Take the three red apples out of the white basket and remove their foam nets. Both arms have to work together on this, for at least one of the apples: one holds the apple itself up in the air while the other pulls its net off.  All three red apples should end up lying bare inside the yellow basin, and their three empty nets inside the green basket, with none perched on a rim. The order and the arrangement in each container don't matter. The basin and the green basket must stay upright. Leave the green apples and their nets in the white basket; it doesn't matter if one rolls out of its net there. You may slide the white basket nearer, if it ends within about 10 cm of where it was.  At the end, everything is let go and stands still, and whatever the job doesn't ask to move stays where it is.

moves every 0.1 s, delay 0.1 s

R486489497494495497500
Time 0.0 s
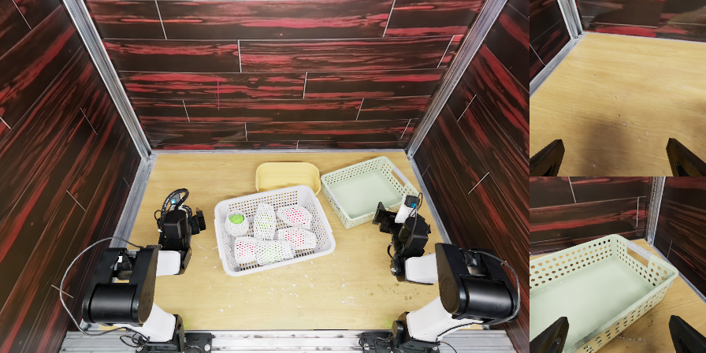C551 R606694378520524595597507478089 L429703379478544587597502524089

R472478494488491494500
R460472492486488492500
R456476492485487491500
R466501489481490492500
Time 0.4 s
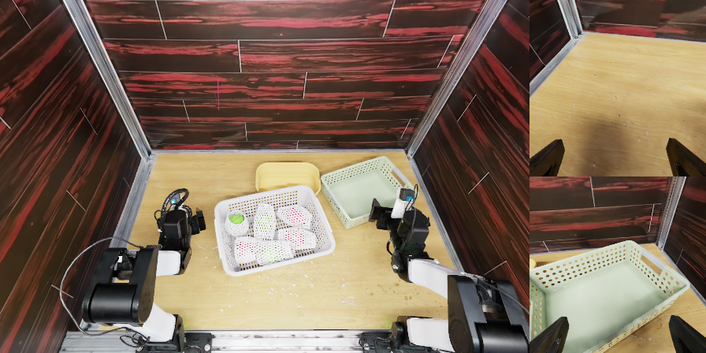C551 R597684378511527596599502488089 L429703379478544587597502524089

R468516485476491490500
R466512485477490489500
R472501489484491490500
R472495489486490490500
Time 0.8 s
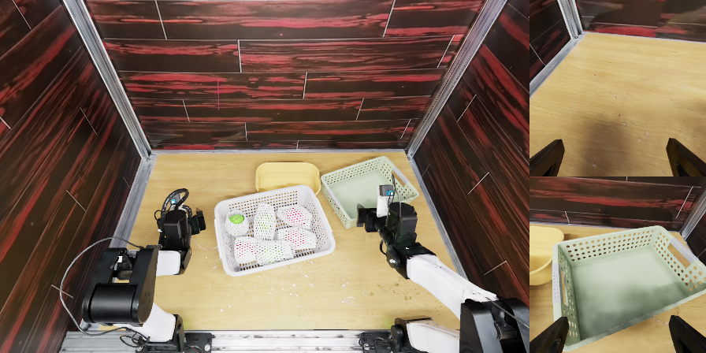C551 R584686375501545589600493502089 L429703379478544587597502524089

R471496487485489489500
R462495486484485488500
R460494486484484487500
R463499486483483486500
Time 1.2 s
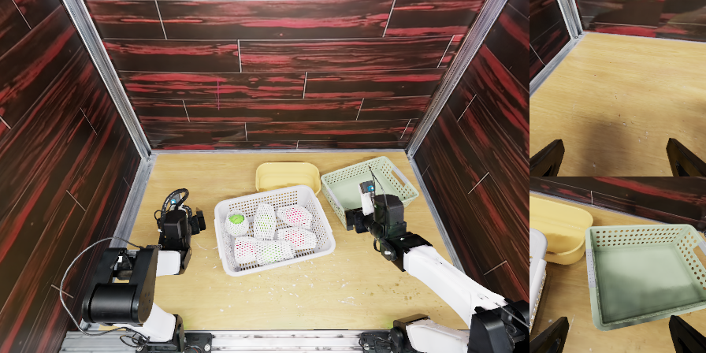C551 R572684372493557582597486518089 L429703379478544587597502524089

R464505485481483486500
R467507485481483485500
R467505484482482486500
R469504484483481486500
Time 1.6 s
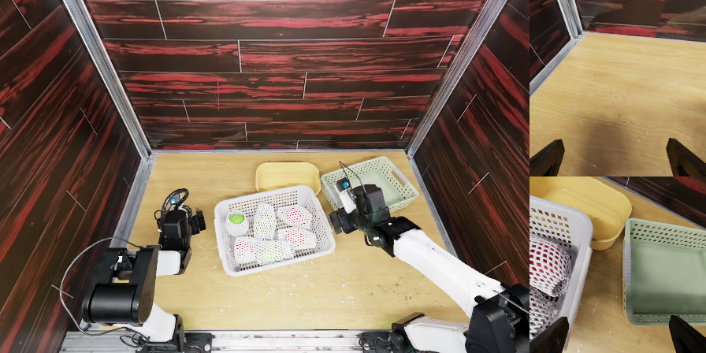C551 R559684369486571569590479539089 L429703379478544587597502524089

R470504485483480487500
R472505485483479487500
R473505484483478488500
R474505483483477488500
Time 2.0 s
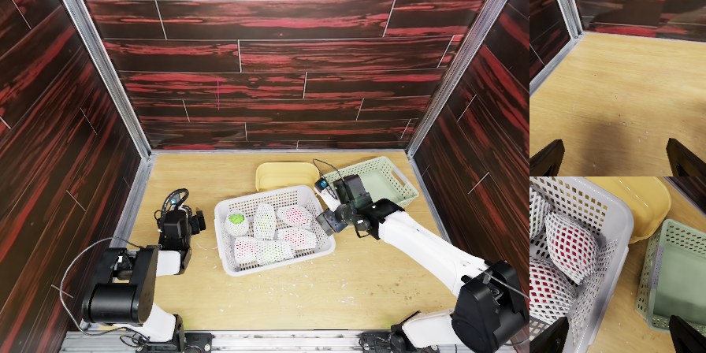C551 R549685367484582555578476558089 L429703379478544587597502524089

R475505483483477488500
R477505483483476489500
R479506482483476489500
R481506482483476489500
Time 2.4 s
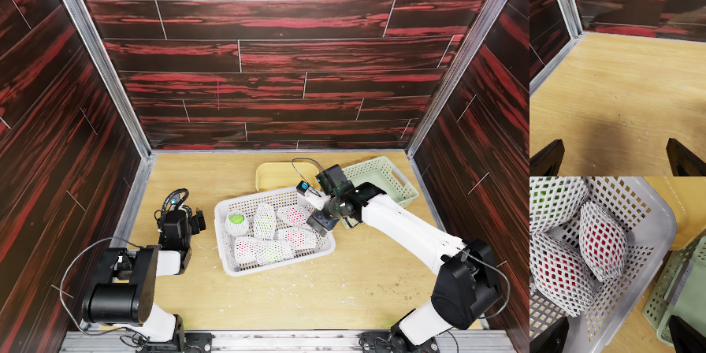C551 R541686366484591539561478576089 L429703379478544587597502524089

R481505482482475489500
R482506482482475489500
R484507480482475489500
R487508479481475489500
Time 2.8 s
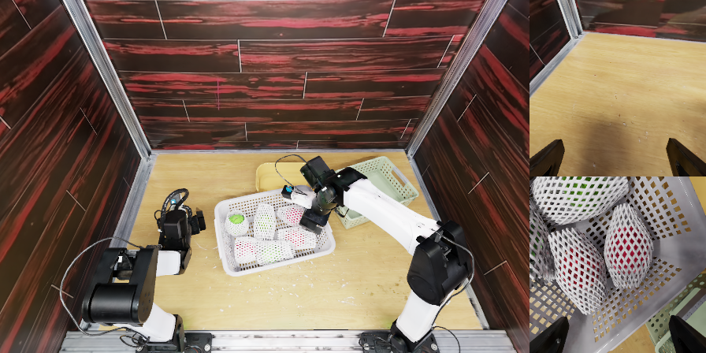C551 R534687365486596523541485590089 L429703379478544587597502524089

R489508478481476489500
R494505480485481492500
R497506480487485494500
R499505481489489495500
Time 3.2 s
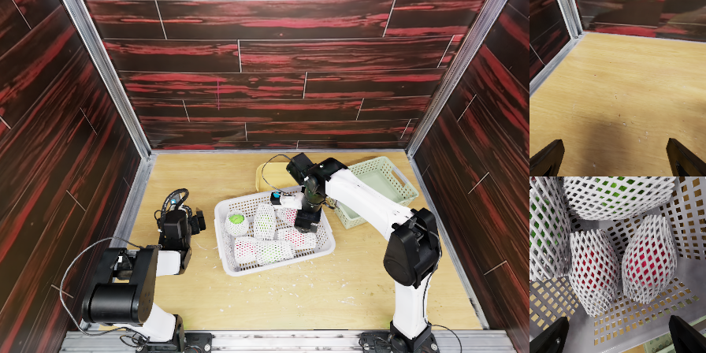C551 R529690364492599509521493597089 L429703379478544587597502524089

R496506485491490496500
R494507486491491496500
R494508486491491497500
R494507487491492497500
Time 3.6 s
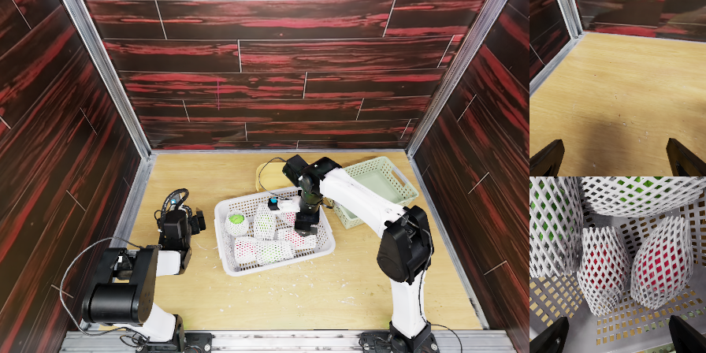C551 R528692362495600503513498599089 L429703379478544587597502524089

R497504488493494498500
R498501488494496498500
R499499489495497499500
R499499489495497499500
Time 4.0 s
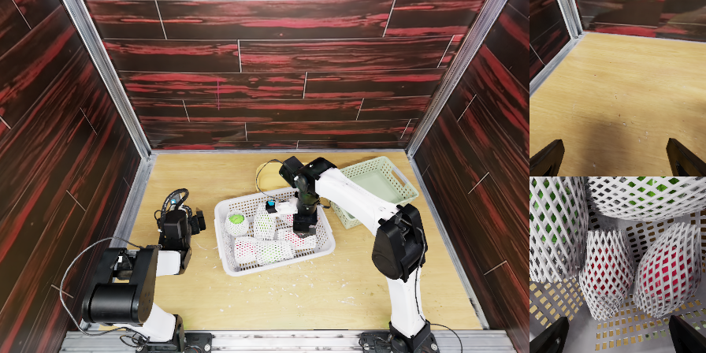C551 R527693362496600500510500600089 L429703379478544587597502524089

R499499490495498499500
R499499490495498499500
R499500491496498499500
R500501493496499499500
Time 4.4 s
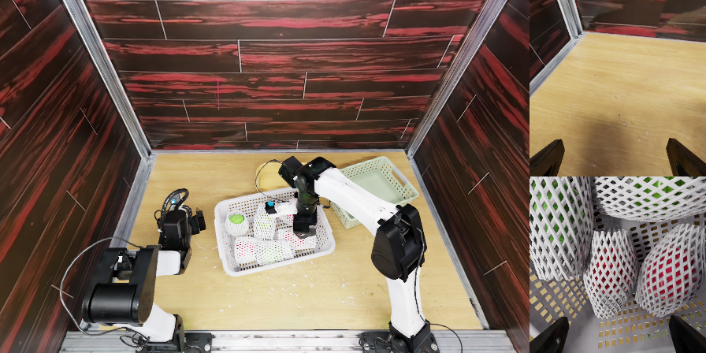C551 R527693360496600498508502600089 L429703379478544587597502524089

R501501496
hold
hold
hold
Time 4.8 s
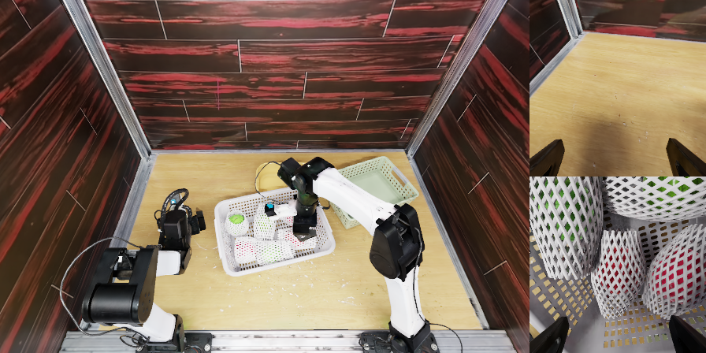C551 R527693359497600495507505600089 L429703379478544587597502524089

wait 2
R502512498501499502489
R504524495501497503489
R504532494501497503494
R500524499504497505500
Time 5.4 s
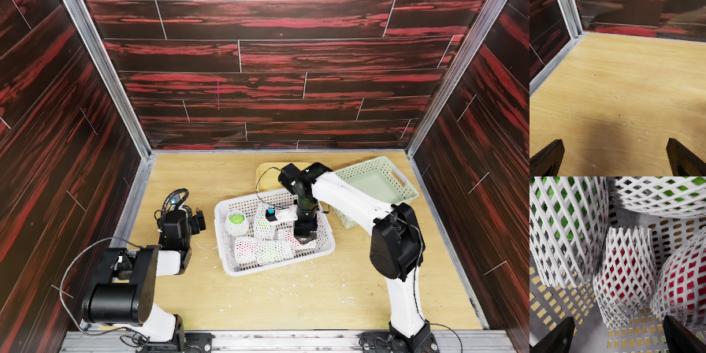C551 R529700356499600491506509599078 L429703379478544587597502524089

R495514506507498507500
R495504506506499507500
R496507504504499505500
R496506503504500504500
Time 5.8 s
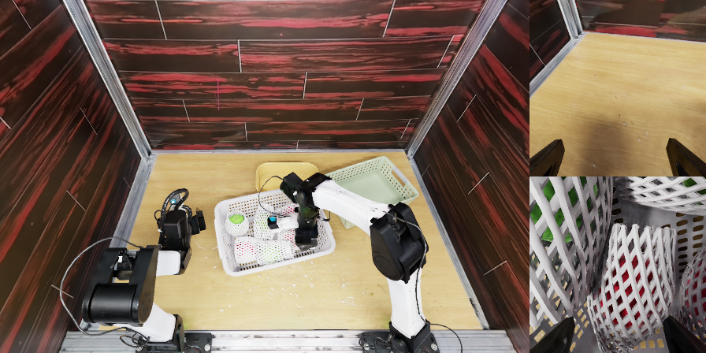C551 R529706356497600493504507600078 L429703379478544587597502524089

R497507502503500503500
R498507501503500502500
R499507501502500502500
R499508501
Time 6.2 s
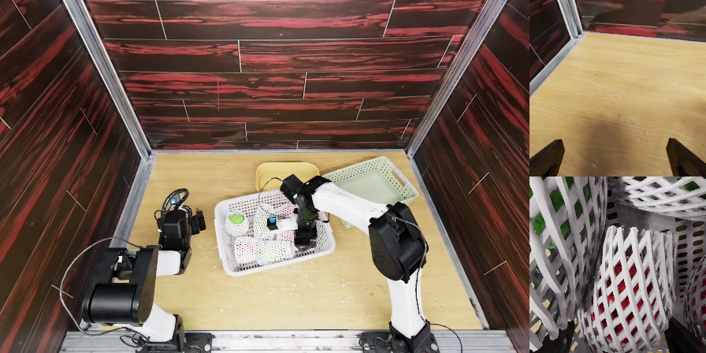C551 R528709356495600494504506600078 L429703379478544587597502524089

R499509500
R499508500
R500507499
R500505499
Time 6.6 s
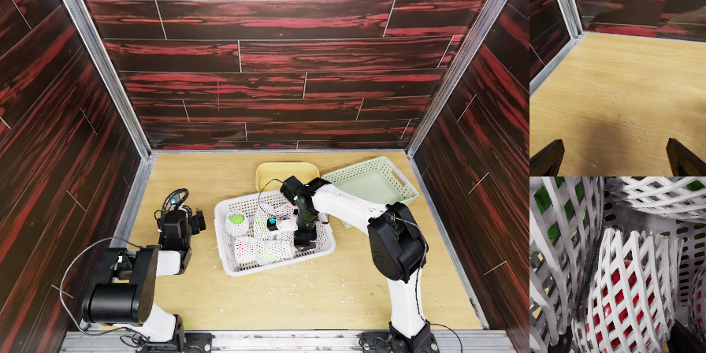C551 R528711356494600495504505600078 L429703379478544587597502524089

R500505499
R500504499
R501504499
R501503498
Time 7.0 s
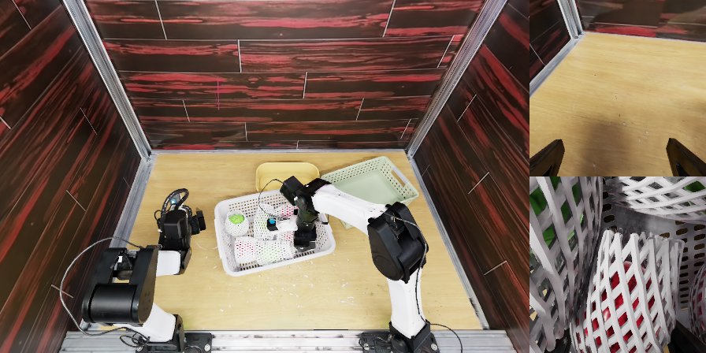C551 R528711357494600496503505600078 L429703379478544587597502524089

R501502498
hold
R499498500
R499498500
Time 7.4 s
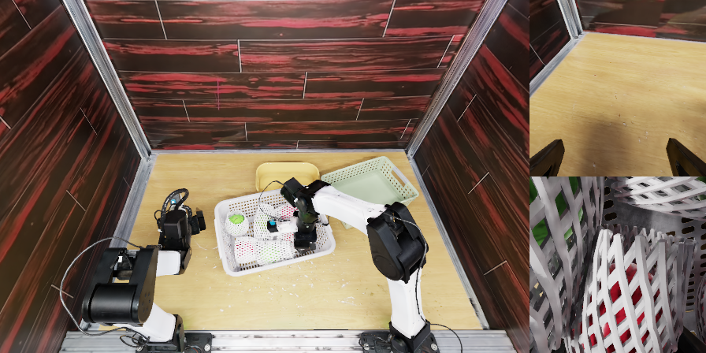C551 R528712356494600495504505600078 L429703379478544587597502524089

R499498500
R499498500
R499498500
R499498501
R500498500
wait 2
R500498500501500500494
R500498500501500500494
R500498500501500500488
R500498500501500500488
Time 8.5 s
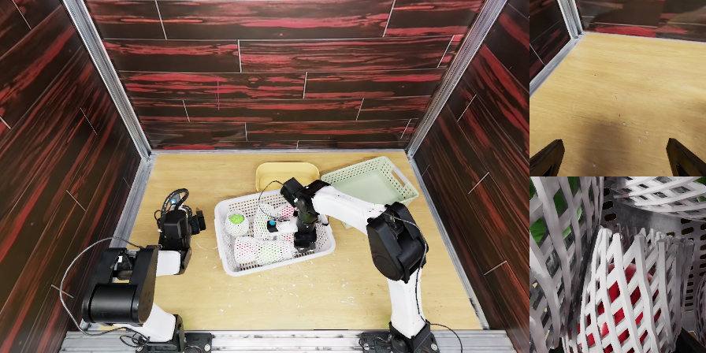C551 R528712356494600495503505600073 L429703379478544587597502524089

R500498500500500500488
R500498500500500500488
R500498500500500500494
R500498500500500500494
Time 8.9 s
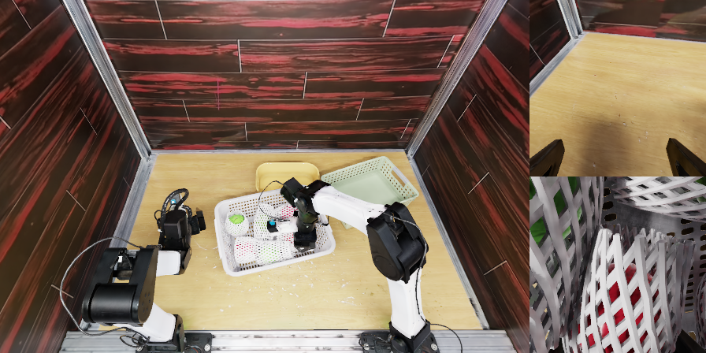C551 R528712356494600495503505600071 L429703379478544587597502524089

R497482500500500501494
R493466500500500501504
R486448499500500503500
R482438497500501504500
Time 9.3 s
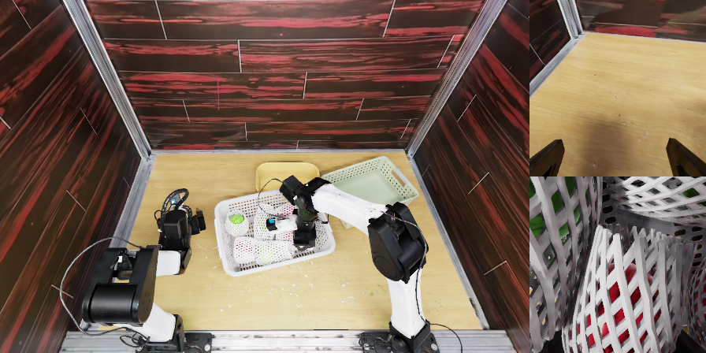C551 R526708357493600496503504600071 L429703379478544587597502524089

R481437493499501505500
R482440490497502504500
R490462490495502502500
R498484491494502500500
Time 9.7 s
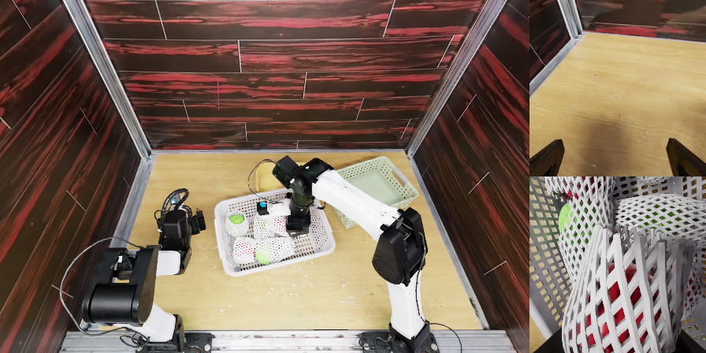C551 R518686358485599501502499600071 L429703379478544587597502524089

R505507492493502497500
R505512495494502496500
R502511498495502498500
R501510500496502498500
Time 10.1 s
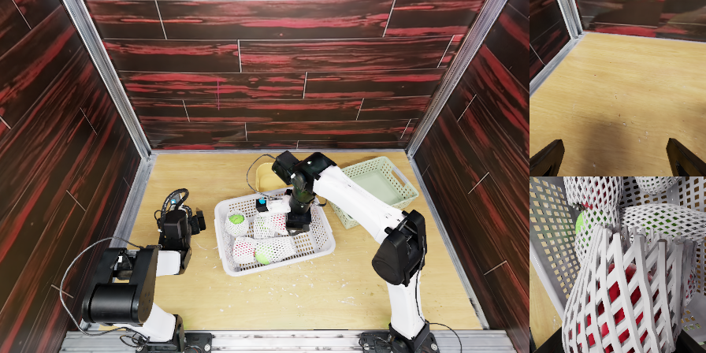C551 R518682356485599499502501600071 L429703379478544587597502524089

R500510501497501498500
R500509502
R499505502
R500501502
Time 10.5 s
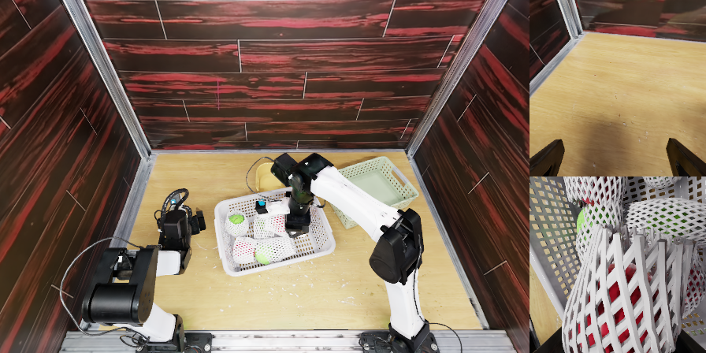C551 R518685355487599496503505600071 L429703379478544587597502524089

R499498502
R499498502
R499498501
hold
hold
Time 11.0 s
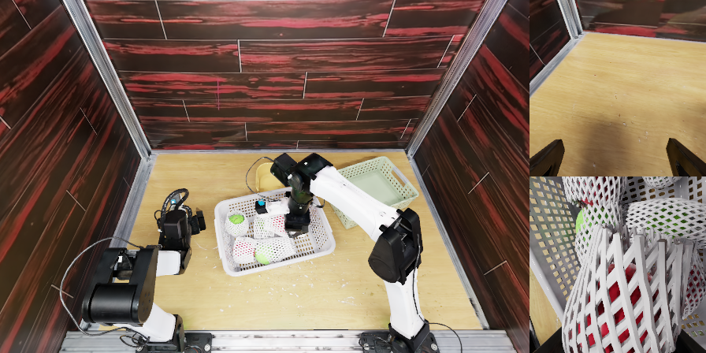C551 R518685355487599496503505600071 L429703379478544587597502524089

hold
R503497508502499501500 L505486497497504501500
R506494515503498502500 L510472495495507501500
R507493518504498503500 L512463495495509502500
R509494522504497502500 L519461492494511502500
R509496524504496502500 L527474484489513503500
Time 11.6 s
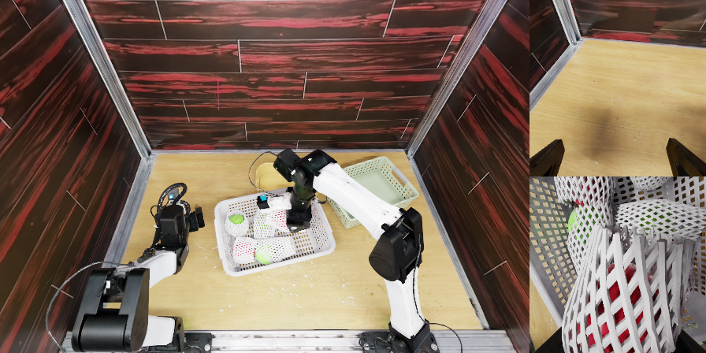C551 R520683359485599499503502600071 L431693378481545587598502520089

R507496526505494502500 L534482478485514504500
R506498519504495501500 L526489482488511503500
R507499519504495501500 L526490480488511504500
R507499520505494501500 L528492477488512504500
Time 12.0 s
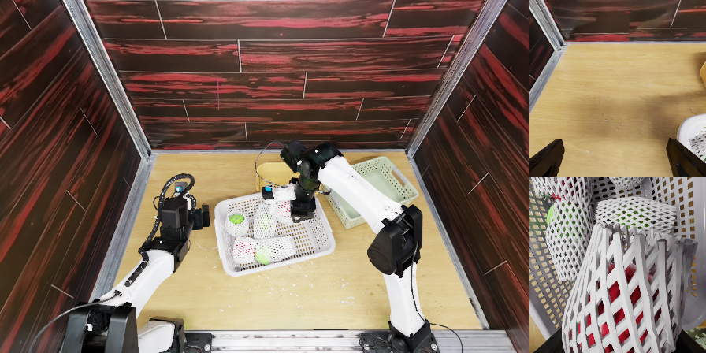C551 R522681366483598503501497600071 L439686374490552585600506508089

R508498526506494502500 L536486475488514505500
R507499521505495501500 L525485482492510504500
R506499523506495501500 L525487481492511504500
R505500525507494502500 L526491477490512505500
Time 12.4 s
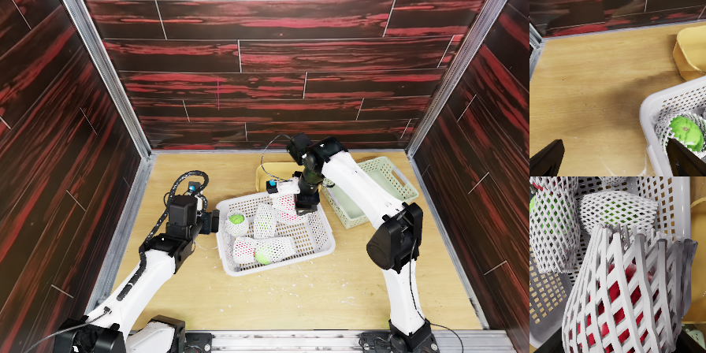C551 R524681373482598506498493600071 L450682368500560580599509494089

R505499529508494502500 L533488475490514505500
R507500533510494502500 L535484475491515505500
R506499536512493502500 L534486474490515506500
R505499533512493502500 L530490475490513506500
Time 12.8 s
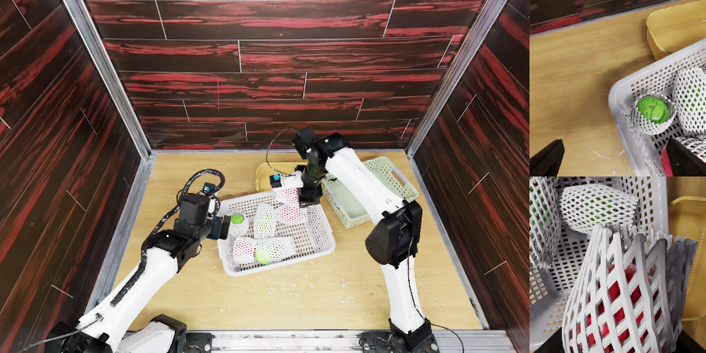C551 R527680380479597511495487599071 L461680362509567574597511478089

R504499534513493501500 L530492474490514507500
R505499534514493501500 L530495474489514507500
R504499532513493500500 L527497476490513507500
R505500532514494500500 L528497476490513507500
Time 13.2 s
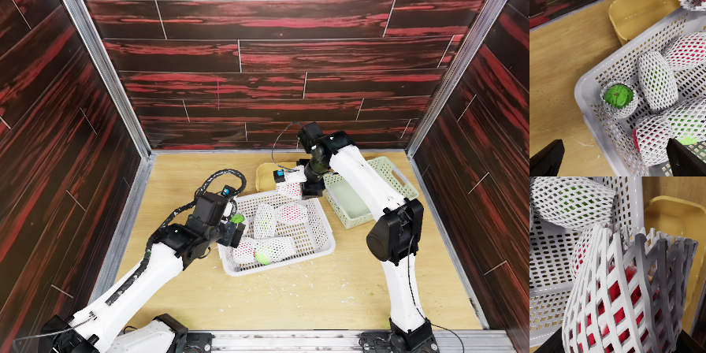C551 R528680388476595519490478597071 L473677355518574565591512461089

R505502532514494499500 L530498475490514508500
R505503530514495498500 L528498477491513507500
R507503530514495497500 L529499476491514507500
R507503531515495497500 L529500475490514507500
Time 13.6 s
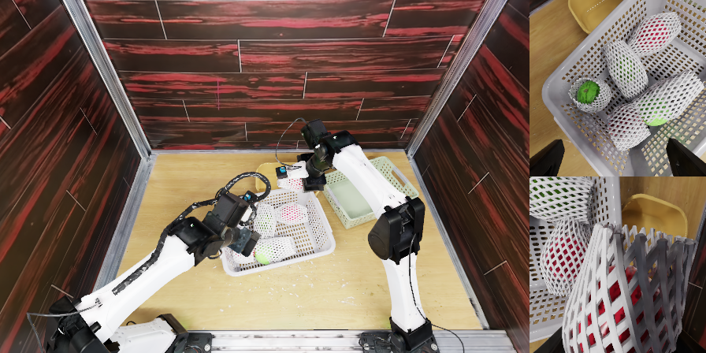C551 R529680395474593527485468594071 L483676348522581555583514446089

R507502528514496497500 L527499477491513506500
R508502531515496497500 L529500476490515507500
R509500534517496496500 L530502474489518507500
R508498530515496497500 L522502480491514506500
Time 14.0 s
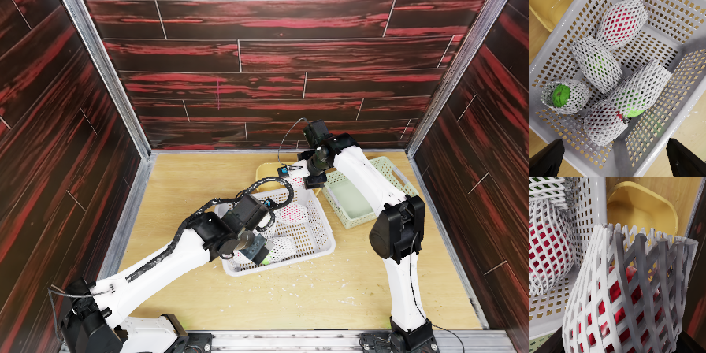C551 R530683401475590535480460589071 L493677342524587544573513433089

R509501535511498497500 L521504479491516507500
R511504541508499498500 L522505478490518508500
R509505535506500498500 L528506476488522509500
R508507520503500498500 L528508475487524509500
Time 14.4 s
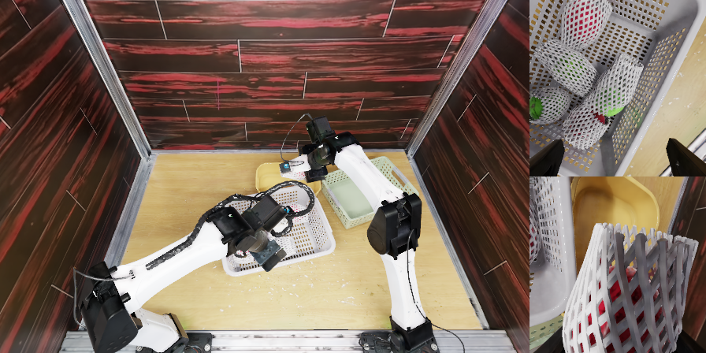C551 R532683411474587543478452585071 L502679337524592532561511422089

R505503505 L522511476487524510500
R502497503503499498500 L517511477488523510500
R501496504503499499500 L511509481490519508500
R501496504503499499500 L506509484492515506500
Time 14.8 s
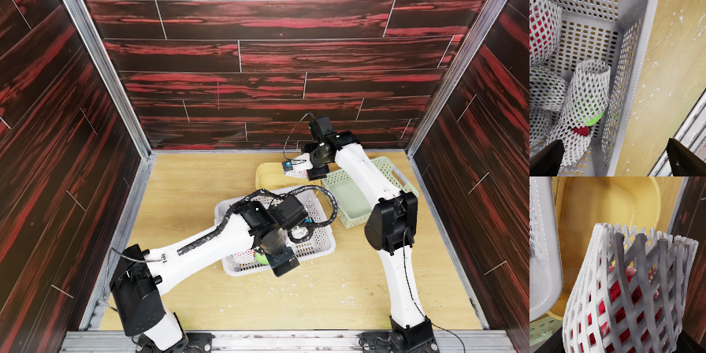C551 R534685413475587542478453585071 L511682332521596516542506410089

R501496504503500499500 L503508486494512505500
R500496504 L503508488495510504500
R500496504 L504507490495509503500
R500496503 L503506491496508503500
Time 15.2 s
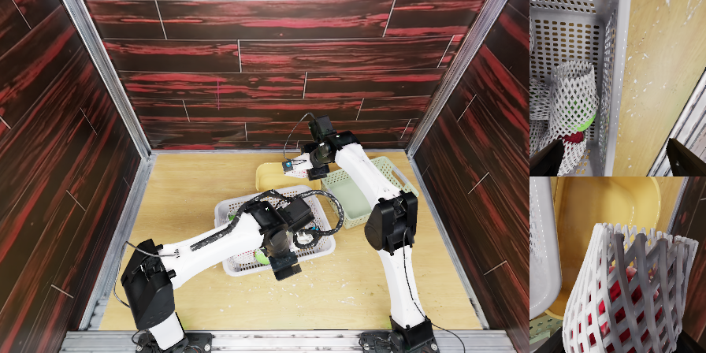C551 R535685414476587543477452585071 L512686329518598510533503406089

R500497502 L503506492496507503500
R500497501 L504505492496507503500
R499498500 L504504492496506502500
R499498499 L503502493497505501500
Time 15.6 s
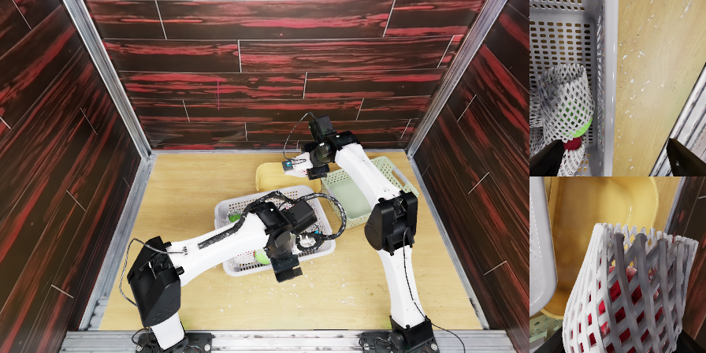C551 R535685414476587544477451584071 L513688329516598507528502404089

L501500494498503501500
L501499494498503501500
L500499494498502501500
L500499494498502501500
L500499494498502501500
L500499495
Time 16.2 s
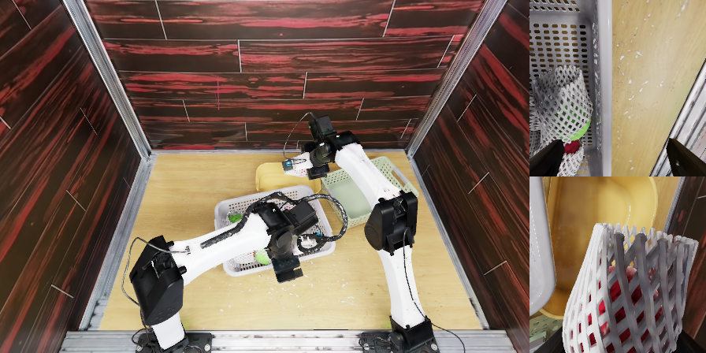C551 R535685415476586544477451584071 L514689328516599506526501403089

L500499497
hold
hold
hold
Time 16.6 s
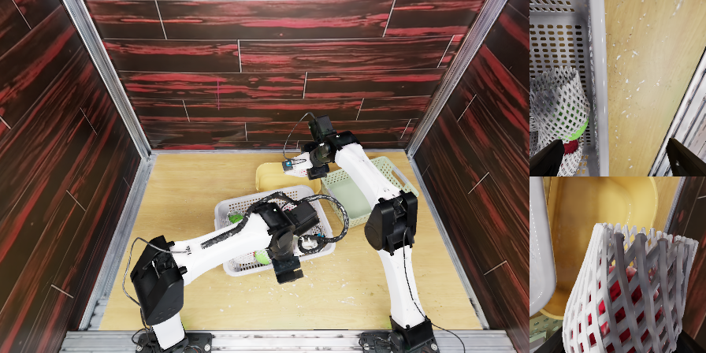C551 R535685415476587544477451584071 L514689327516599504525500403089

R500498500
R500497500
R500497500
R500497500 L500511499
R500497500 L500522498
R500497500 L499533494
R500498500 L500537491
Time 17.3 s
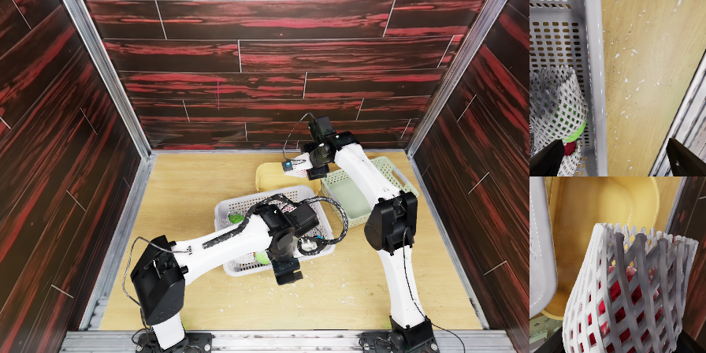C551 R534685414476587544477451584071 L513692326515599503524500403089

R500498500 L504526489
L507515488502499498500
L508506486502498498500
L506504484501497498500
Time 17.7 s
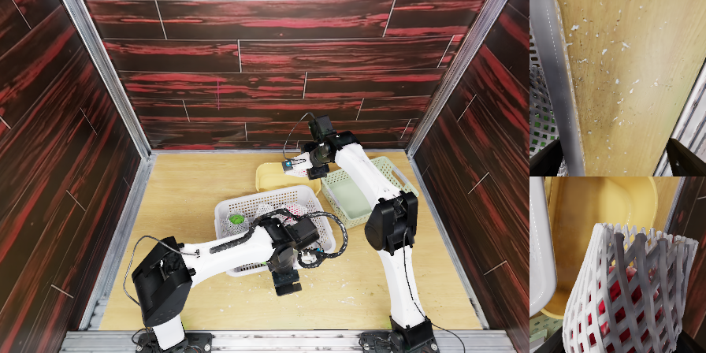C551 R534684414476586544477451584071 L514699322514599503522500402089

L504503481500497499500
L502502479500497499500
L501500478500497499500
L500500477499497499500
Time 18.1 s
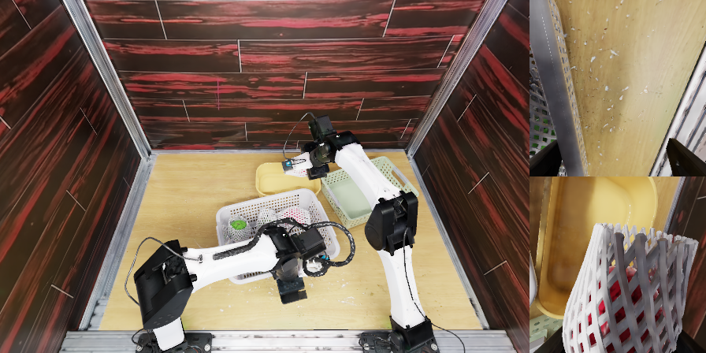C551 R534684414476586544477451584071 L517700318515599504522501402089

L500499477499497499500
L500499478499496499500
L499499478500496499500
L499499478500496499500
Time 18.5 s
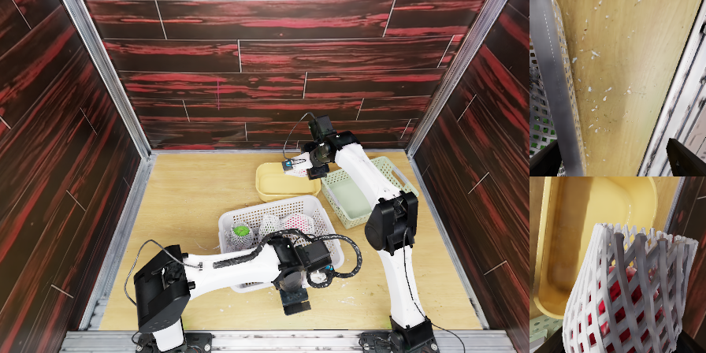C551 R534684414476586544477451584071 L519700311514599504521501402089

L496493490500496499500
L494486502500496499500
L493479508500496499500
L493471509500497499500
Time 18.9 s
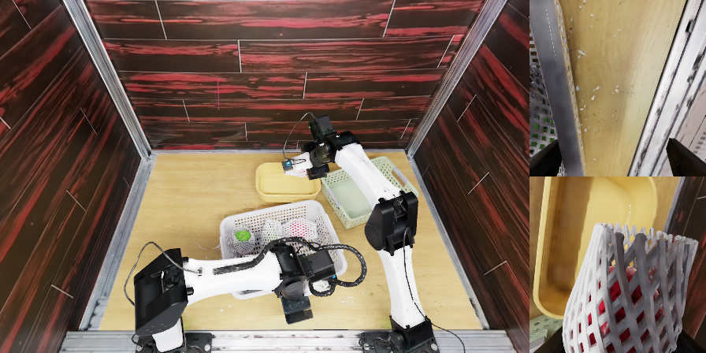C551 R534684414476586544477451584071 L519700307514599503521500402089

L494467510501497498500
L493467509
L492476506
L492484504
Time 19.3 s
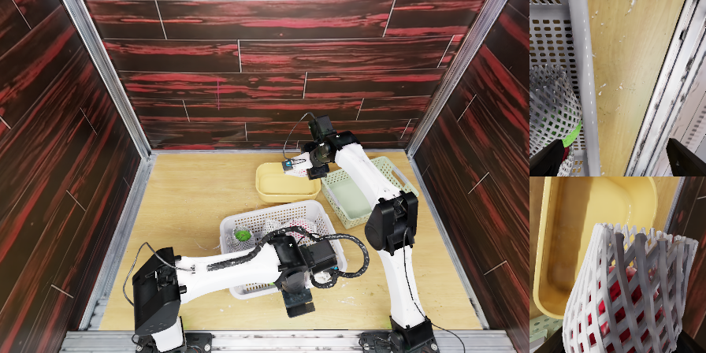C551 R534684414476586544477451584071 L520692309515599504523500403089

L492491503
L493492503
L495492504
L496493504
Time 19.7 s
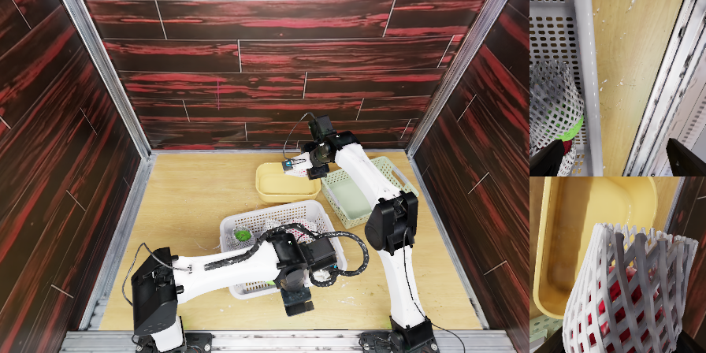C551 R534684414476586544477451584071 L518690309514599503523500403089

L498496502
hold
L499502500
L499502500
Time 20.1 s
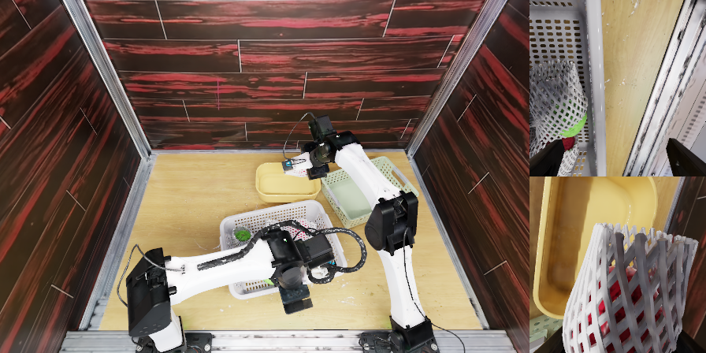C551 R534684414476586544477451584071 L518688310516599504524500403089

L499502500
L499502500
L499502500
L499502500
L499502500
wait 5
R498512505501498500500 L498494502499501500500
R495524510501497501500 L496487503499502501500
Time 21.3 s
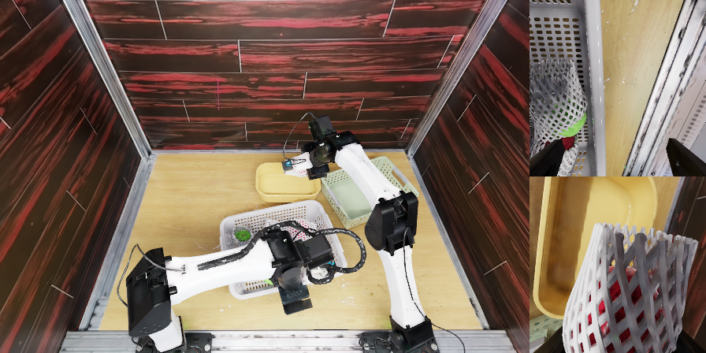C551 R534684414476586545477450584071 L517689310515599504524500403089

R493536514502495501500 L490481509498503501500
R491542516502494501500 L487476513498504501500
R491547518502493501500 L483479517498504501500
R490551519501493500500 L480482517497506501500
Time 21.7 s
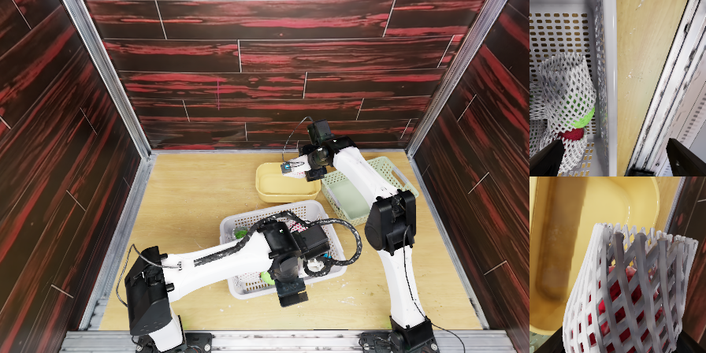C551 R533689417474584547476447581071 L514685314513599503523500403089

R492552517500494500500 L478485517496507501500
R494550513499495499500 L479486517496508500500
R496543510498496499500 L479488517496509500500
R497536508499496500500 L480489516495510499500
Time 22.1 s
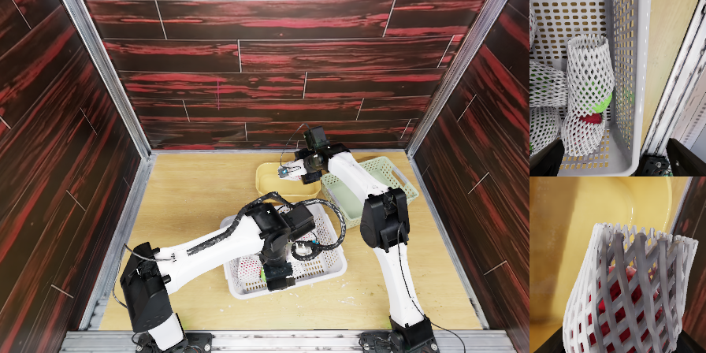C551 R530699422472583548473445579071 L506683321510600500521498402089

R502527506500497493500 L480491516494510499500
R506519505502498486500 L481494517494511499500
R510515504503500480500 L482498516493512499500
R511513502503501476500 L482502516491513499500
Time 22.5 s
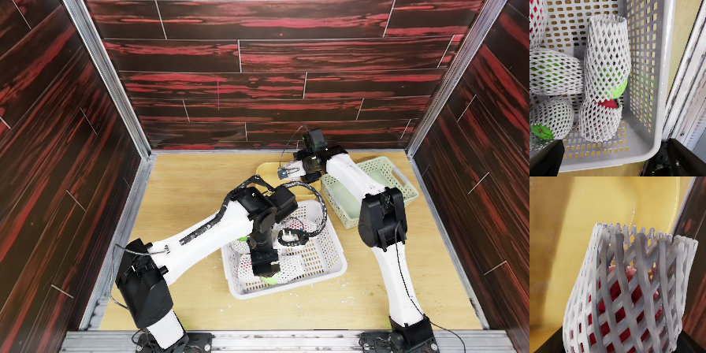C551 R530700424474582550469444577071 L499681328509599496515495401089

R513515500502501473500 L484507515490513498500
R515517499502502472500 L486509513489514497500
R516522499500502477500 L494506506491511497500
R517523498499503478500 L497506503492511496500
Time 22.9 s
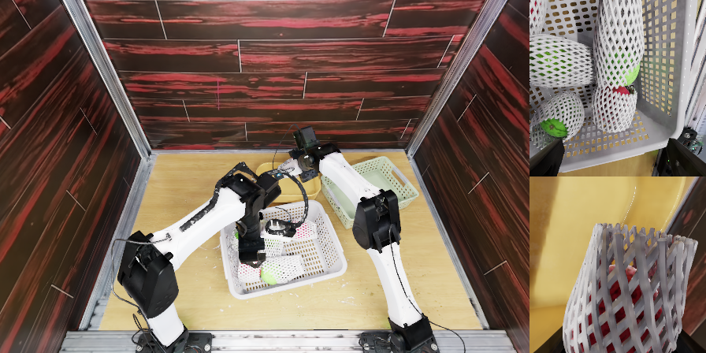C551 R530696424490582557459445572071 L491684335509599488506488401089

R516521500499503479500 L499507502492510495500
R514519500500503480500 L498507503492508495500
R511519499499502481500 L498510502492506496500
R510520498498501483500 L501510498493505496500
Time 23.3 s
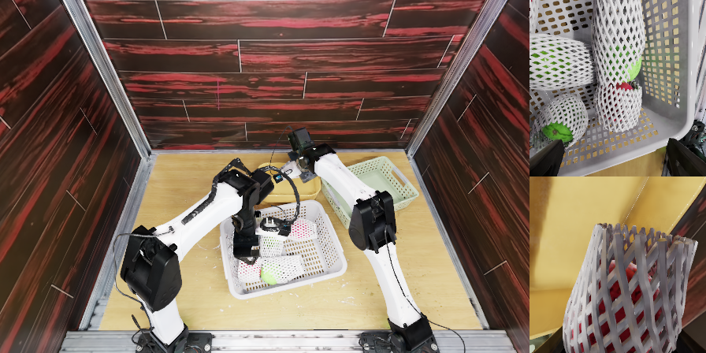C551 R533696424504580560453449572071 L489686337510598484498484401089

R510520499498501484500 L503511496493505496500
R511521499498502484500 L503513496493504497500
R510520499498502485500 L503513497494503497500
R509520499498502486500 L503513498494502497500
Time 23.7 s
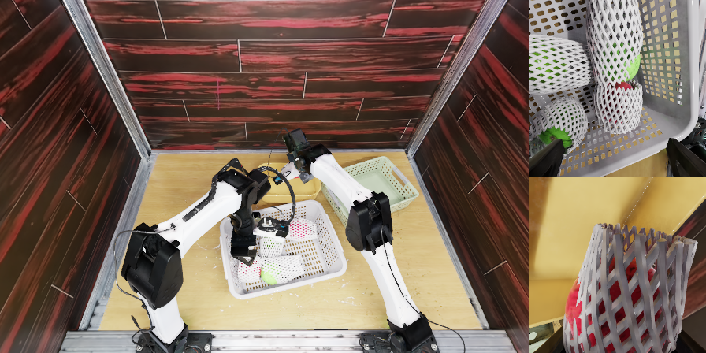C551 R534695424512578561449452571071 L489688337512597480494481402089

R508521498497501489500 L503510498495502497500
R507521498497501491500 L504507498496501497500
R507521499496500492500 L504506497496501498500
R506521499496500493500 L504505497496500498500
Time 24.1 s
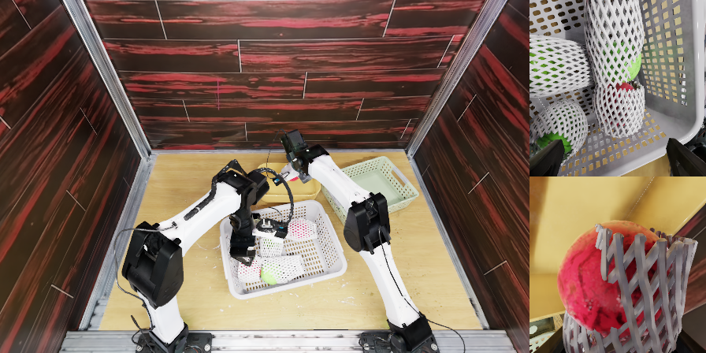C551 R534695424516577562447454571071 L488689337512597479492480402089

R506522499496500493500 L504504497496500498500
R505520499496500494500 L504504497495500498500
R503513499498500496500 L503504497496500499500
R501504499 L502503498497500500500
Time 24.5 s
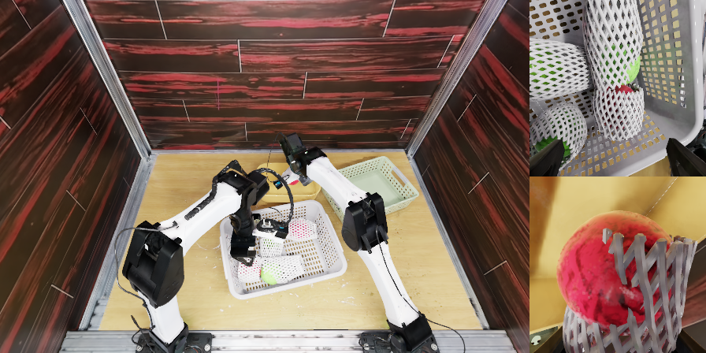C551 R536700424520578560445459573071 L489690337514597478492479403089

R500496500
R499496500
R499496500
R499497500
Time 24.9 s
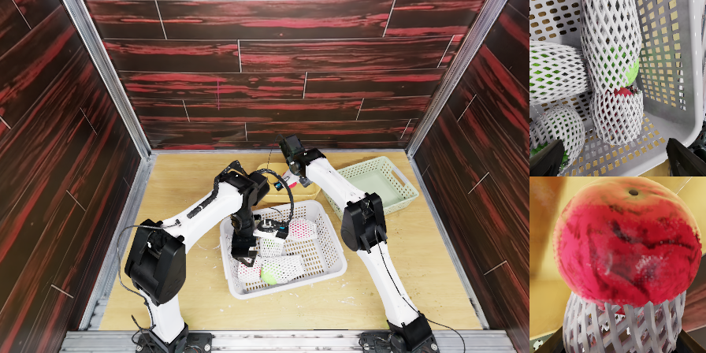C551 R536701424522578559444460573071 L490691337514596476492477403089

R500496500
R499494501
R499492501
R499491501
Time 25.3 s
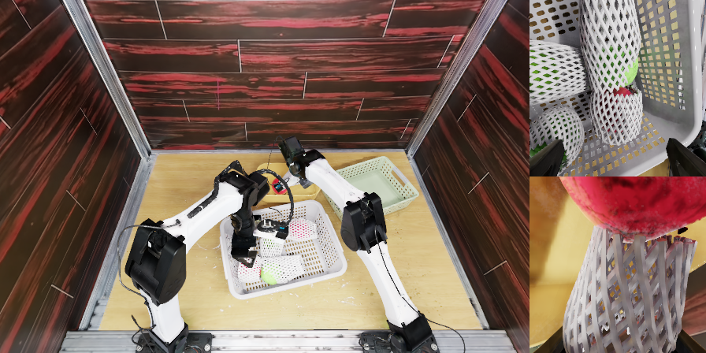C551 R536703424522578559444461573071 L489691336514596476492476403089

R499491501
R500492500
R500493500
R500495500
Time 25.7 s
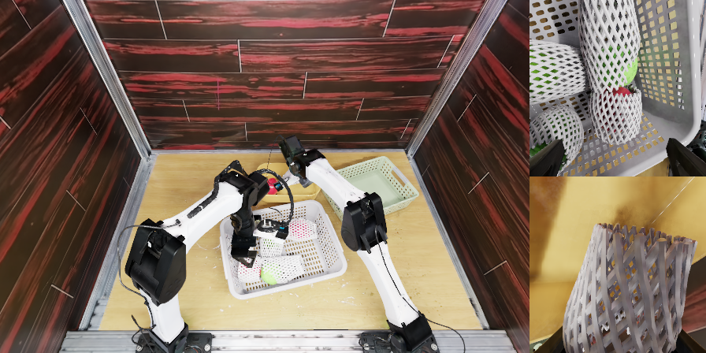C551 R536701424521577560444460573071 L489691336514596475492476403089

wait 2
R500502500
R500502500
R500502500
R500502500
R500502500
R500502500
R500502500
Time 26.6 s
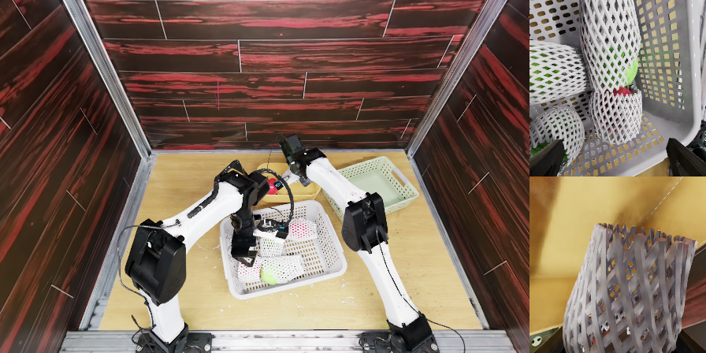C551 R536700424521577560444459572071 L489690337514596476492477403089

R500503499
R500504499
R500504499
R500504499
R508493494496502504500 L501508498
R517482488494505508500 L503516496
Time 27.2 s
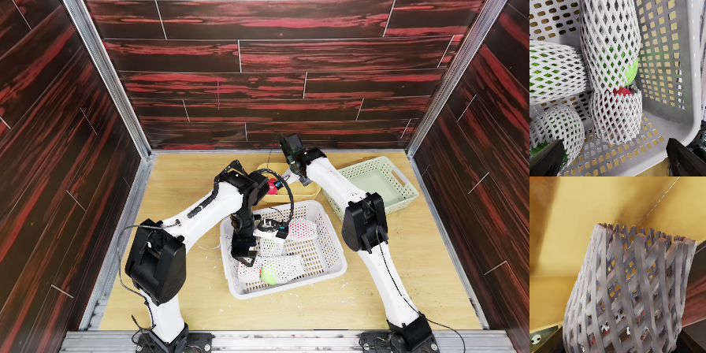C551 R536700424521577560444459572071 L489690337514596476492477403089

R521474486493507510500 L504521495
R528462484494510513500 L505525494
R532454484494511515500 L507526495501499499500
R533456481494512516500 L507526496
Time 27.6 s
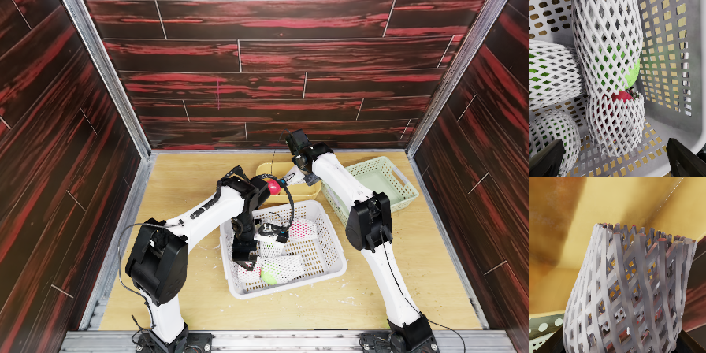C551 R541696420518583552451461578071 L490695335513596475492476403089

R533461479492512517500 L507526496
R533468475490513518500 L507526496
R527476478491511515500 L507522496
R528480476490512516500 L506522496
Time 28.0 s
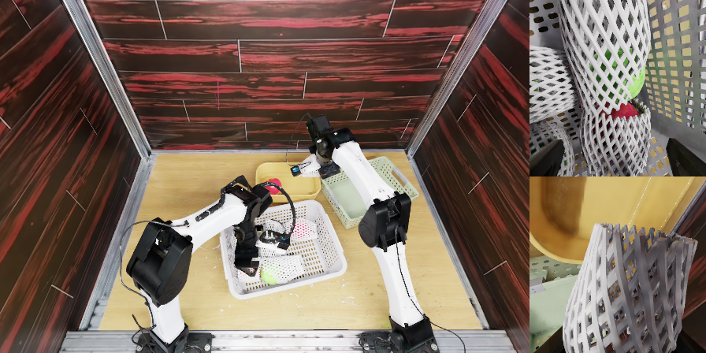C551 R551685416512588545466461585071 L491702333514596475492476403089

R530481474489514518500 L504523498
R524483478491512515500 L502521499
R527487477491513517500 L501521499
R528492475491514518500 L501521498
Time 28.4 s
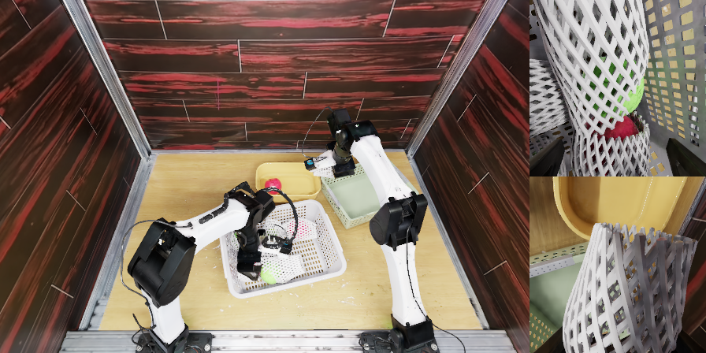C551 R561681410505593536482466592071 L493705332515596476491477403089

R528503474489516520500 L501519498
R527509478489518521500 L500518499
R519518484489519522500 L499514499
R510523488489519522500 L498513499
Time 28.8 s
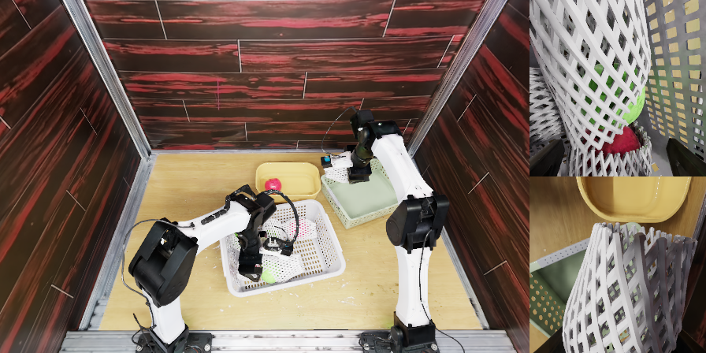C551 R572683403495597525502475597071 L494707332515596476491478403089

R503523492489519523500 L497512498
R501520494490519523500 L497512498
R500520496490520523500 L497511498
R499524496488520522500 L497510498
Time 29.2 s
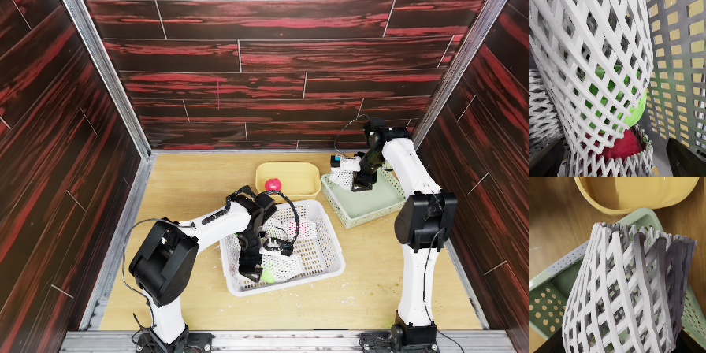C551 R575690400481597517523488597071 L494707332515596477491478403089

R497524497487520522500 L497510498
R495526498486520522500 L497510498
R495532496484521523500 L497510498
R496534495482521523500 L497510498
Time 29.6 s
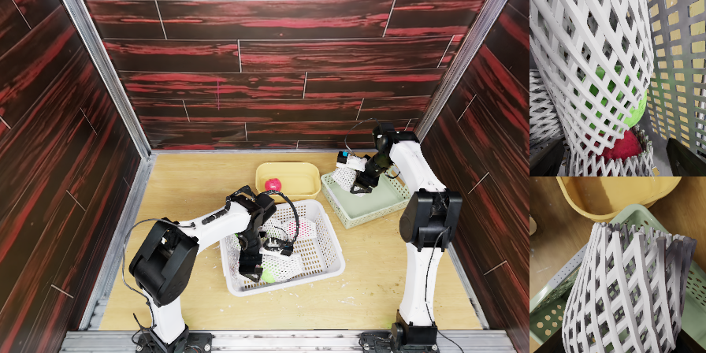C551 R576693400467593514542501591071 L494708332515596477491478403089

R496531496482521523500 L497510498
R495527498484520522500 L497510498
R494522497487515518500 L497510498
R494520497489512515500 L497510498
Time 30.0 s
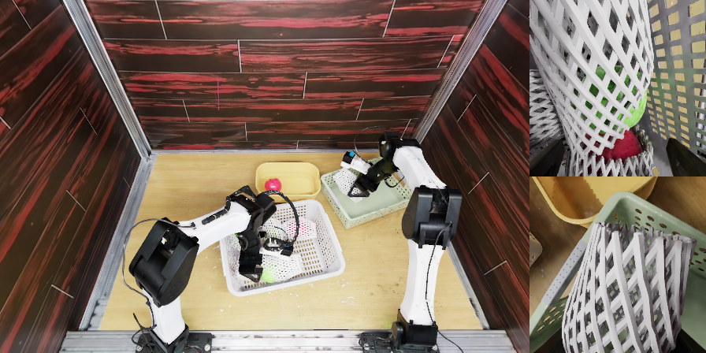C551 R576700400453588510556520580071 L494708332515596477491478403089

R495519498491510513500 L497510498
R496520498491509511500 L497510498
R498522497491509511500 L497510498
R498522497491508510500 L497510498
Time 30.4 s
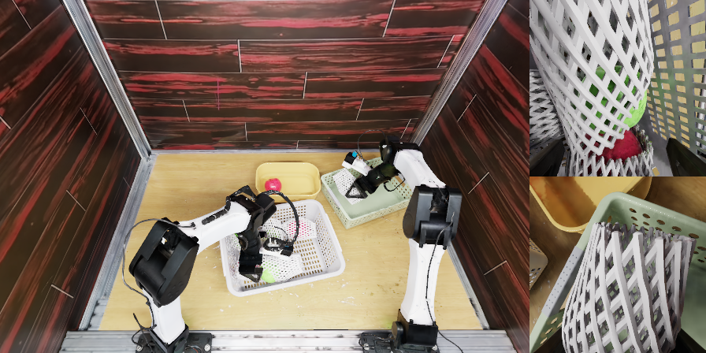C551 R575703400447584510560529575071 L494708332515596477491478403089

R498521496491508510500 L497510498
R498519497492507509500 L497510498
R498516497493505508500 L497510498
R499514497494504507500 L497510498
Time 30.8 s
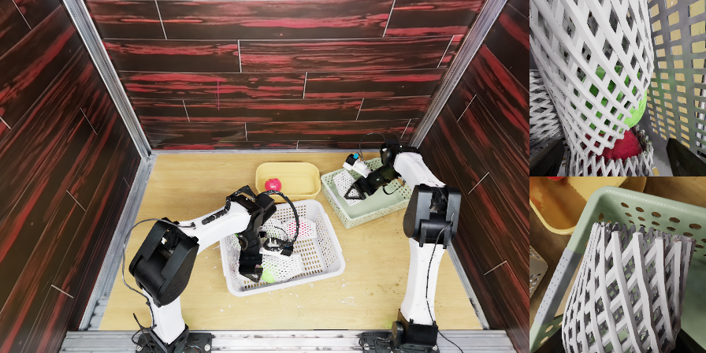C551 R575706400444582510562534570071 L494708332515596477491478403089

R499513496494503506500 L497510498
R500512496495503506500 L497510498
R500512496495503505500 L497510498
R500512496495502505500 L497510498
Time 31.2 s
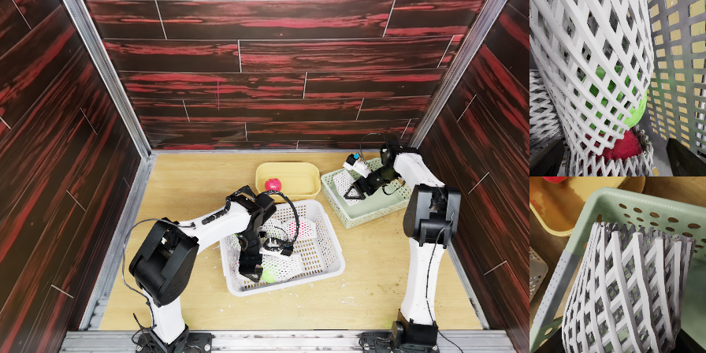C551 R575706400443581510563536569071 L494708332515596477491478403089

R499511496495502504500 L497510498
R499507497496501503500 L497510498
R499502498 L497510498
R499499499 L497510498
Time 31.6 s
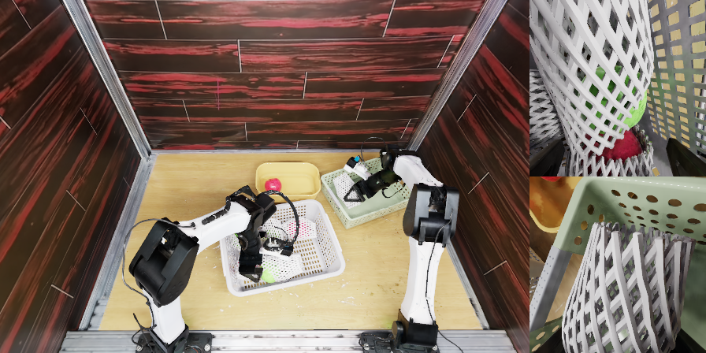C551 R575709399440580508563541567071 L494708332515596477491478403089

R500498499 L497510498
R500498499 L497510498
L497510498
L497510498
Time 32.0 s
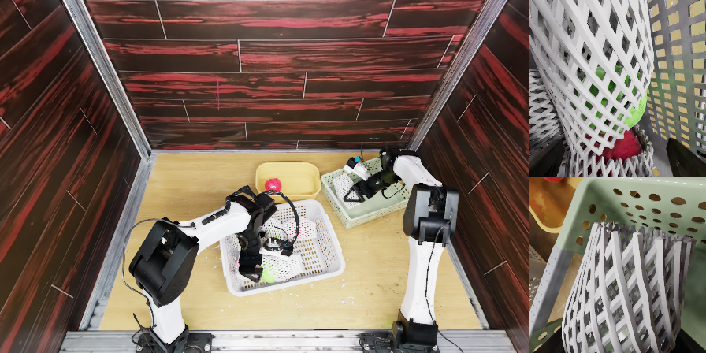C551 R575709399439579507562542566071 L494708332515596477491478403089

R501498501 L497510498
R501498501 L497510498
R501498501 L497510498
R501499502 L497510498
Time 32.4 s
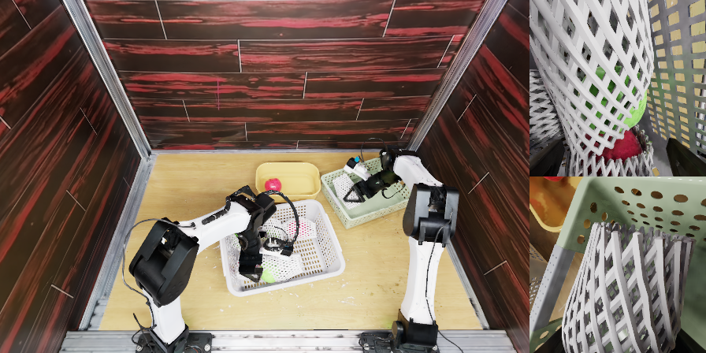C551 R575709398439579507562542566071 L494708332515596477491478403089

R501498502 L497510498
R500499502501500499518 L497510498499498502494
R500500501501500499518 L497510498499498502494
R500501500501500500512 L497509497498499502488
L496508496497499502488
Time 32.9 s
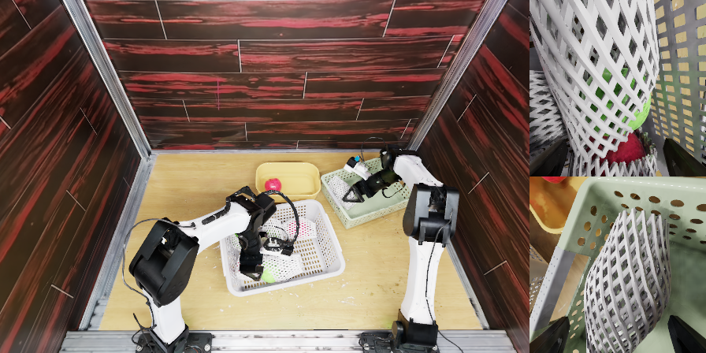C551 R575709399439579507562542566087 L494708333516596478491479403081

L495507495497499503488
L495504495497499502488
L495502495498499502488
L495502495498500502488
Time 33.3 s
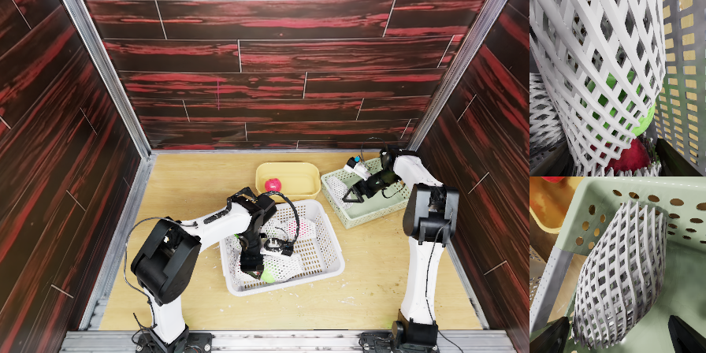C551 R575709399439579507562542566088 L494709333516596478492479403069

R500498500 L495502495498500502488
R500497500 L495502495498500502494
R500497500 L495502495498500502494
R506485501 L497483497498500504494
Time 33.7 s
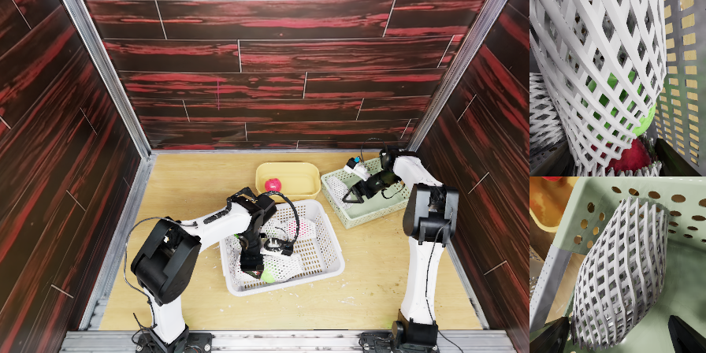C551 R575710399439579507562542566088 L494709333516596478492479403068

R512474503 L499464498498500505504
R515459499502497497500 L502443502499500508500
R514453493503494495500 L506426507502500508500
R501460475502491492500 L502421502502497509500
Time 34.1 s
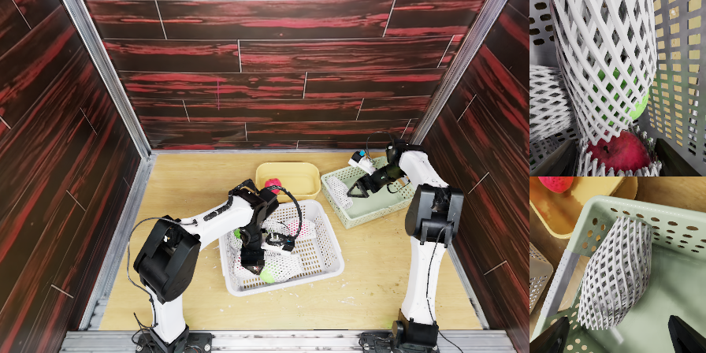C551 R578702401440579510563539567088 L495701335511597477495477403068

R491464463503489490500 L493426492500494510500
R486468460505489489500 L473445481498489510500
R481472466507488489500 L460460476497486508500
R480481472507489489500 L452469474498485505500
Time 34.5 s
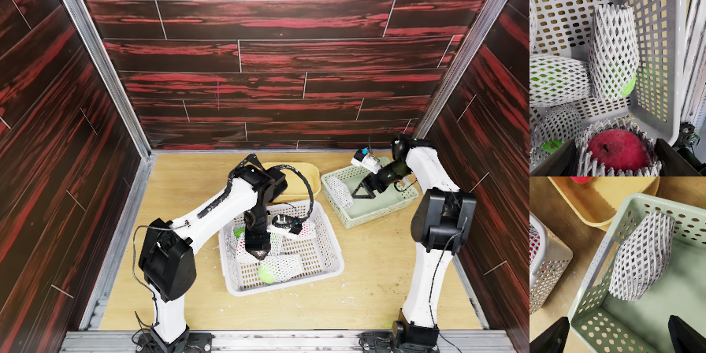C551 R577691391444583508560533573088 L495684336506598479502479402068

R481490475508489489500 L450468486501483502500
R482493475509490488500 L451470499504481500500
R484492479509490489500 L459476505504483500500
R482490481512490489500 L467483515503483500500
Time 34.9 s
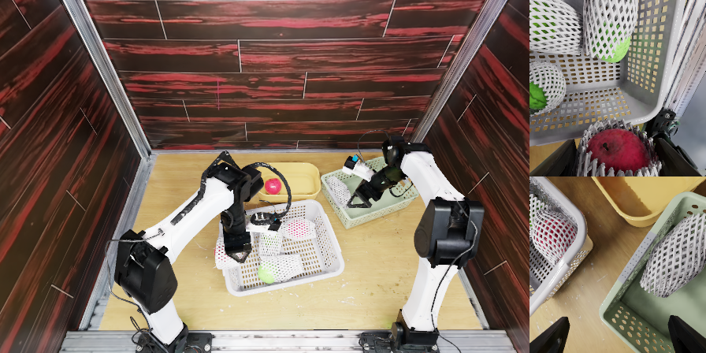C551 R570688381450587506555525580088 L480679333505597478521477405068

R481491481512490489500 L474485523503483500500
R484494483511492490500 L480485523503485500500
R481493482512491490500 L488486530503483500500
R479494481514491489500 L493487534503481500500
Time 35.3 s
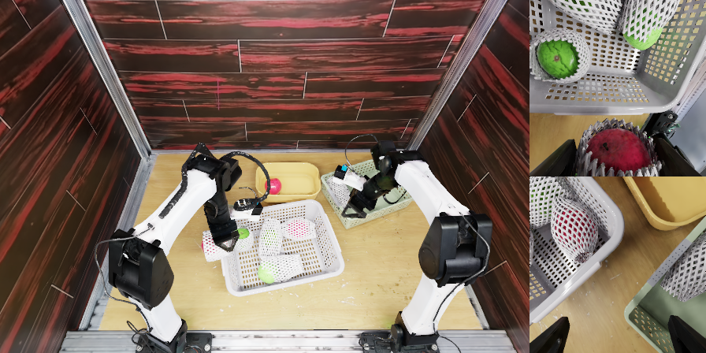C551 R563685373456590509548515586088 L472678341508598480539478411068

R476496477515490488500 L496487536502477501500
R475495478516490488500 L497488535502475501500
R478495484517491489500 L500487529502474500500
R480496488518493489500 L501487525501473500500
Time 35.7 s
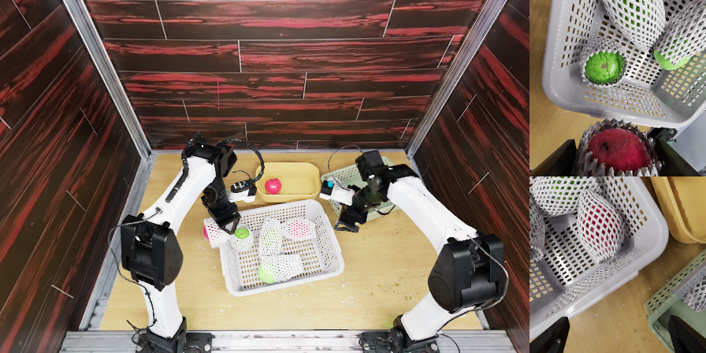C551 R554684362463592514537500593088 L471680354510598483558480421068

R481498490519493490500 L503486523501472499500
R481498491519493491500 L505486523501472499500
R482497494520494492500 L505486521501472498500
R483497497521494493500 L506486519501471498500
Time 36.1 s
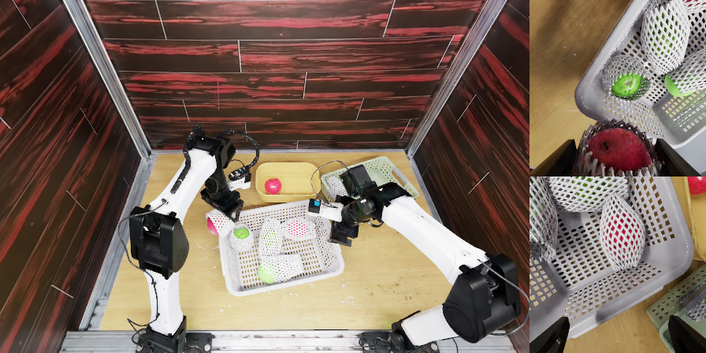C551 R547685354469592523525484596088 L471680362512598486577482439068

R483498499522494493500 L505486518501471498500
R483497500522495494500 L506486518501471498500
R482496503522495496500 L506486518502472498500
R483496505522496497500 L506486516502474497500
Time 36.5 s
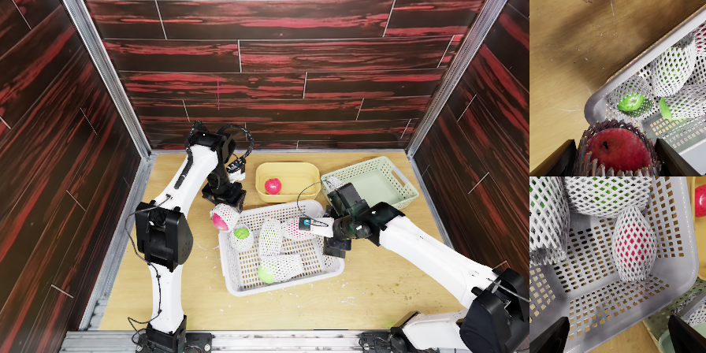C551 R541687349472590534513468594088 L472681368514598488591482463068

R487494508519498499500 L505486513503478497500
R488494511516499500500 L505485513504482497500
R489494513514500501500 L505485513505486497500
R489495512512500501500 L505485513506488497500
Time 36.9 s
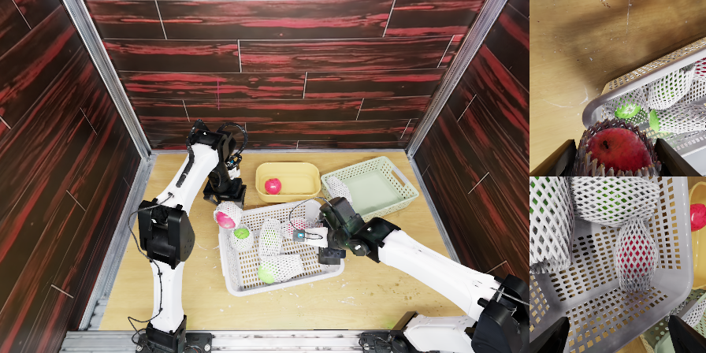C551 R538689347471585543508457590088 L473682370515598488597483483068

R489497510511500500500 L505486512506490497500
R489496510511499500500 L504486512506490496500
R489497510510499500500 L505487513506490496500
R492497509509500501500 L504486512506493496500
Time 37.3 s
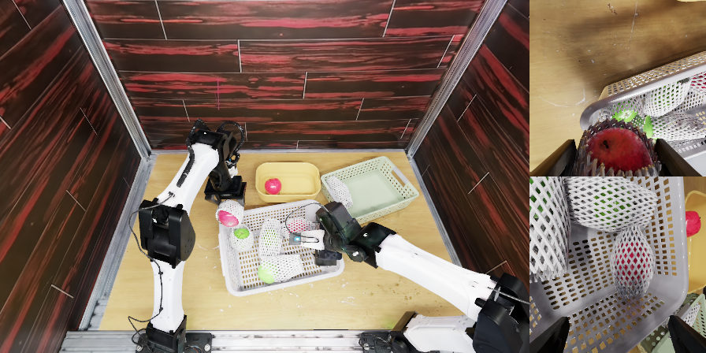C551 R536690348471583548506452587088 L473682372516598490598483492068

R493496509508500501500 L503487510505495497500
R495495508506500500500 L503486508505498497500
R495493508506500500500 L503484508506499497500
R495493508506500500500 L503483507506499497500
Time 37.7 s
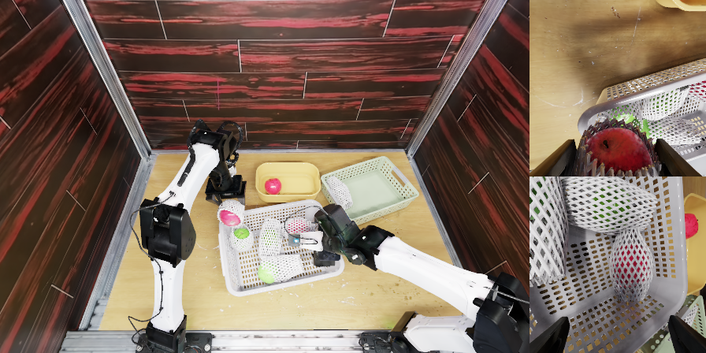C551 R535691348470582549506450586088 L474683372516598490599483497068

R495493508506500500500 L503483507506499497500
R496494507505500500500 L502486506505499497500
R497496505 L501490502503500498500
R498498503 L500493500
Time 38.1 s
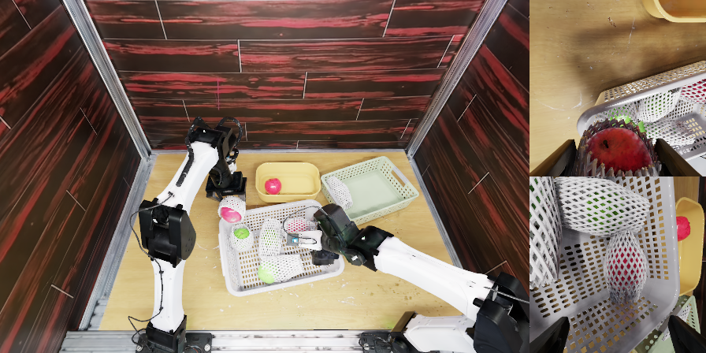C551 R534690350470579553506446584088 L474680374518598493598481497068

R499499501 L500494500
L500495499
L500495499
L500496499
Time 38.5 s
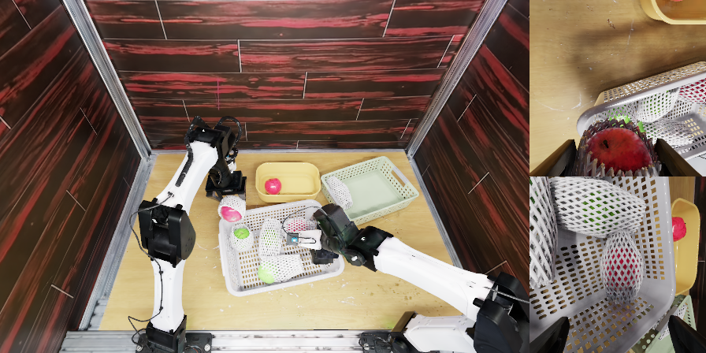C551 R534689350470579554506445583088 L474680375519598494598481497068

L500496499
L500496499
L500497499
hold
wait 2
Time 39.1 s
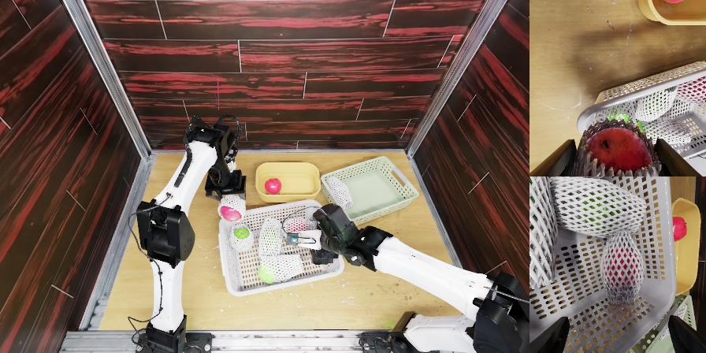C551 R534689350470579554506445583088 L474679374519598495598481497068

hold
R495507506498500500500 L491501494497493498500
R491515512 L483502488495487497500
R487522518497500500500 L479503485492481495500
R486523520 L480503487491477494500
R485520521499500503500 L487504492491476493500
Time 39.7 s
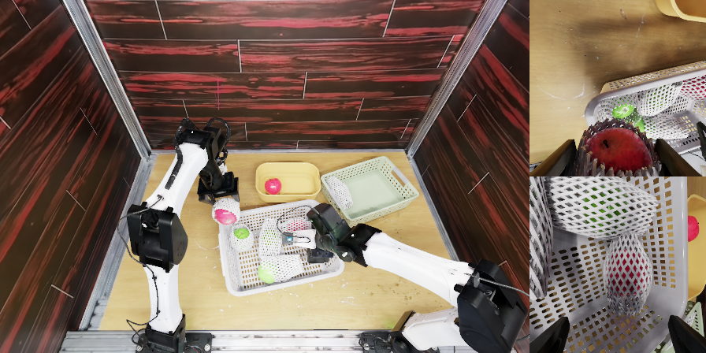C551 R531695353473582551504448585088 L469678371523597493597478510068

R486518523501500504500 L491506492490476493500
R487517522501500504500 L494506493490478494500
R489515520502499504500 L495506494491480494500
R490512517502499504500 L496505495492483495500
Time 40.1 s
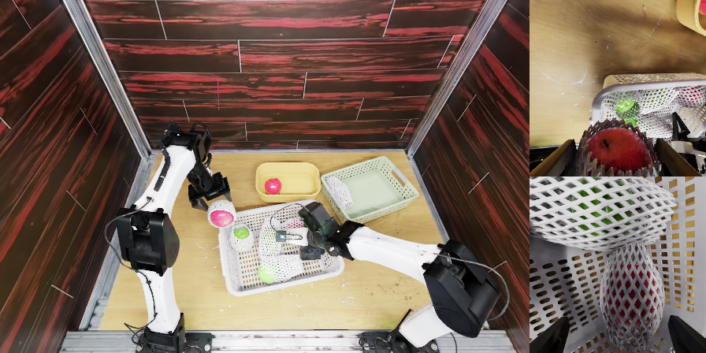C551 R528704358473583550504450586088 L465678368530595491591475533068

R493505512502499504500 L498505497494488496500
R495507509 L499504498495489497500
R496506508 L499505497495491497500
R497507509 L498505496495491497500
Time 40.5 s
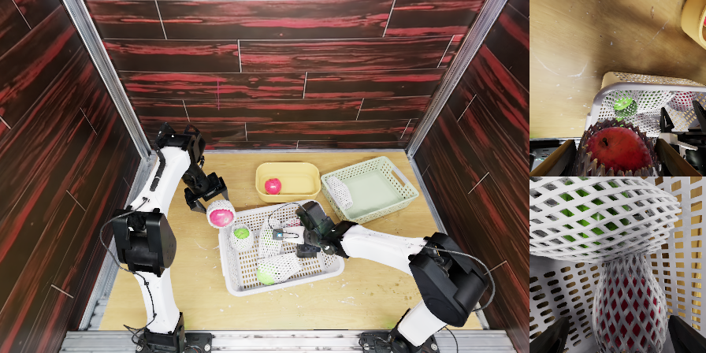C551 R526706361471581551504448585088 L464678367534593490585474545068

R497508508 L497505496495491497500
R498508507 L498505497495492497500
R498509506 L498505497495492498500
R499509505 L498506497496493498500
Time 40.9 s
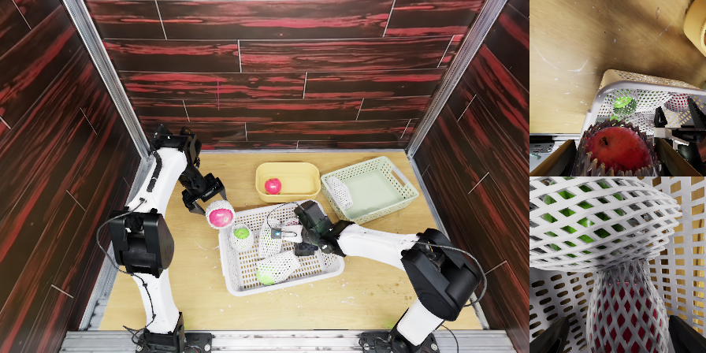C551 R524708363471580552505447585088 L463678366537592490581473552068

R500507503 L499506497496494498500
R501506502 L500505498497496499500
R502505500 L500505499498497499500
R502505500 L501505499
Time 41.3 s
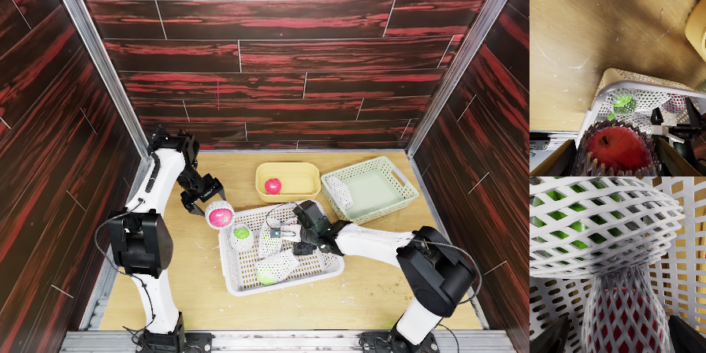C551 R523709364470580552505447585088 L462678366538592490579474555068

R502504500 L501505499
R502504500 L500504499
R502504500 L500503500
R502504499 L500502500
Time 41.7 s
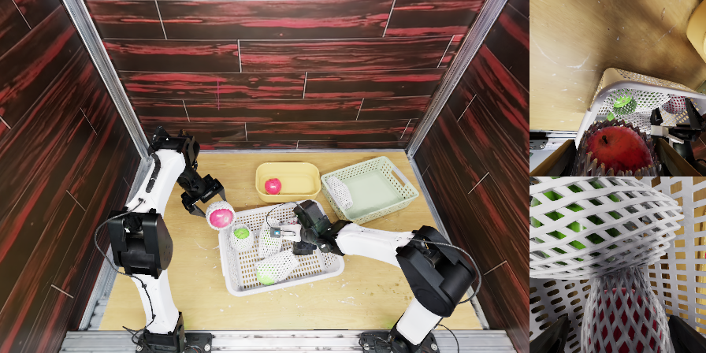C551 R523709365470580552505447585088 L462679366539592489578474557068

R502503499
R502502498
R502502498
R502502498
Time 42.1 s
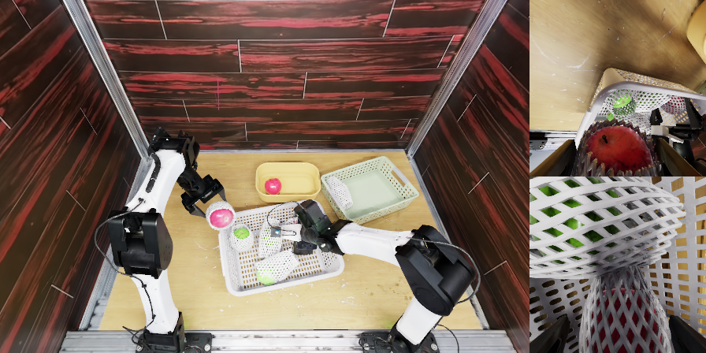C551 R524710365469580551506448585088 L462679366539591489578474557068

R502502498
R502502498
R501502498
R502502498
R501502498
R501502498
R501502498
R501502498499501499494
R501502499499501499494
R501502498499501499488
R502502498499501499488
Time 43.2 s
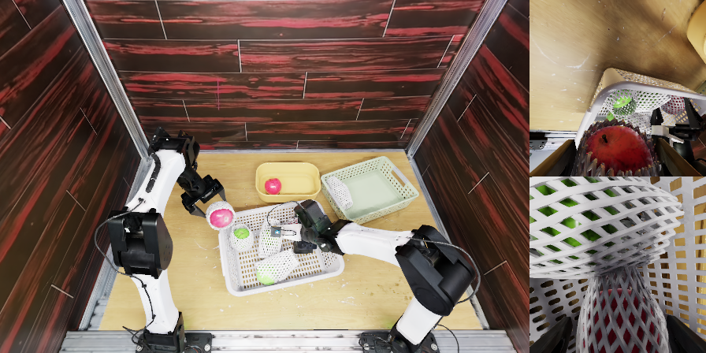C551 R524709365469580552506447585081 L462679366539591489578474557068

R502503497498500499488
R503503498498500499488
R502503497498500499488
R501503497498500499488
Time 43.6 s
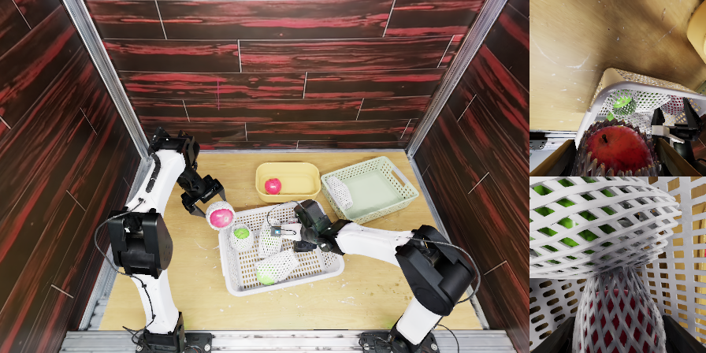C551 R524709365469580552506447585074 L462679366539591489578474557068

R501502498499500500494
R501502498499500500494
R497486498499500500494
R493470497499500500504
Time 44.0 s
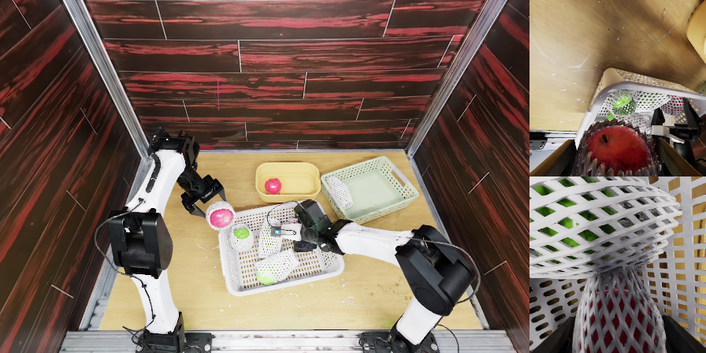C551 R524709365470580552506447585074 L462679366539591489578474557068

R488451498
R480435500503500502500
R472419505507500505500
R477432508509501506500
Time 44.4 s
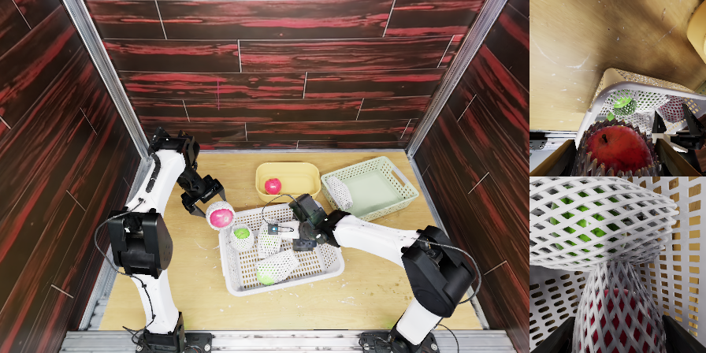C551 R522703362474586544503455589074 L462679366539591489578474557068

R479434507508501505500
R489454506507502504500
R490462508508501504500
R492473509509501505500
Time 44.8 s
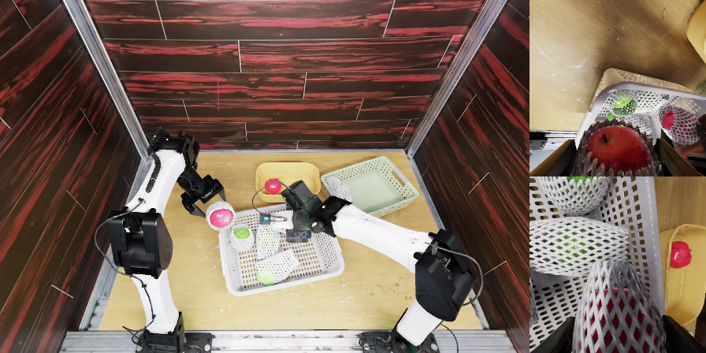C551 R517690362473586544503455589074 L462679366539591489578474557068

R493476509509501505500
R490474512510501506500
R489474512510501506500
R489474512510500507500
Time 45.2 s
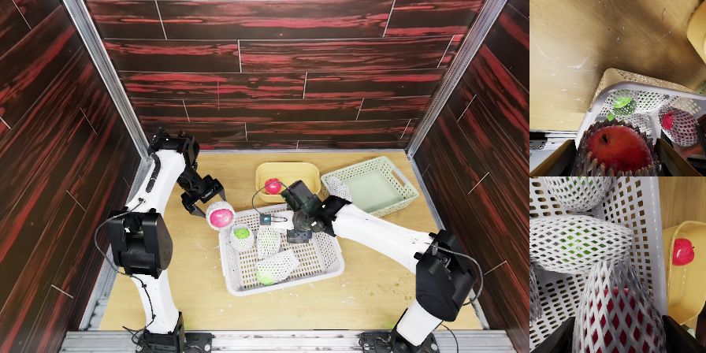C551 R518690361475587543503456590074 L462679366539591489578474557068

R490475512509500507500
R492480510508500506500
R494487507505500504500
R497496504
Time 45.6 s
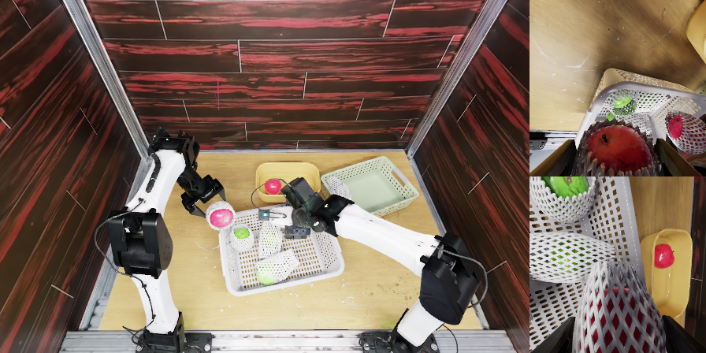C551 R516684364471582550506450586074 L462679366539591489578474557068

hold
R500502500
R500503499
R500503499
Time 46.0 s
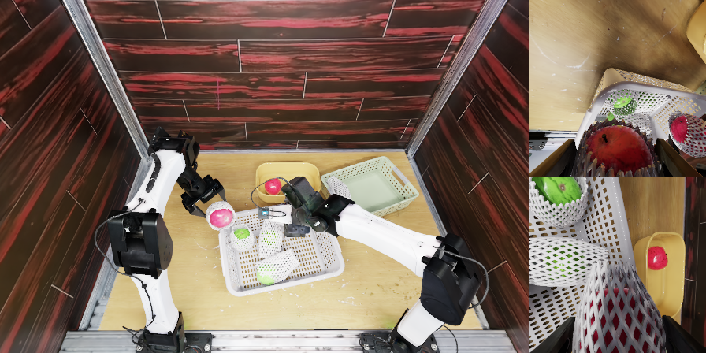C551 R515683364469580551506448585074 L462679366539591489578474557068

R500503499
R500503499
R500503499
R500503499
R500503499
R500502499
R503492514498501500500
R505482530496502502500
R507485542495504503500
R513498545493504503500
R514515539490503501500
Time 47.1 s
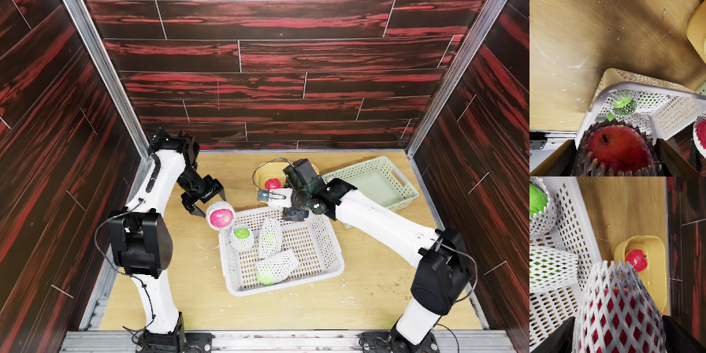C551 R515674375468578554512447584074 L462679366539591489578474557068

R509520524489500500500
R506519524490500502500
R506517527491501503500
R507516536492502505500
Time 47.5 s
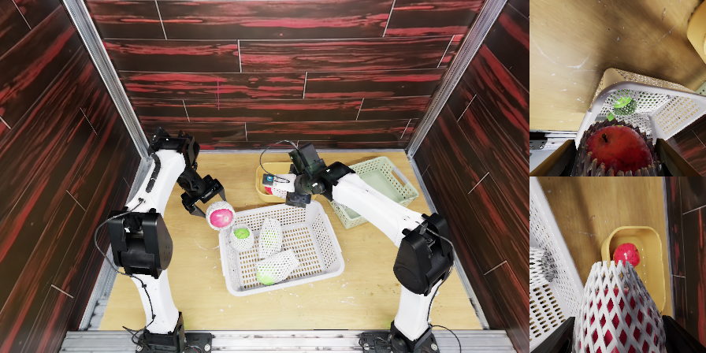C551 R518677386468581550515452587074 L462679366539591489578474557068

R508517529493502503500
R508522527492502503500
R505523527492501504500
R504524535492502506500
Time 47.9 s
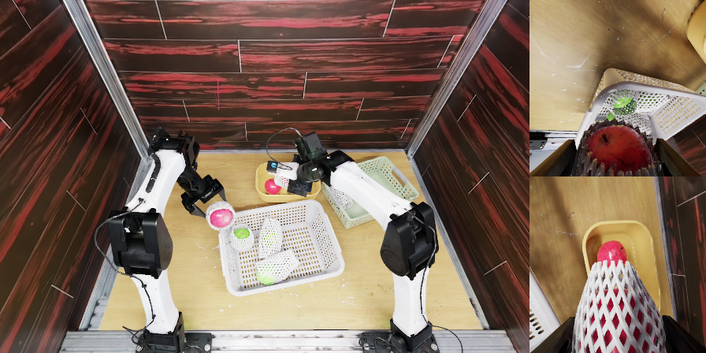C551 R520680398467581549520456587074 L462679366539591489578474557068

R505523527492502504500
R507527526492502504500
R506529525492502504500
R504531531492502506500
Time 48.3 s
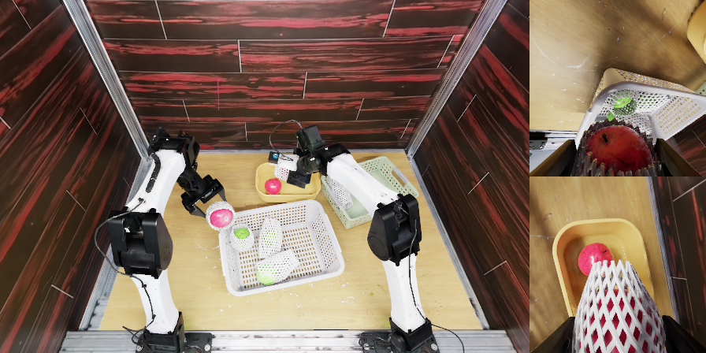C551 R520684409465581547524459588074 L462679366539591489578474557068

R505529524492502504500
R506534520492502503500
R504534514492502503500
R501533515493501503500
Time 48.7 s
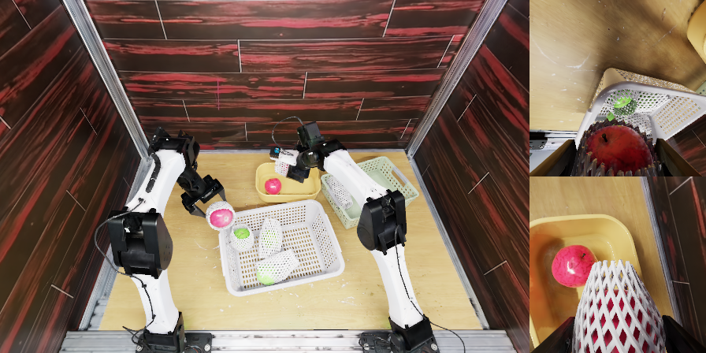C551 R521691419463580547527461588074 L462679366539591489578474557068

R502530512493501503500
R504529508494501502500
R505528504494501502500
R503524503495501502500
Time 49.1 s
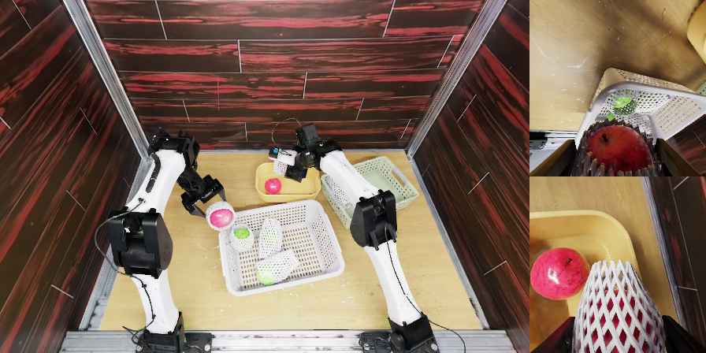C551 R520696423462581546528463589074 L462679366539591489578474557068

R500519502496500509500
R499514502497499516500
R499509500497498522500
R499492501500498526500
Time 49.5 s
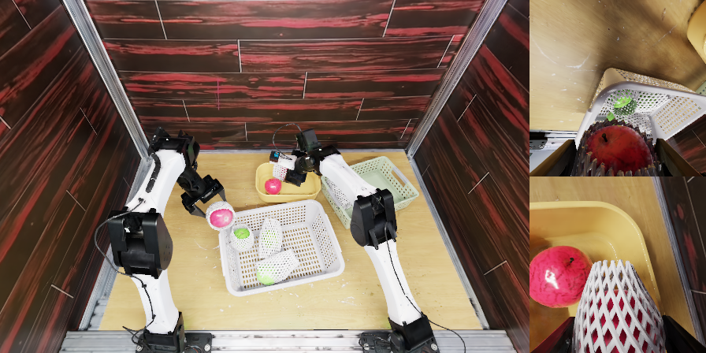C551 R520705423458581541529469591074 L462679366539591489578474557068

R495470505505498529500
R492467504506497530500
R491471503505496531500
R492474501505495531500
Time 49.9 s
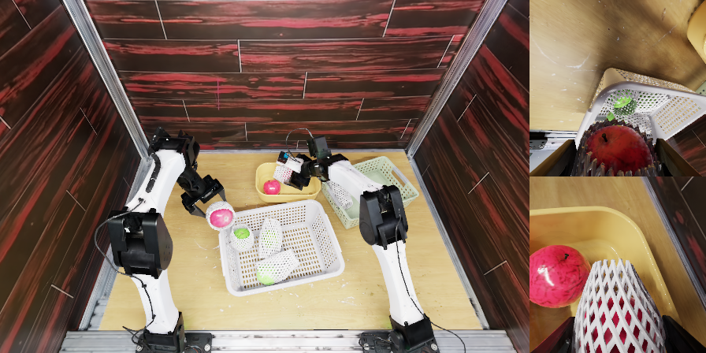C551 R520706423441569541534476591074 L462679366539591489578474557068

R495474501505495531500
R496472501505494530500
R497471500506494530500
R498474499505493530500
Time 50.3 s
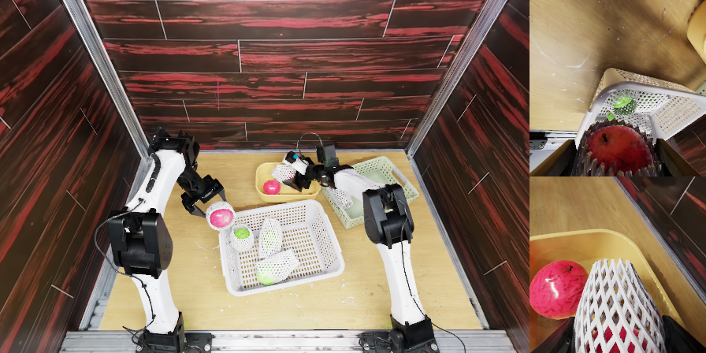C551 R519705423424551541538483591074 L462679366539591489578474557068

R499479497504494522500
R500482498503495515500
R501490497501497509500
R502499496498498505500
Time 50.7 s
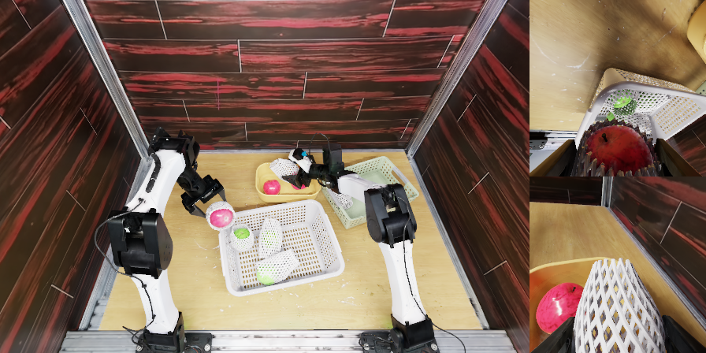C551 R518698424415533541538484591074 L462679366539591489578474557068

R504504495496499503500
R504506495496499502500
R504506496497499501500
R504503499
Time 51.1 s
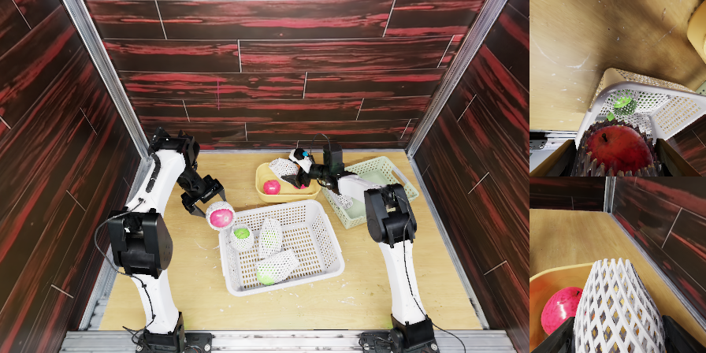C551 R518698423413530539537486592074 L462679366539591489578474557068

R503501500
hold
hold
hold
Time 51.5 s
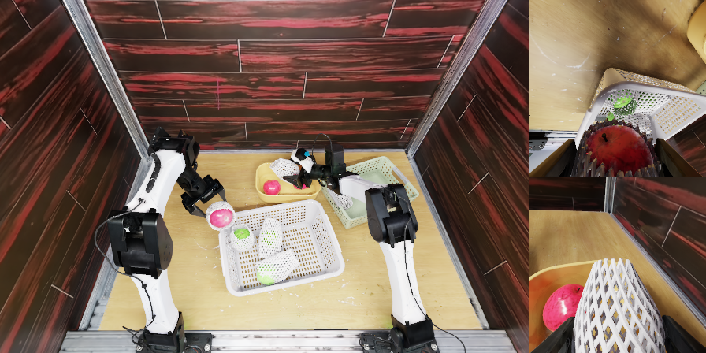C551 R519698423413530539537487592074 L462679366539591489578474557068

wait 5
R491489501499501499500 L506499500
R483476503 L512497501500499501500
R482468505500503499500 L515497501
R490457503500505497500 L520495503500497501500
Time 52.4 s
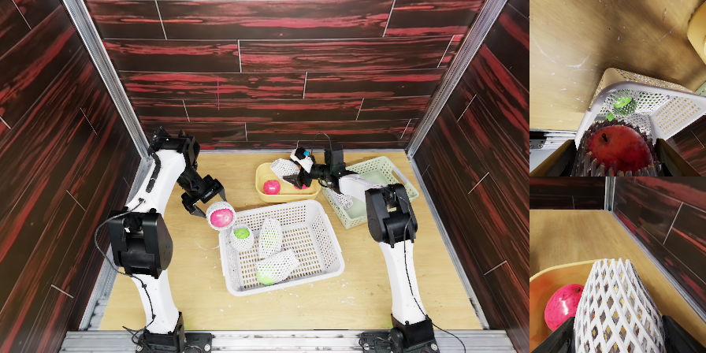C551 R518697423413532538537489592074 L463679366539591489577474558068

R502452499498508494500 L523493504501497502500
R513445499498510493500 L524492506502496502500
R526446499500511492500 L524492507502496502500
R536455496501511490500 L524493508502495502500
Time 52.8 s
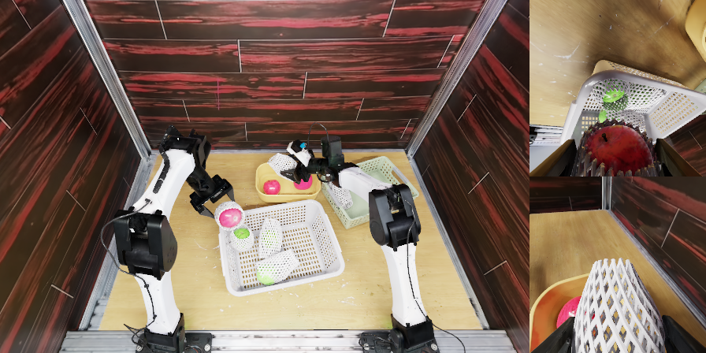C551 R517689422417538540540492591074 L470678365538592488576476560068

R545470494499512489500 L524493509503495502500
R538486496498510491500 L518495508503496501500
R538497494496510490500 L518494509503495501500
R539501492495509488500 L519494510504495502500
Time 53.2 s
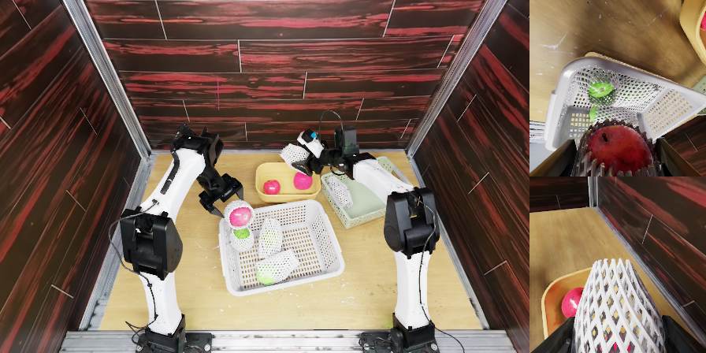C551 R528678420424544548548489587074 L476677365537592488575478563068

R545500489494510487500 L524492511504495502500
R536493492498508490500 L520493509504496501500
R539492492498508489500 L519494510504495501500
R539497490497508488500 L519494509504494501500
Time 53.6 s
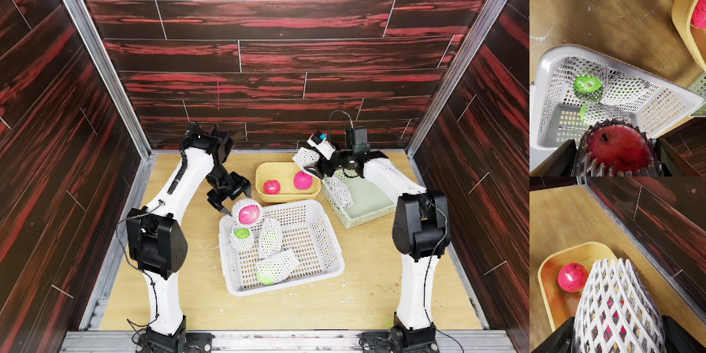C551 R539680418433555550554491584074 L482675365536593490573479565068

R545501488495509486500 L524493510504493501500
R536500490496507488500 L521493509504495501500
R538501490496507488500 L520493510504494501500
R539503489495506487500 L520493511504493501500
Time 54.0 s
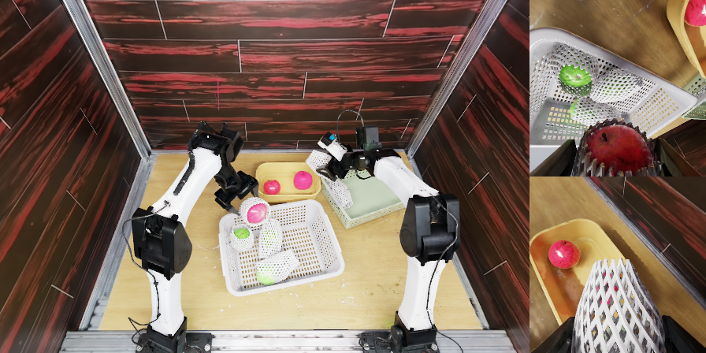C551 R550682415442564551559490580074 L487674366535593492570480569068

R544504487494507486500 L524492510505492501500
R537500490496506488500 L520493509505494500500
R537500490496505488500 L520494509504493500500
R537502489495504487500 L519493511504491500500
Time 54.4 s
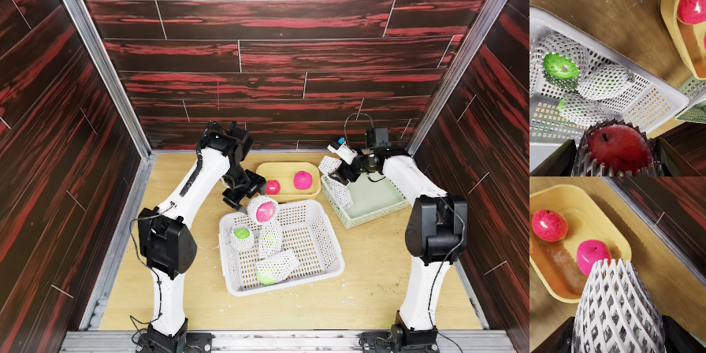C551 R562686412452573548563490577074 L492673366535594494566480573068

R542504488494505486500 L523492511505490500500
R535499493497504489500 L520493509505493499500
R535502493496504488500 L519493509505492499500
R537510490492504486500 L519492511505491498500
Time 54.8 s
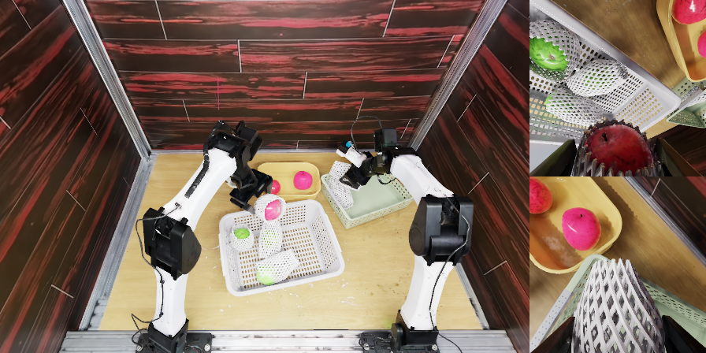C551 R571689410461580545565489575074 L497673367534594497561481577068

R539515488489504485500 L521492511505491498500
R541524487487504484500 L523491510505491497500
R540532489486504485500 L523492510505490497500
R537538488485503486500 L522492510505490497500
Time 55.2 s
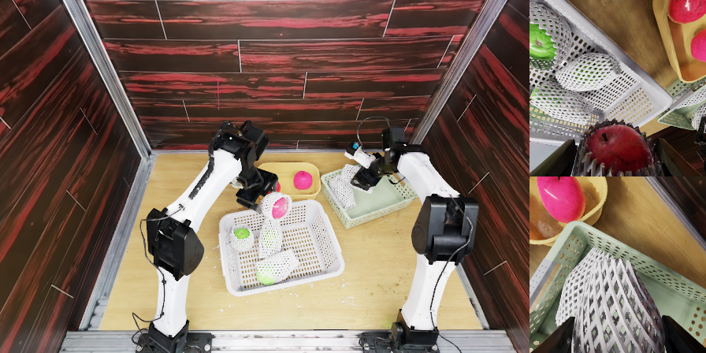C551 R582691407473587541567487573074 L502672367535594500554480582068

R529538490489502489500 L521492511505491497500
R521531493493500493500 L519491511505493497500
R515526496497499495500 L517492511505494497500
R512524498498499496500 L515492510505495497500
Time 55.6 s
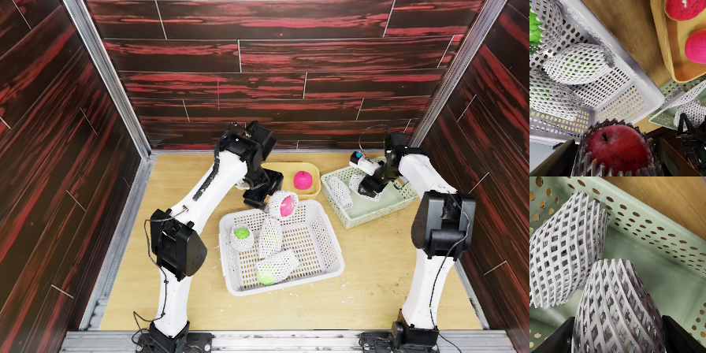C551 R589700404480593532567489573074 L506671368536593502547479586068

R510523499499500497500 L514493509505496497500
R509521500 L513493508505497498500
R509519501 L513493508505498498500
R509518501 L513493508505498498500
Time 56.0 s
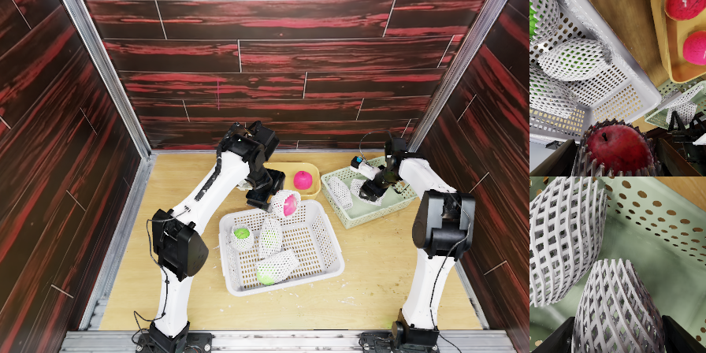C551 R591705403481593532567489573074 L508671368536593503544480587068

R509518501 L512493508505498498500
R508519500 L512493508505498498500
R506517500498499498500 L511493508505499498500
R505514500 L510493508505500498500
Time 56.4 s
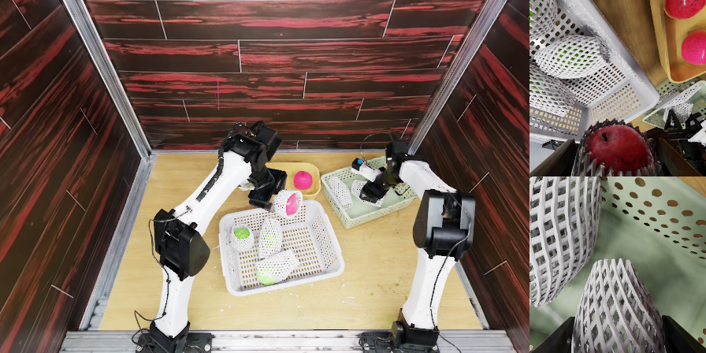C551 R592707403482593533567488573073 L509671368537593504542480588068

R505512499 L508494507505500498500
R504510499 L508494507505500498500
R504510499 L507494506505500498500
R504510499 L507494506505500498500
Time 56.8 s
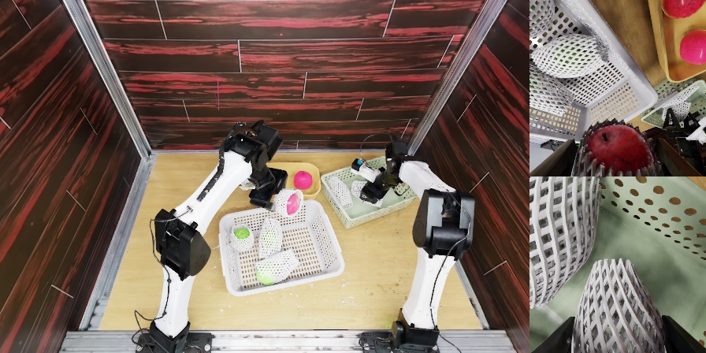C551 R592708404482593532567487573073 L509670368537593505542479588068

R504509499 L506495505504500498500
R504506499 L505495504503500499500
R503503500 L502496503
R502503499 L501497502
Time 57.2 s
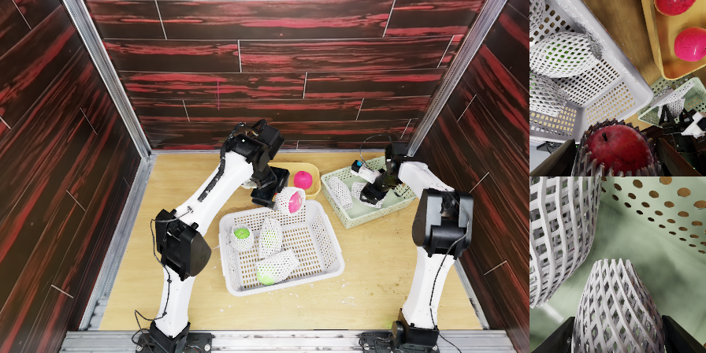C551 R593709403482593531566488574073 L511669369538592507542476587068

R502503499
R502502499
R502502499
R502502499
R501502499
R501502499
R501502499
R501502499
R501502499
R501502499
R501502499
R500502499
R500502499499500500514
R500502499499500500512
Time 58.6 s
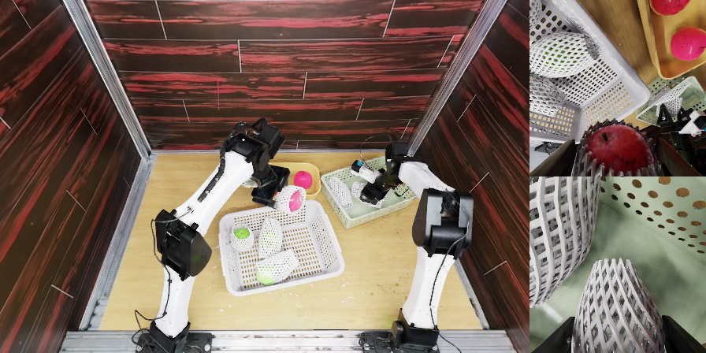C551 R593710404482593532566488574075 L511669370538592508542475587068

R500501499499500500507
R496494501
R493490502502499502500
R493490502502499502500
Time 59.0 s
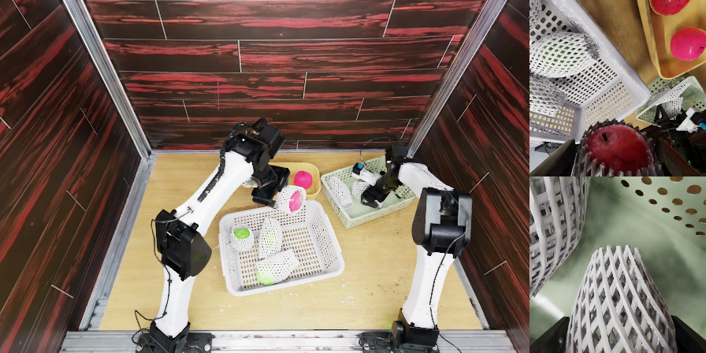C551 R595713403485594529567488573085 L511669370538592508542475587068

R495472498502499502500
R496455494502499502500
R486439485506499503500
R477427479511499504500
R465428470513498505500
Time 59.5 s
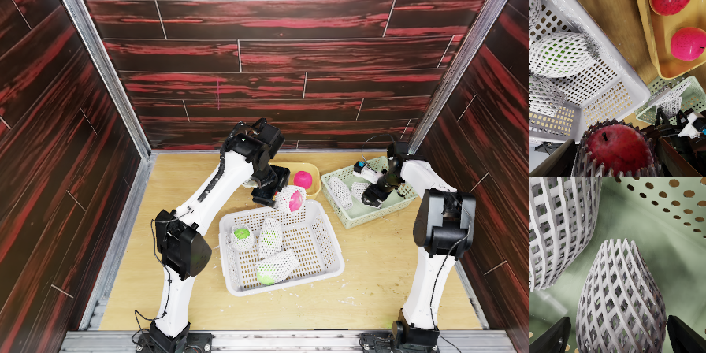C551 R594706400484595528567489573085 L511669370538592508542475587068

R455439465513498506500
R454456468511498507500
R459466473510499507500
R466469481510501507500
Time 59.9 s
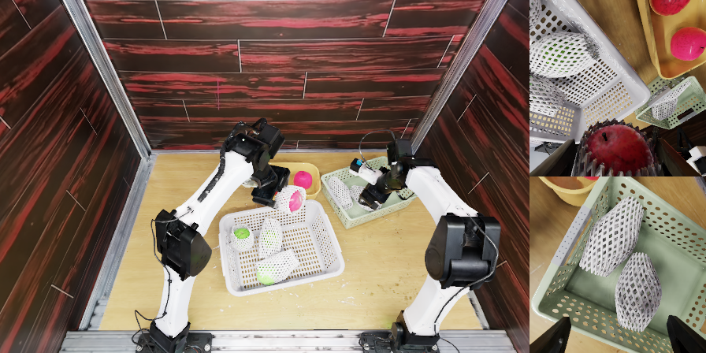C551 R582688388480591537565483575085 L511669370538592508542475587068

R467469482511501508500
R465467482512500509500
R464466481513500509500
R463466482513500510500
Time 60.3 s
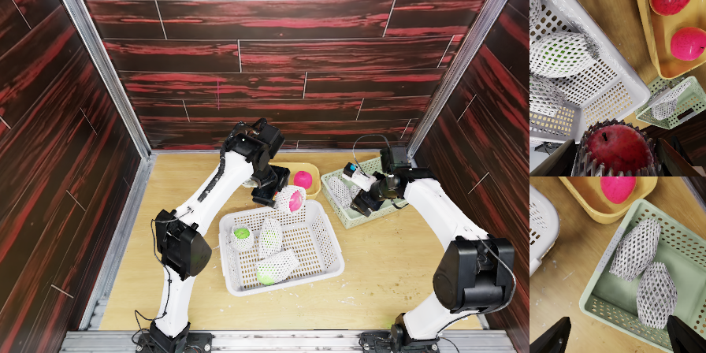C551 R573682379476587543565482574085 L511669370538592508542475587068

R463467482513500510500
R464468482512500511500
R463469482512499512500
R463469482512499513500
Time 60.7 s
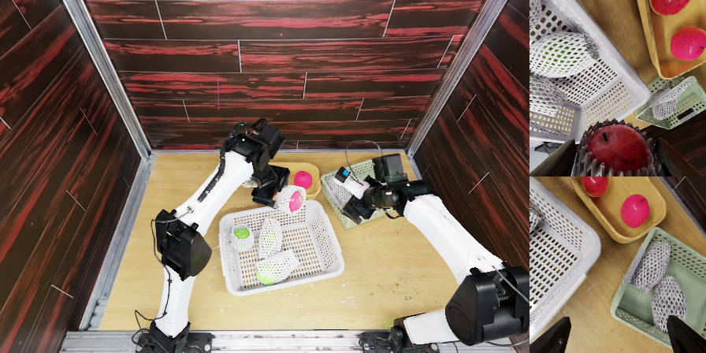C551 R562676371469581549564480574085 L511669370538592508542475587068

R463469483512499513500
R461469483513499515500
R461469484513498517500
R464471487513498517500
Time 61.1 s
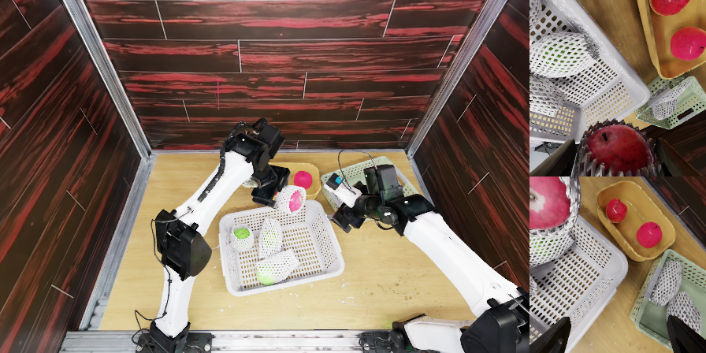C551 R550671363459574553563481576085 L511669370538592508542475587068

R465471491513498519500
R466471493512497520500
R469472494511497520500
R477473498510497516500
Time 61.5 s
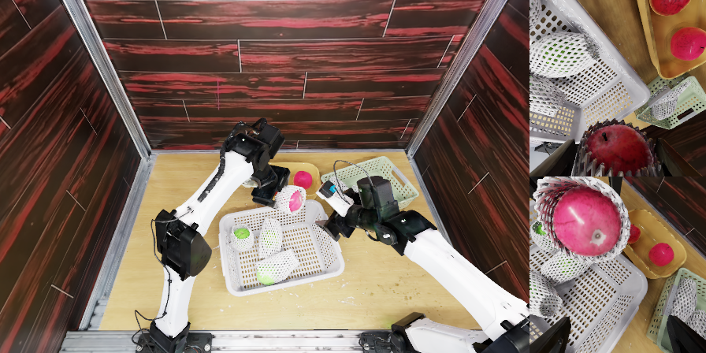C551 R541668358448565556562484577085 L511669370538592508542475587068

R478475501509498515500
R479477503508498513500
R479479502508497512500
R481481502507497511500
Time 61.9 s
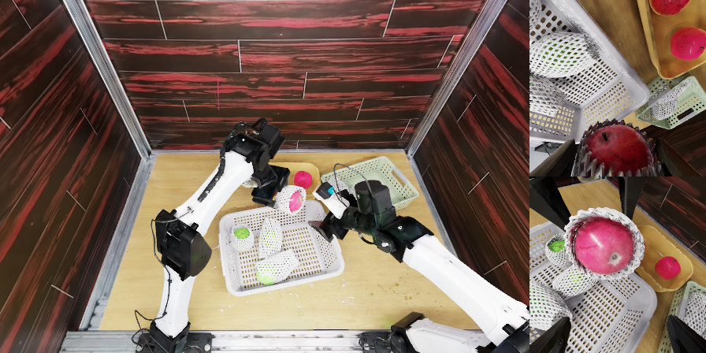C551 R536666357441557557562487577085 L511669370538592508542475587068

R483482502507498510500
R483484502506498510500
R483485502506498509500
R484485502506498509500
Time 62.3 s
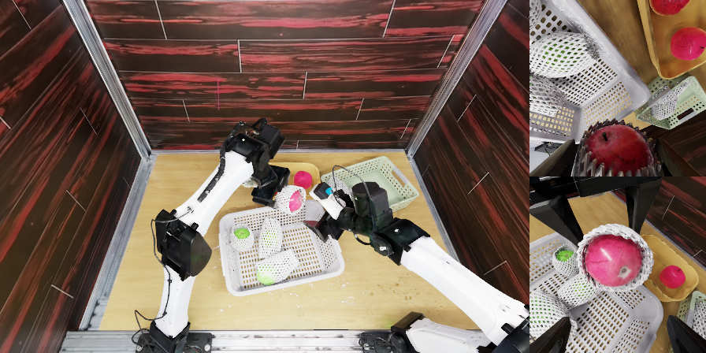C551 R532665357437553557561488578085 L511669370538592508542475587068

R487486503505498508500
R490487503504499507500
R493488503504499506500
R494488502504499505500
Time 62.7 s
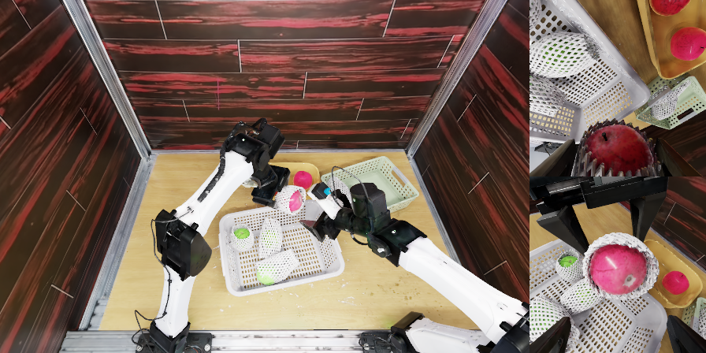C551 R530664357435550557561489579085 L511669370538592508542475587068

R494489502504499505500
R494489502504500504500
R495490502503500504500
R496492501502500503500
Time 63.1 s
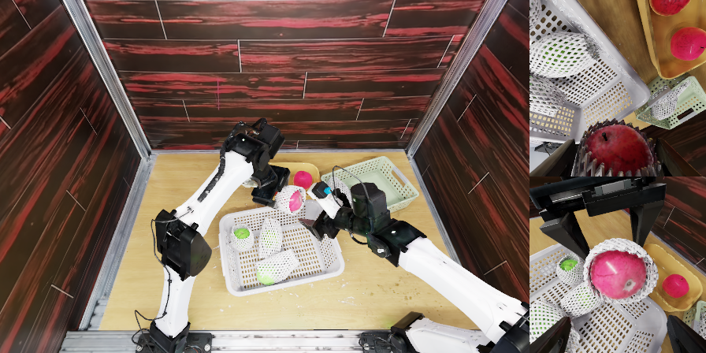C551 R529663357434548558560489579085 L511669370538592508542475587068

R499495501
R500497500
hold
hold
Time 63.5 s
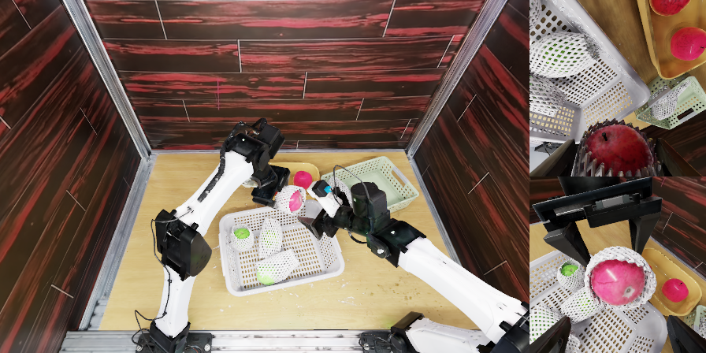C551 R528661358433545558561489579085 L511669370538592508542475587068

hold
R497502503500500500494
R493503506500500500494
R487507511500500500488
R484511515500500499488
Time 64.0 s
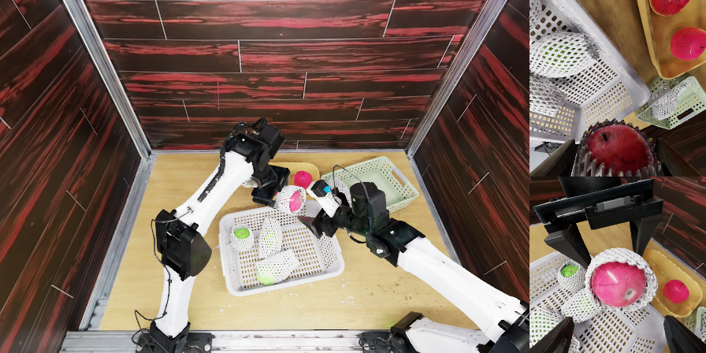C551 R527662358432545558560490579078 L511669370538592508542475587068

R484509518501501499492
R486504518502502500500
R489497518504502501500
R493492515504503502500
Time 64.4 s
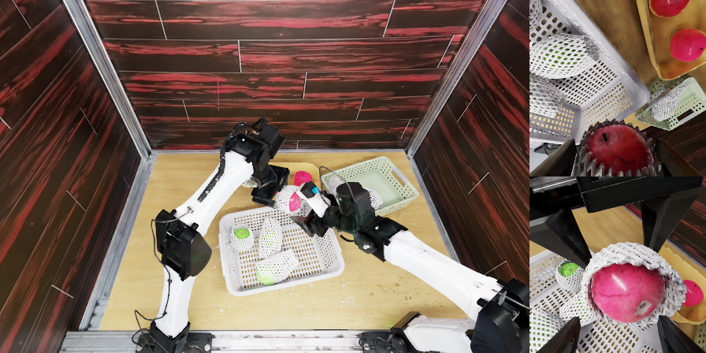C551 R523668361432548555559491580068 L511669370537592509541475587068

R492491514504502501500 L503499498
R492492514504502501500 L504499497499501498500
R491493515504502501500 L505499496499502497500
R490494515504502501500 L506498495499502497500
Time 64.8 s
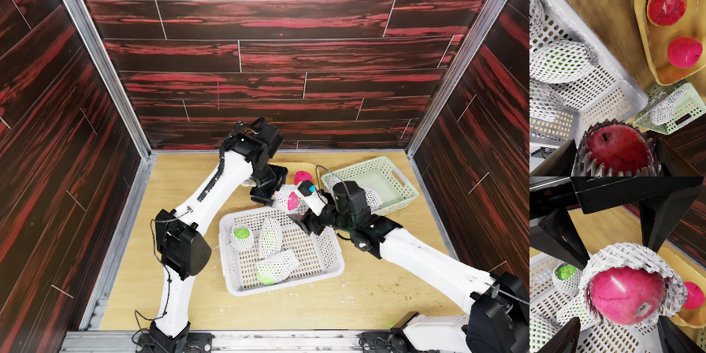C551 R521669362432548556559491580068 L509670372535593511540474588068

R490495515504502501500 L507498494498503497500
R490495514504501501500 L507499492498503497500
R492495512504501501500 L508498491498503497500
R493493510504501501500 L509498491498504497500
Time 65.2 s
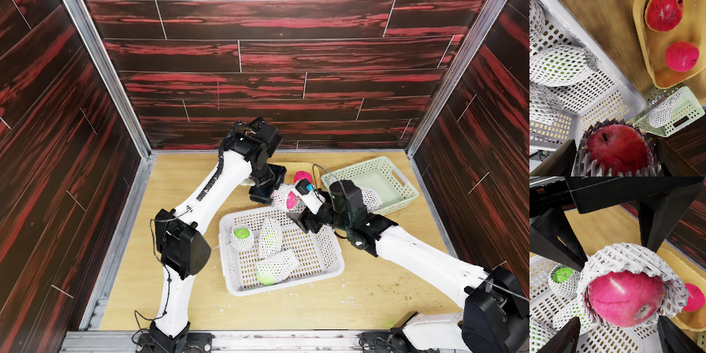C551 R520670364433548556560491579068 L509670373535593512539474588068

R493492509504500502500 L509497491498503497500
R493491509504500502500 L508497491498503497500
R493491509504500502500 L508497492498503497500
R493491508504500502500 L508497492498503497500
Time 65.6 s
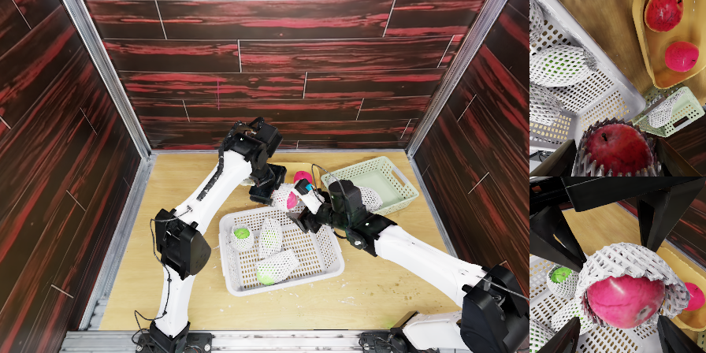C551 R520671365434549557561491579068 L509670373535593512539474588068

R493490508504500502500 L508497492498503497500
R494489507505500502500 L508497492498503497500
R494489507505500502500 L508497492498503497500
R494489507505499502500 L508497492498503497500
R494489507505499502500 L508497492498503497500
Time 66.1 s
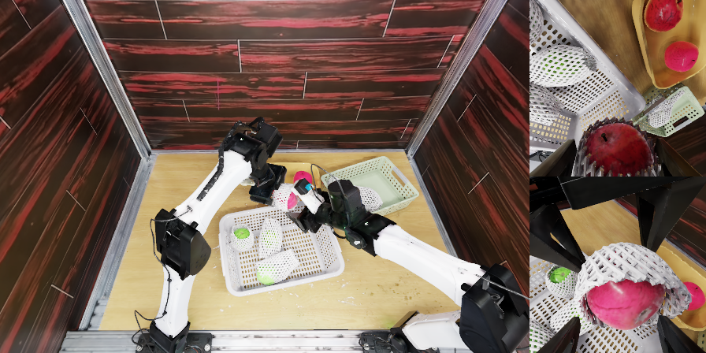C551 R520671365434549557561491579068 L509670373535593512539474588068

R494489506505499502500 L507497492498503497500
R494488506505499502500 L507497492498503497500
R494488506505499502500 L507497492498503497500
R499484502505499502500 L507497492498503497500
R503481498504499502500 L507497491498503497500
R506479495504499502500 L507497491498503497500
R506480496504499502500 L507497492498503497500
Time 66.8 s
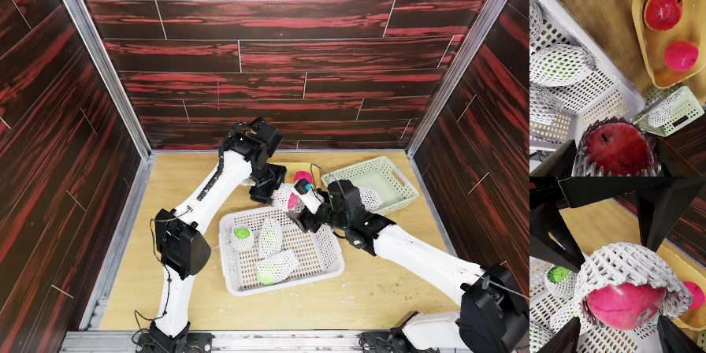C551 R520671365434550557561491578068 L509670373536593512539474588068

R506479495505499503500 L505498493499502498500
R508484496504499501500 L498499498
R509486495 L487500511503495504500
R510487494 L486500512504495504500
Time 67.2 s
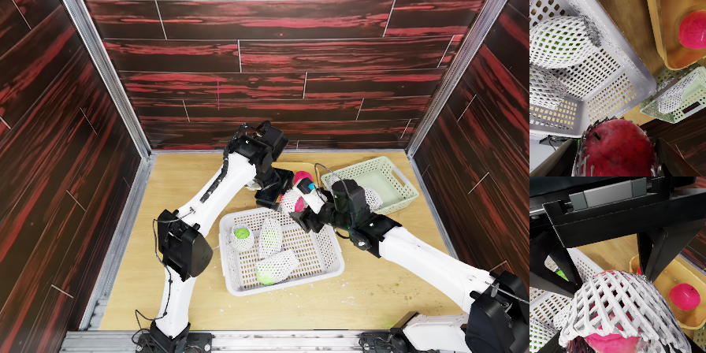C551 R521667363433547558561490579068 L515669367542591504544476587068

R510487492 L485500513504495505500
R512488492 L485500514504495505500
R512493493 L486501513504495505500
R511499495 L488501512504496505500
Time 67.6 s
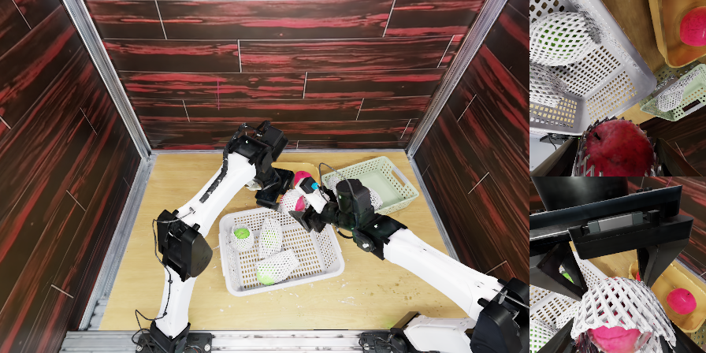C551 R521663362431544558560489579068 L515669367542590504544476587068

R510503496 L489501511504496505500
R510504496498501498500 L491500509503497504500
R510504496498501498500 L495499506502498502500
R510504496498501498500 L498499503
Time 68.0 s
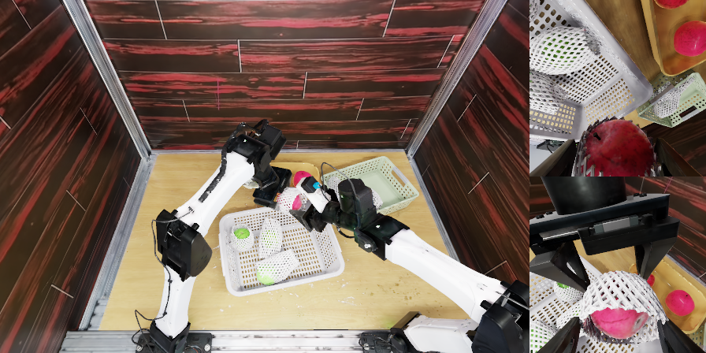C551 R522662362431543558560489579068 L512669369539592507543475587068

R508505496498501498500
R505506496497500498500 L501502499
R503508497497500498500 L501502499
R502506498 L501502499
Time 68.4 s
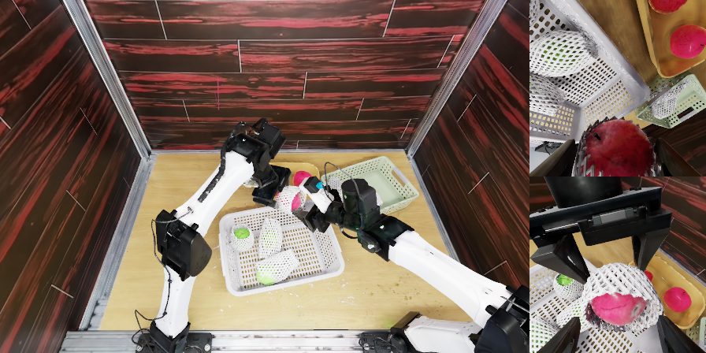C551 R524662361432544559560489579068 L512669370538592509542474587068

R501503499 L501502499
L501502499
L501502499
L501502499
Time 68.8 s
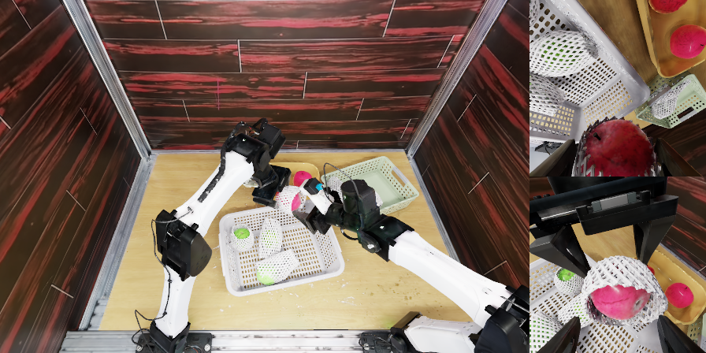C551 R524663361433546558560489579068 L512669370538592509542474587068

L500502499
hold
R498501504 L500502499
R497503507
R494505509 L500502499
R490507512 L500502499
R491506510
R490504510
R490500510
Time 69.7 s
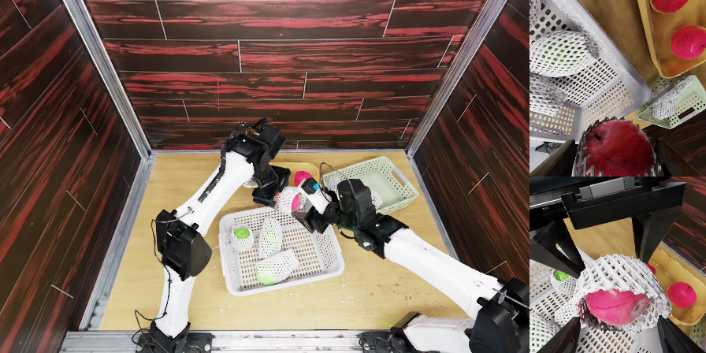C551 R523666363433547557560490579068 L512669370538592508542475587068

R489501511
R489501511
R488499511
R487498511503500501500
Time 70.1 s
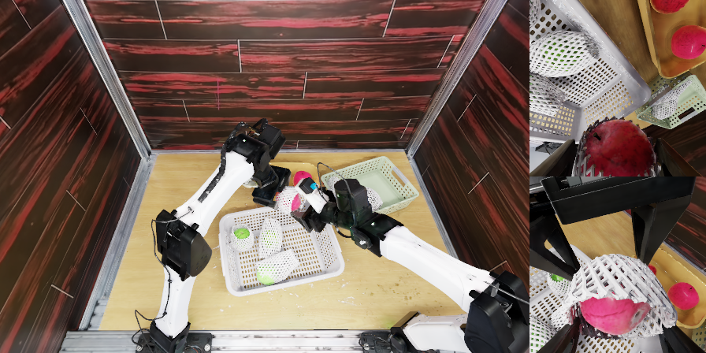C551 R522668364433548557560490579068 L512669370538592508542475587068

R488496510503500502500
R490495508503501501500
R492494507
R493494506
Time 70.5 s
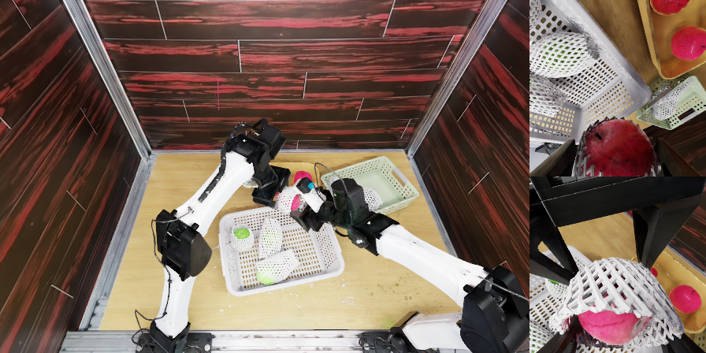C551 R521669365433547557560490579068 L512669370538592508542475587068

R493494506
R493494507
R494494506
R497495505
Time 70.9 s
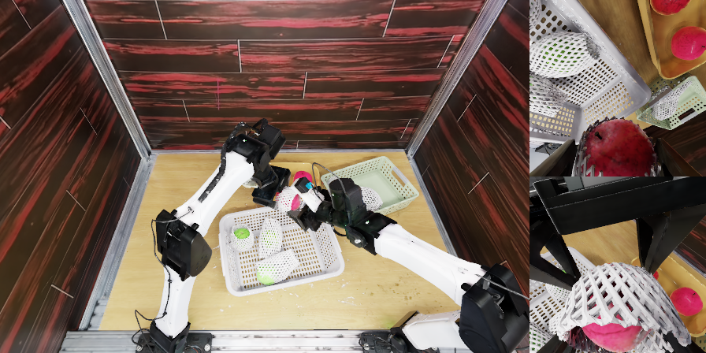C551 R519669366432547557560489580068 L512669370538592508542475587068

R499496503
R500496502
R500497501
R500498501
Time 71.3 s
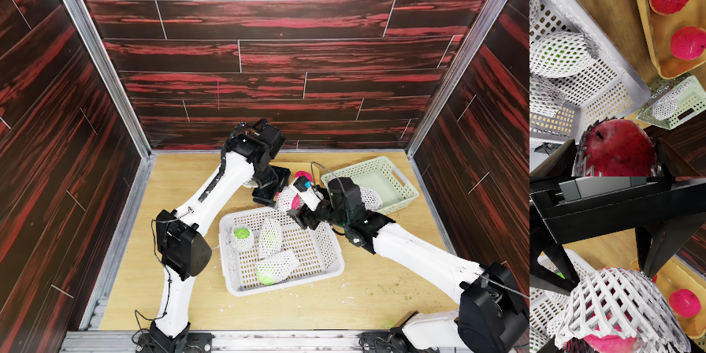C551 R519668366433546558560489579068 L512669370538592509542474587068

hold
hold
hold
R500499500500499500495 L500500499500500500508
R500499500500499500495
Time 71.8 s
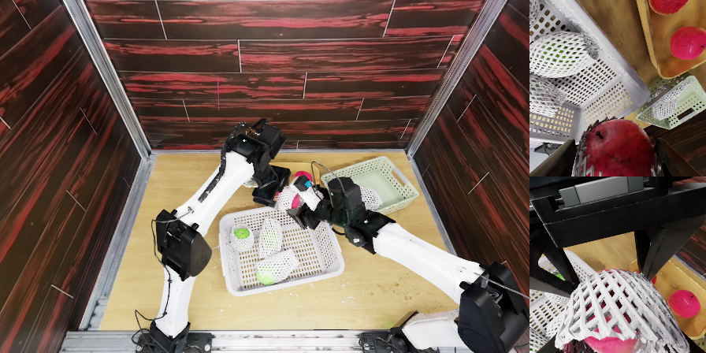C551 R519668367433546558561489579067 L512669370538592509542474587068

R500499500500499500495
R500500500500500500495
R500500500500500500495
R501500500500500500495
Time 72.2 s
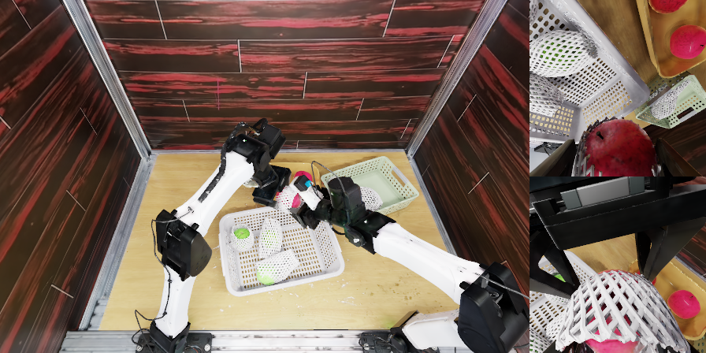C551 R519668367433546558561489579060 L512669370539592509542474587068

R500500500500500500495
R500500500500500500495
R501500500500500500508
L490504507
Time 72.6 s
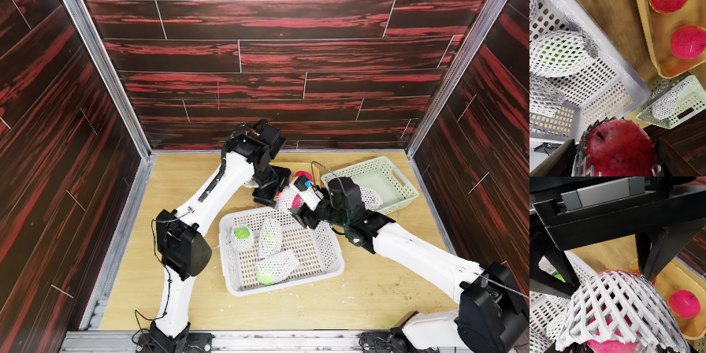C551 R519668367433546558561489579060 L512669370539592509542474587068

L482508514
L484508512
L482508515
L485508515502502500500
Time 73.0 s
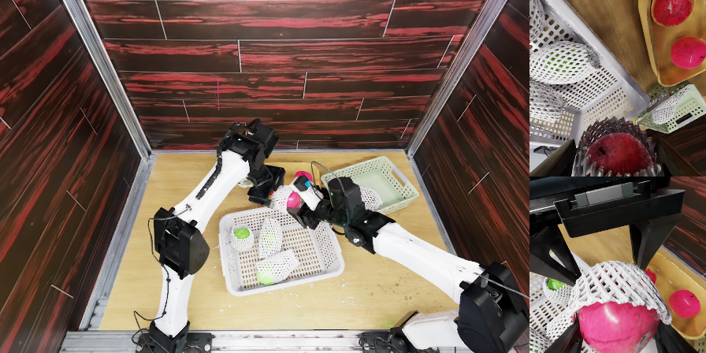C551 R519668367433546558561489579060 L508672372538592508540476588068

L486508516503503500500
L488507514503502500500
L491506513503502500500
L493506512502503500500
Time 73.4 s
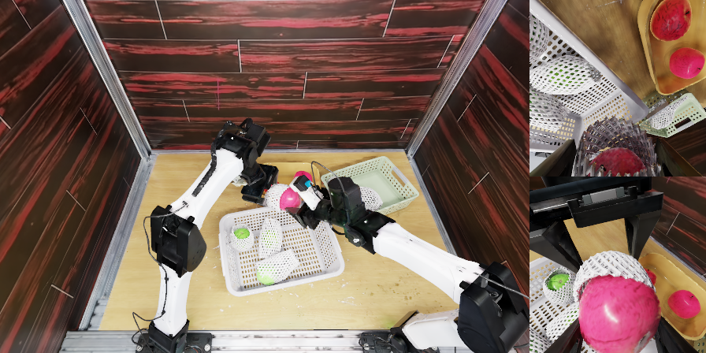C551 R519668367433546558561489579060 L503674375538592507540477589068

L493505512502503500500
L493506513502502500500
L494507513
L495508513
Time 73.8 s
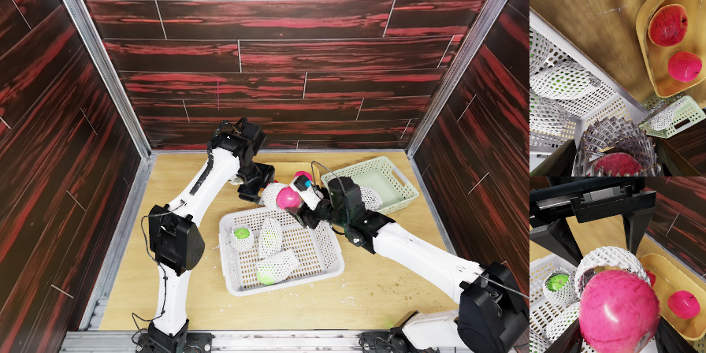C551 R519668367433545558561489579060 L501674376538592508540476588068

L495510513
L496510512
L498510510
L500510509
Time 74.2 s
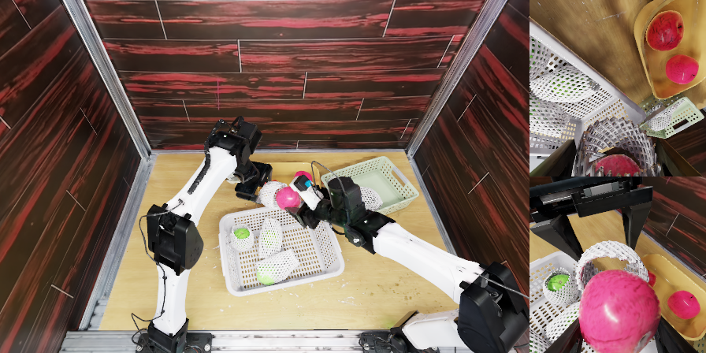C551 R519668367433545558561489579060 L499674378539592508540475588068

L501510509
L501510509
L501510509
L500508508
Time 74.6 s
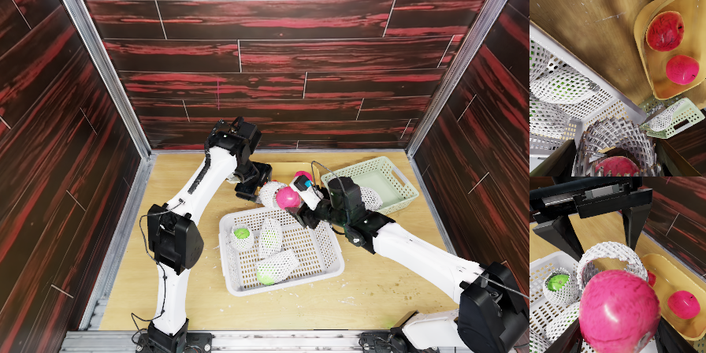C551 R519668367433545558561489579060 L499675378538592507541476588068

L500502506
L500497504
L501496502
L501497501
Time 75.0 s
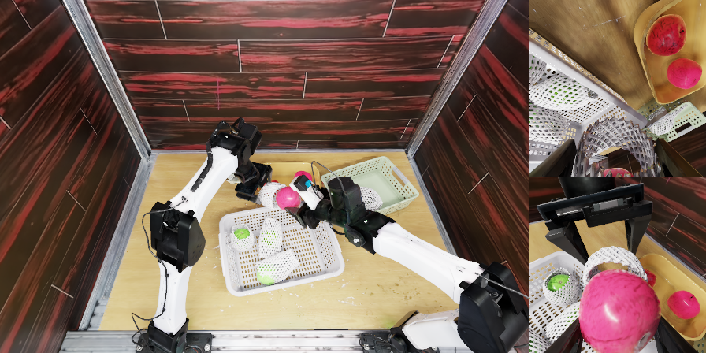C551 R519668367433545558561489579060 L499677380538592507542476587068

hold
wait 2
R512494493500499498500
R523488486501499495500
R526486484501498495500
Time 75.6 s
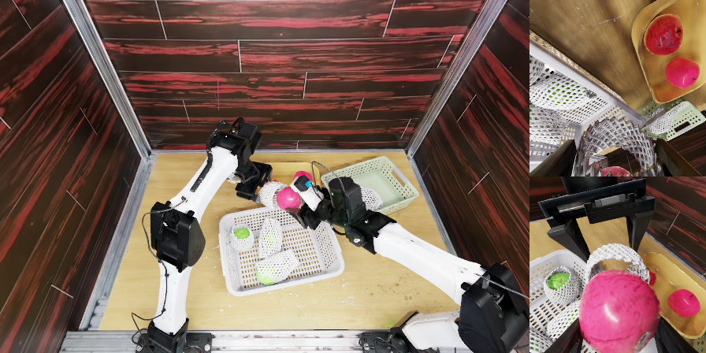C551 R520667366433546558560488579060 L499677380538592508542475587068

R527495499501498493500
R526509516499497490500
R523517523498497490500
R512522529499495490500
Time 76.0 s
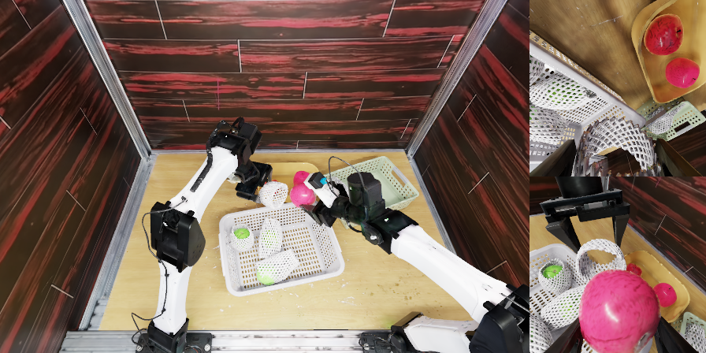C551 R530662367436547561560482578059 L499677380538592508542475587068

R501525531499493490500
R495526536500493490500
R494527538501494490500
R494526538501494490500
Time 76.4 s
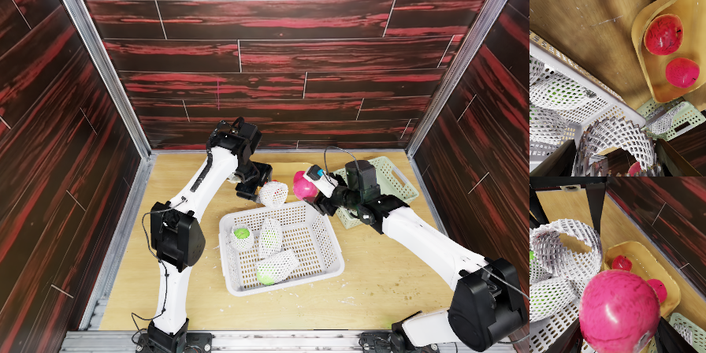C551 R532669377439554558555477580059 L499677380538592508542475587068

R494525539502494490500
R493526540502494490500
R493529539501495490500
R493532537500495489500
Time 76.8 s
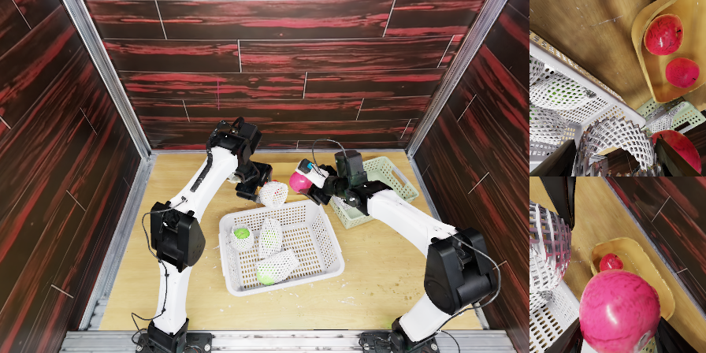C551 R530675390441558556549470582059 L499677380538592508542475587068

R494534537499495488500
R495536537499495487500
R497538537499495487500
R497542534498495486500
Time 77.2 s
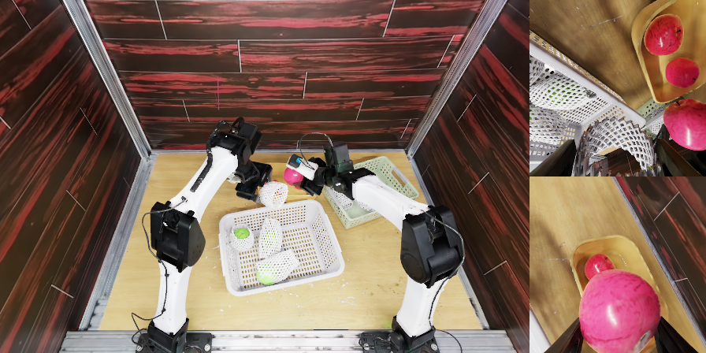C551 R526682402444562554541464584059 L499677380538592508542475587068

R497545533498494484500
R497546531497494483500
R498548528497492482500
R498548523496491482500
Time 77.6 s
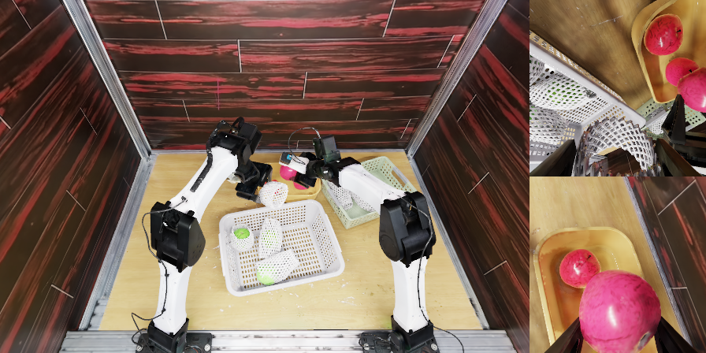C551 R523690414448568552530458585059 L499677380538592508542475587068

R499548517495491483500
R501541508494494486500
R503539502494495488500
R503537499494496490500
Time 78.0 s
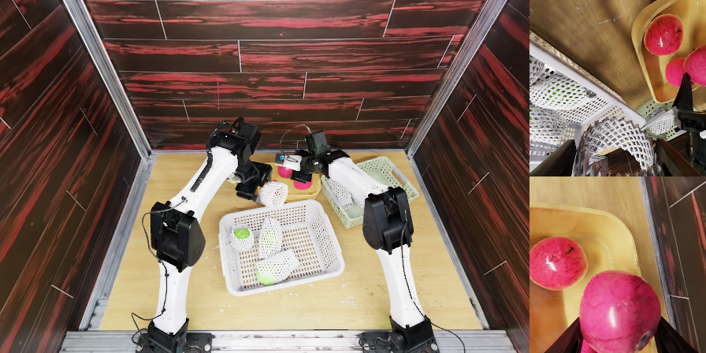C551 R522697422453574549519454587059 L499677380538592508542475587068

R501536501494496491500
R500536501494497492500
R500536499494497493500
R501534497494497493500
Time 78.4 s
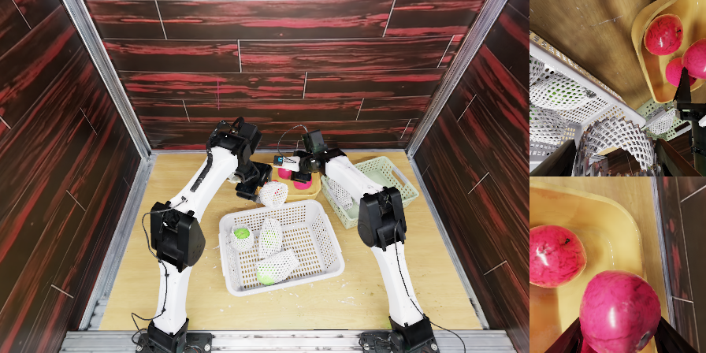C551 R522701424456577547513454588059 L499677380538592508542475587068

R500532497495497493500
R499531499495497494500
R499531498495498494500
R499530496494498495500
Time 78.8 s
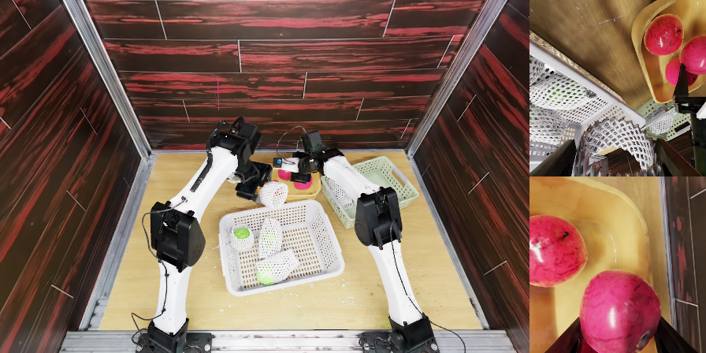C551 R522704425457578546509454588059 L499677380538592508542475587068

R500528494494499495500
R500526493494499496500
R500526493495500496500
R500525494495500497500
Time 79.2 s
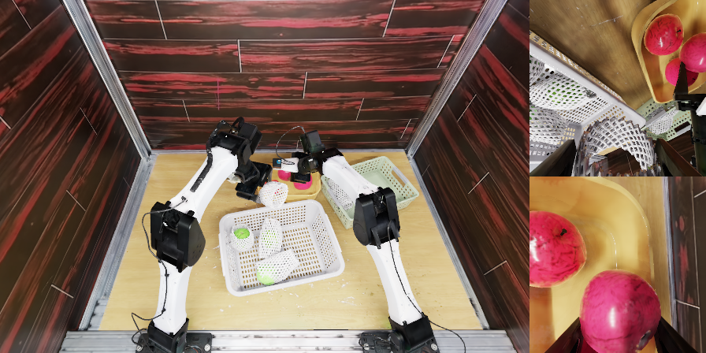C551 R522705425458579545508454588059 L499677380538592508542475587068

R500526494495500497500
R500524494495500497500
R501520494495500497500
R501511496497500498500
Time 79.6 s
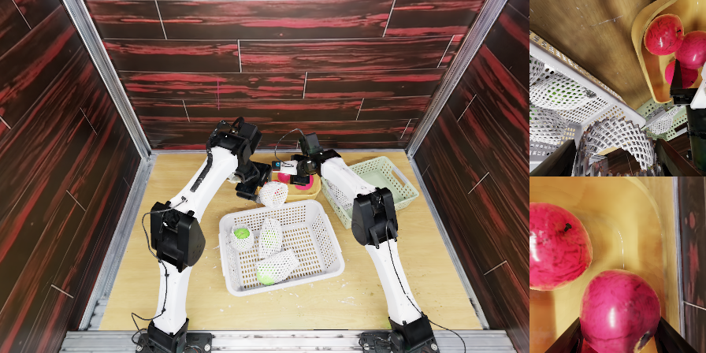C551 R522709424459581543507456590059 L499677380538592508542475587068

R500501498
R500498499
R500498499
R500498499
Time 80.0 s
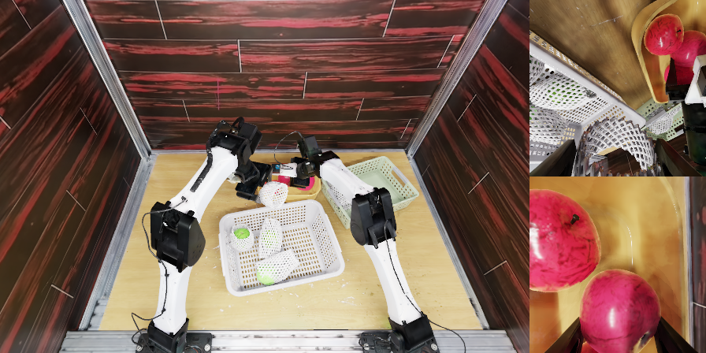C551 R522711424460582541506458590059 L499677380538592508542475587068

R500498500
R500498500
R500498500
R500498500
R499498500
R500498500
R500498500500500501518
R499498500500500501518
R499498500500500501510
R499497501
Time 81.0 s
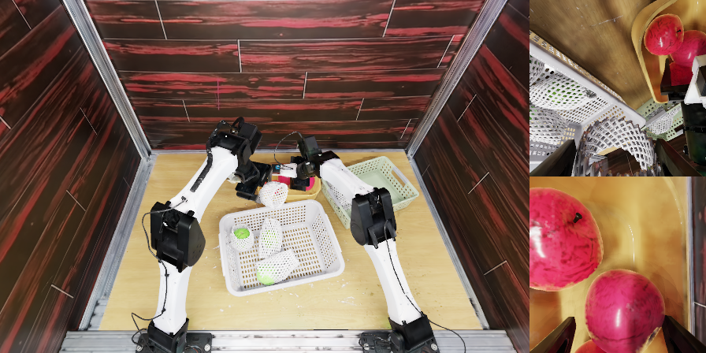C551 R522712423461582541506458591076 L499677380538592508542475587068

R499497501
R499497501
R503480493501501502500
R506462485501502504500
R509441477502505508500
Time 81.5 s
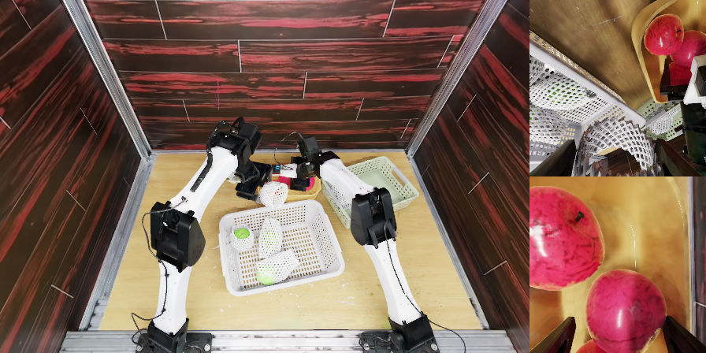C551 R523712422461583540506459591076 L499677380538592508542475587068

R509421476504508513500
R509412475506511518500
R509414474507513522500
R509425467505514524500
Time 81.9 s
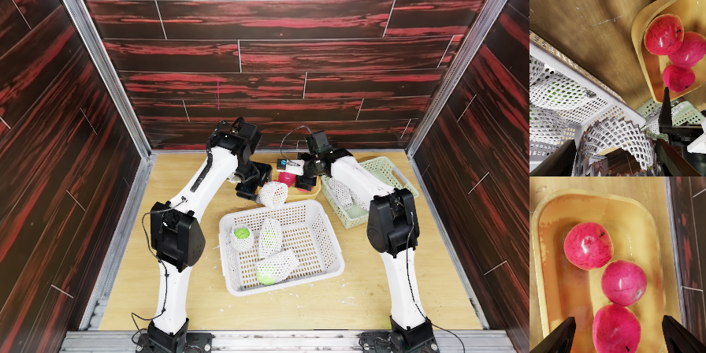C551 R525693412457579543515460590076 L499677380538592508542475587068

R510432465503514526500
R510439460502514527500
R509441456502513529500
R507452457502511527500
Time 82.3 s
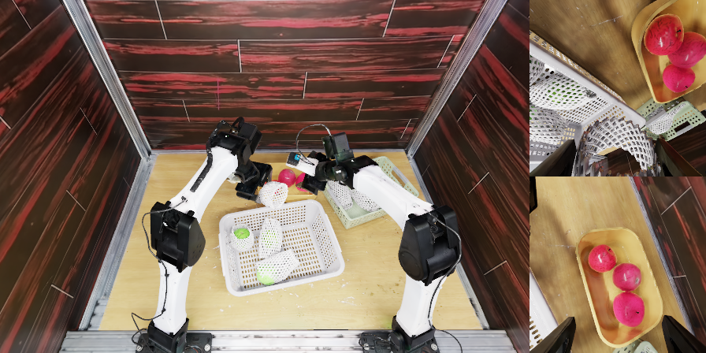C551 R529676397447569549535465587076 L499677380538592508542475587068

R503460461502509525500
R500467466502507522500
R499477479502505517500
R495484476502504516500
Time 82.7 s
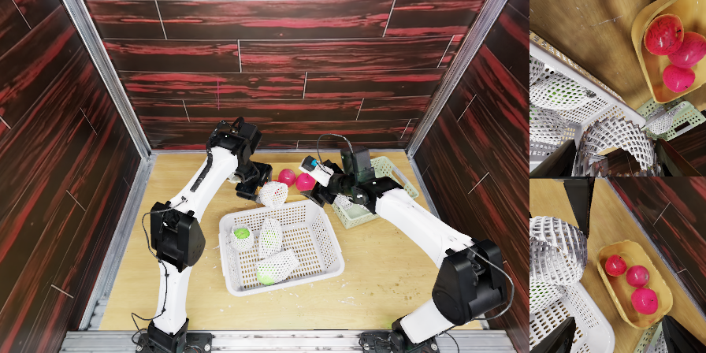C551 R532667382439558554550474583076 L499677380538592508542475587068

R491489471502504516500
R490494461501504517500
R492487474503503514500
R485492488504504513500
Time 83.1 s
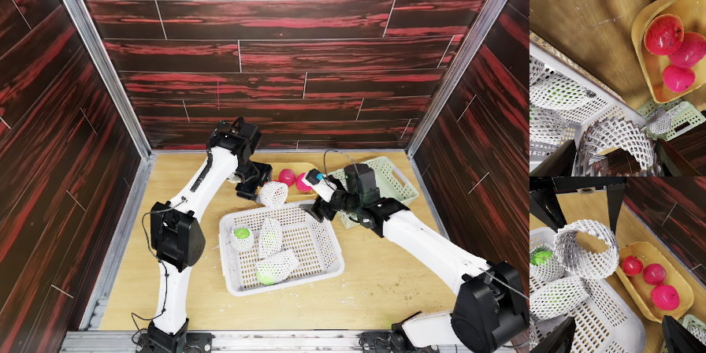C551 R530669370434553554554483582076 L499677380538592508542475587068

R477501497504505512500
R472515494502504511500
R473514505502505509500
R477508519504506507500
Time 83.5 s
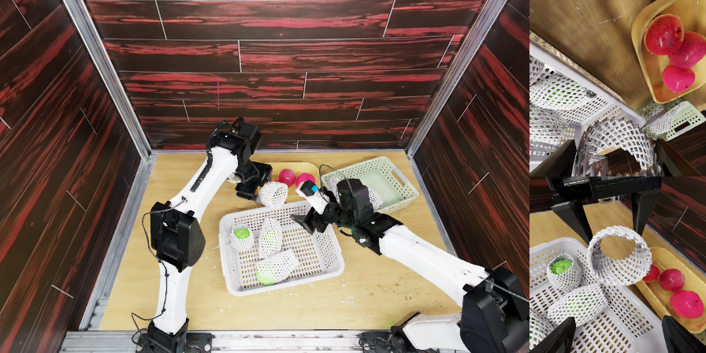C551 R522672364430548553555489583076 L499677380538592508542475587068

R480503526505506505500
R484499524506505504500
R485491521507504505500
R487486519507504505500
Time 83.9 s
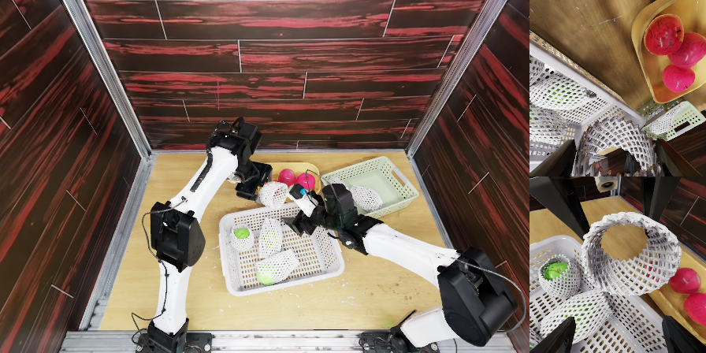C551 R517680368431548554557491582076 L499677380538592508542475587068

R489486517506503505500
R490488516506503504500
R491491516505503504500
R491492515505503503500
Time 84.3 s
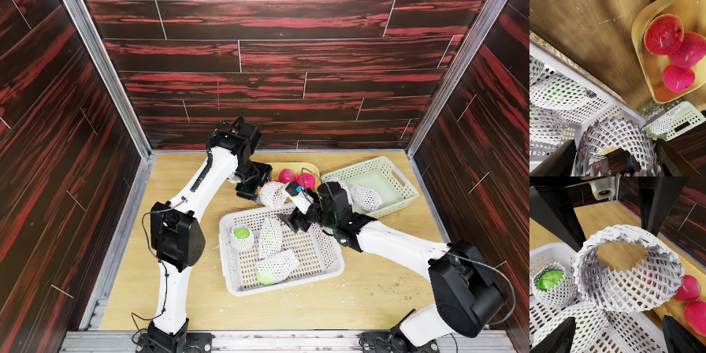C551 R514679370430546555557490581076 L499677380538592508542475587068

R491492515505503503500
R493490513505503503500
R495489512505502503500
R496488510504502504500
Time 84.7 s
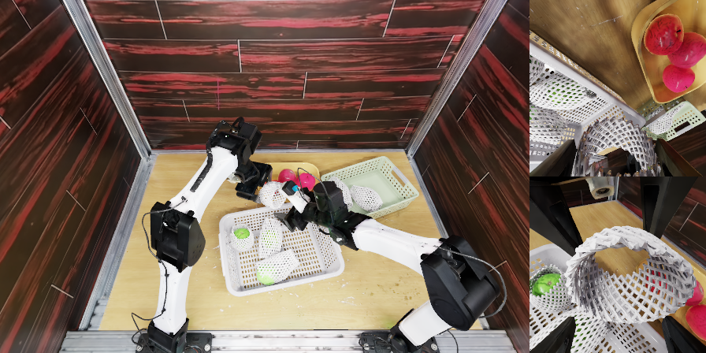C551 R512681372431546555558490581076 L499677380538592508542475587068

R497488510504502503500
R497489509504502503500
R497490509504502503500
R498492507503502503500
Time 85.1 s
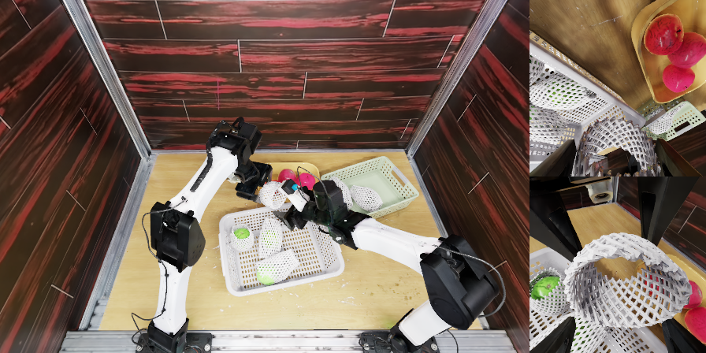C551 R511679373430545556558489581076 L499677380538592508542475587068

R499495505502502502500
R500496503
R500498502
hold
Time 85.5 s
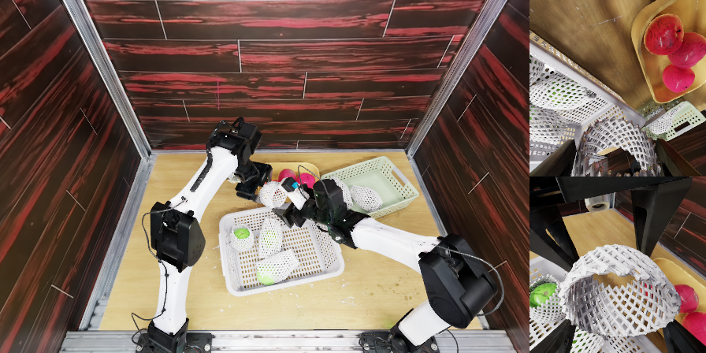C551 R511678374430542558559489580076 L499677380538592508542475587068

hold
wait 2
R500501499500500500495
R500501499500500500495
R500501499500500500492
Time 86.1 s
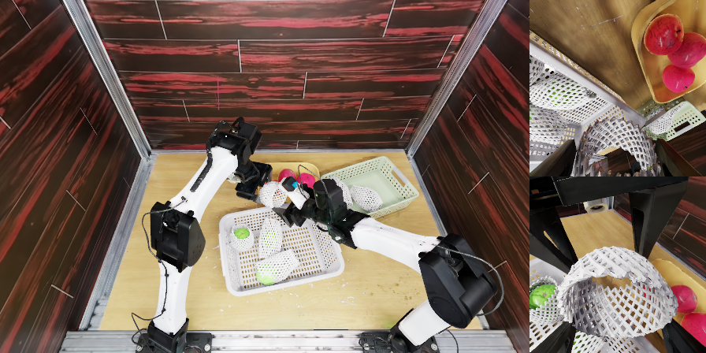C551 R511677374430541558559489580073 L499677380538592508542475587068

R500501499500500500492
R501501500500500500492
R501501500500500500492
R502501500500500499492
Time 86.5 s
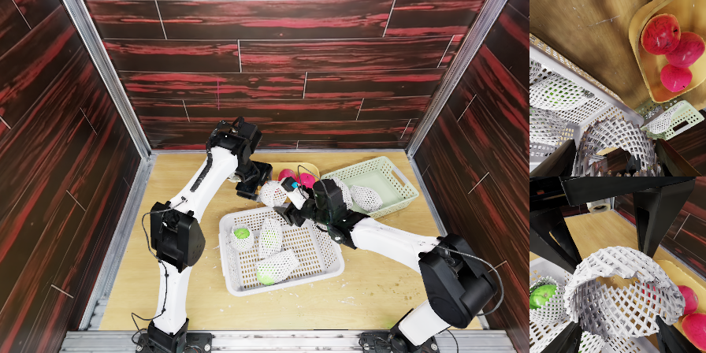C551 R510677374430541558559489580063 L499676381539592509542474587068

R501501500500500499492
R501501500500500500492
R501501500500500500492
R501501500500500500495
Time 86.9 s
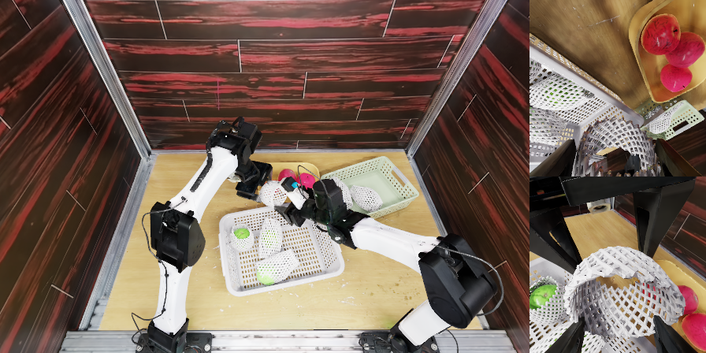C551 R510677374430541558559489580059 L499676381539592509542474587068

R501501500500500500495
R501501500500500500506
hold
hold
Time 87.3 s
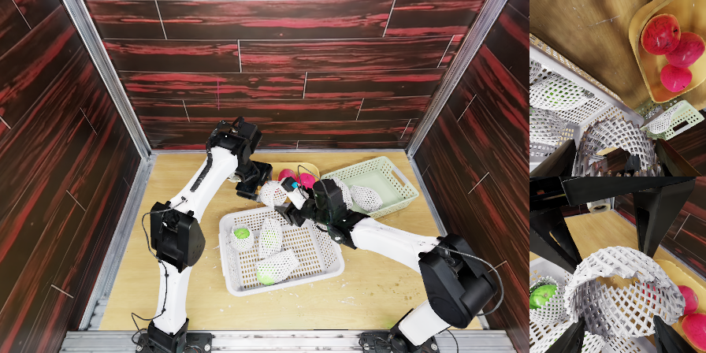C551 R510677374430541558559489580059 L499676381539592509542474587068

hold
L499500499500500500521
L499500499500500500521
L500500500500500500513
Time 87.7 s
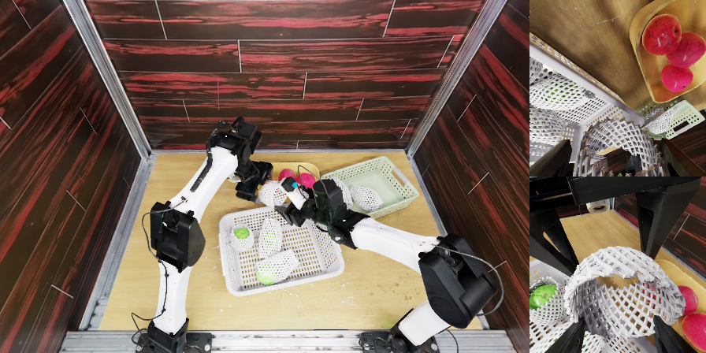C551 R510677374430541558559489580059 L499676380539592508542474587082

hold
L501502501
L501501502
R512495492499501499500 L501501502
R523490484498502499500 L501501502
R529485480498502499500 L501501502
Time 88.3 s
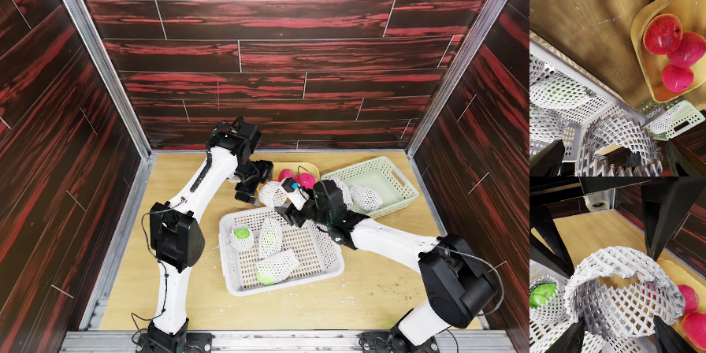C551 R512678373430542558559489580059 L499676380538592508542475587088

R537480490498505500500 L501501501
R541485501496507500500
R545496506493508498500
R532503502492505498500
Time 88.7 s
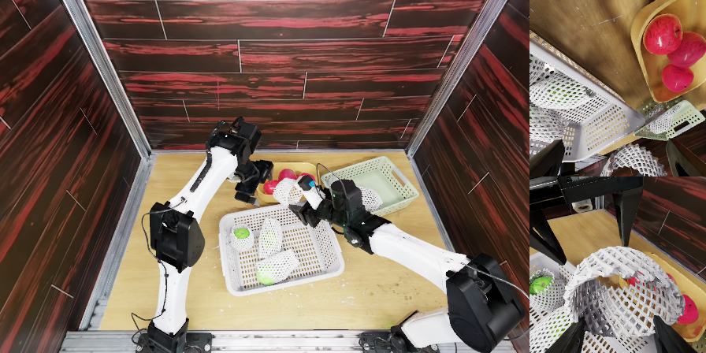C551 R524673373435542563566489575059 L499676380538592508542475587088

R529504501492505498500 L489497502500497500500
R530501504492505499500 L479493503500494500500
R536499509492507500500 L470489503500492500500
R529494508494506500500 L473488503500493500500
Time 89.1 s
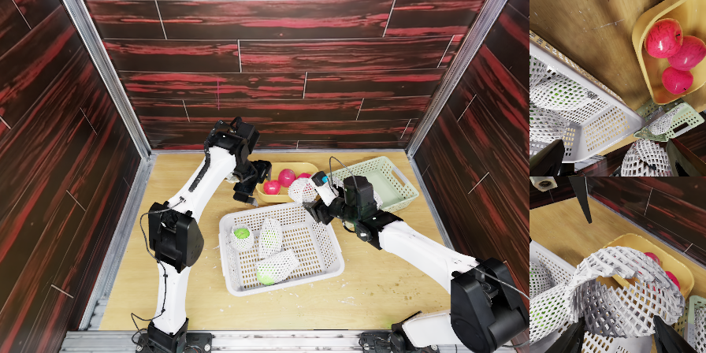C551 R535676376442550565572494569059 L496676380538592509540475588088

R526491510495506501500 L472486502500492500500
R527491512494507501500 L471487501499492500500
R533494516493509501500 L465485500499490500500
R527496513493508501500 L471487499499492500500
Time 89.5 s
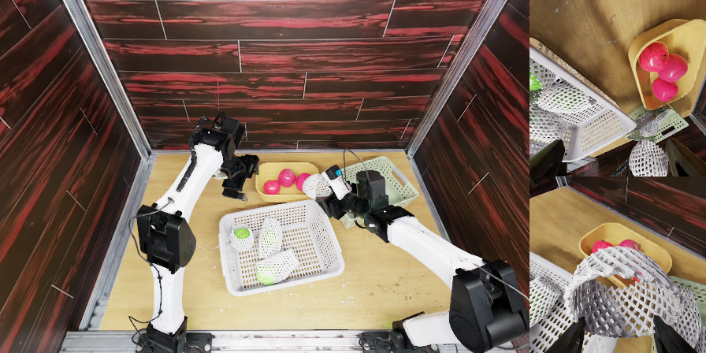C551 R546676380450553568579496561059 L488672383538592513533473591088

R525503513492508501500 L476488498499493500500
R527506514490509501500 L481492497498494501500
R533506519490512501500 L480493498498494501500
R526503514492510501500 L483492498498495500500
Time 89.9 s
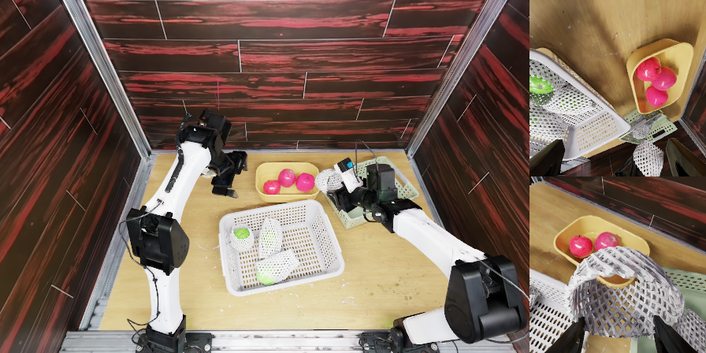C551 R556678386458558569585499552059 L481669383537592516526473593088

R526504513492510501500 L485491499499495500500
R529506515491512501500 L488489499500496500500
R535507521490514501500 L488488499501496500500
R540510522490516500500 L490489499501497500500
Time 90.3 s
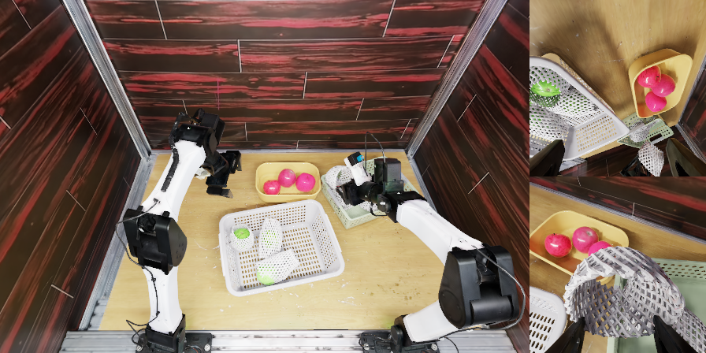C551 R565680391465563570591503542059 L477669383536592515523475594088

R539511521490517500500 L493490499
R537512519490516500500 L495492499
R537514520490518500500 L497492499
R538515520489519500500 L497492499
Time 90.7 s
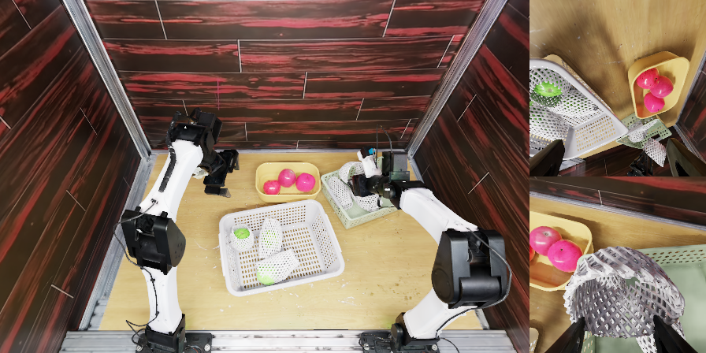C551 R577684399477569569596505526059 L475668383536592516522475594088

R534515517490517500500 L497492500
R534517517490519500500 L497494500
R535519516489521500500 L497497500
R527514512491518500500 L498499499
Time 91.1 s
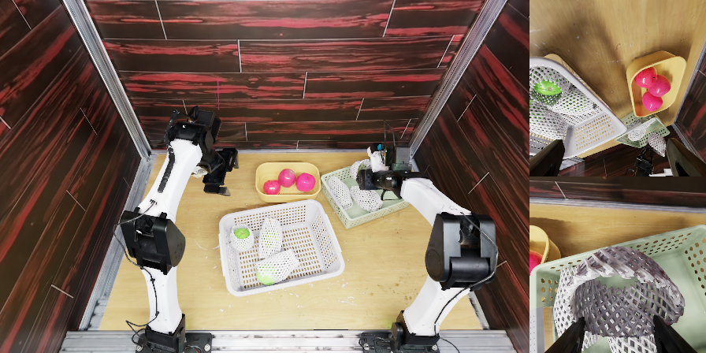C551 R588690406489575565599506509059 L475666383536592517521474594088

R527517510490520500500
R526519508489522500500
R521514507491518500500
R520519504491519499500
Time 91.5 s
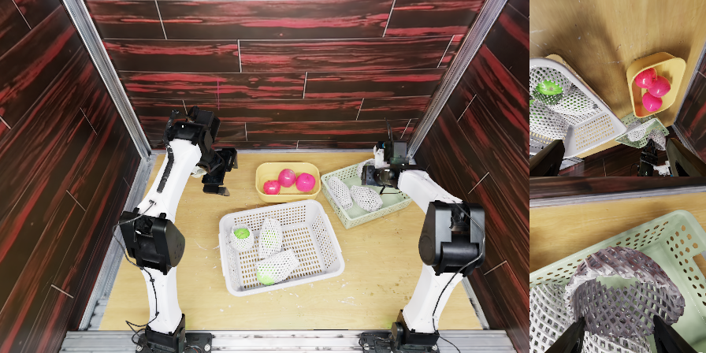C551 R595696411501580560599506491059 L475666383536592517520475595088

R519519501490519499500
R517516503491518499500
R513517501493515499500
R509516497493513499500
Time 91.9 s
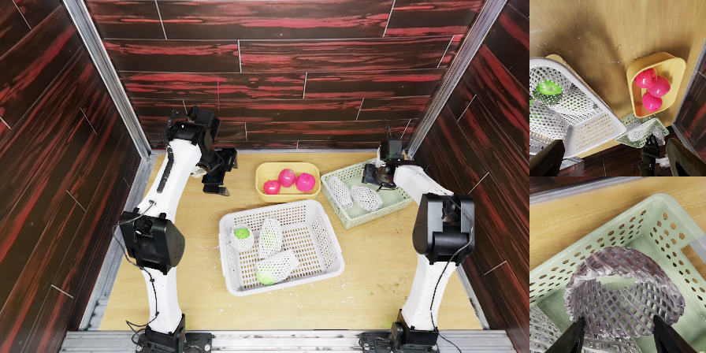C551 R599702413511584553597504475059 L475666383536592517520475595088

R507514496494511500500
R506512498495509500500
R505510499496507499500
R504508499496506499500
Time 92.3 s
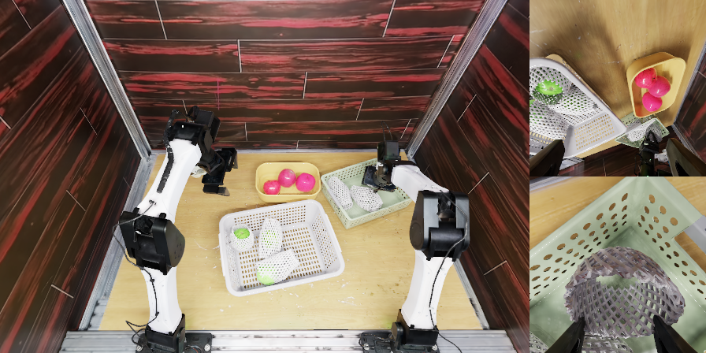C551 R602706413516586549594502466059 L475666383536592517520475595088

R503508500496506499500
R502508500496506499500
R501506499497505499500
R500504498497503499500
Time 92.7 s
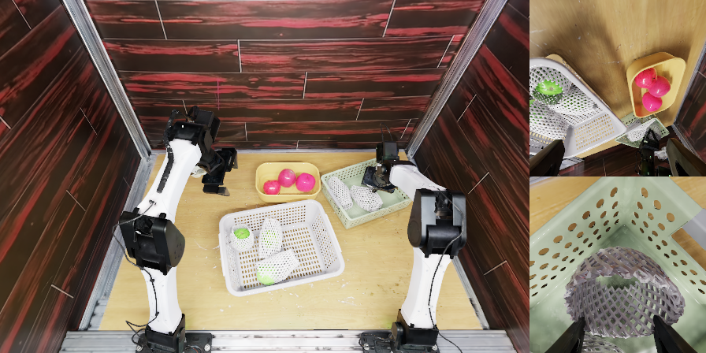C551 R603709413518587546592501461059 L475666383536592517520475595088

R499501497497502499500
R498501498
R498501498
R498501498
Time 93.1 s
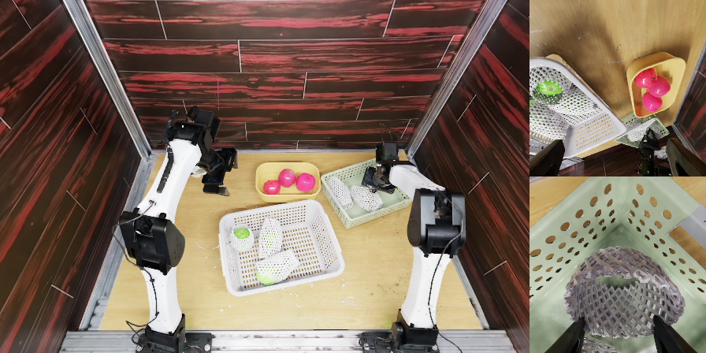C551 R603709413519587546591501460059 L475666383536592517520475595088

R498501498
R499501498
R500501498
hold
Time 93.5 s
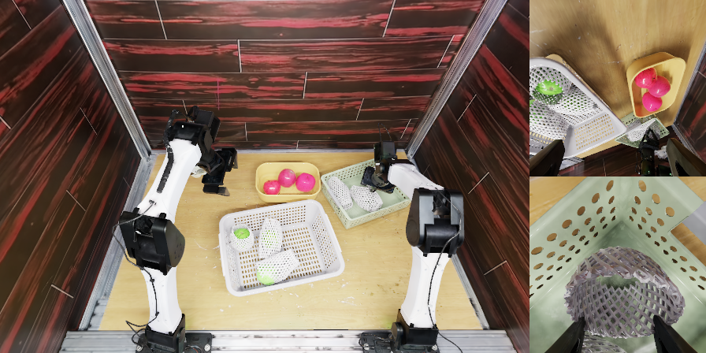C551 R603709413520588544591500459059 L475666383536592517520475595088

hold
hold
hold
R500500501501500501514
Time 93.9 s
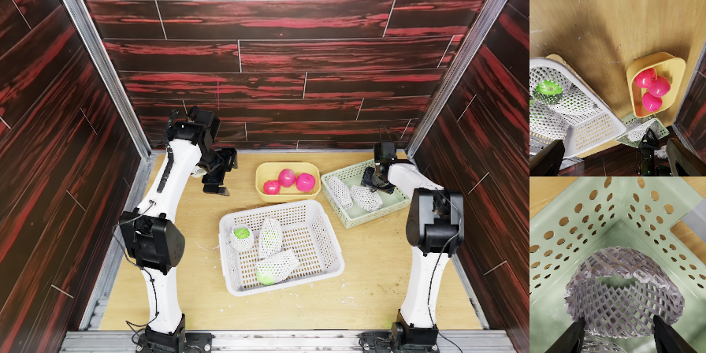C551 R603709412520588543591499459059 L475666383536592517520475595088

R500500501501500501514
R500500501501500501509
hold
hold
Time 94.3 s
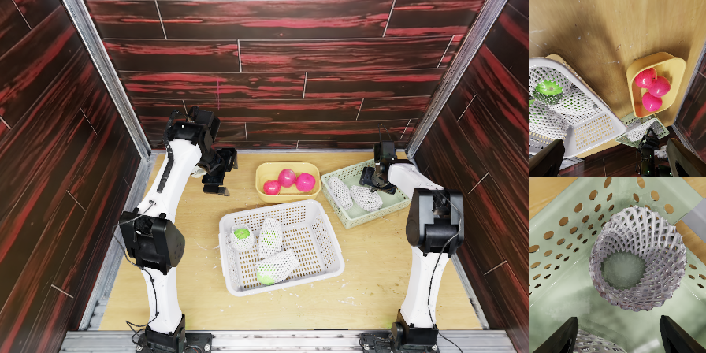C551 R603709412520588543591499459072 L475666383536592517520475595088

hold
R498485496
R496470492
R495451489
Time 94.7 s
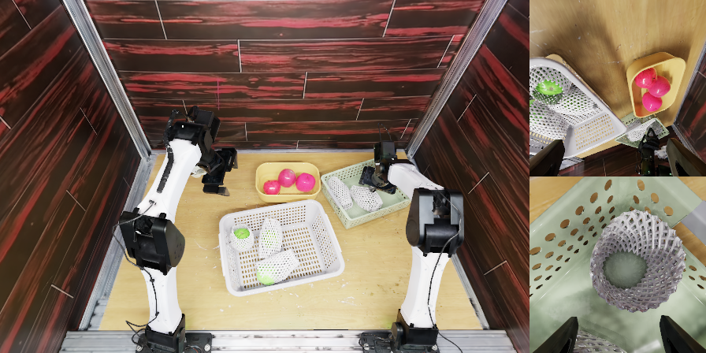C551 R603709412520588543591499459072 L475666383536592517520475595088

R494431489
R494416491504499500500
R493413489503499500500
R494440486
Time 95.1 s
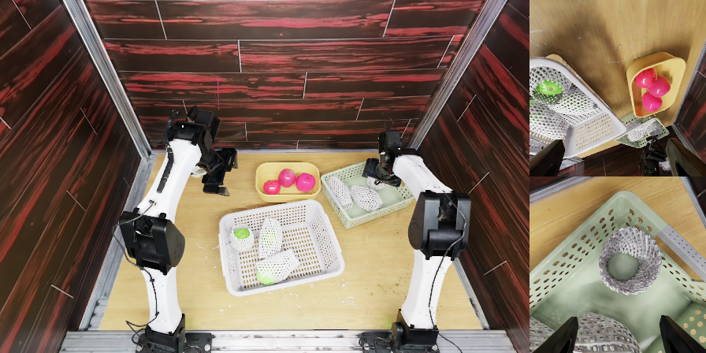C551 R602694412520587544591500458072 L475666383536592517520475595088

R495468485
R497490483496500500500
R497494487496500500500
R498491491
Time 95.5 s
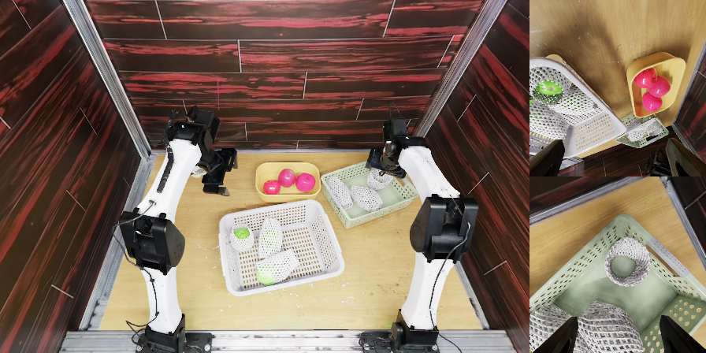C551 R602685411520587545591501459072 L475666383536592517520475595088

R498490492
R498489495
R499488498
R499488500503500499500
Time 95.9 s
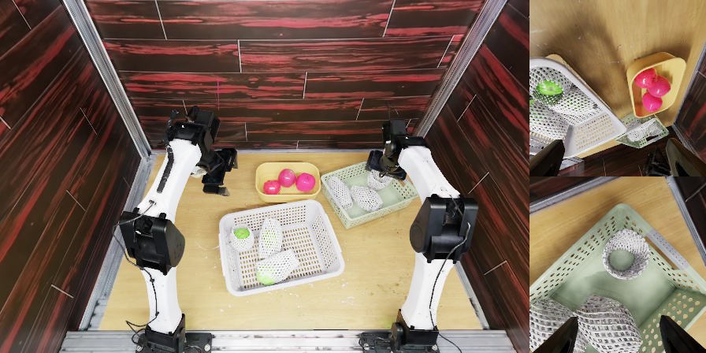C551 R601685408519589542591499459072 L475666383535592517520475595088

R500491501
R501495502
R502499502
R502501502
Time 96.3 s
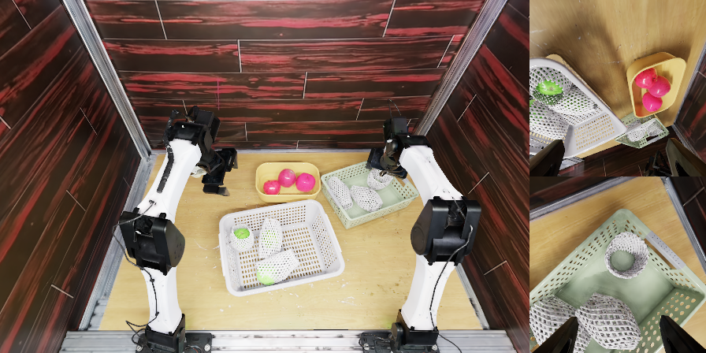C551 R601682408520588543591500459072 L475666383535592517520475595088

R502501502
R501501502
R501501502
R501501502
R501501502
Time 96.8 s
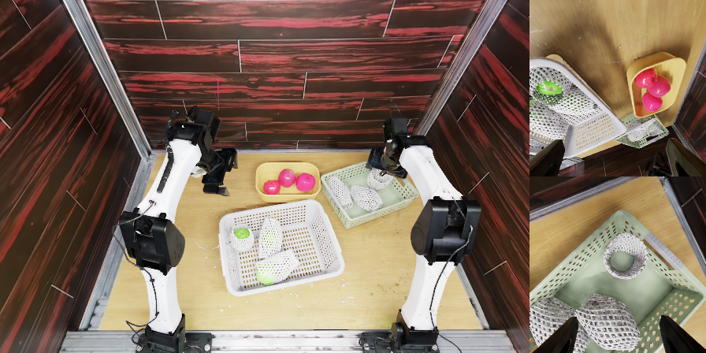C551 R601682408520588544591500459072 L475666383535592517520475595088

R500501501
hold
hold
hold
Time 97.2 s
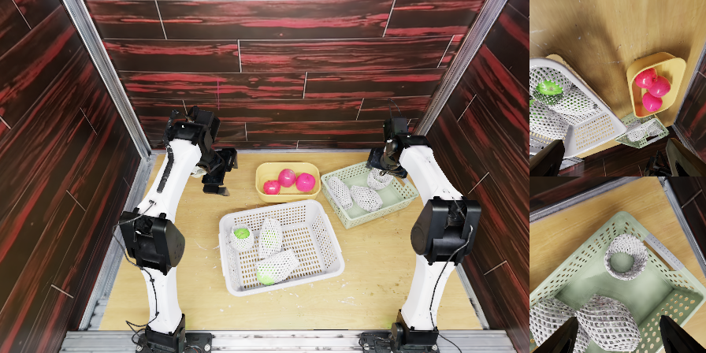C551 R601682409520587544591500459072 L475666383535592517520475595088

hold
hold
hold
R500502500
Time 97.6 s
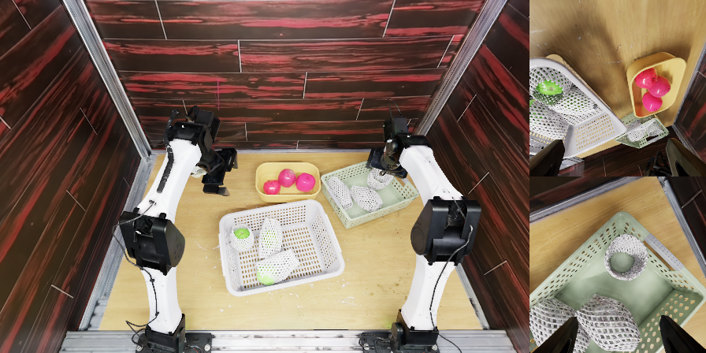C551 R601682409520587544591500459072 L475666383535592517520475595088

R500502500
R500502500
R500502500
R500502500
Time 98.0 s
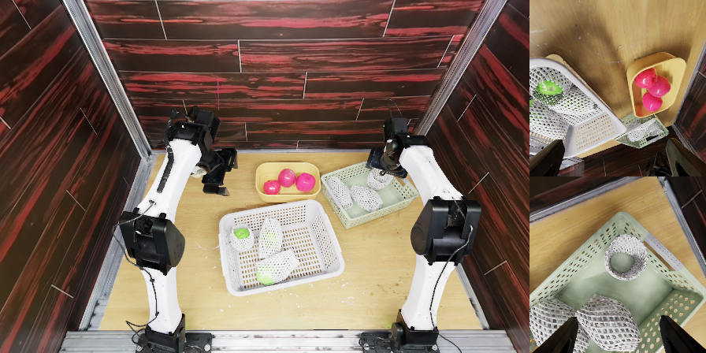C551 R601682409520587544591500459072 L475666383535592517520475595088

done
